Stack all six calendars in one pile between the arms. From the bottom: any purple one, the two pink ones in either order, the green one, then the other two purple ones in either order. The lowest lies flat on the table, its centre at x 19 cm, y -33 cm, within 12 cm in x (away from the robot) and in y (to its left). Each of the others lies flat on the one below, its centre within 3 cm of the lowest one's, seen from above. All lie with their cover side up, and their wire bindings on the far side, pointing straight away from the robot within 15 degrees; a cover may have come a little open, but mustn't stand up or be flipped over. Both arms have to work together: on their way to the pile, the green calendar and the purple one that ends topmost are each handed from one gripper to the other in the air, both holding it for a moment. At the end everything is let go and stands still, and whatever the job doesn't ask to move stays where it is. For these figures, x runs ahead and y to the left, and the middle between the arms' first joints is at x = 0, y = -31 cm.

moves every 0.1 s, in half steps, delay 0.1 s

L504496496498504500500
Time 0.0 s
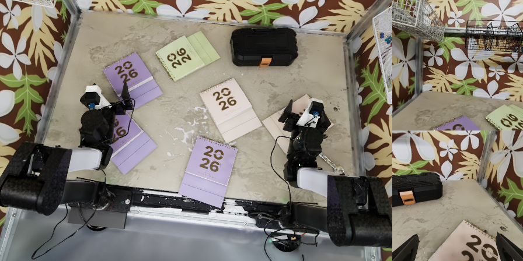C573 R590686333532519593595494469097 L429684347497514599600495504096

L507492489496506500500
L536490476490522503495
L565492464484536504495
L598514452471558509488
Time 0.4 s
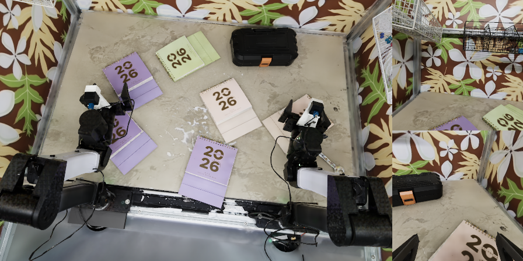C573 R590686333532519593595494469097 L431681346501515599600495499093

L619540444457574514491
L625556446447586517487
L627558445446592519491
L625558442445596517486
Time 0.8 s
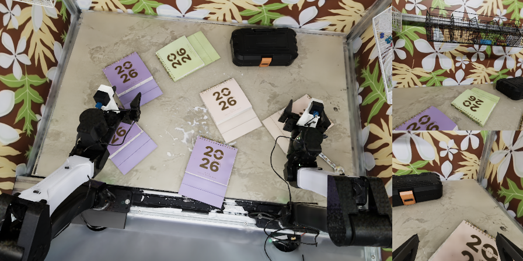C573 R590686333532519593595494469097 L449682339536533587593497462076

L622556436447598515491
L618554432449600515487
L616546430451600513491
L612538429453600511487
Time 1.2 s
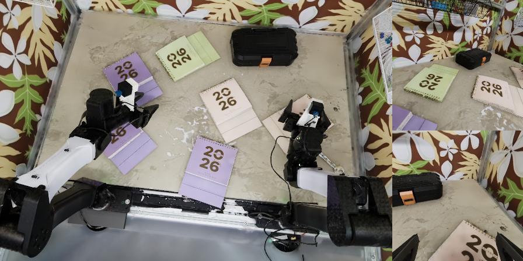C573 R590686333532519593595494469097 L464689335562553557572490431062

L607536425455598508491
L603536422454598506487
L598536416452598507491
L600536416450596507487
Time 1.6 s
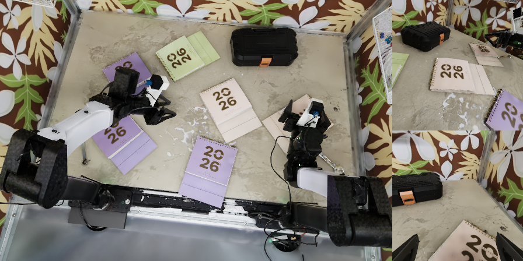C573 R590686333532519593595494469097 L482696330575566510534475409045

L598534412450594507491
L592532409450586507489
L579528408452576507493
L554516418458556504494
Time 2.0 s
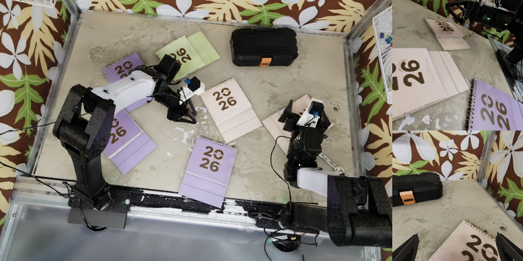C573 R590686333532519593595494469097 L501704324564568465493459409031

L533506430464540503500
L507492447472522503500
L497484464478512500500
L491482473482504500500
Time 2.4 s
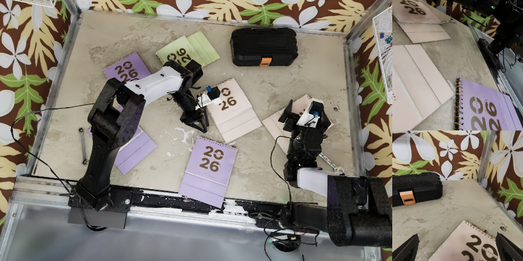C573 R590686333532519593595494469097 L509708317553565445476450417027

L496484478484502500500
L496488482486500499500
L498488482486500497500
L499490486488500499500
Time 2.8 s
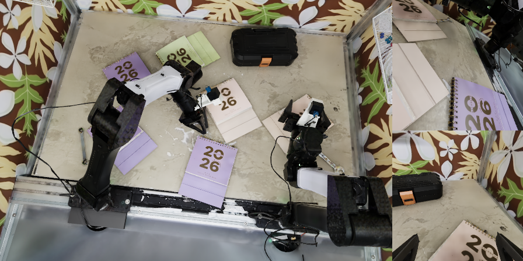C573 R590686333532519593595494469097 L508707316552564443475448419027

L499494490492500499500
L499498494
hold
hold
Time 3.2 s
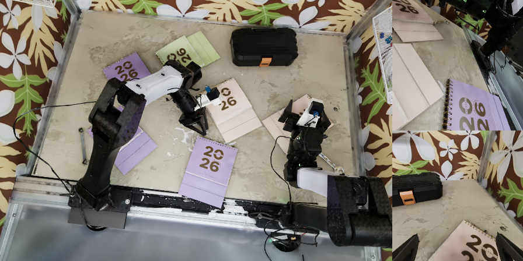C573 R590686333532519593595494469097 L508706314552561440474444421027

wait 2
L518512502
L537522504
L544532502
L548534495
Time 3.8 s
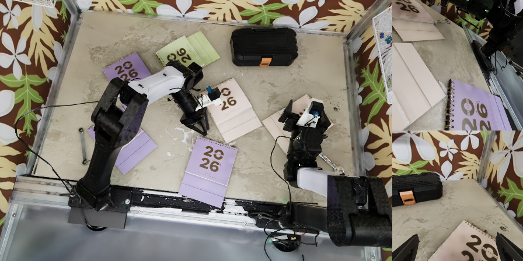C573 R590686333532519593595494469097 L510708314552560439474444422027

L538530494
L530526499
L520526502
L512528501
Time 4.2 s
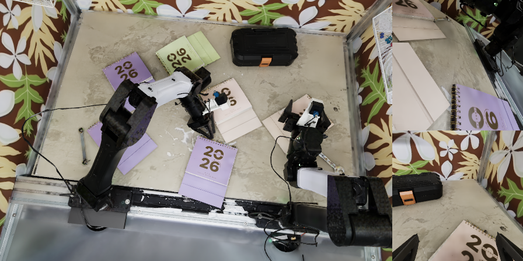C573 R590686333532519593595494469097 L515712313552561440473444421027

L508522499
L506516499
L506510499
L504510498
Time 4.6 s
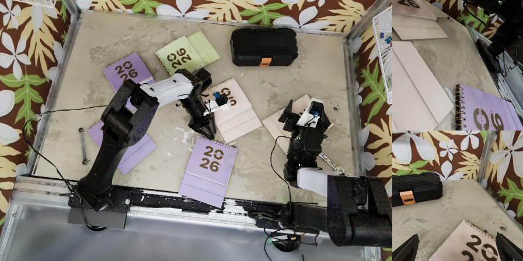C573 R590686333532519593595494469097 L516714313553560440474445421027

L504510498
L504510498
L499510490
L494510482
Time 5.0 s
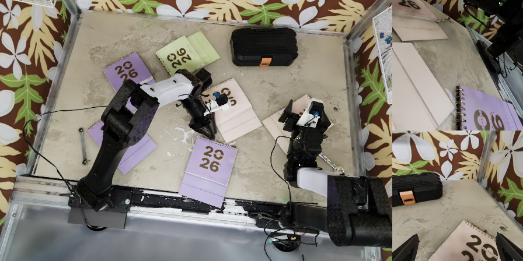C573 R590686333532519593595494469097 L517714313554559440474444421027

L490510479
L486510477505502508500
L486510477509502509500
L484510479509502511500
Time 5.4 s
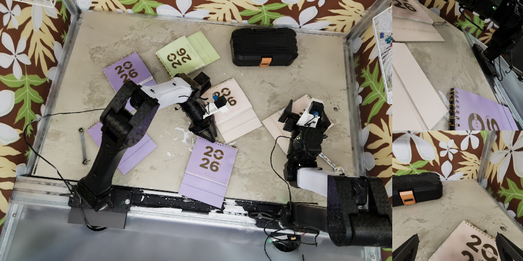C573 R590686333532519593595494469097 L517714309556555438472442423027

L484510483511502513500
L485510489511502513500
L485512495509502513494
L486514501509502513494
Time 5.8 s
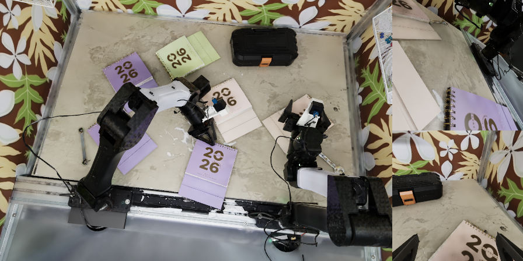C573 R590686333532519593595494469097 L516714307556555439472443423026

L486516505507502513490
L488516505507502511493
L488514505507502511482
L490512505505502510485
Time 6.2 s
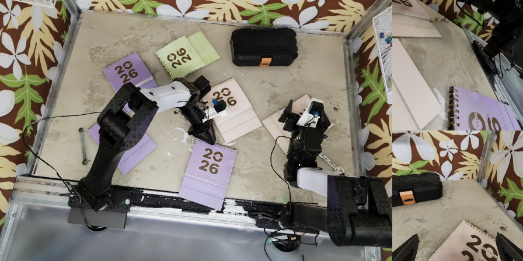C573 R590686333532519593595494469097 L516715307555557439473443422013

L491510507507502509488
L493510507507502507488
L493498507507502507488
L493488509507502507490
L493464509507502507490
L493440509507502507490
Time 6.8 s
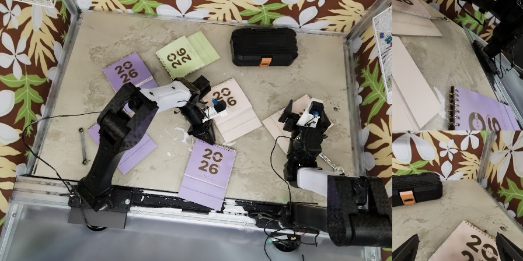C573 R590686333532519593595494469097 L516714307555558439474442422013

L495426509507502505490
L497412506
L498418504506502497490
L500428504506502495490
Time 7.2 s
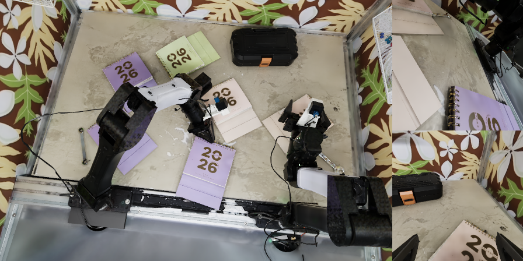C573 R590686333532519593595494469097 L515710308551561439477442422013

L500442502503502494490
L500450502503500494490
L502452504505500493490
L502452504505500493490
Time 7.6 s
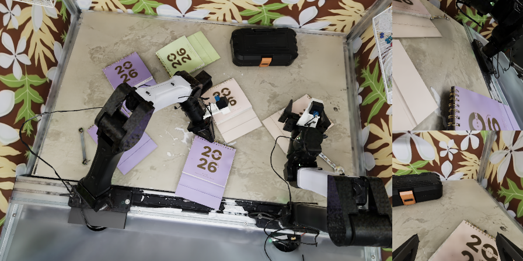C573 R590686333532519593595494469097 L515709308551561439477442422013

L502456504505500493490
L502468504504500496490
L502484504
hold
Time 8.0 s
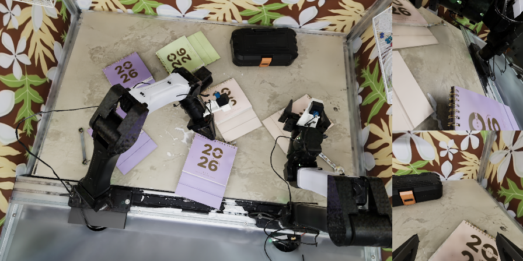C573 R590686333532519593595494469097 L515703308552561441475444421013

hold
L500504498
L502504500
L502504500
L500504500
L500504500
L500504500
L502504500
L502504500
L492496505
L485490510498496498490
L458482524498490498490
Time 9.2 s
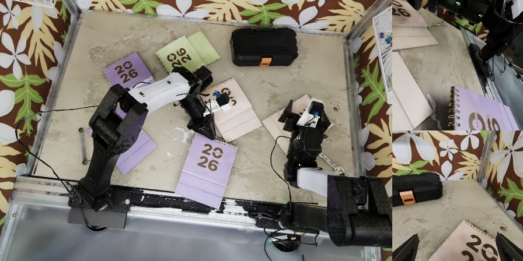C573 R590686333532519593595494469097 L515703308552561440475444421013

L432476541498482500490
L401488556498474500490
L386498563498470498490
L400520550498474498490
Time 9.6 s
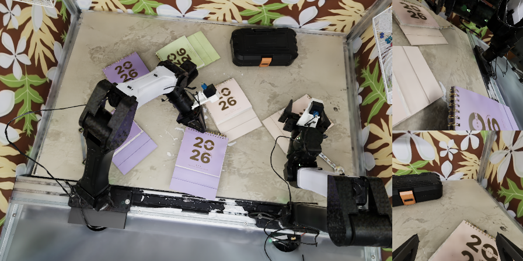C573 R590686333532519593595494469097 L504702316558561446484443419013

L421536536500482498490
L461542514502492498490
L486544503
L498544498
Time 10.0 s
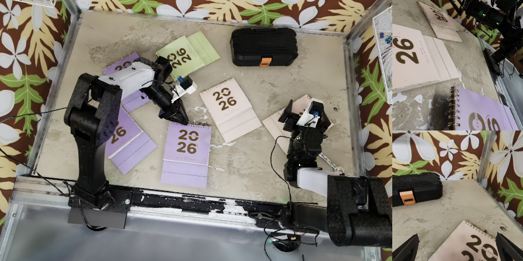C573 R590686333532519593595494469097 L492706323564560452493443418013

L498546496
L497544492
L495538490
L495530492
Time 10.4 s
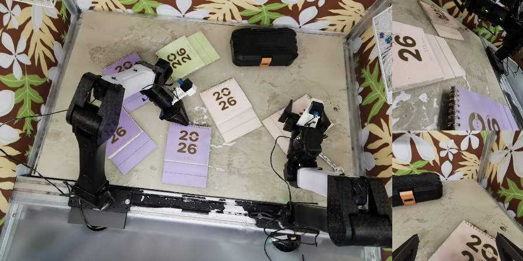C573 R590686333532519593595494469097 L492710323565561454492445417013

L495526490
L495522490494500503490
L495522488494500503490
L495520488494500503490
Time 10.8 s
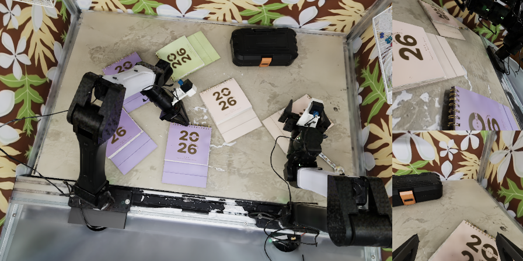C573 R590686333532519593595494469097 L493711323565561454492445417013

L495522488494502503490
L495518492494502505490
L496514496
L496506498
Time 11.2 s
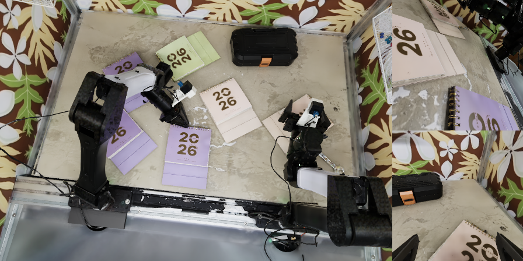C573 R590686333532519593595494469097 L492713322565559452492442419013

L496502502
hold
L496502502
hold
hold
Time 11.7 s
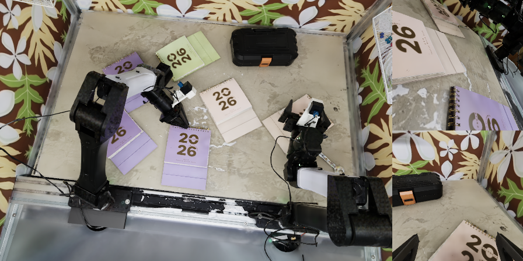C573 R590686333532519593595494469097 L492714322564559451492442419013

hold
hold
hold
hold
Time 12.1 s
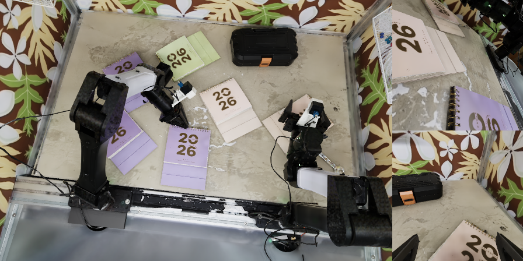C573 R590686333532519593595494469097 L492714322564560451492442419013

L500502502504500500514
L500502502504500500512
L500502502502500498511
hold
hold
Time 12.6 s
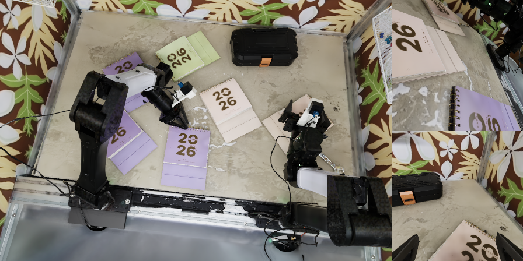C573 R590686333532519593595494469097 L492714322563560451492443418023

hold
L502492502
L502488504
L499474510502498500505
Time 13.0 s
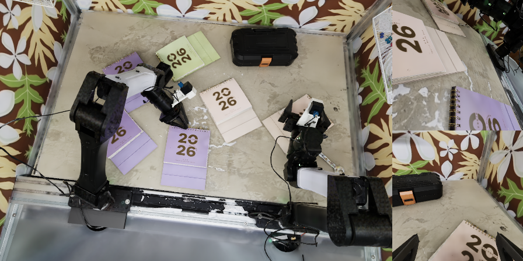C573 R590686333532519593595494469097 L492714322563560452492443418023

L494462517504498500505
L484446522508498499500
L472434523512498499500
L476430547512490501500
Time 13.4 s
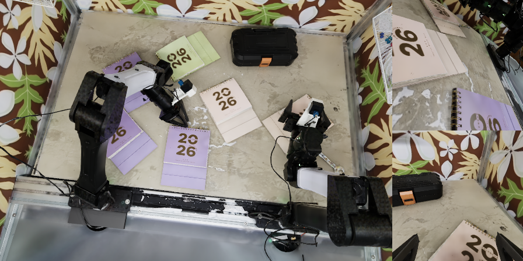C573 R590686333532519593595494469097 L491712324563561453492445417028

L488434565508482503500
L515446597505466506500
L533458615497450508500
L557476627491438507500
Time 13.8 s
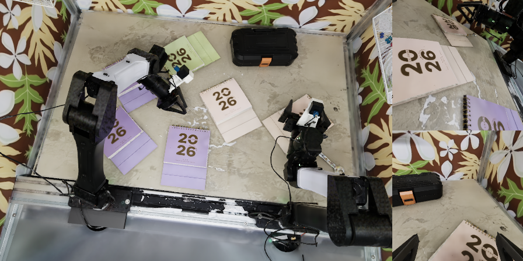C573 R590686333532519593595494469097 L491704336567565464499452412028

L573492636486430501500
L578512617483432496500
L578518599483438492500
L563516572487454489500
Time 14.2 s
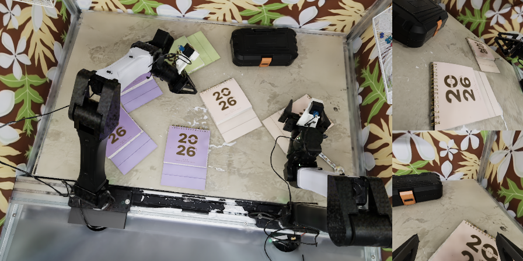C573 R590686333532519593595494469097 L500703353574565483526449418028

L547514554491464491500
L526510536493476493500
L514506523495484494500
L509504513496492496500
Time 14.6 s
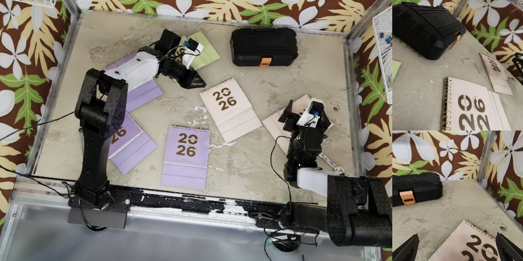C573 R590686333532519593595494469097 L506705360578562493537445425028

L505506508498494498500
L504508504
L504506504
L504506502
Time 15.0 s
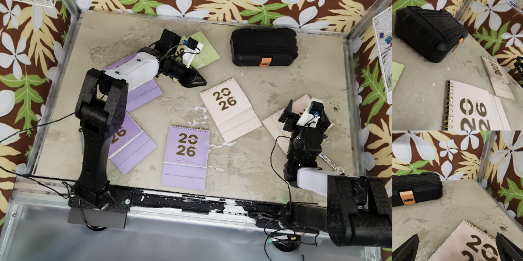C573 R590686333532519593595494469097 L507705361579561494538445426028

L502504502
L502504500
hold
hold
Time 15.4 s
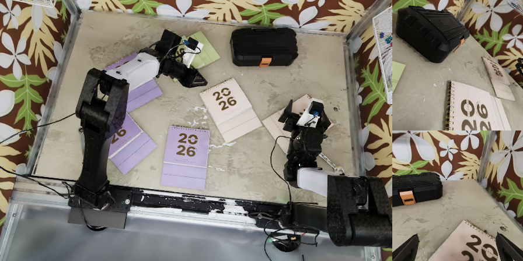C573 R590686333532519593595494469097 L507706362579561495538444427028

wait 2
L507510505
L515522513500498500500
L522530516
L528528519
L526516522
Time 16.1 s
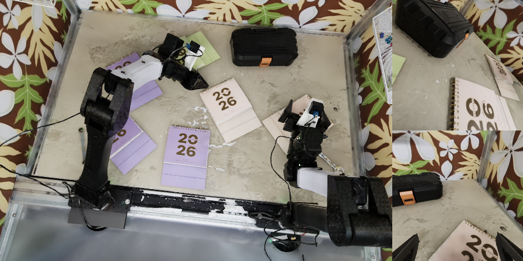C573 R590686333532519593595494469097 L509711361578562493539443428028

L522508522506498497500
L516504519506498497500
L511512513
L507512509
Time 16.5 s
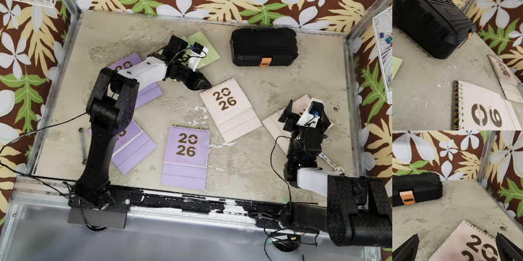C573 R590686333532519593595494469097 L512714363579561494539443427028

L503512506
L500512504
L498512502
L498512502
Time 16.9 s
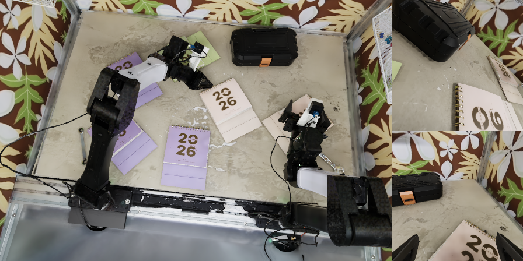C573 R590686333532519593595494469097 L513714364580560495538444427028

L498512502
L498512502
L498510500
L501510492
L504510482
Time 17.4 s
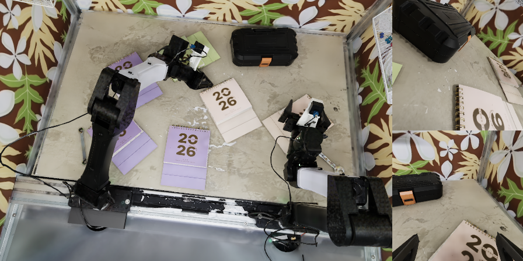C573 R590686333532519593595494469097 L513714364580560495538444426028

L508510475
L509510467
L508510459494500505500
L508508457493500507500
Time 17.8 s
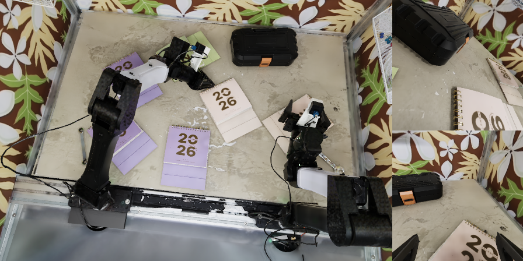C573 R590686333532519593595494469097 L515714364581559497537446425028

L506508457493500507500
L502508460491500507500
L497510466491500507493
L492514475489500507493
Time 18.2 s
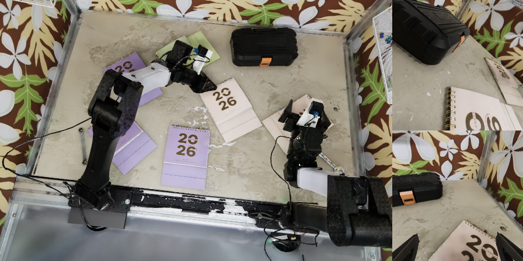C573 R590686333532519593595494469097 L517714362581558498537447424027

L490514477489500507489
L488514479489500507493
L488514479489500507482
L490514479488500505485
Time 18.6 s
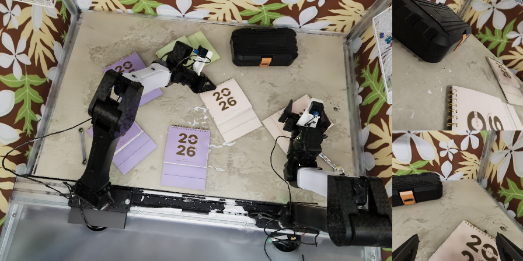C573 R590686333532519593595494469097 L517715361580559498538446425014

L488510483490502505489
L487506485490502505489
L483502492491502507489
L482496500492502505490
L482488502492502505490
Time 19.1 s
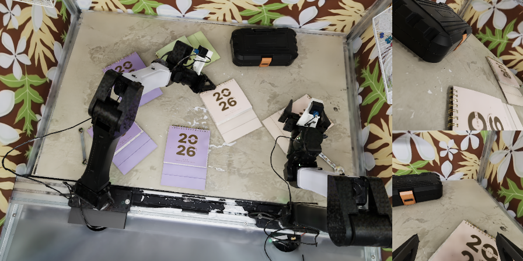C573 R590686333532519593595494469097 L516714361580560498538446425012

L482482500492500503490
L482464500492500503490
L482446500494500501490
L482432502
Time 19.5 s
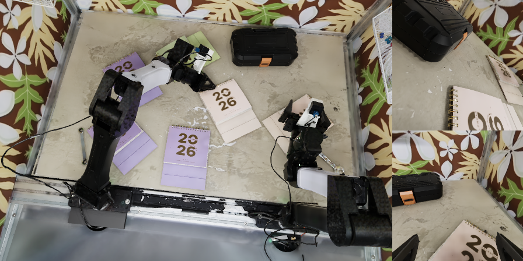C573 R590686333532519593595494469097 L516714361579562496539445426012

L484418502
L486420503
L490424505503500494490
L493424507505500493490
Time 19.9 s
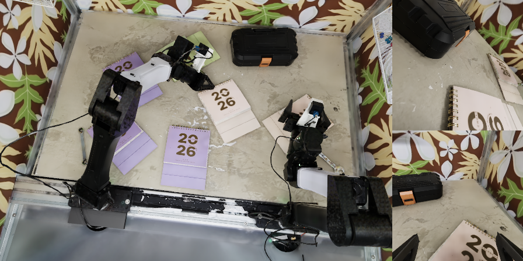C573 R590686333532519593595494469097 L515713361577564493541443428012

L493426509507500491490
L495426509507500491490
L495426509507500491490
L497428510509502491490
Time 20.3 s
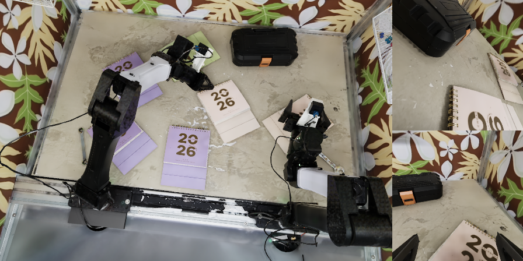C573 R590686333532519593595494469097 L514712360576565492542443430012

L503434510511502489490
L509448509511504489490
L513470505507504491490
L510488501503504492490
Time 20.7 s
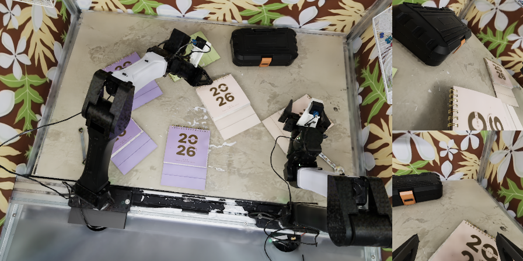C573 R590686333532519593595494469097 L513704362577564495542445428012

L508500499499504494490
L506502497
L504504498
L502506500
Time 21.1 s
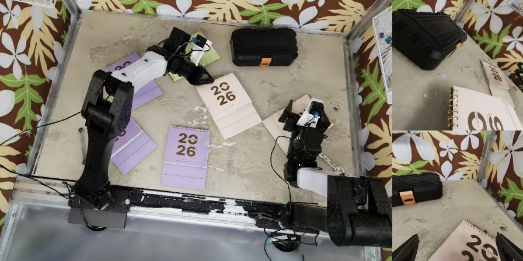C573 R590686333532519593595494469097 L514703362579562495539444427012

L502508500
L500508500
L500510500
L500510500
L500510500
L500510500
L500510500
L500510498
L500510498
L498510498
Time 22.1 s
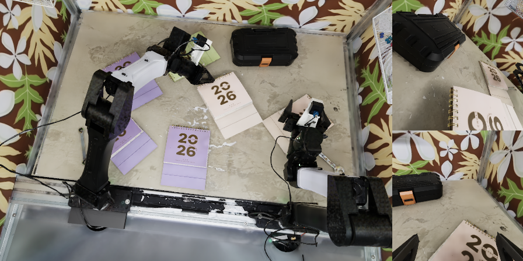C573 R590686333532519593595494469097 L514702362579561495538444427012

L498508498
L500504498
hold
hold
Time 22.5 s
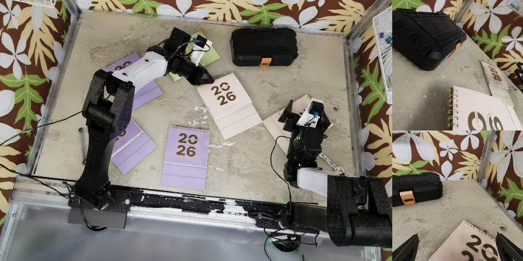C573 R590686333532519593595494469097 L514703362579561494538444427012

R503498492498498502500 L495496492500502502490
R506494481496496502500 L491490487502506504490
R518494462491490507500 L478482464503514508490
R527502443483482512500 L467472445503524510490
R542528440468472517500 L449466414505536510490
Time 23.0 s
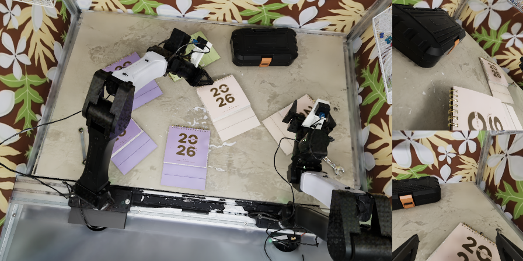C573 R593681330532517593595496469097 L513704360577563491537444425012

R545558443456460522500 L437454392507546507490
R550600473441444534500 L425452369506554503490
R548614501436430542500 L420460357504560500490
R534608537444422546500 L422478355500560496490
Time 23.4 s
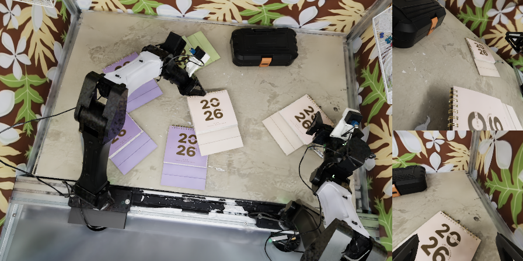C573 R611685322524535591597500475097 L505702347571567478523448417012

R515604551454424545500 L426492357495556492490
R484572546471438535495 L438500377493546491490
R475550533480454526495 L448500395493538489490
R467528507488470517500 L467502431495524490490
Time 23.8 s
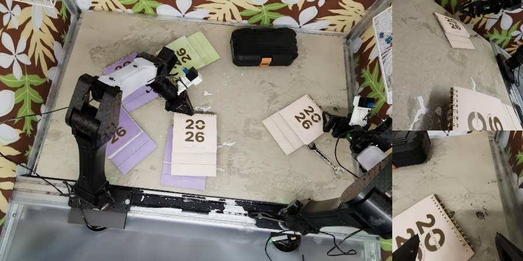C573 R621700332490558581599516500094 L496705329564566460500448414012

R470516497493482513500 L477508454497514492490
R473510491497488510500 L487508471495506494490
R477508494497492510500 L490510477494502497490
R479506494499492508500 L490508481492500499490
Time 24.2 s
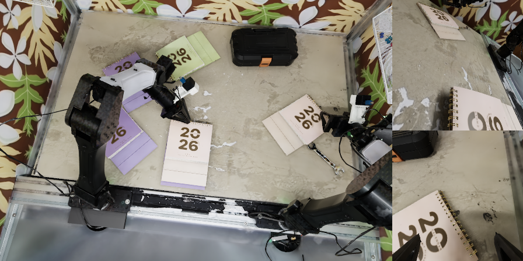C573 R620702333483560578598519507093 L494708325563564456491450414012

R482506496499494508500 L488512479492500501490
R485506495499494506500 L486512479490500503490
R490506497499496506500 L486512479490500505490
R494504499 L486510479490500505490
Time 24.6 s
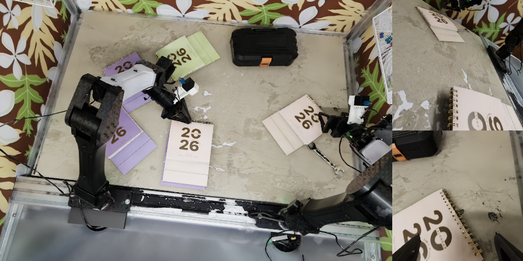C573 R618703332479560578597522509093 L494709325565562457490451414012

L484510479490500505490
R502498502 L484510479491500507490
R504496502 L484510479491500507490
R504496502 L486508481491502507490
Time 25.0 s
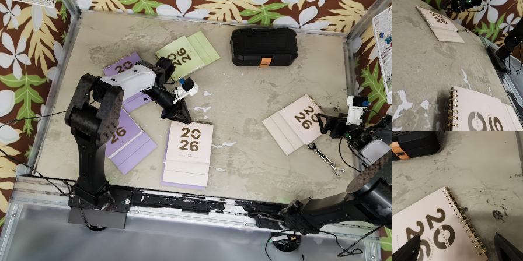C573 R617703332477560577597524510093 L494709324565562456490450414012

R504498502 L488506485493502507490
L491504489494502505490
L491504493496500504490
L493502495
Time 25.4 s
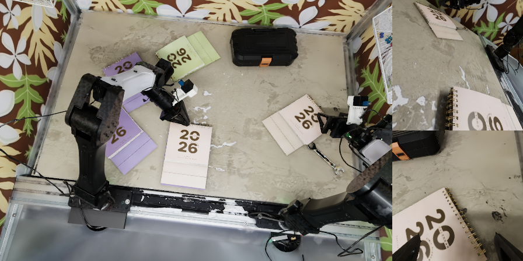C573 R617703332477560577597524510093 L493710323564562454490448415012

L496502496
hold
hold
hold
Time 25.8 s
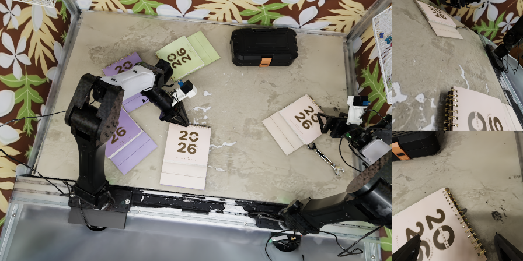C573 R617703332477560577597524510093 L492710322564562454490447416012

L500500500500500502514
L500500500500500502513
L500500500500500500511
L502500504
L502500504
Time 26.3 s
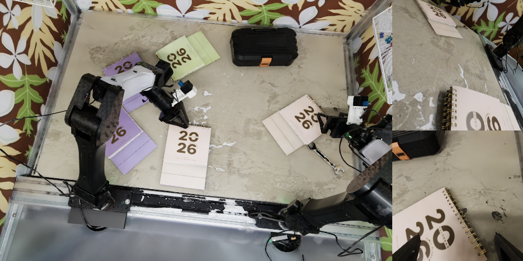C573 R617703332477560577597524510093 L492710322563562453490446416024

L502500504
R499500510504500500500 L503494508
R498502520508498499500 L503488510
R496518522514496501500 L498474516504500500500
R492534525520494504500 L494462523506500499500
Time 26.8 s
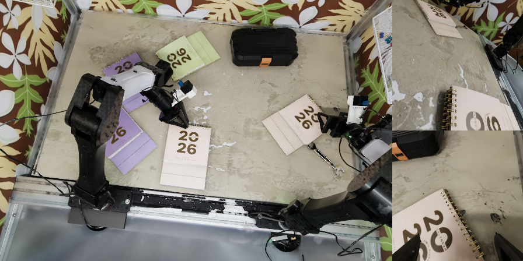C573 R618704333478558578597522511093 L492710322563562453491446416024

R491536515518496504500 L484450526512500499500
R488534505512498503500 L474442527518500498500
R492518503510498501500 L448436527523492492515
R496510504508500499500 L429428531529482485515
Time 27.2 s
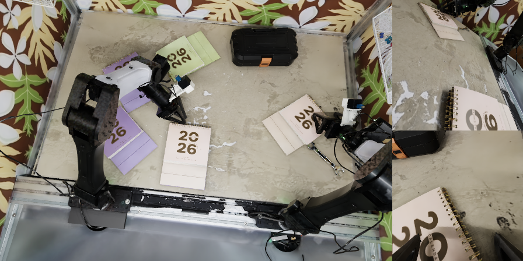C573 R617711336476553581596522514093 L489704326564563457493449415030

R494510501 L400438528534468481526
R492508497 L386452527538460476518
R489506495 L414462524534468477514
R489506493 L445464530532480479505
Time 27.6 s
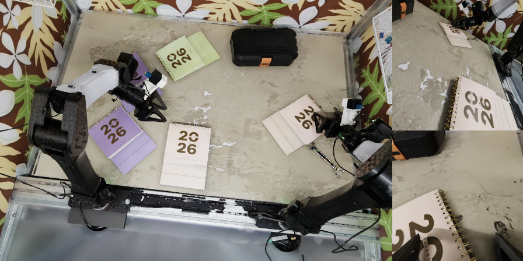C573 R618711337476551583597520515093 L471698327574563476508456410056

R481508486499500506500 L484470526527494483500
R474506482499500506500 L501476514519502488500
R457502470 L507478509515504490500
R437502456496500504500 L507478509513504491500
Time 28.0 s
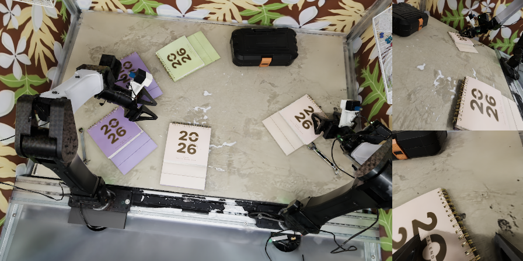C573 R616711335476550583597520516093 L466697329577562485513462408059

R424502445494500505500 L507478509513502491500
R427502447494502505500 L507478509513502491500
R431502448494504503500 L505480510511502493500
R435502450494504503500 L503486506508500495500
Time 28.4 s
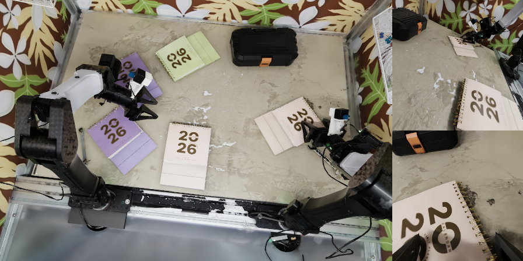C573 R605711327474549583596522517093 L467696330579560487511465407059

R439502450496504500500 L502494504
R441502451496506500500
R441500451496506498500
R441500451496506498500
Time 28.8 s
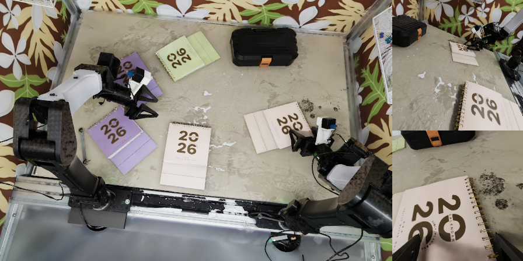C573 R593711319473550582596523518093 L467694331580559488510468406059

R465500469496506498500
R490502485498508498500
R512492503498508498500
R519484506498506498500
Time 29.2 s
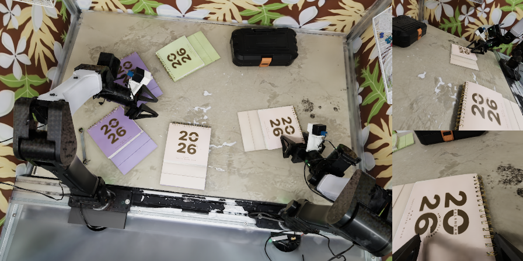C573 R586711315472550582596523518093 L467694331580559488510468406059

R525460512498506498500
R530440517
R523452510
R510482499494504501500
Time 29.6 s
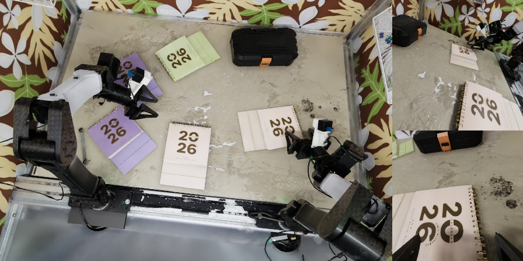C573 R589703318475548584596521517093 L467694331580559488510468406059

R499508488488502505500
R499510490492502503500
R502504496
R504498498
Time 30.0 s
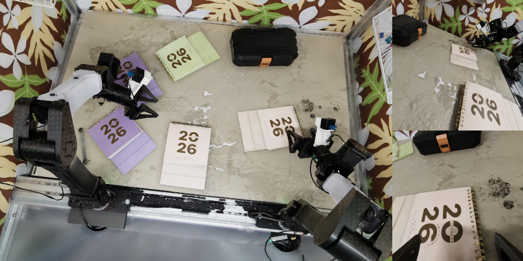C573 R589703317474550582596524516093 L467694331580559488510467406059

R504498500
R506496499
R506496501
R506498501
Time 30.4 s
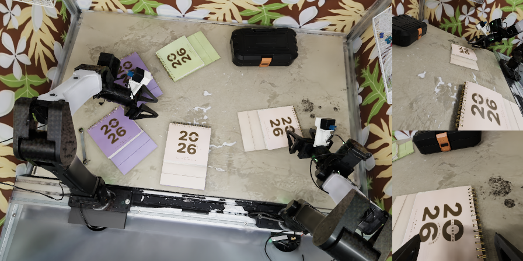C573 R589703316474551582596524516093 L467694331580559488510467406059

R506498501
R504498502
R502498502
R502498502
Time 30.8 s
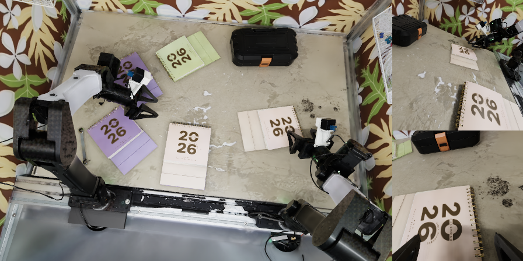C573 R590703316475551582596523515093 L467694331580559488510467406059

R500498502
R504494504496498502493
R509490505495496507493
R521490510482490520473
R523498508471484533476
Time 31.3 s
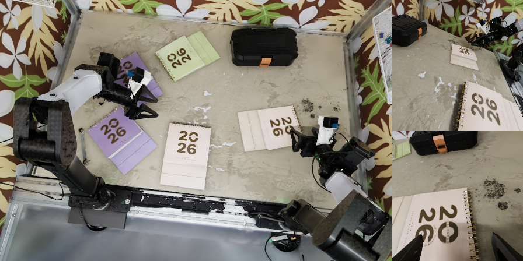C573 R592701318475552582596523515081 L467694331580559488510467406059

R518512504460478548461
R505524493455474557473
R486534483459474554476
R476534476464478548489
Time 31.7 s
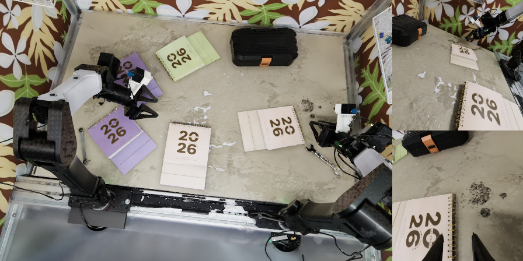C573 R603701324463559571591539516035 L467694331580559488510467406059

R463522471477484536494
R463512473486490525500
R468504479494494519500
R475502486496496517500
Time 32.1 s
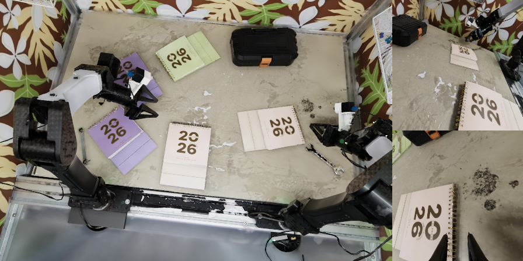C573 R602704322452562562585550517027 L467694331580559488510467406059

R477500490497498514500
R479500492497498514500
R483502494499500512500
R487504495499500510500
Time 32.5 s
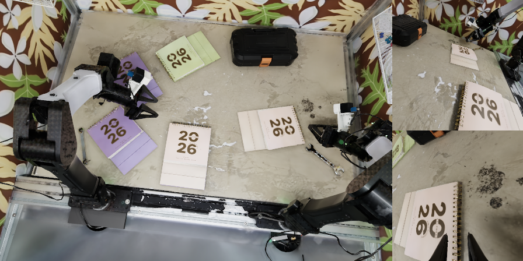C573 R600704321449561561583553517027 L467694331580559488510467406059

R491504495499500506500
R493504495
R496504496
R498504496
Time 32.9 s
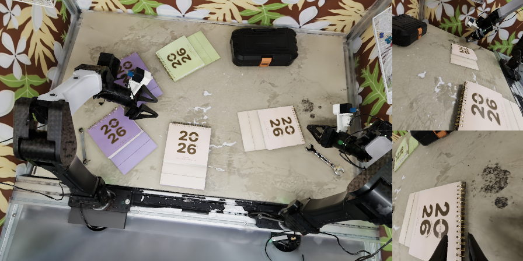C573 R599704321447559561581556518027 L467694331580559488510468406059

hold
hold
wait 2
R498512502
R494524505
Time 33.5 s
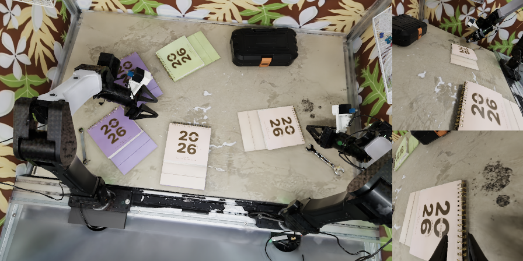C573 R599705321446559560581556517027 L467694331580559488510468406059

R493534509
R497536514
R500532518
R502528518
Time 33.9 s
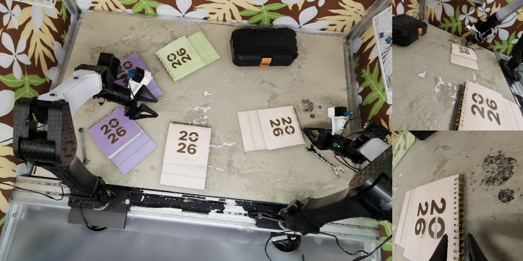C573 R597710320446559560580557516027 L467694331580559488510468406059

R501524514
R501524512
R501516510
R501514506
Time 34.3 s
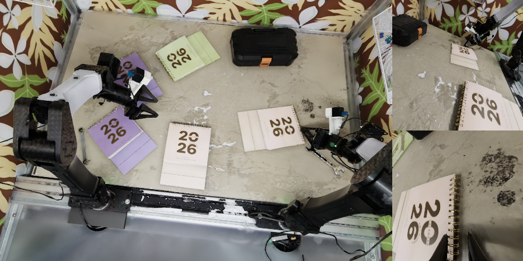C573 R597712322446558561580557517027 L467694331580559488510468406059

R500516502496500496500
R500516500494500497500
R500516500494500497500
R500516500493500495500
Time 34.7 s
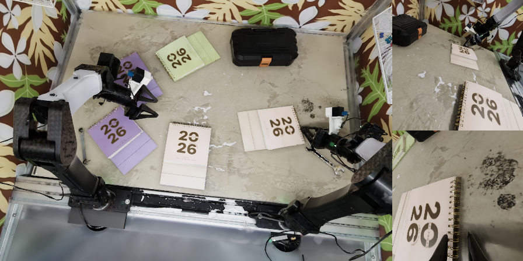C573 R597712322446556562580557518027 L467694331580559488510468406059

R494514499493500495500
R487514493493502495500
R481514490494502497500
R477514486492502497500
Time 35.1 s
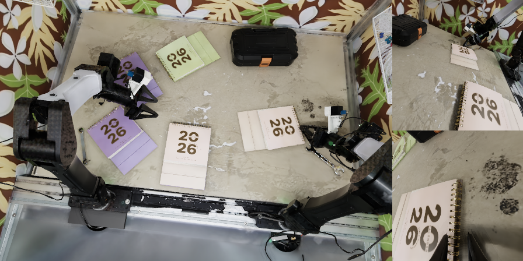C573 R596712323446555563580556520027 L467694331580559488510468406059

R475514486490502497500
R474514484488502497500
R478514484488502497500
R482514484488504499500
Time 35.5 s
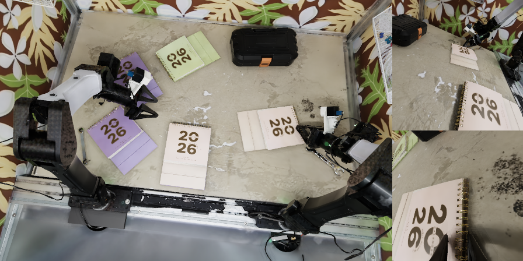C573 R593712323446555563581555521027 L467694331580559488510468406059

R488516483488504499494
R494520484486502499494
R496520484486502501490
R499520486488502501493
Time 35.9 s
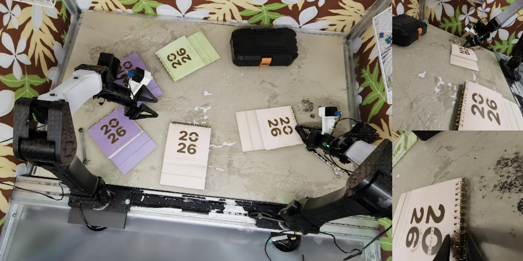C573 R592713323447556564582554520020 L467694331580559488510468406059

R499518486488502501482
R499516488488502501485
R501516488488500499488
R501514488490500499488
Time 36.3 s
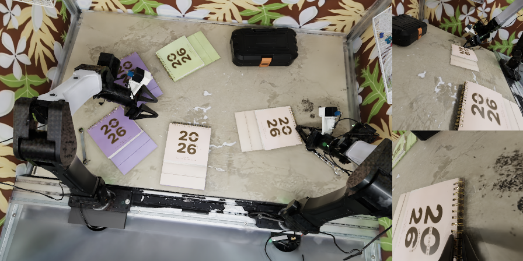C573 R592713323447556564581555519013 L467694331580559488510468406059

R501504488490500499488
R501494488490500499490
R501470488490500499490
R501446488490502499490
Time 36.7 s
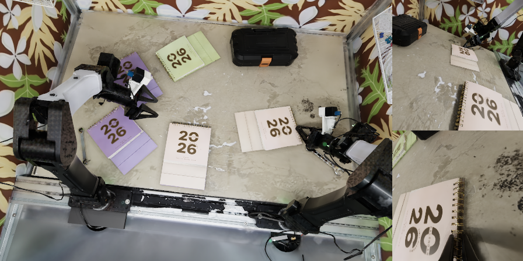C573 R592713323446556563581555519013 L467694331580559488510468406059

R503432490492502499490
R504422498
R505436506
R502454504
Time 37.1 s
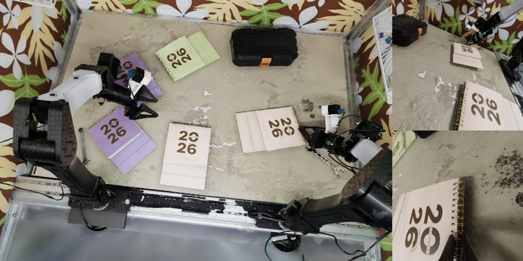C573 R592707321448561560582555515013 L467694331580559488510468406060

R500468504
R503470506506498501490
R503468510510498499490
R505468512510498499490
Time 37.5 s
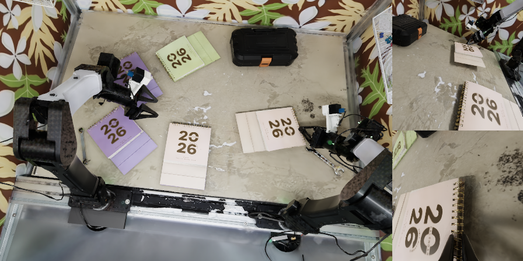C573 R592706320447562558581557514013 L467694331580559488510468406060

R503470512510500499490
R503476510508500501490
R499486506506500503490
R498492504
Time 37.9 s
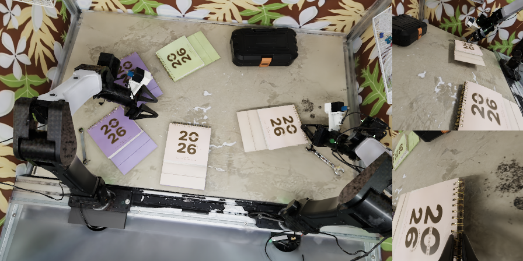C573 R593703321448561560582555516013 L467694331580559488510468406060

R498496502
hold
hold
hold
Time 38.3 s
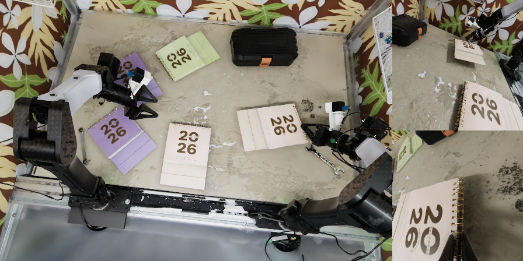C573 R592702322447559560581556517013 L467694331580559488510468406060

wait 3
R490496501500496500490
R478490500500494500490
R448476501500484498490
R420464502500476498490
R381454499500462498490
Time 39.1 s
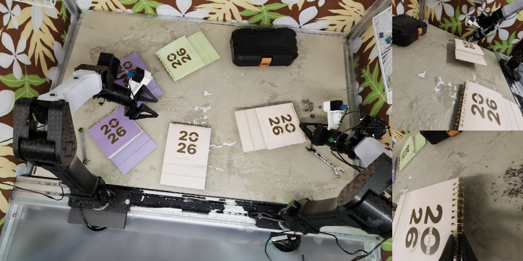C573 R587699322443559558580555523013 L467694331580559488510468406060

R363454497496454500490
R351460494494444501490
R347464495494440501490
R345472493496436498490
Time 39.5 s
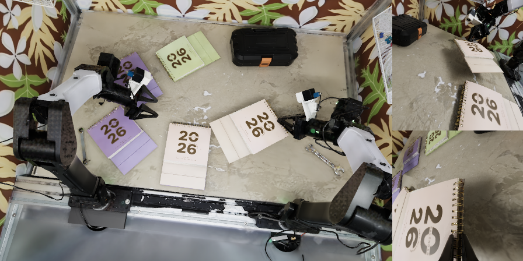C573 R565692324430558542572554544013 L467694331580559488510468406060

R344482491496432498490
R344496489494430497490
R346502489494430497490
R346512487496432496490
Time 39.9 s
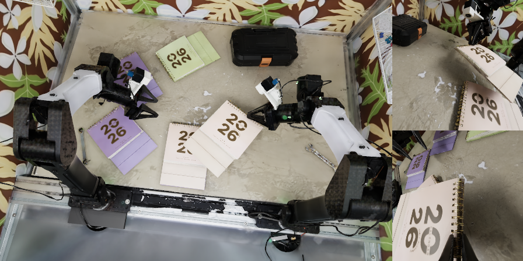C573 R538688325420558513550554568013 L467694331580559488510468406060

R348518487496434496490
R356534484495440494490
R366546485495446494490
R398554484495460494490
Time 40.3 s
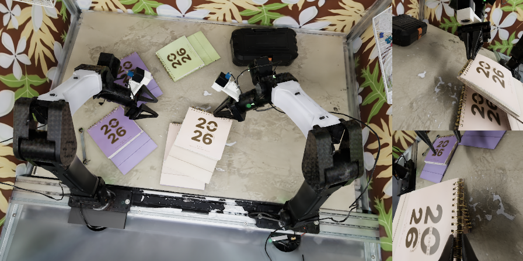C573 R511690325421559484523553582013 L467694331580559488510468406060

R424556485495470494490
R462556486495482494490
R485556489495490494490
R501552492498496496490
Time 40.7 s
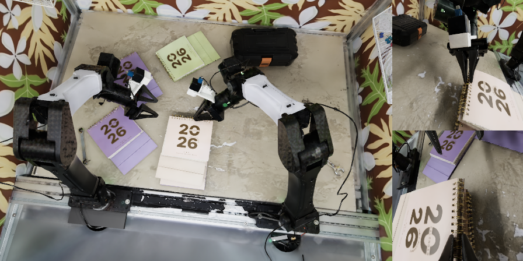C573 R498697324425559471510554584013 L467694331580559488510468406060

R501548494
R503544492
R503542490498498496490
R503536490495498494490
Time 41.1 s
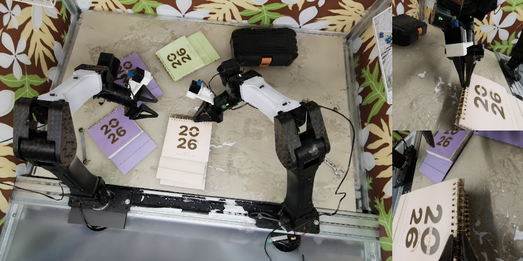C573 R497701324425559471509553584013 L467694331580559488510467406060

R505532487495498494490
R505528487495498494490
R505526487495498494490
R505526487495498494490
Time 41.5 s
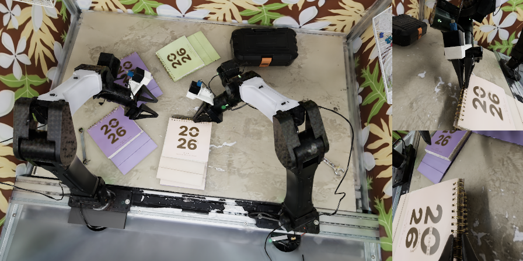C573 R497702324425559471509553584013 L467694331580559488510467406060

R505526487495498494490
R507524489495498494490
R505518491
R504510496
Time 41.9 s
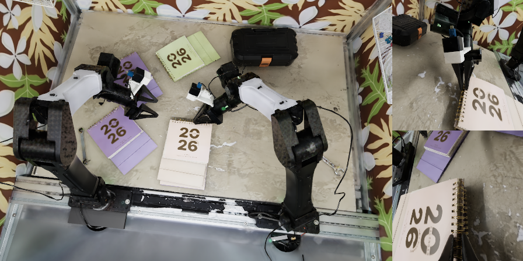C573 R498704324425559470509554584013 L467694331580559488510467406060

R504508496
R504506498
R504506498
R504506498
R504506498
R504506498
R504506498
R504506498
R504504498
R504504498
R504504498
R502504500
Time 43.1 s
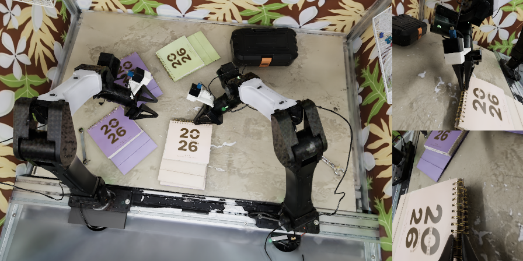C573 R498704323425559469509554583013 L467694331580559488510467406060

R502504500
R502504500
R502504500
R502504500
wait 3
R500502500500500500514
R500502502502500500512
R500500502500500500510
R494492503
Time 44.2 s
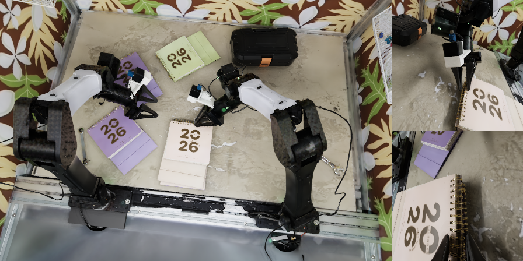C573 R499706323427561469511555583024 L467694331580559488510467406060

R492490505503500506500
R492488505503500506500
R493482507503500506500 L501494506500494500500
R493476511503500506500 L501490512498488498500
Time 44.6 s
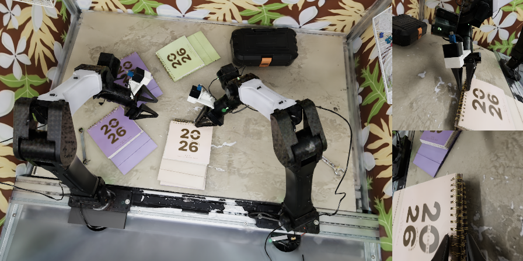C573 R499707322428562469511555583024 L467694331580559488511467406060

R499464514505500506500 L505484528498472496500
R504452520507500505500 L508478543495458494500
R516440523513500505500 L510478561495442492493
R524430524518500504500 L514480577495430490493
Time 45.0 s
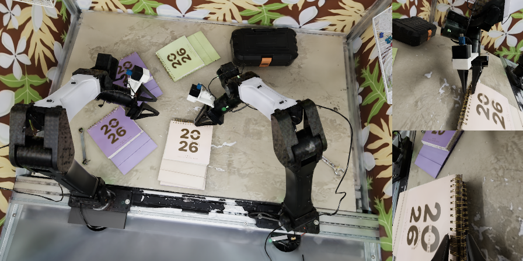C573 R499705323428562468511555583024 L467693332581559497523464410059

R550428521517504506505 L513486587495418490492
R568424517517508508505 L513488597495410488495
R602424512515514513500 L510488606497402488493
R625428500512520515500 L507486614499394488495
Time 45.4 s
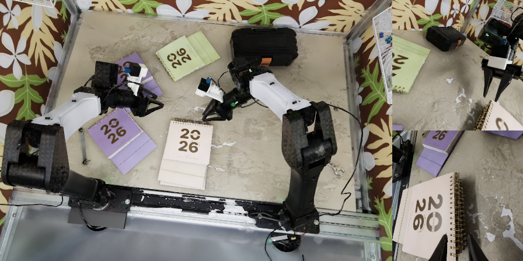C573 R508698326426562474513551585028 L469695338578559521552456427049

R640432492510524517500 L503486616501390486492
R642430490510526521500 L499484617505386485494
R623436486510520521500 L493486615505382485492
R605442482510516519500 L489496612505380485495
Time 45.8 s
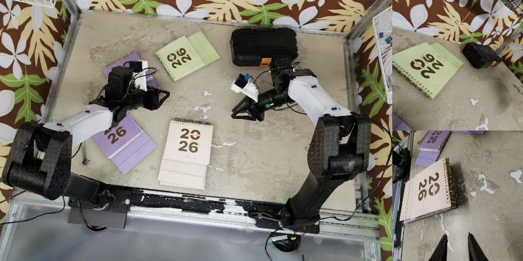C573 R533692327421560488525550583028 L472697348561561550579453461040

R568450479510508517500 L484512606501380486493
R542454480507502513500 L482510606503378486495
R515458485507498511500 L482504602507386485493
R501462490507498509500 L481510592507394487495
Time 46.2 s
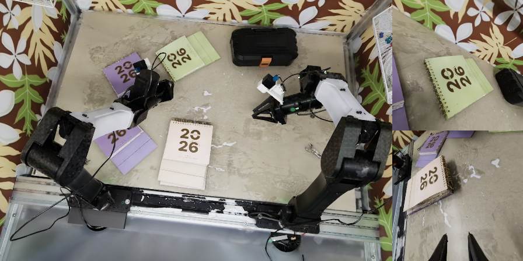C573 R546689326417556495529550582028 L475703359531564570587451506031

R496464496507500507500 L474518567505414491500
R494466501507500507500 L472522547503432494500
R494466501507500507500 L472516527506454497500
R494466503507502507500 L478506520506470499500
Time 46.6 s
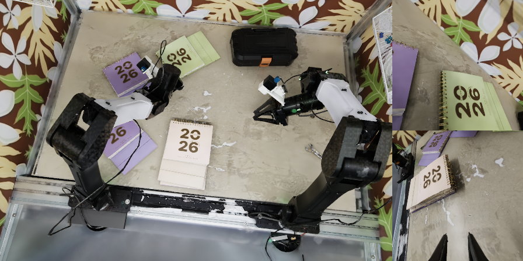C573 R546689324417555493527551582028 L475706368505564577576448539028

R496468504509502505500 L485500515508480501500
R496476504506502503500 L491496515508486501500
R498486502 L495496515508490501500
L495498515506492501500
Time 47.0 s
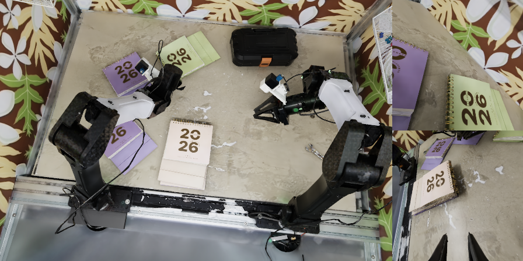C573 R546684325416553496526548584028 L473706368501563577573447543028

R500504500 L497498514506494501500
R500504500 L499496510506496501500
R502504500 L501494508
R502504500 L502494504
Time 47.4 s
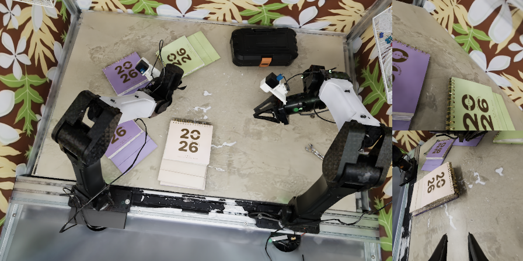C573 R546684325415553496526548584028 L473706369497562578573447544028

R500504500 L502496504
R500504500
R500504500
R502504500
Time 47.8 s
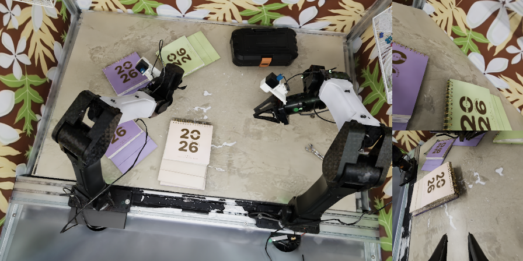C573 R546684325415553496526548584028 L473706370497561579572446543028

R500504500
R500504500 L493516509498498500500
R500504500 L486528519498494500500
R502504500 L483536528498494500500
R502504500 L477536530
L477528528
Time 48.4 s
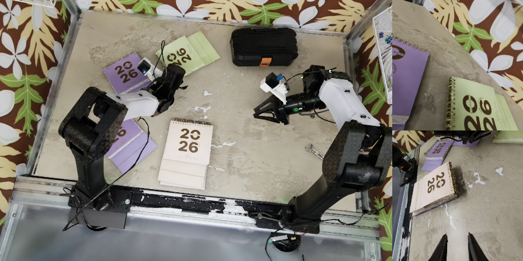C573 R546684325415553496526548583028 L473710372496562579573448545028

L484522524
L494520517
L499518512
L497516508
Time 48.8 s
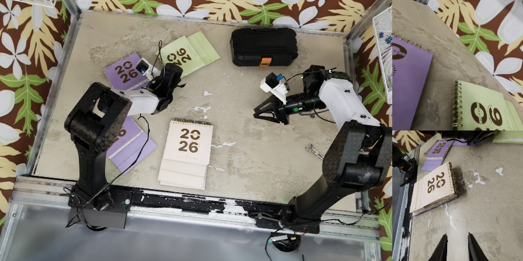C573 R546684325415553496526548583028 L471714375494561579571446546028

L494516503
L492516499494504501500
L492516497494504503500
L492516497494504503500
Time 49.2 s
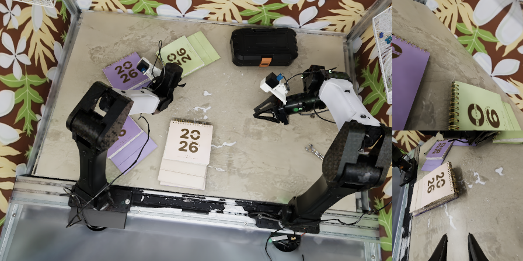C573 R546684325415553496526548584028 L471714376495559580570445545028

L491516495494502503500
L493516493494502503500
L493516493494500503500
L502516496494500503500
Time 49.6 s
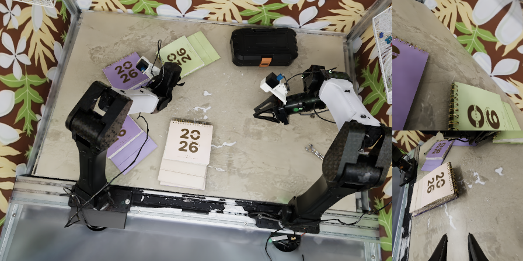C573 R546684325415553496526548584028 L471714377496559580571445544028

L508516501
L515516505
L521516506494500503500
L522516502494500503500
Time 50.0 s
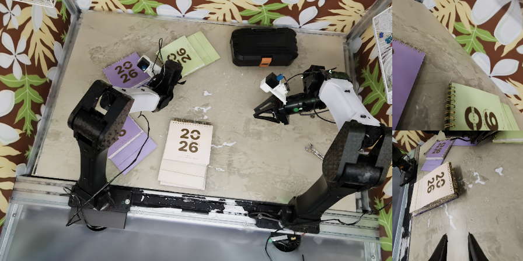C573 R546684325415553496526548583028 L472714379496559581570444544028

L526516499492500503500
L522516496492500501500
L522516494492502501500
L517518488494502501493
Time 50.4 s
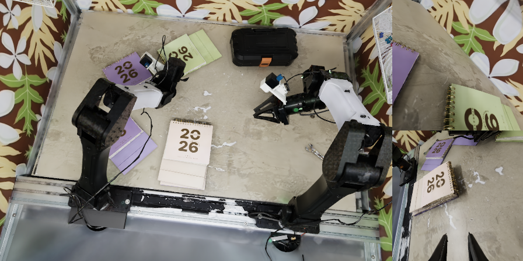C573 R546684325415553496526549583028 L473714382495559581571445545028

L513522485494502499493
L510522483494502499490
L510520483496502498493
L510520483496502498482
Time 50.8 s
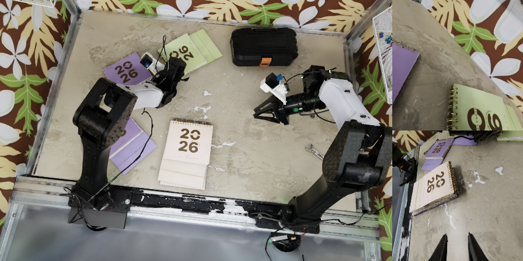C573 R546684325415553496526548583028 L473714382494559580571446545017

L510518483496502498485
L510516483496502498488
L510514483494502499488
L510504483494502499488
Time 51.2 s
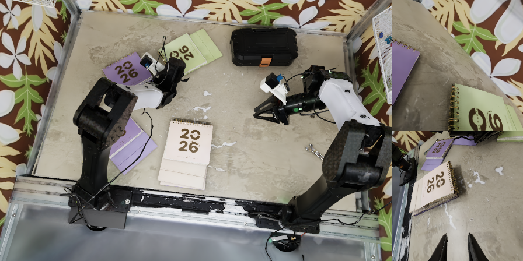C573 R546684325415553496526548583028 L473715381494559581571446545013

L508492483494502499490
L508468483
L508446483
L508428483
L509416487
L509426493
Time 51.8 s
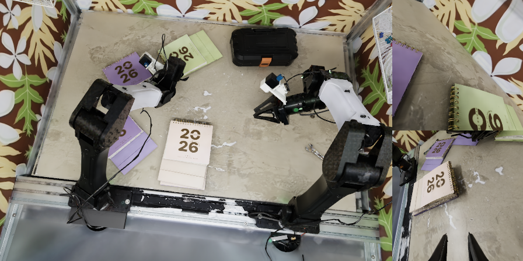C573 R546684325415553496526548583028 L473713379494562578571448547013

L512434499506502497490
L513442505508500495490
L515444507510500495490
L515442507510500495490
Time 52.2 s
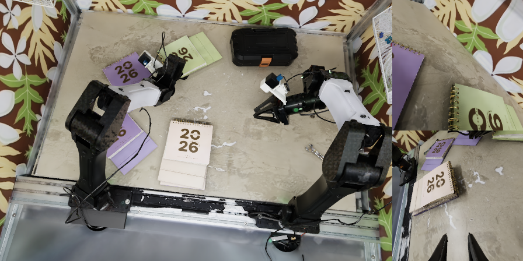C573 R546684325415553496526548583028 L472711378494565576572450548013

L515442507510500495490
L513446507512500495490
L511452513514500495490
L510458517513498493490
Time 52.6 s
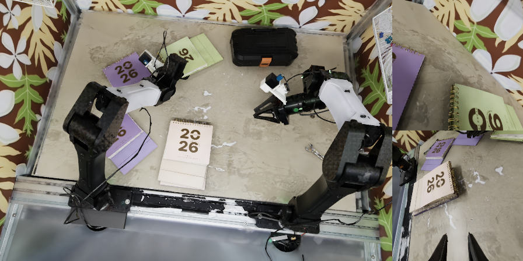C573 R546684325415553496526548583028 L473709376494566575573452548013

L506464520513498493490
L504472518512498495490
L501480514510498495490
L499486510508498497490
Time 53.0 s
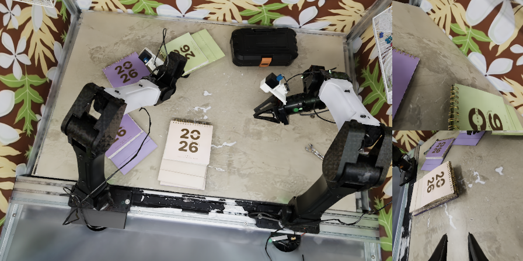C573 R546684325415553496526548583028 L474706378495564577572449547013

L499492508
L498496504
hold
hold
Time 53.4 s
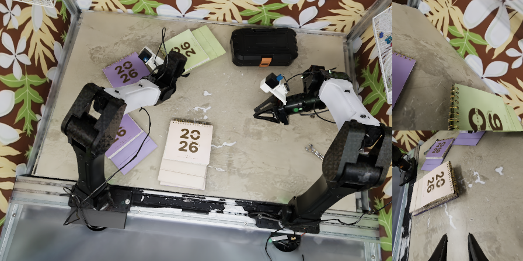C573 R546684325415553496526548583028 L475704379496561579571446545013

hold
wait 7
L489496495498506500490
L477492490498512500490
L460480480500526502490
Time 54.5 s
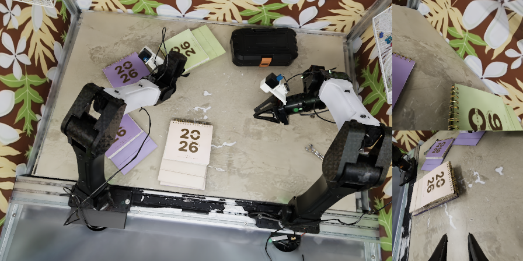C573 R546684325415553496526548583028 L474704379496561579572447544013

L443472471500538502490
L440464460500556502490
L449456449502572500490
L472456434502586500490
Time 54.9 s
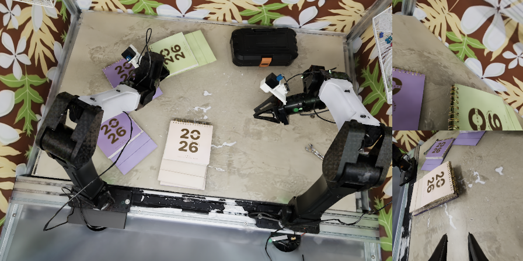C573 R546684325415553496526548583028 L462698374506562578579449534013

L492460422504594500490
L518470412502598502490
L534482400498602502490
L548494391494602503490
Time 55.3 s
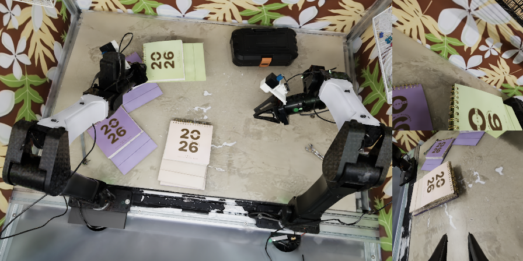C573 R546684325415553496526548583028 L454688365533558574586449502013

L555502384492602503490
L563510381490602501490
L569510381488600499490
L576502388488600497490
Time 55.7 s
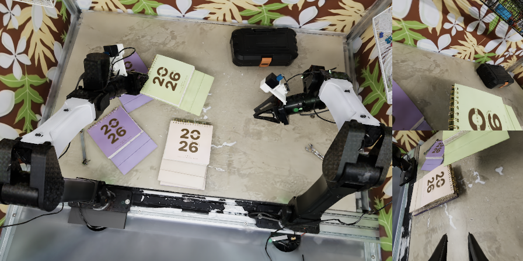C573 R546684325415553496526548583028 L459685353557561555582455465013

L578492392489598495490
L582496394489598495490
L587510387483596496490
R492490501500498500500 L591518383478596496490
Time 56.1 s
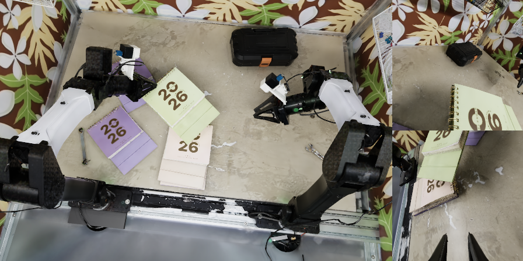C573 R546684325415553496526548583028 L467681344572563530562462432013

R484480502498498502500 L591516383476594496490
R458460502494492503500 L593510386475590494490
R434442504488488505500 L595508386473588495490
R394440502483482510500 L590508391471578495490
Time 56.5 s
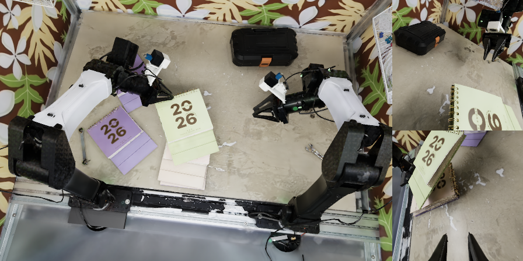C573 R543682325416553494524548584028 L482681335573568498528466410013

R367450497473480513500 L580508398468568497490
R366468491469484513500 L560508412466548497490
R376476490471488513500 L543506423466536497490
R413480492477496510500 L520506438464520498490
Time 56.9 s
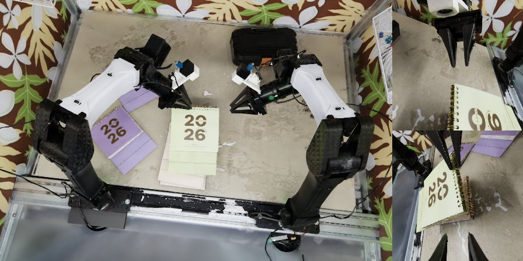C573 R524678325416550477511556582028 L496681327567570476498469405013

R438480500485500510500 L509508447464510498490
R465480507493504509500 L502510454464504498490
R479480510497504508500 L502510458463504496490
R485482510501504508500 L500510460463502496490
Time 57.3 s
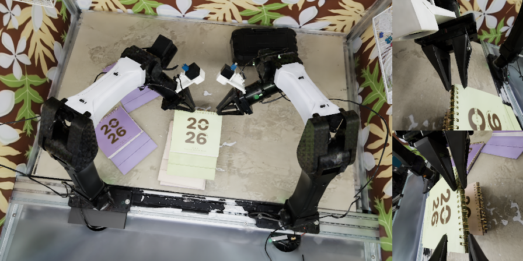C573 R515678324416547472509563577028 L498681325565571472493469405013

R487482509501502508500 L502510460463502496490
R487484507501502508500 L502506462468502497490
R486484505501500508500 L503496468473500495490
R488486505 L501490474481500494490
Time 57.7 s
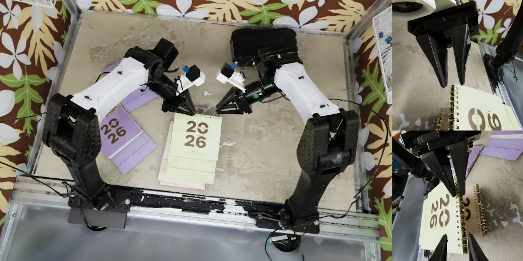C573 R515677324415546472509563577028 L498683323564568465492461408013

R492490503 L502490482487500495490
R496496500 L501494488492500497490
L499498494
hold
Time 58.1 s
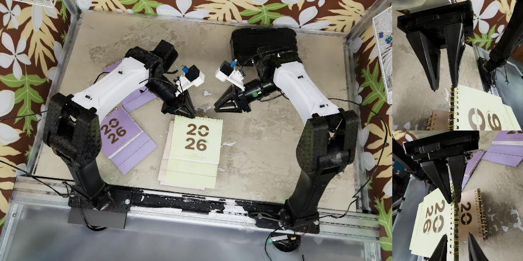C573 R513675325414543473507563578028 L498682320566564461491455411013

hold
L500504500
L498504500
hold
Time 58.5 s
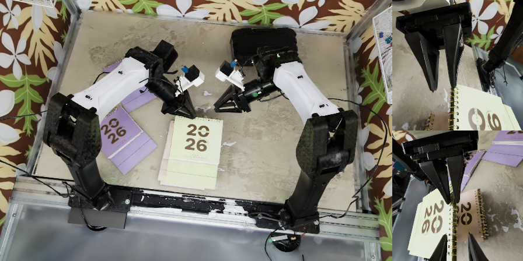C573 R513675325414543473507563577028 L498682320566564460491454411013

hold
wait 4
R489510487498502498500
R475518474494502499500
R471526469
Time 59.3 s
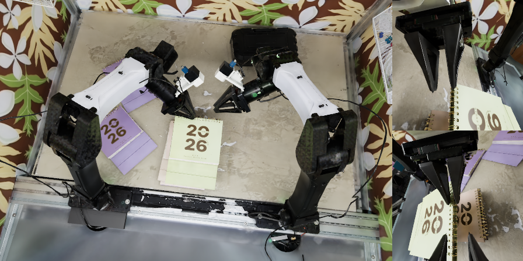C573 R513677324414543472507564576028 L498682320566564460491454412013

R473514474
R483498490510504503500
R490492497513506505500
R494488501513504505500
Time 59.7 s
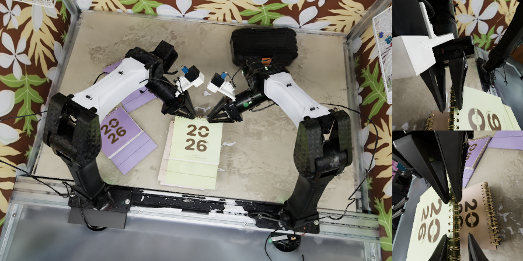C573 R509683319415543469508568573028 L498682320566564460491454411013

R496486502511504505500
R498486502508502503500
R500484502508502503500
R500484500508500503500
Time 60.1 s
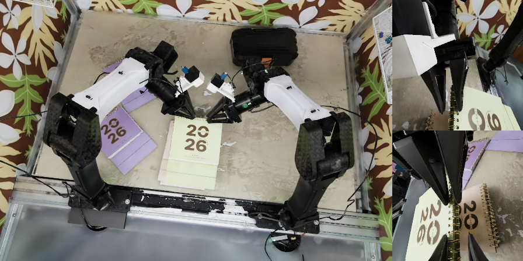C573 R508683319415543471509567573028 L498682320566564461491455411013

R500484500508500503500
R500486500506500503500
R500490500
R500496500
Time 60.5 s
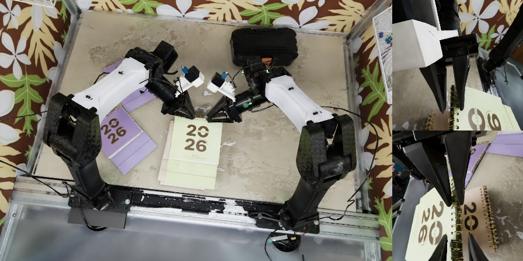C573 R508681319414543472508565576028 L498682320566564461491455411013

R500500498500500500489
R500500498500500500489
R500500500500500500493
hold
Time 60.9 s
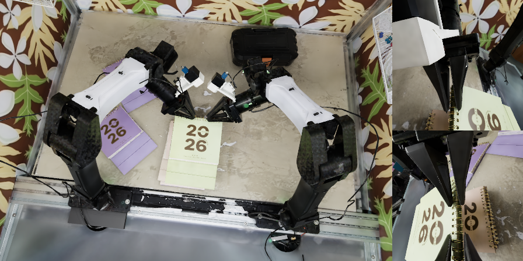C573 R508681319414543472508565576018 L498682320566564461491455411013

hold
hold
R500498500500500500483
R500498500500500500483
R500498500500500500489
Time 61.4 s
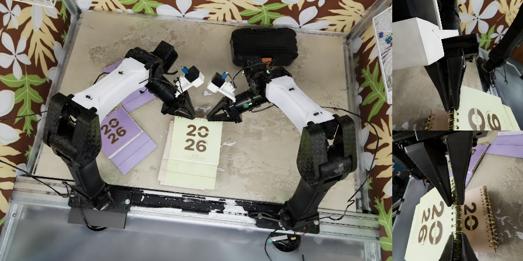C573 R508681319414543472508564576013 L498682320566564460491455411013

R500498500500500500489
R500498500498500500489
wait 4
L500498502500500500514
L500498502500500500513
L500500502500500500512
hold
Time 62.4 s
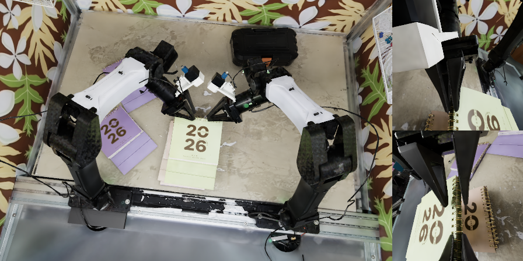C573 R508681319414543472508565576012 L498682320566563460490455411024

L498504500
L498504500
L498500504
L499496506
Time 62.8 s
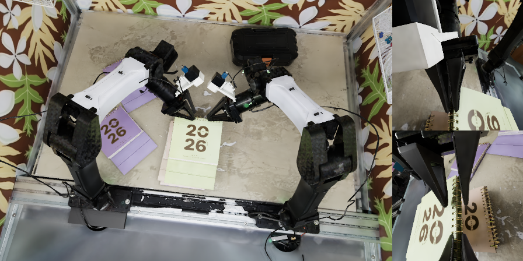C573 R508681319414543472508565576012 L498681320566563460490454412025

L493486511504500502500
L485482515508500501500
R495504507 L468482519514500503500
R489506511 L454478521522500502500
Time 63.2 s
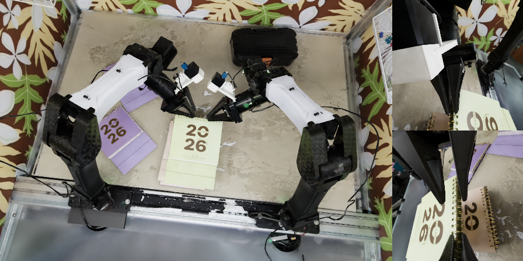C573 R508681319414543472508565576012 L498679321567563461491455411025

R478526520492502501490 L430494521521488512500
R468550527486500501490 L410506521518478520500
R466568527484500502490 L381538534509456535496
R470570525484502504490 L363560554507438548500
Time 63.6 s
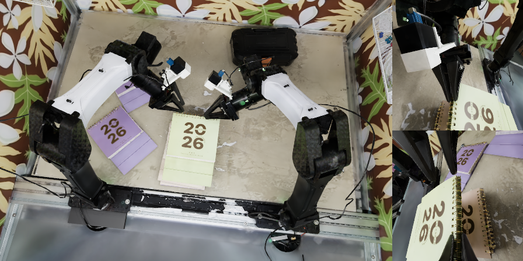C573 R506685322415543471508567574012 L487676325567568472500461408024

R479562514490502505490 L352574573503422552493
R485554512497502506490 L352576585505414554495
R488548505501502508490 L352572593505410552493
R492548499499500506490 L351568597507406550495
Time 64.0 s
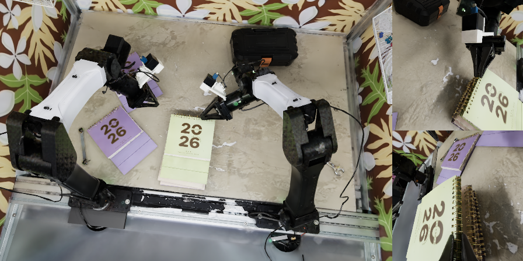C573 R503696325415542470509570571012 L462687334554584496548465420016

R493542495496500504490 L347564599510404545494
R494532497 L343560598512400543500
R495522494 L339558600514398541500
R495516492 L337558604516398539500
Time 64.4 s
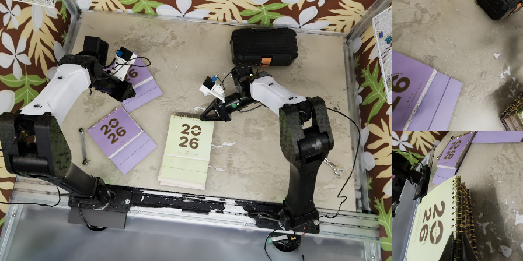C573 R503700325414542470509570571012 L443695345536592516582477447010

R497516490496500504490 L347564599515404535500
R497516490494500505490 L358572592513412531500
R497516490494500503490 L391562573512432525491
R497516490 L415546558512450521491
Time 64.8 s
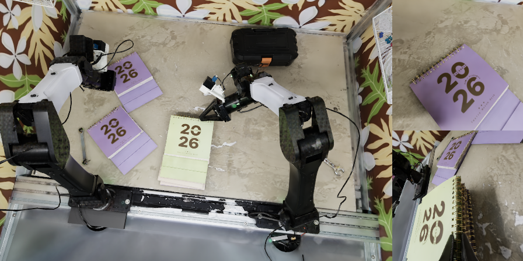C573 R503700325414542470509569571012 L423704357513595530599491488006

R497514490 L446522541512468517500
R497514492 L463510530511480513500
R497510494 L474504523509488511500
R498508498 L478506518507492509500
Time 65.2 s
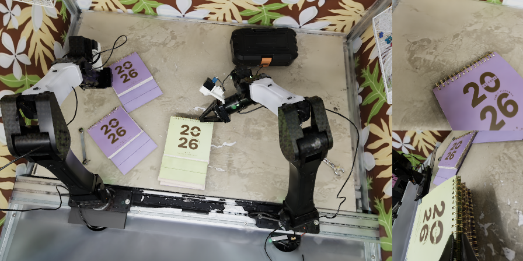C573 R503701324413539469508571570012 L417707362504594534600495502000

R500506498 L479508514505494510500
R502506500 L479508512503494510500
R502506500 L483508508503494508500
R502506500 L486506505501496506500
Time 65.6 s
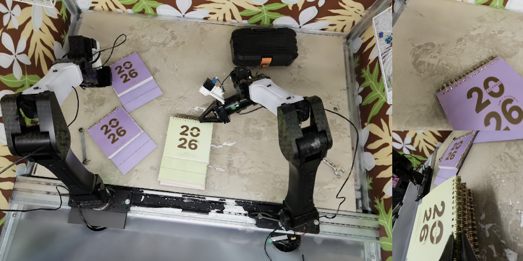C573 R502701324413539469508572569012 L416708363501593536600497504000

R502506500 L492502503
R502506500 L498504500
R502506500 L500502498
R502504500
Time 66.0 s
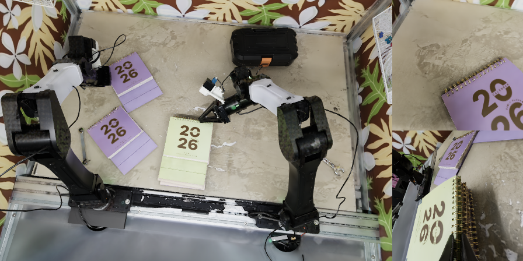C573 R502701324413539469508572569012 L414708364499593536600499505000

R502504500
R502504500
R502504500
R502504500
R502504500502500500523
R502504500502500500523
R502504502502500498518
R500496504
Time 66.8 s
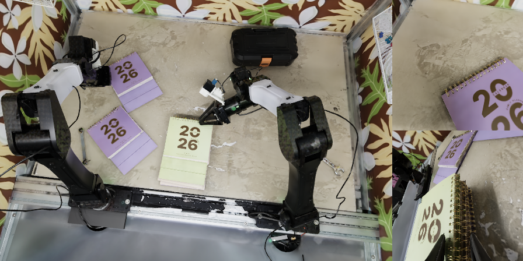C573 R503702324413539469508572569033 L414708364499593536600499505000

R498494504
R498492504
R499492508508500501500 L499502510
R499492512516500500500 L498502520
R500484518524500498500 L493500553
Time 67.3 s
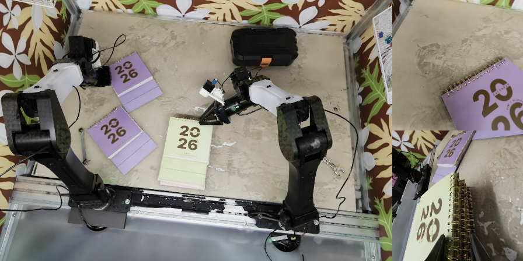C573 R503702324414540469508571570034 L414709364499593536600499505000

R502476520530500497500 L490494581
R508460521528500497500 L485490612502498500500
R514446521526500499500 L484494620
R522440520520500500500 L487512596
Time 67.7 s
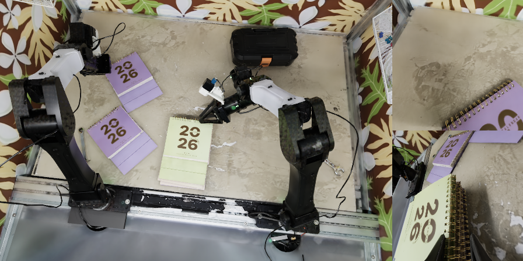C573 R503701326415545473509563577034 L412708382498592538600500506000

R530436519514502501500 L492532565
R554436515510504501500 L498540520492498499500
R573436507510506499500 L503538506494498499500
R602432498512510497500 L502526500
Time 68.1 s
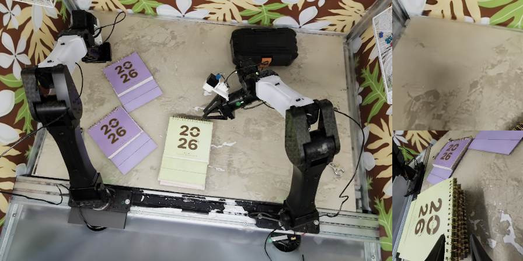C573 R507697328415546476510559580034 L410713390498593536600500506000

R622426492514514495500 L502520502
R637424481514516495500 L502518504
R644426472511516493500 L502518502
R625436462507512493500 L502514502
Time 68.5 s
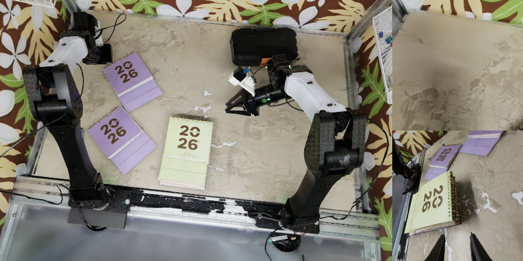C573 R527687330414550488519553583034 L410714389498593536600500506000

R606440455505508493500 L502512502
R570450457 L507512493
R542456462500500498500 L513510487
R519464470 L527506465
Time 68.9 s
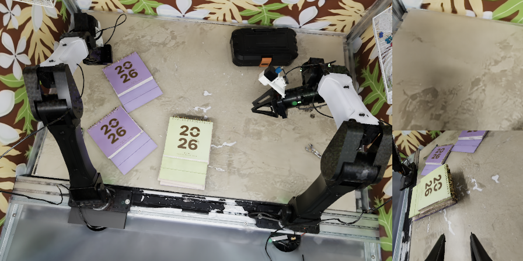C573 R545680327415553496527549583034 L410716389498593536600500507000

R510468479 L539500450
R505470485 L548500433
R505474489 L555498428
R505474491 L557498430
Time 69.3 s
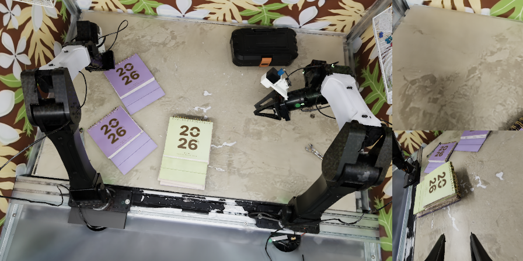C573 R545680326415553495525549583034 L413716383497592538600500508000

R505474493 L557500428
R503476494 L541500448
R502486496 L529498467
R500496498 L513488489
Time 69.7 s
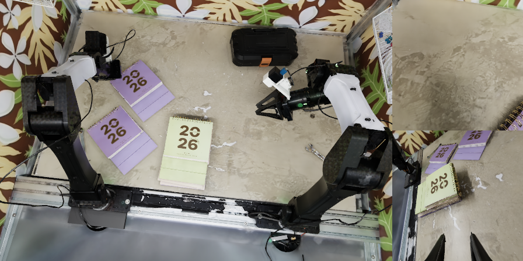C573 R546677325415553496526548584034 L419716375497593537600500508000

L506478497
L502456504
L499432512
L501438514
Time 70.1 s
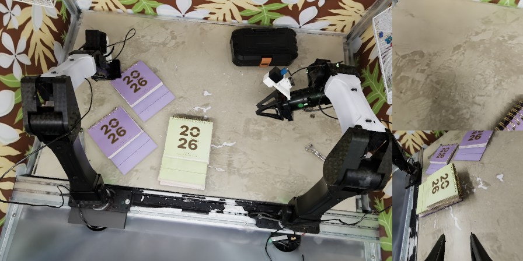C573 R546676324415553496526548584034 L419714374497593535600500508000

L503456506
L504476496
L504478498
L502476502
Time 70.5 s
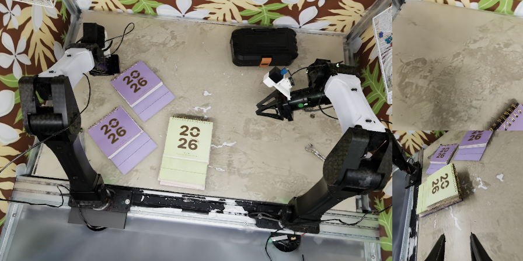C573 R546676325415553496526548584034 L419710375497594534600500508000

L503474506
L503474508506502499500
L501474508506502499500
L501478508506502499500
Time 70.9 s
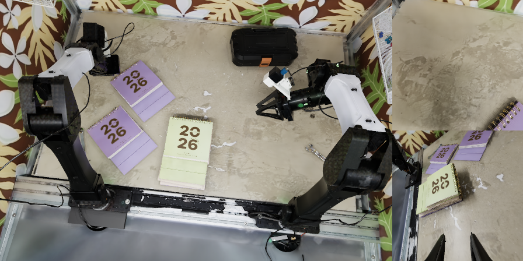C573 R546676325415553496526548584034 L420710375498594534600500508000

L501486506
L500494502
hold
hold
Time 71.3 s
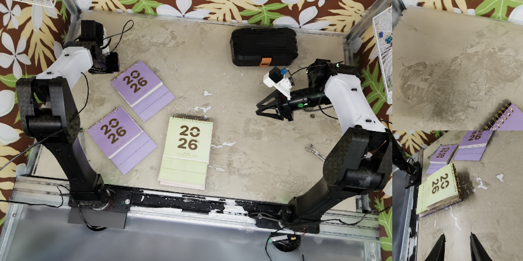C573 R546676325415553496526548584034 L420707376498593536600499507000

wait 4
L500502498502506496514
L500500498501512490506
L502500498504528476506
L506500495506542463500
L511498493509560449509
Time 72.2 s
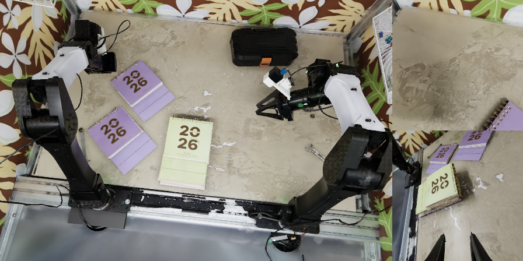C573 R546676325415553496526548584034 L418707376506593537600493501006

L521500490510572441507
L531502489512582433511
L539512488511588429507
L544522476505584431509
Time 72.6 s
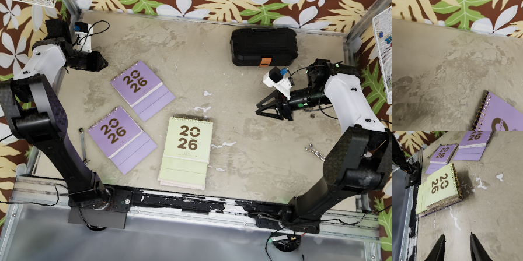C573 R546676325415553496526548584034 L415703378540584537591470471018

L547522463502578434505
L548514459499560446505
L544510460496544456500
L540508458491526467500
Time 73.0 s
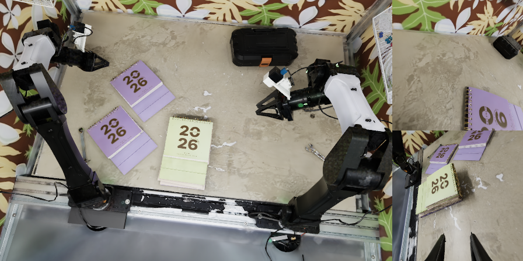C573 R546676325415553496526548584034 L416705379568569523566454441025

L531510467490514475500
L524516474488506481500
L518520482488504485500
L515522485488502485500
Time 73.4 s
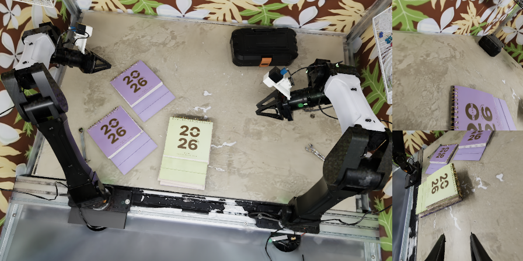C573 R546676325415553496526548584034 L419703376574564518558451435026

L515524487489500487500
L511522489489500489500
L507514491491500493500
L505508493496500496500
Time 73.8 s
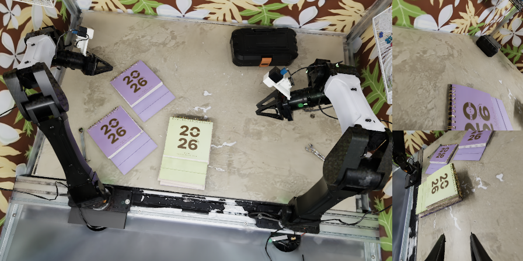C573 R546676325415553496526548584034 L420705375577561515555446437026

hold
hold
hold
hold
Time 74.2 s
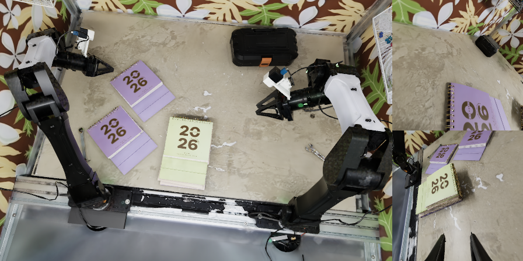C573 R546676325415553496526548584034 L421706374578560514554444438026

L504510502500496500500
L508522503500492500500
L517526512500494502500
L522520524504496504500
L519512532508496503500
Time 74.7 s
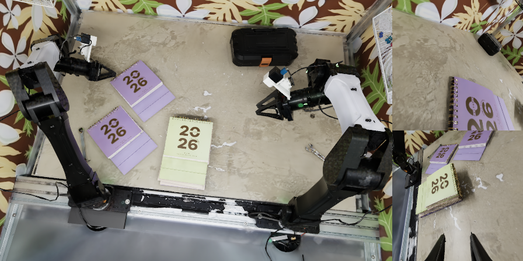C573 R546676325415553496526548584034 L422711373579560514555441441026

L523518526506498501500
L518522516
L511522513
L509520507
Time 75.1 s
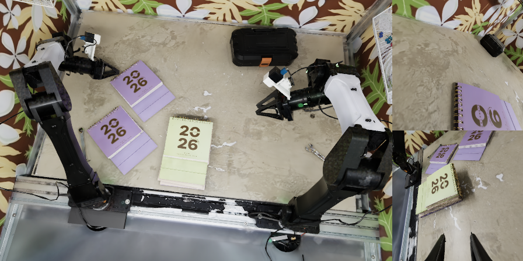C573 R546676325415553496526548584034 L424713376578560517556445439026

L509516505
L508514503
L508514501
L508512499
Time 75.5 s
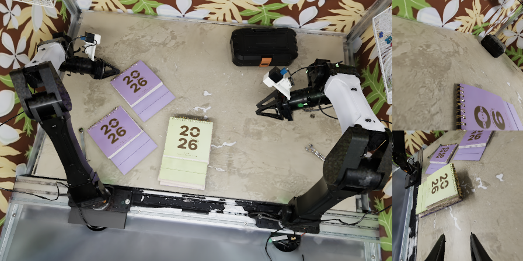C573 R546676325415553496526548584034 L424714377578560518557445438026

L510514499
L513514493
L517512486
L516512480494500505500
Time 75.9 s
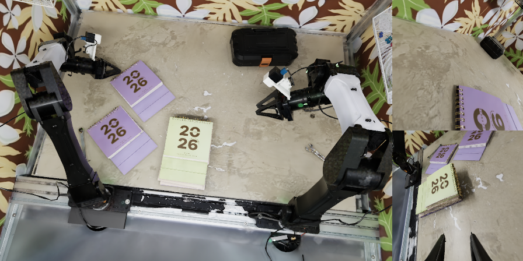C573 R546676325415553496526548584034 L425714377580558519555444438026

L516512476495502509500
L514512475493502515500
L512512475493502515500
L506512477494500517500
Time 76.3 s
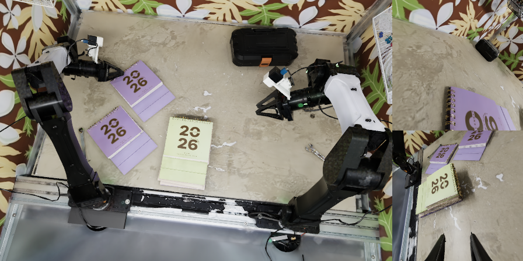C573 R546676325415553496526548584034 L429714375582554519553442438026

L502512480494500517500
L498516484493500515495
L495518488493502515495
L491520491491502515490
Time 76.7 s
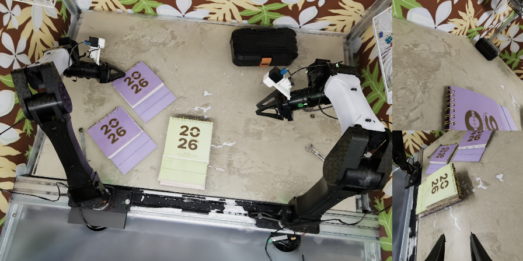C573 R546676325415553496526548584034 L430714374581555520554443438022

L491518493491502515493
L491518495491502513482
L491516495493500511485
L491514495495500511488
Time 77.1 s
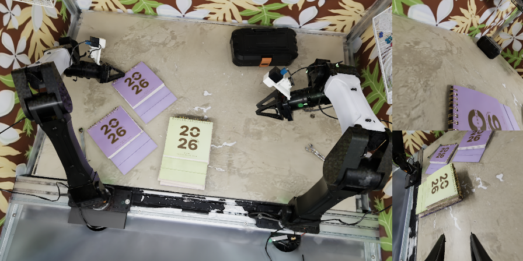C573 R546676325415553496526548584034 L430714374580557519555443439013

L491512495495502511488
L491502495495502511488
L492492497495502511490
L492468497495502511490
L492444497497500508490
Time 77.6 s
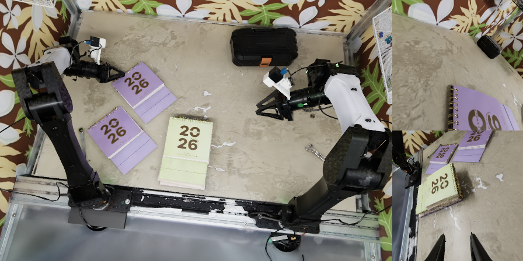C573 R546676325415553496526548584034 L429714374580558518555443439013

L492430497499500506490
L492418499
L492420503
L494424505508500503490
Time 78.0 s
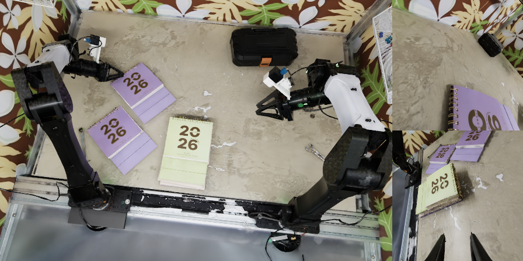C573 R546676325415553496526548584034 L429712373579560515556441442013

L496434504508502503490
L496438504508502503490
L495440507510500503490
L495444507510500503490
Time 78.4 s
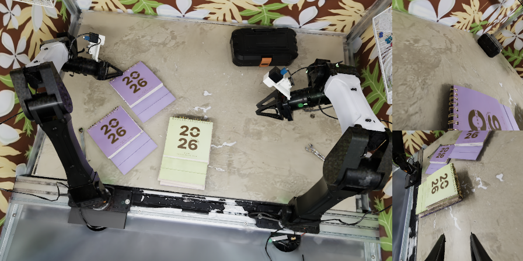C573 R546676325415553496526548584034 L429710373578561514556441443013

L497450506510500503490
L499462506508500501490
L500482504
hold
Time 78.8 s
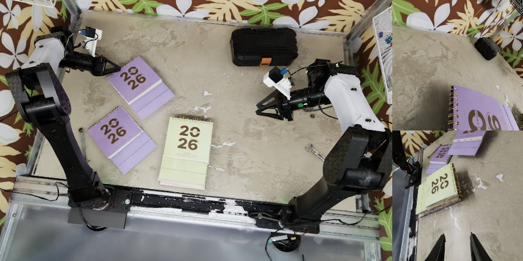C573 R546676325415553496526548584034 L429703374577561517557444440013

L502506498
L500506500
L500506500
L500506500
L502506500
L502504500
L502504500
L500504500
L500504500
L499494494
L501484488
L507460471
L514434458
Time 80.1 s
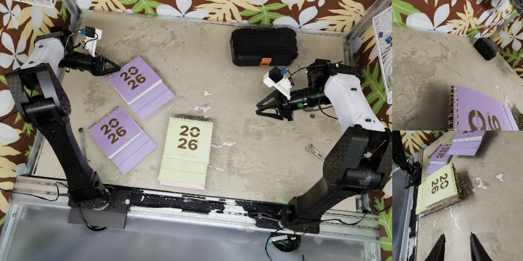C573 R546676325415553496526548584034 L429703373577561516557444440013

L538408436
L561396420
L585412405502514500490
L604428408500528500490
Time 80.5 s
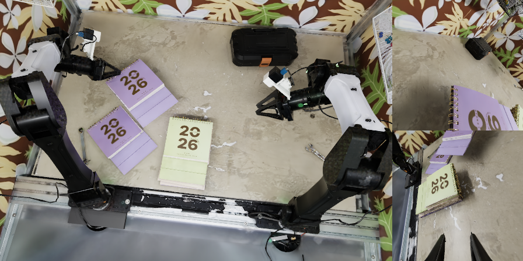C573 R546676325415553496526548584034 L434691362578561516556444439013

L612456409498544500490
L615474398494554499490
L618488392494562499490
L618492390496566500490
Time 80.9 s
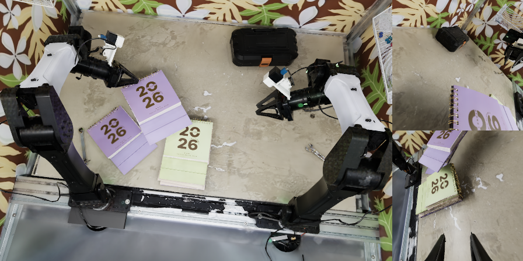C573 R546676325415553496526548584034 L456684347579561494537445425013

L620500394498566500490
L619508400498566502490
L610522413496560502490
L603536428496554504490
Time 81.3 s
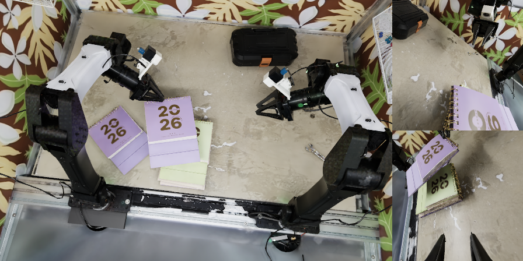C573 R546676325415553496526548584034 L476683333574560470510445417013

L581546446494540505490
L562546460495528507490
L532548481497516506490
L512552501500506504490
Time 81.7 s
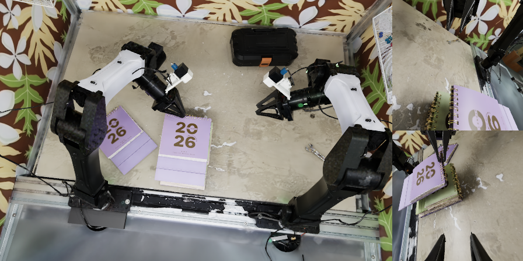C573 R546676325415553496526548584034 L491688322565559452491444418013

L499552508
L494552505499500506490
L492548501497500506490
L492542501495500507490
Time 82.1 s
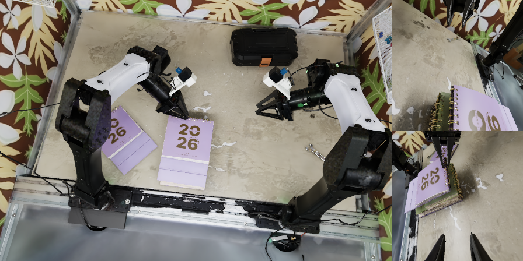C573 R546676325415553496526548584034 L492693323565559453489446417013

L492534499495500507490
L492530499495500509490
L490526497495500509490
L489524495493500509490
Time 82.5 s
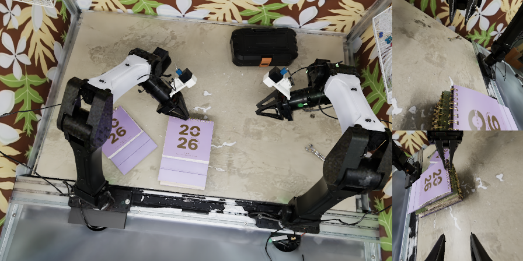C573 R546676325415553496526548584034 L493695323565560453489446416013

L489522495493500509490
L489522495493500509490
L489520495493500507490
L491512495494500505490
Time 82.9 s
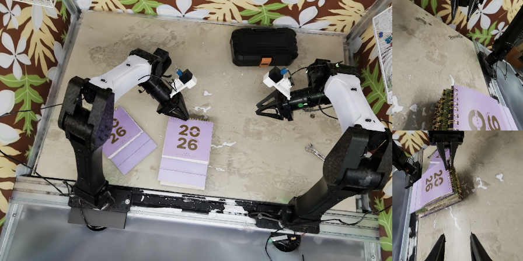C573 R546676325415553496526548584034 L492697323564560453489446417013

L494504497
L496500496
hold
hold
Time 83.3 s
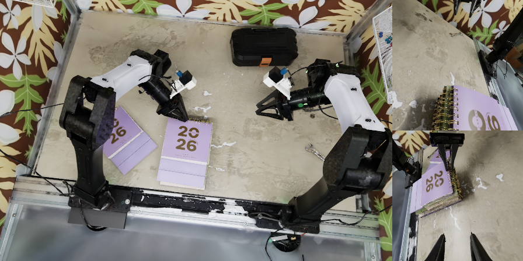C573 R546676325415553496526548584034 L491698322563560451491444418013

hold
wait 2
L500500502500500500514
L500500502500500500512
L500500502500500500511
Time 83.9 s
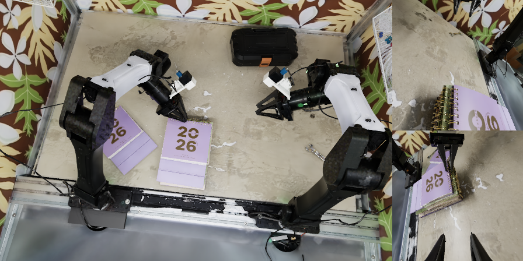C573 R546676325415553496526548584034 L491698322563560451491443418019

L502500504
L503500506
L503500506
L503494510
L503488512
L500476518506500497500
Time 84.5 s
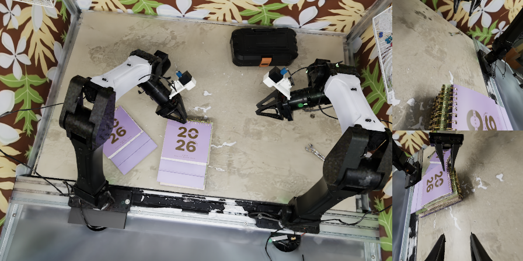C573 R546676325415553496526548584034 L491697322563560450491442419024

L494464519506500499500
L482456520510500499500
L474448521516502498500
L448456505515488505500
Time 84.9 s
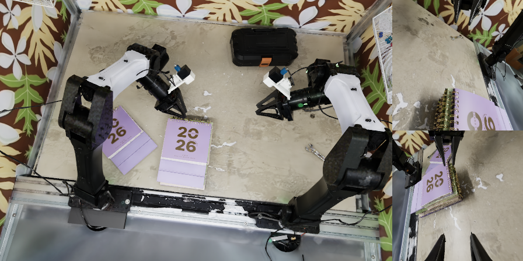C573 R546676325415553496526548584034 L490693326564560453491444417024

L427460489515478513500
L397472470514454523500
L380486467515436531500
L376506470514422537495
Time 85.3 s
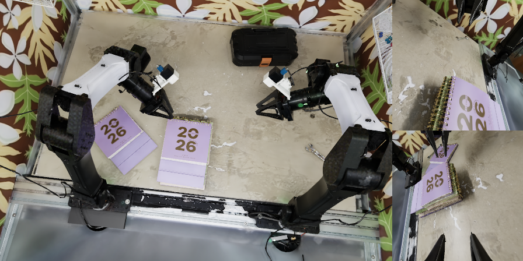C573 R546676325415553496526548584034 L477689321567565463507446416024

L382516483516416541495
L389524493514414543493
L389528495512410545495
L387530497512408545493
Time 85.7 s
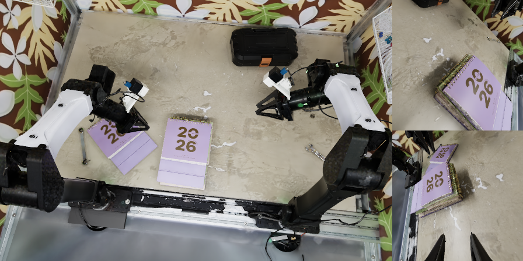C573 R546676325415553496526548584034 L458691313563577492549453426017

L385532495510406545495
L379534494510404545495
L373536494510402545500
L364540491511402547500
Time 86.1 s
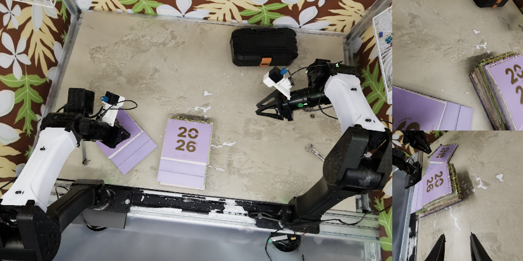C573 R546676325415553496526548584034 L440697306540589520587470460009

L358542488511402547500
L358542490510410543500
L361542491512420541500
L388530501511440535492
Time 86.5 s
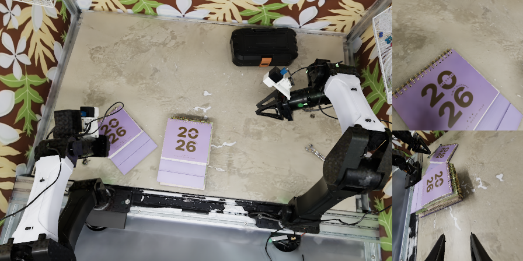C573 R546676325415553496526548584034 L424704301514594530599486498009

L412518509513460529492
L441500518514478523500
L460494522514486517500
L474490521513492515500
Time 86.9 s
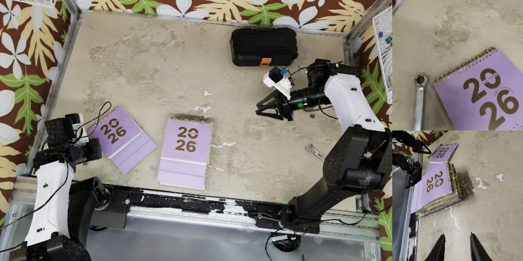C573 R546676325415553496526548584034 L413708299499595532598494518000

L478490520511494513500
L479492516511494513500
L481492516509494511500
L483492514509496509500
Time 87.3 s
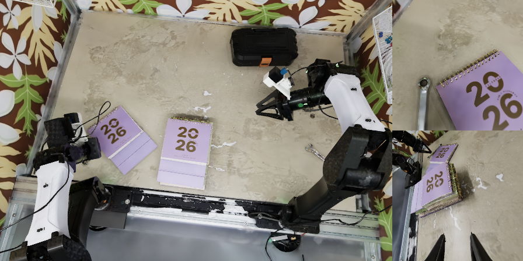C573 R546676325415553496526548584034 L412708300496594534598497519000

L489492511507498505500
L495496507
hold
hold
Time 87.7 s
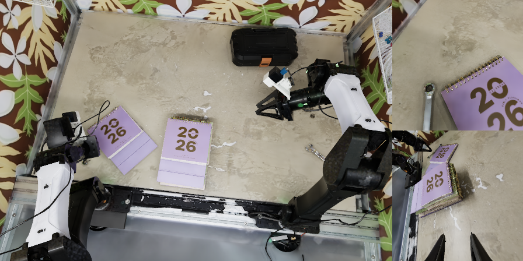C573 R546676325415553496526548584034 L411707301494593536598499520000

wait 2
L500500500500504500500
L498502504502508500500
L497504506508516501500
L497508510514528501500
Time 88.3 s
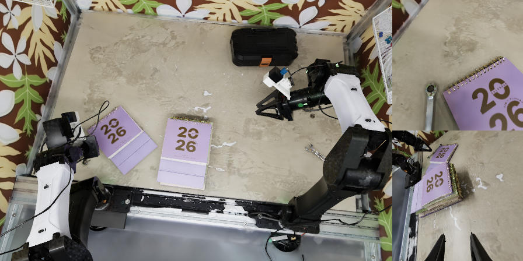C573 R546676325415553496526548584034 L410708301493593537598499520000

L503512512520540500500
L508512515526550499500
L512510517526552501500
L516508519526552501500
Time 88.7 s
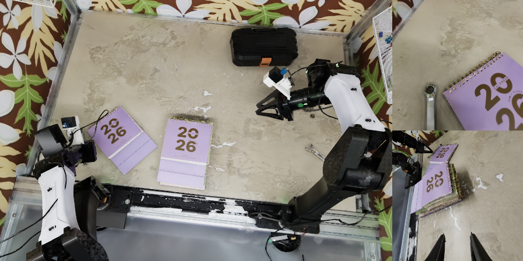C573 R546676325415553496526548584034 L408711300498590543600498509000

L516508523522542502500
L516514521516530500500
L516516519510520499500
L510512515508514499500
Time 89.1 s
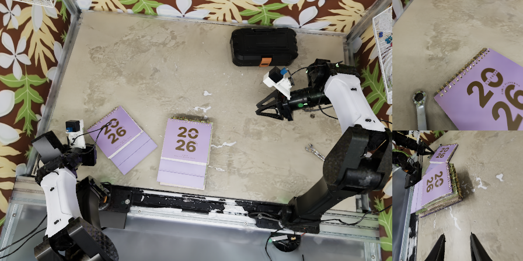C573 R546676325415553496526548584034 L409714302504587550600499494000

L508504515508510499500
L507498513508508499500
L509498509506508499500
L511498507504508498500
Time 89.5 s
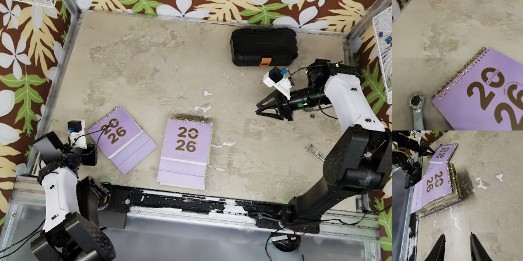C573 R546676325415553496526548584034 L408715303504586552600500492000

L515498513504508498500
L518496520504508498500
L528498541502506498500
L532498559
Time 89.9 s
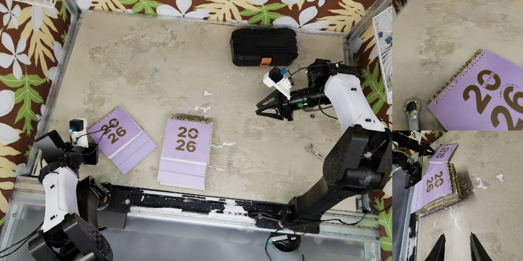C573 R546676325415553496526548584034 L411715305507585552599500487000

L531496571
L523498572500488498500
L519496572502484498500
L519496572502486498500
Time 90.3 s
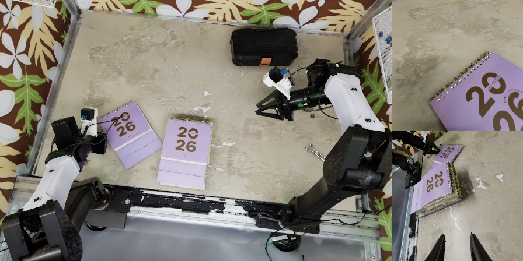C573 R546676325415553496526548584034 L417715314509585552599499483000

L511496549502486500500
L503498528500488500500
L494492501498490500500
L489482491498494500500
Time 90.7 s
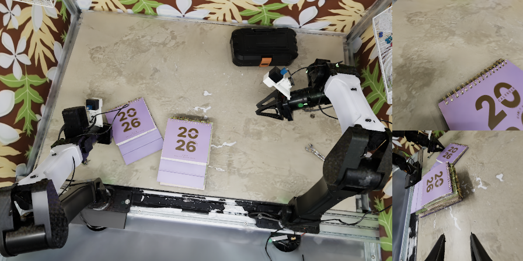C573 R546676325415553496526548584034 L419715321508585552599499487000

L487458485
L486436481
L491448489
L499472488
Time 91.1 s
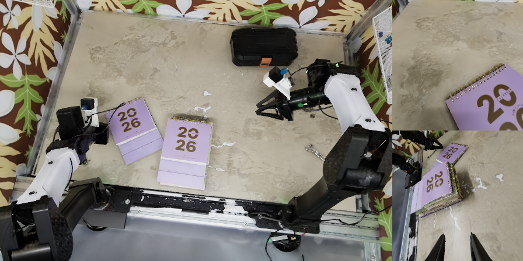C573 R546676325415553496526548584034 L417709320506584554599500490000

L505500485492502497500
L503502490494502497500
L502496498
L500494502
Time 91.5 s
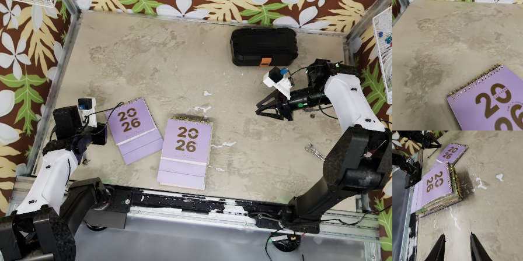C573 R546676325415553496526548584034 L417708318506585552599499490000

L500494504
L501492506
L499494506
L500496504
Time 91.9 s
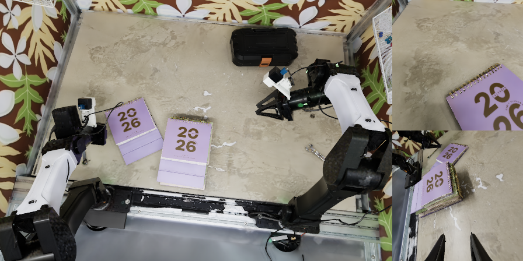C573 R546676325415553496526548584034 L418708318507585552599498489000

hold
hold
hold
L501494506498506496514
L501488514497514492506
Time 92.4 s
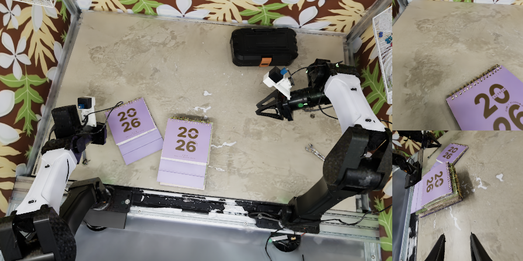C573 R546676325415553496526548584034 L418707319508585552599498488003

L501480530494534478506
L506476540491552469500
L513478547490572455508
L529484545489586447507
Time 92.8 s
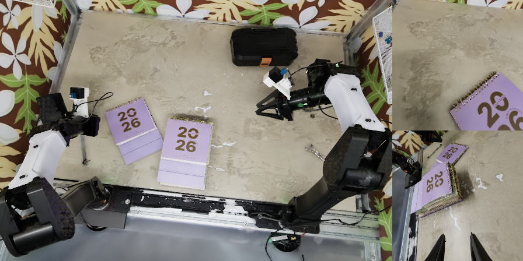C573 R546676325415553496526548584034 L414704325522586546597488477008

L536488539490594439511
L543492532490598435507
L544498520490590437509
L547498507486582437506
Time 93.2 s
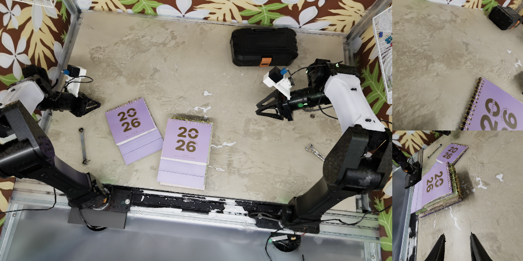C573 R546676325415553496526548584034 L413705340557579523573464441020

L547496487485564447505
L546492477486548457500
L544484462485528467500
L539480464488516475500
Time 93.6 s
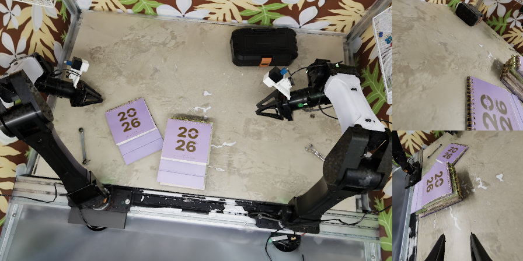C573 R546676325415553496526548584034 L414709345575567501544452424025

L531482469488508481500
L526486475488504485500
L522490480487502487500
L522492480487500489500
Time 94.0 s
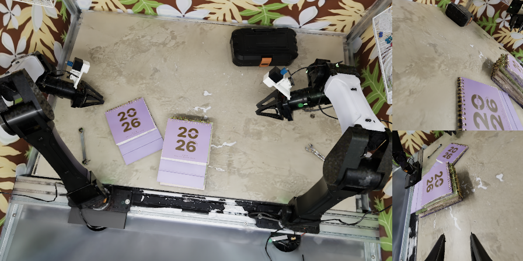C573 R546676325415553496526548584034 L416707343577563497538450422025

L519494484487500489500
L515496487491500493500
L509500489493500495500
L503500494
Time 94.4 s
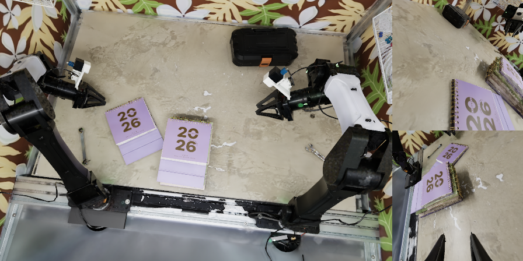C573 R546676325415553496526548584034 L418706342580560494535445424025

L502500496
hold
hold
hold
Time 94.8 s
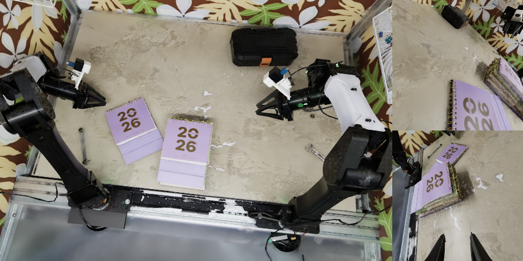C573 R546676325415553496526548584034 L419706341581559493535444425025

hold
hold
L516512502
L532522503
L541530510
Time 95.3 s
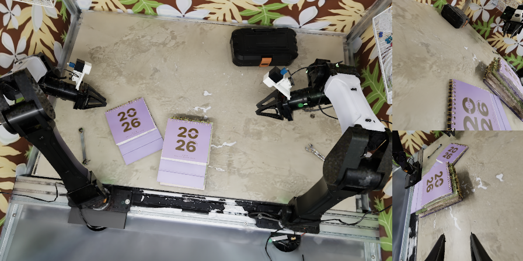C573 R546676325415553496526548584034 L420707340581558492534443425025

L536532521
L523528528506496503500
L512530525506494503500
L506530520504494504500
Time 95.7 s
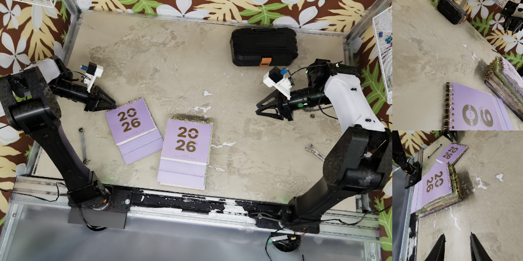C573 R546676325415553496526548584034 L427712341581558491532443425025

L503530514502494504500
L501520514502496502500
L499514514
L497514512
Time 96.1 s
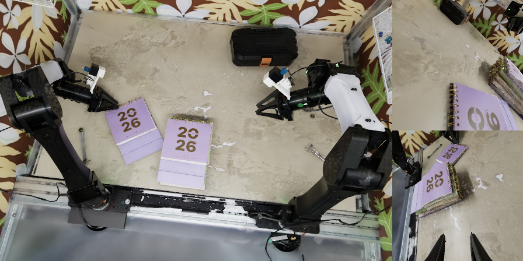C573 R546676325415553496526548584034 L428714341581558492533442425025

L495514511503498506500
L495514511503498506500
L495514509505500506500
L498514500505502506500
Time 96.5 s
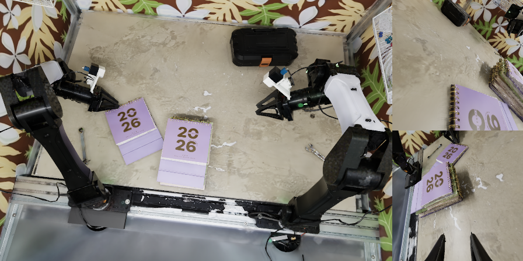C573 R546676325415553496526548584034 L428714342582557493534442426025

L501514492505502506500
L502514484505502508500
L504512478503504510500
L501514472501506512500
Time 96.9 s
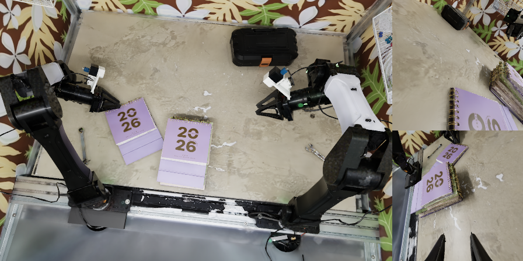C573 R546676325415553496526548584034 L429714342584555496534442426025

L501512468499506512500
L501512468495506513500
L499512470495508513500
L497514474493508513495
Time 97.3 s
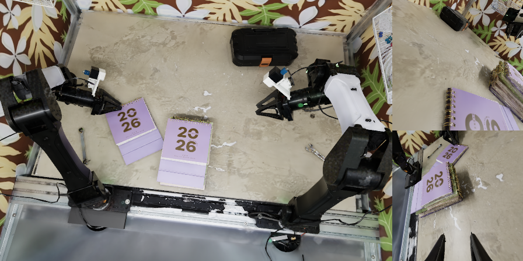C573 R546676325415553496526548584034 L430714340584555499535445424025

L496518476491508511495
L494518478491508511491
L494518480489508511493
L494516478489508509482
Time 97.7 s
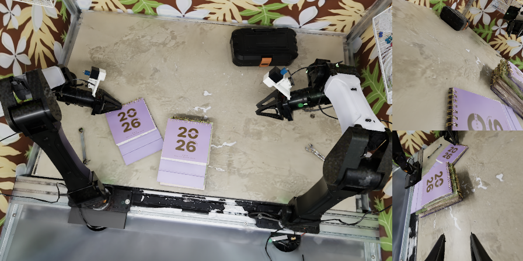C573 R546676325415553496526548584034 L430714341583556499535447423017

L494516478489506509485
L494512480491508509488
L492508485491508509488
L487504495491508509488
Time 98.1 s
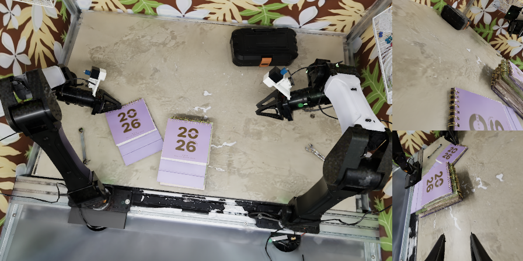C573 R546676325415553496526548584034 L430714341583556499536446424013

L482502504491508509490
L481492508493506507490
L479484508495504507490
L482466504495504507490
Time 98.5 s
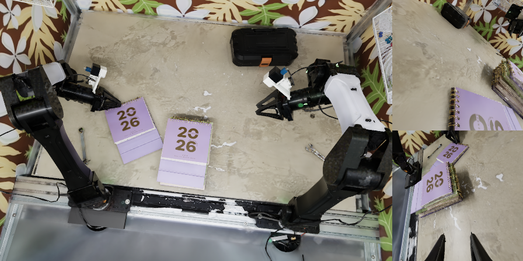C573 R546676325415553496526548584034 L429714343582557496535445424013

L484448500495504507490
L490430497
L495414492
L499420488
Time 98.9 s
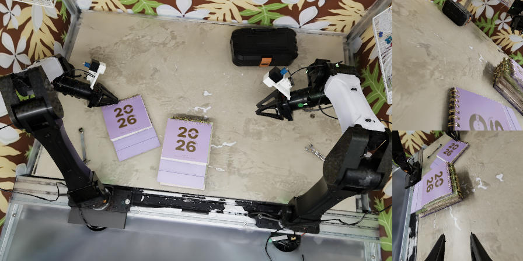C573 R546676325415553496526548584034 L427712345579561494535446424013

L503426486495498494490
L505436485497498494490
L505442487497498494490
L503442488497498494490
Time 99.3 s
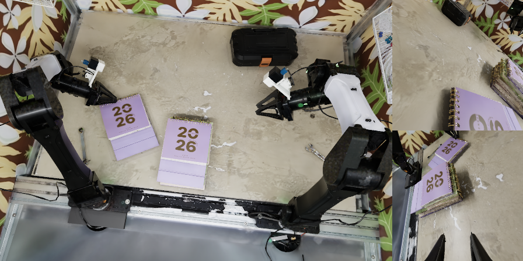C573 R546676325415553496526548584034 L427710345578561492535445424013

L503442490499498494490
L503448490499496494490
L503462492497496494490
L503478492493496493490
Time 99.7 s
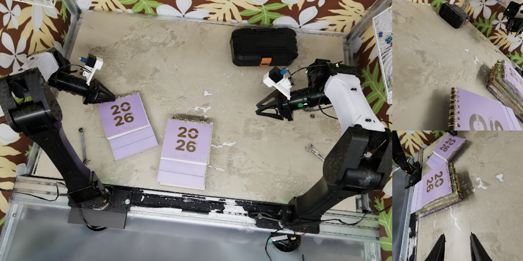C573 R546676325415553496526548584034 L427704344578562493535447423013

L503492494493496493490
L504498498495498494490
L502504502
L502506502
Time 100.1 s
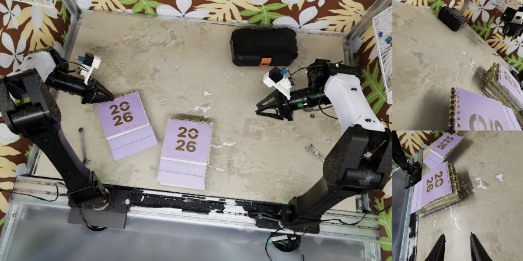C573 R546676325415553496526548584034 L427702343580560493535444425013

L500508502
L500508500
L500510500
L500510500
L500508500
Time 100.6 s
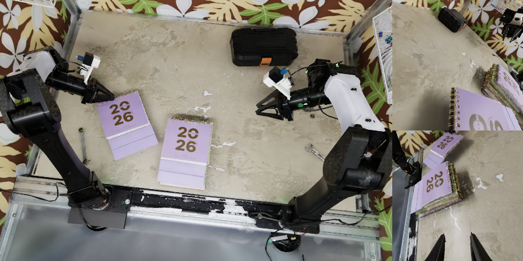C573 R546676325415553496526548584034 L427702343580559493535444425013

L500506500
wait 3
L494492501500498500490
L486482499500496500490
L477458494493484495490
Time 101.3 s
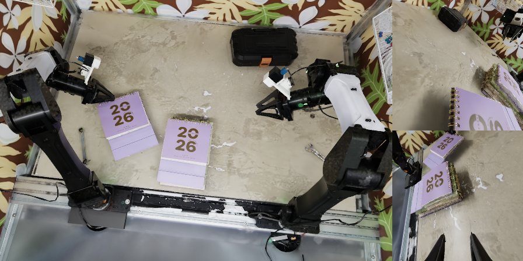C573 R546676325415553496526548584034 L427702343580559493535444425013

L473438487489472489490
L502416476480458482490
L531396471476448478490
L589394461482464482490
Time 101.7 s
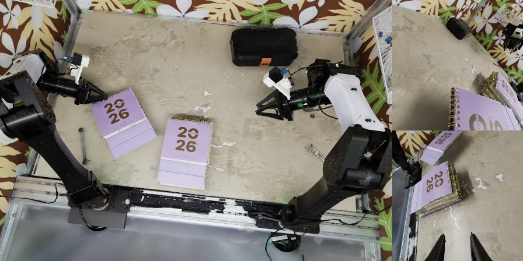C573 R546676325415553496526548584034 L423697341584555501542437434013

L621406466495484488490
L648430470508514495490
L656448471514534501490
R490494499 L650460471521548506490
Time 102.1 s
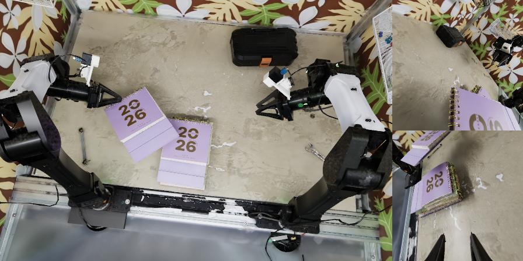C573 R546676325415553496526548584034 L442684334586551501540433437013

R480488498 L646466468525554508490
R451472497496496500500 L644466468529558509490
R427458497496494502500 L642462470533558511490
R393442498495488507500 L640466470533554513490
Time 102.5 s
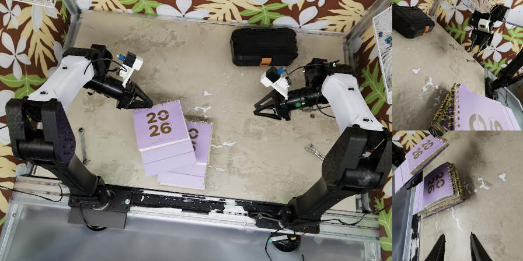C573 R542676324415553493525551582034 L468679327581554477517440422013

R376434502491486511500 L636474471529550513490
R376444506487484511500 L618486478521538512490
R386464507481484512500 L601494486515526511490
R418492506475488508500 L569500491511514509490
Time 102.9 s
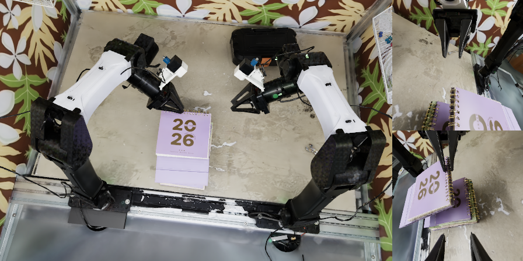C573 R523667324415550482513553584034 L491674320570560461493451413013

R444504501475492507500 L548498499509506507490
R472498499482498504500 L527498509509500505490
R486492497490500503500 L515498515508498503490
R492490497 L509500513508498503490
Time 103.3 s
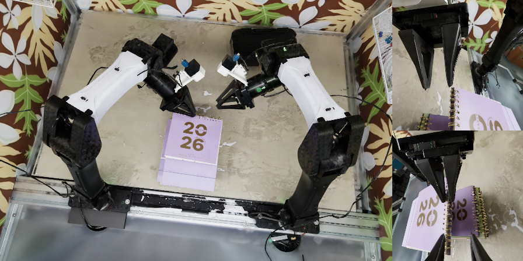C573 R514668325415545473508561578034 L498674318566562458490451413013

R492492499 L507500513510498501490
R494492499 L507500511510498501490
R494494499 L507498511510498501490
R494496499 L507498509508500499490
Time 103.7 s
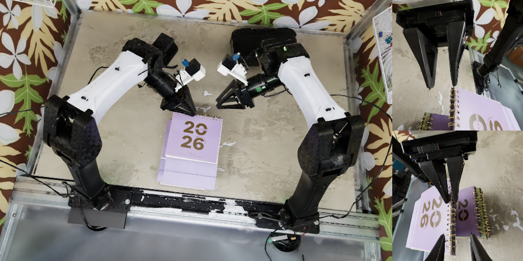C573 R514667325415545473508562578034 L498674319566563459491452413013

R496500498 L507496505506500499490
R498500500 L504494504
L502494502
L500496500
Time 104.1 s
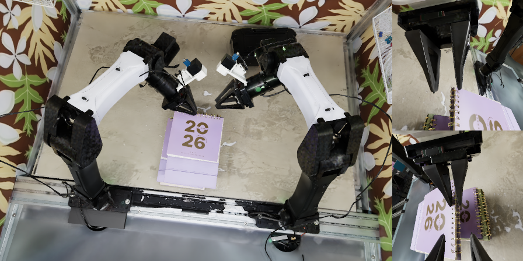C573 R514667325414544473508563577034 L499674320566564460492454412013

L500494500
L500494500
L500496500
L500496498
hold
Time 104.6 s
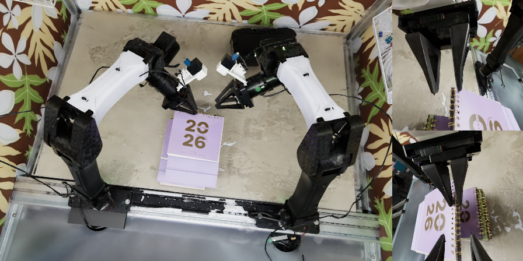C573 R514667325414544473508563577034 L499674320566564461492454411013

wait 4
R493514489496506500500
R488528477490512501500
R481534470492510501500
R478518476502506504500
R477498490513504507500
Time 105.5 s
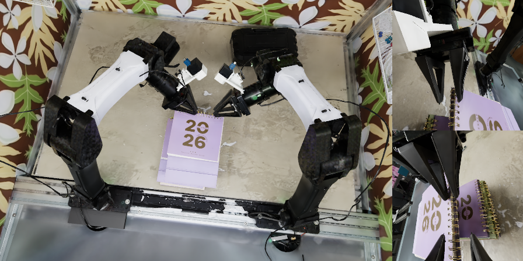C573 R512674320414543471512570570034 L499674320566564461492455411013

R483494496513504507500
R490492499513502505500
R494488501510502503500
R496488498510500503500
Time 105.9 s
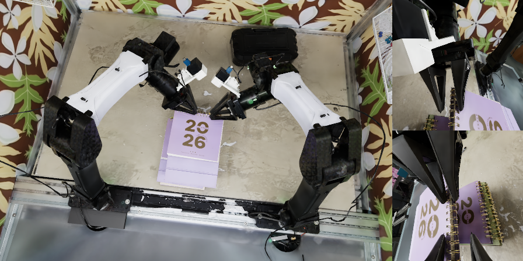C573 R510676319413542473512570571034 L499674320566565461492455411013

R498488496510500503500
R500488496510500503493
R500488496508500501493
R500490498508500501495
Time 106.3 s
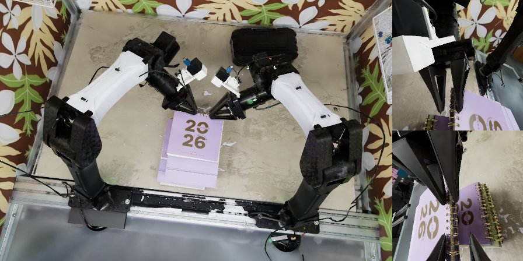C573 R510675319413542474511569572030 L499674320566565461492455411013

R500494498
hold
hold
R500502500500500498491
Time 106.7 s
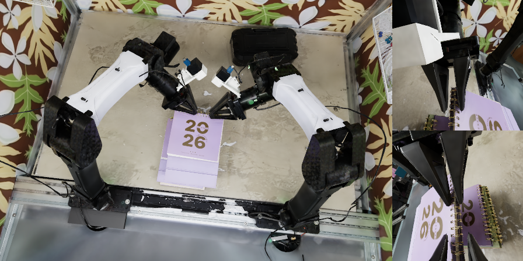C573 R510674319412542475511566574027 L499674320566565461492455411013

R500502500500500498490
R500502500500500498495
hold
hold
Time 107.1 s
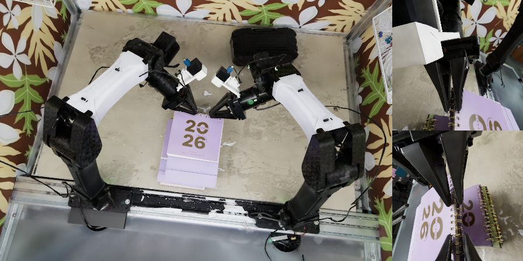C573 R510674319413542475511567574018 L499674320566565461492455411013

hold
R502502500500500500482
R502502500500500500482
R500502502500500500488
R500502502500500500488
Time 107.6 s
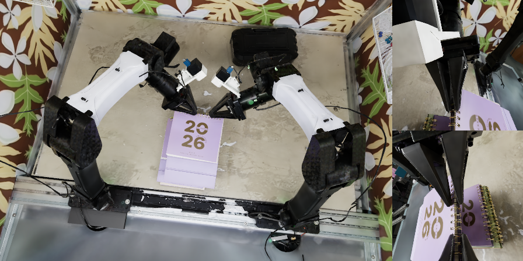C573 R510674319413542475511567574013 L499674320566564461491455411012

R500502502500500500488
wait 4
L500500502500500500514
L500500502500500500514
L500500502500500500512
L498502504
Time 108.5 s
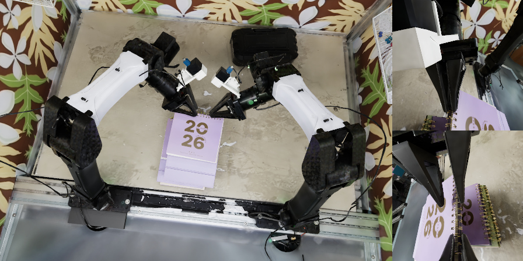C573 R510674319413544476512565575012 L500673320566563460492453412025

R498496498 L496504504
R498494498 L496504504
R498496498 L497500506
R498496498 L497496508
R498496498 L491486515508500501500
R498496498 L486482519512500501500
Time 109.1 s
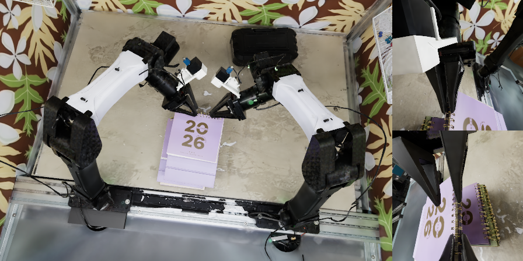C573 R510674319413544476512565575012 L500672320567563460491453412025

R492498503 L470480521520502500500
R487500509494498503490 L452478527526502501500
R476520518490496503490 L426472529524490498514
R466536525488494503490 L409470531520482494514
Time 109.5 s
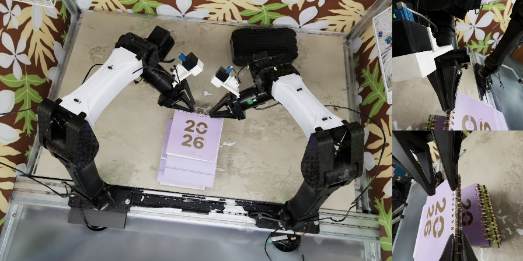C573 R509675320413543475511567574012 L496668322568564464491459409028

R466548521486494503490 L386474527515470488525
R470552517486494503490 L378480522511464485518
R479548512494496503490 L405486515509472485514
R487544509 L437486514509482487505
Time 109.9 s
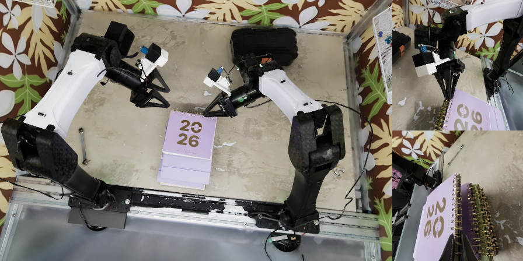C573 R505685323414540469510573567012 L477662326576562482507465407056

R490534505504498504490 L473496511507496491500
R492534501 L490506503
R494530497 L496510500
R496526496 L496510500
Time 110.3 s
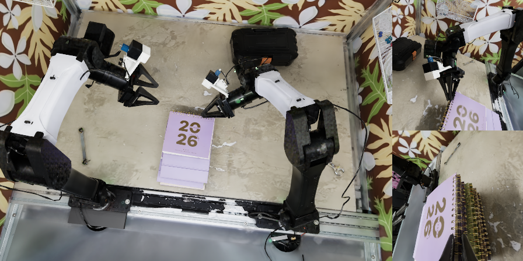C573 R504691325414540469509573568012 L472660328579560488511468406059

R496516496 L496510500
R496514496 L496512500
R498514496 L496510502
R498514496 L498508502
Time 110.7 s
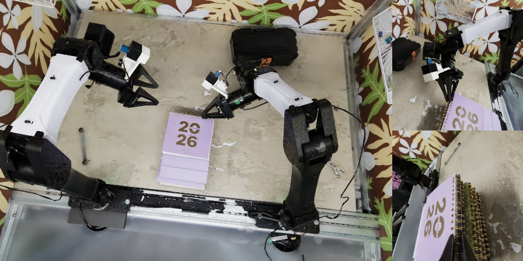C573 R504692325413538469508573567012 L472661327580559488510468406059

R498514496 L498504504
R498514496 L500504502
R498512496 L500504502
R498512498 L500504502
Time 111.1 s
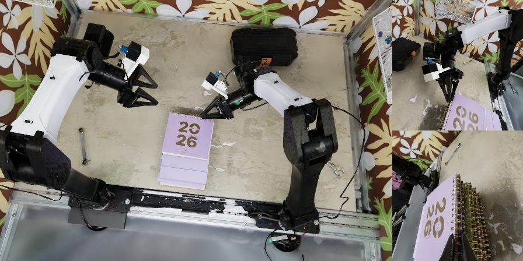C573 R504692324413538468507574567012 L472661327580559488510468406059

R500510500 L500504502
R502510502 L500504502
R502510502 L500504502
R502508502 L500504502
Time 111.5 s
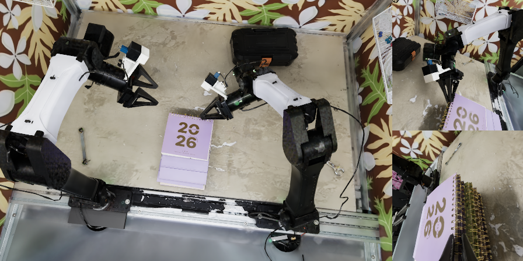C573 R503692324413537468507574567012 L472661327580559488510468406059

R502508502
R502508502
R502506500
R502506500
R502506500
R502506500
R502506500
R502506500
R502506500
R502506500
R502504500
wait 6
R502502502502500500523
R502502502502500500523
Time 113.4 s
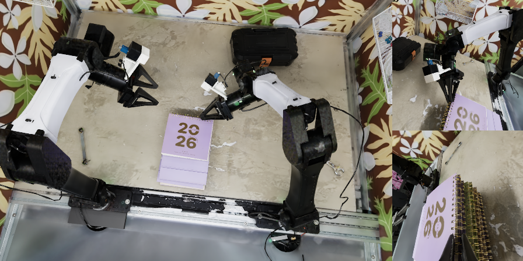C573 R503693324413538468507573567014 L472661328580559488510468406059

R500498500500500500518
R496484498492502505500
R496480496491502507500
R496480496491504507500
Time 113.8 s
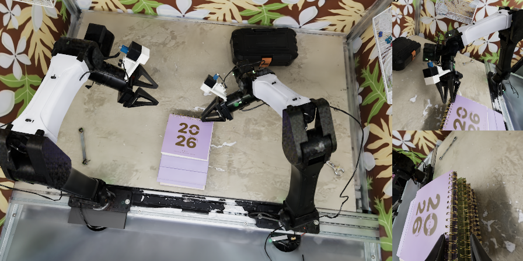C573 R504696324415543469509570571033 L472661328580559488510468406059

R496480500499502506500
R496482504507502505500
R497476512516502502500
R500468518524502502500
R506452522526502501500
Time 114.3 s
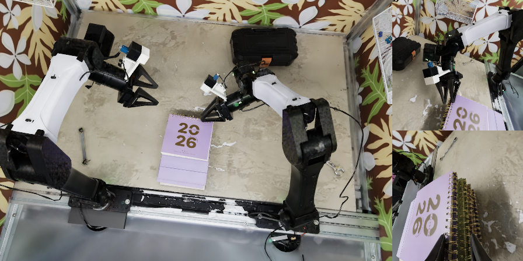C573 R504695325415542469509569571033 L472661328580559488510468406059

R512442525526502501500
R522440524522502500500
R530438521516500500500
R558434518526508495507
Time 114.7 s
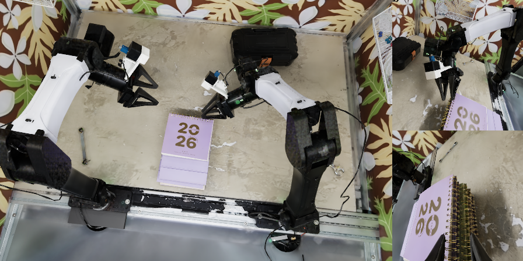C573 R505691326415544472508564576033 L472661328580559488510468406059

R582430512533514491507
R611436501547522485520
R625446500558526480517
R605464502551520483513
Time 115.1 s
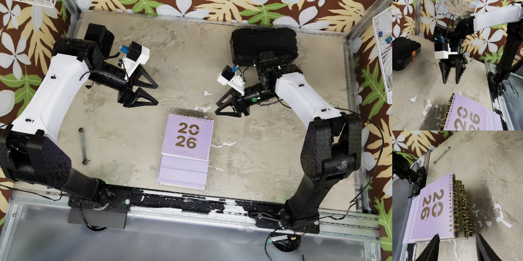C573 R518683327415550486518553583052 L472661328580559488510468406059

R575474511543514486500
R540486514529506491500
R517494506517502492500
R509490507514500495500
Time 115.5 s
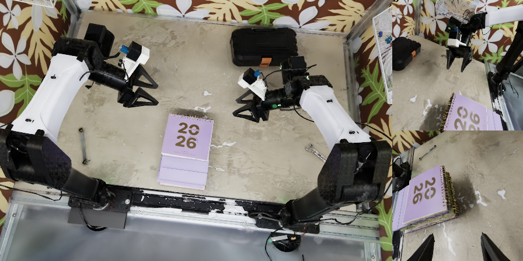C573 R530680327417556502528538588060 L472661328580559488510468406059

R507486507514500497500
R505484508512500499500
R505484506512500499500
R503484506510500499500
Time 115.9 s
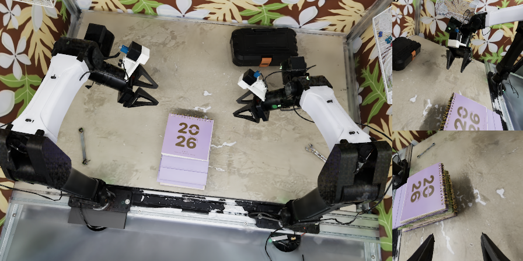C573 R530680327418558502528536589060 L472661328580559488510468406059

R502488504508500499500
R500494502
hold
hold
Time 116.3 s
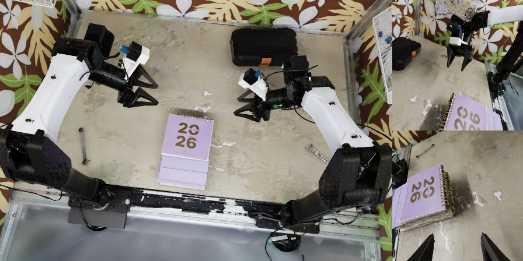C573 R530678328418558504528533590060 L472661328580559488510468406059

hold
hold
hold
hold
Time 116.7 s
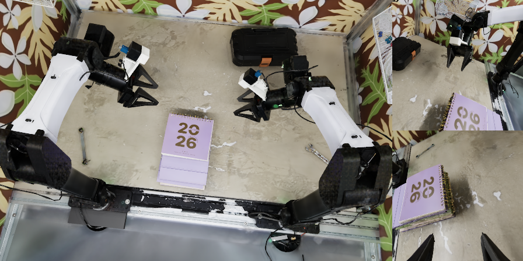C573 R530679328419558505528533590060 L472661328580559488510468406059

hold
hold
hold
hold
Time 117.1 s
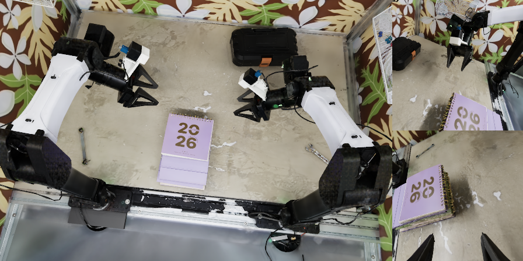C573 R530679328419558505528533590060 L472661328580559488510468406059

hold
hold
hold
hold
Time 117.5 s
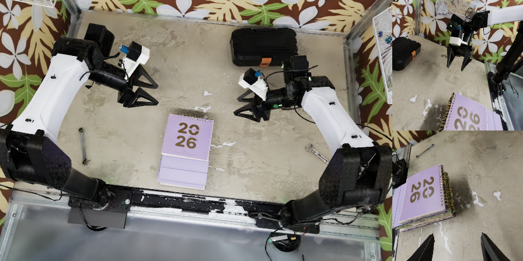C573 R530679328419558505528533590060 L472661328580559488510468406059

done
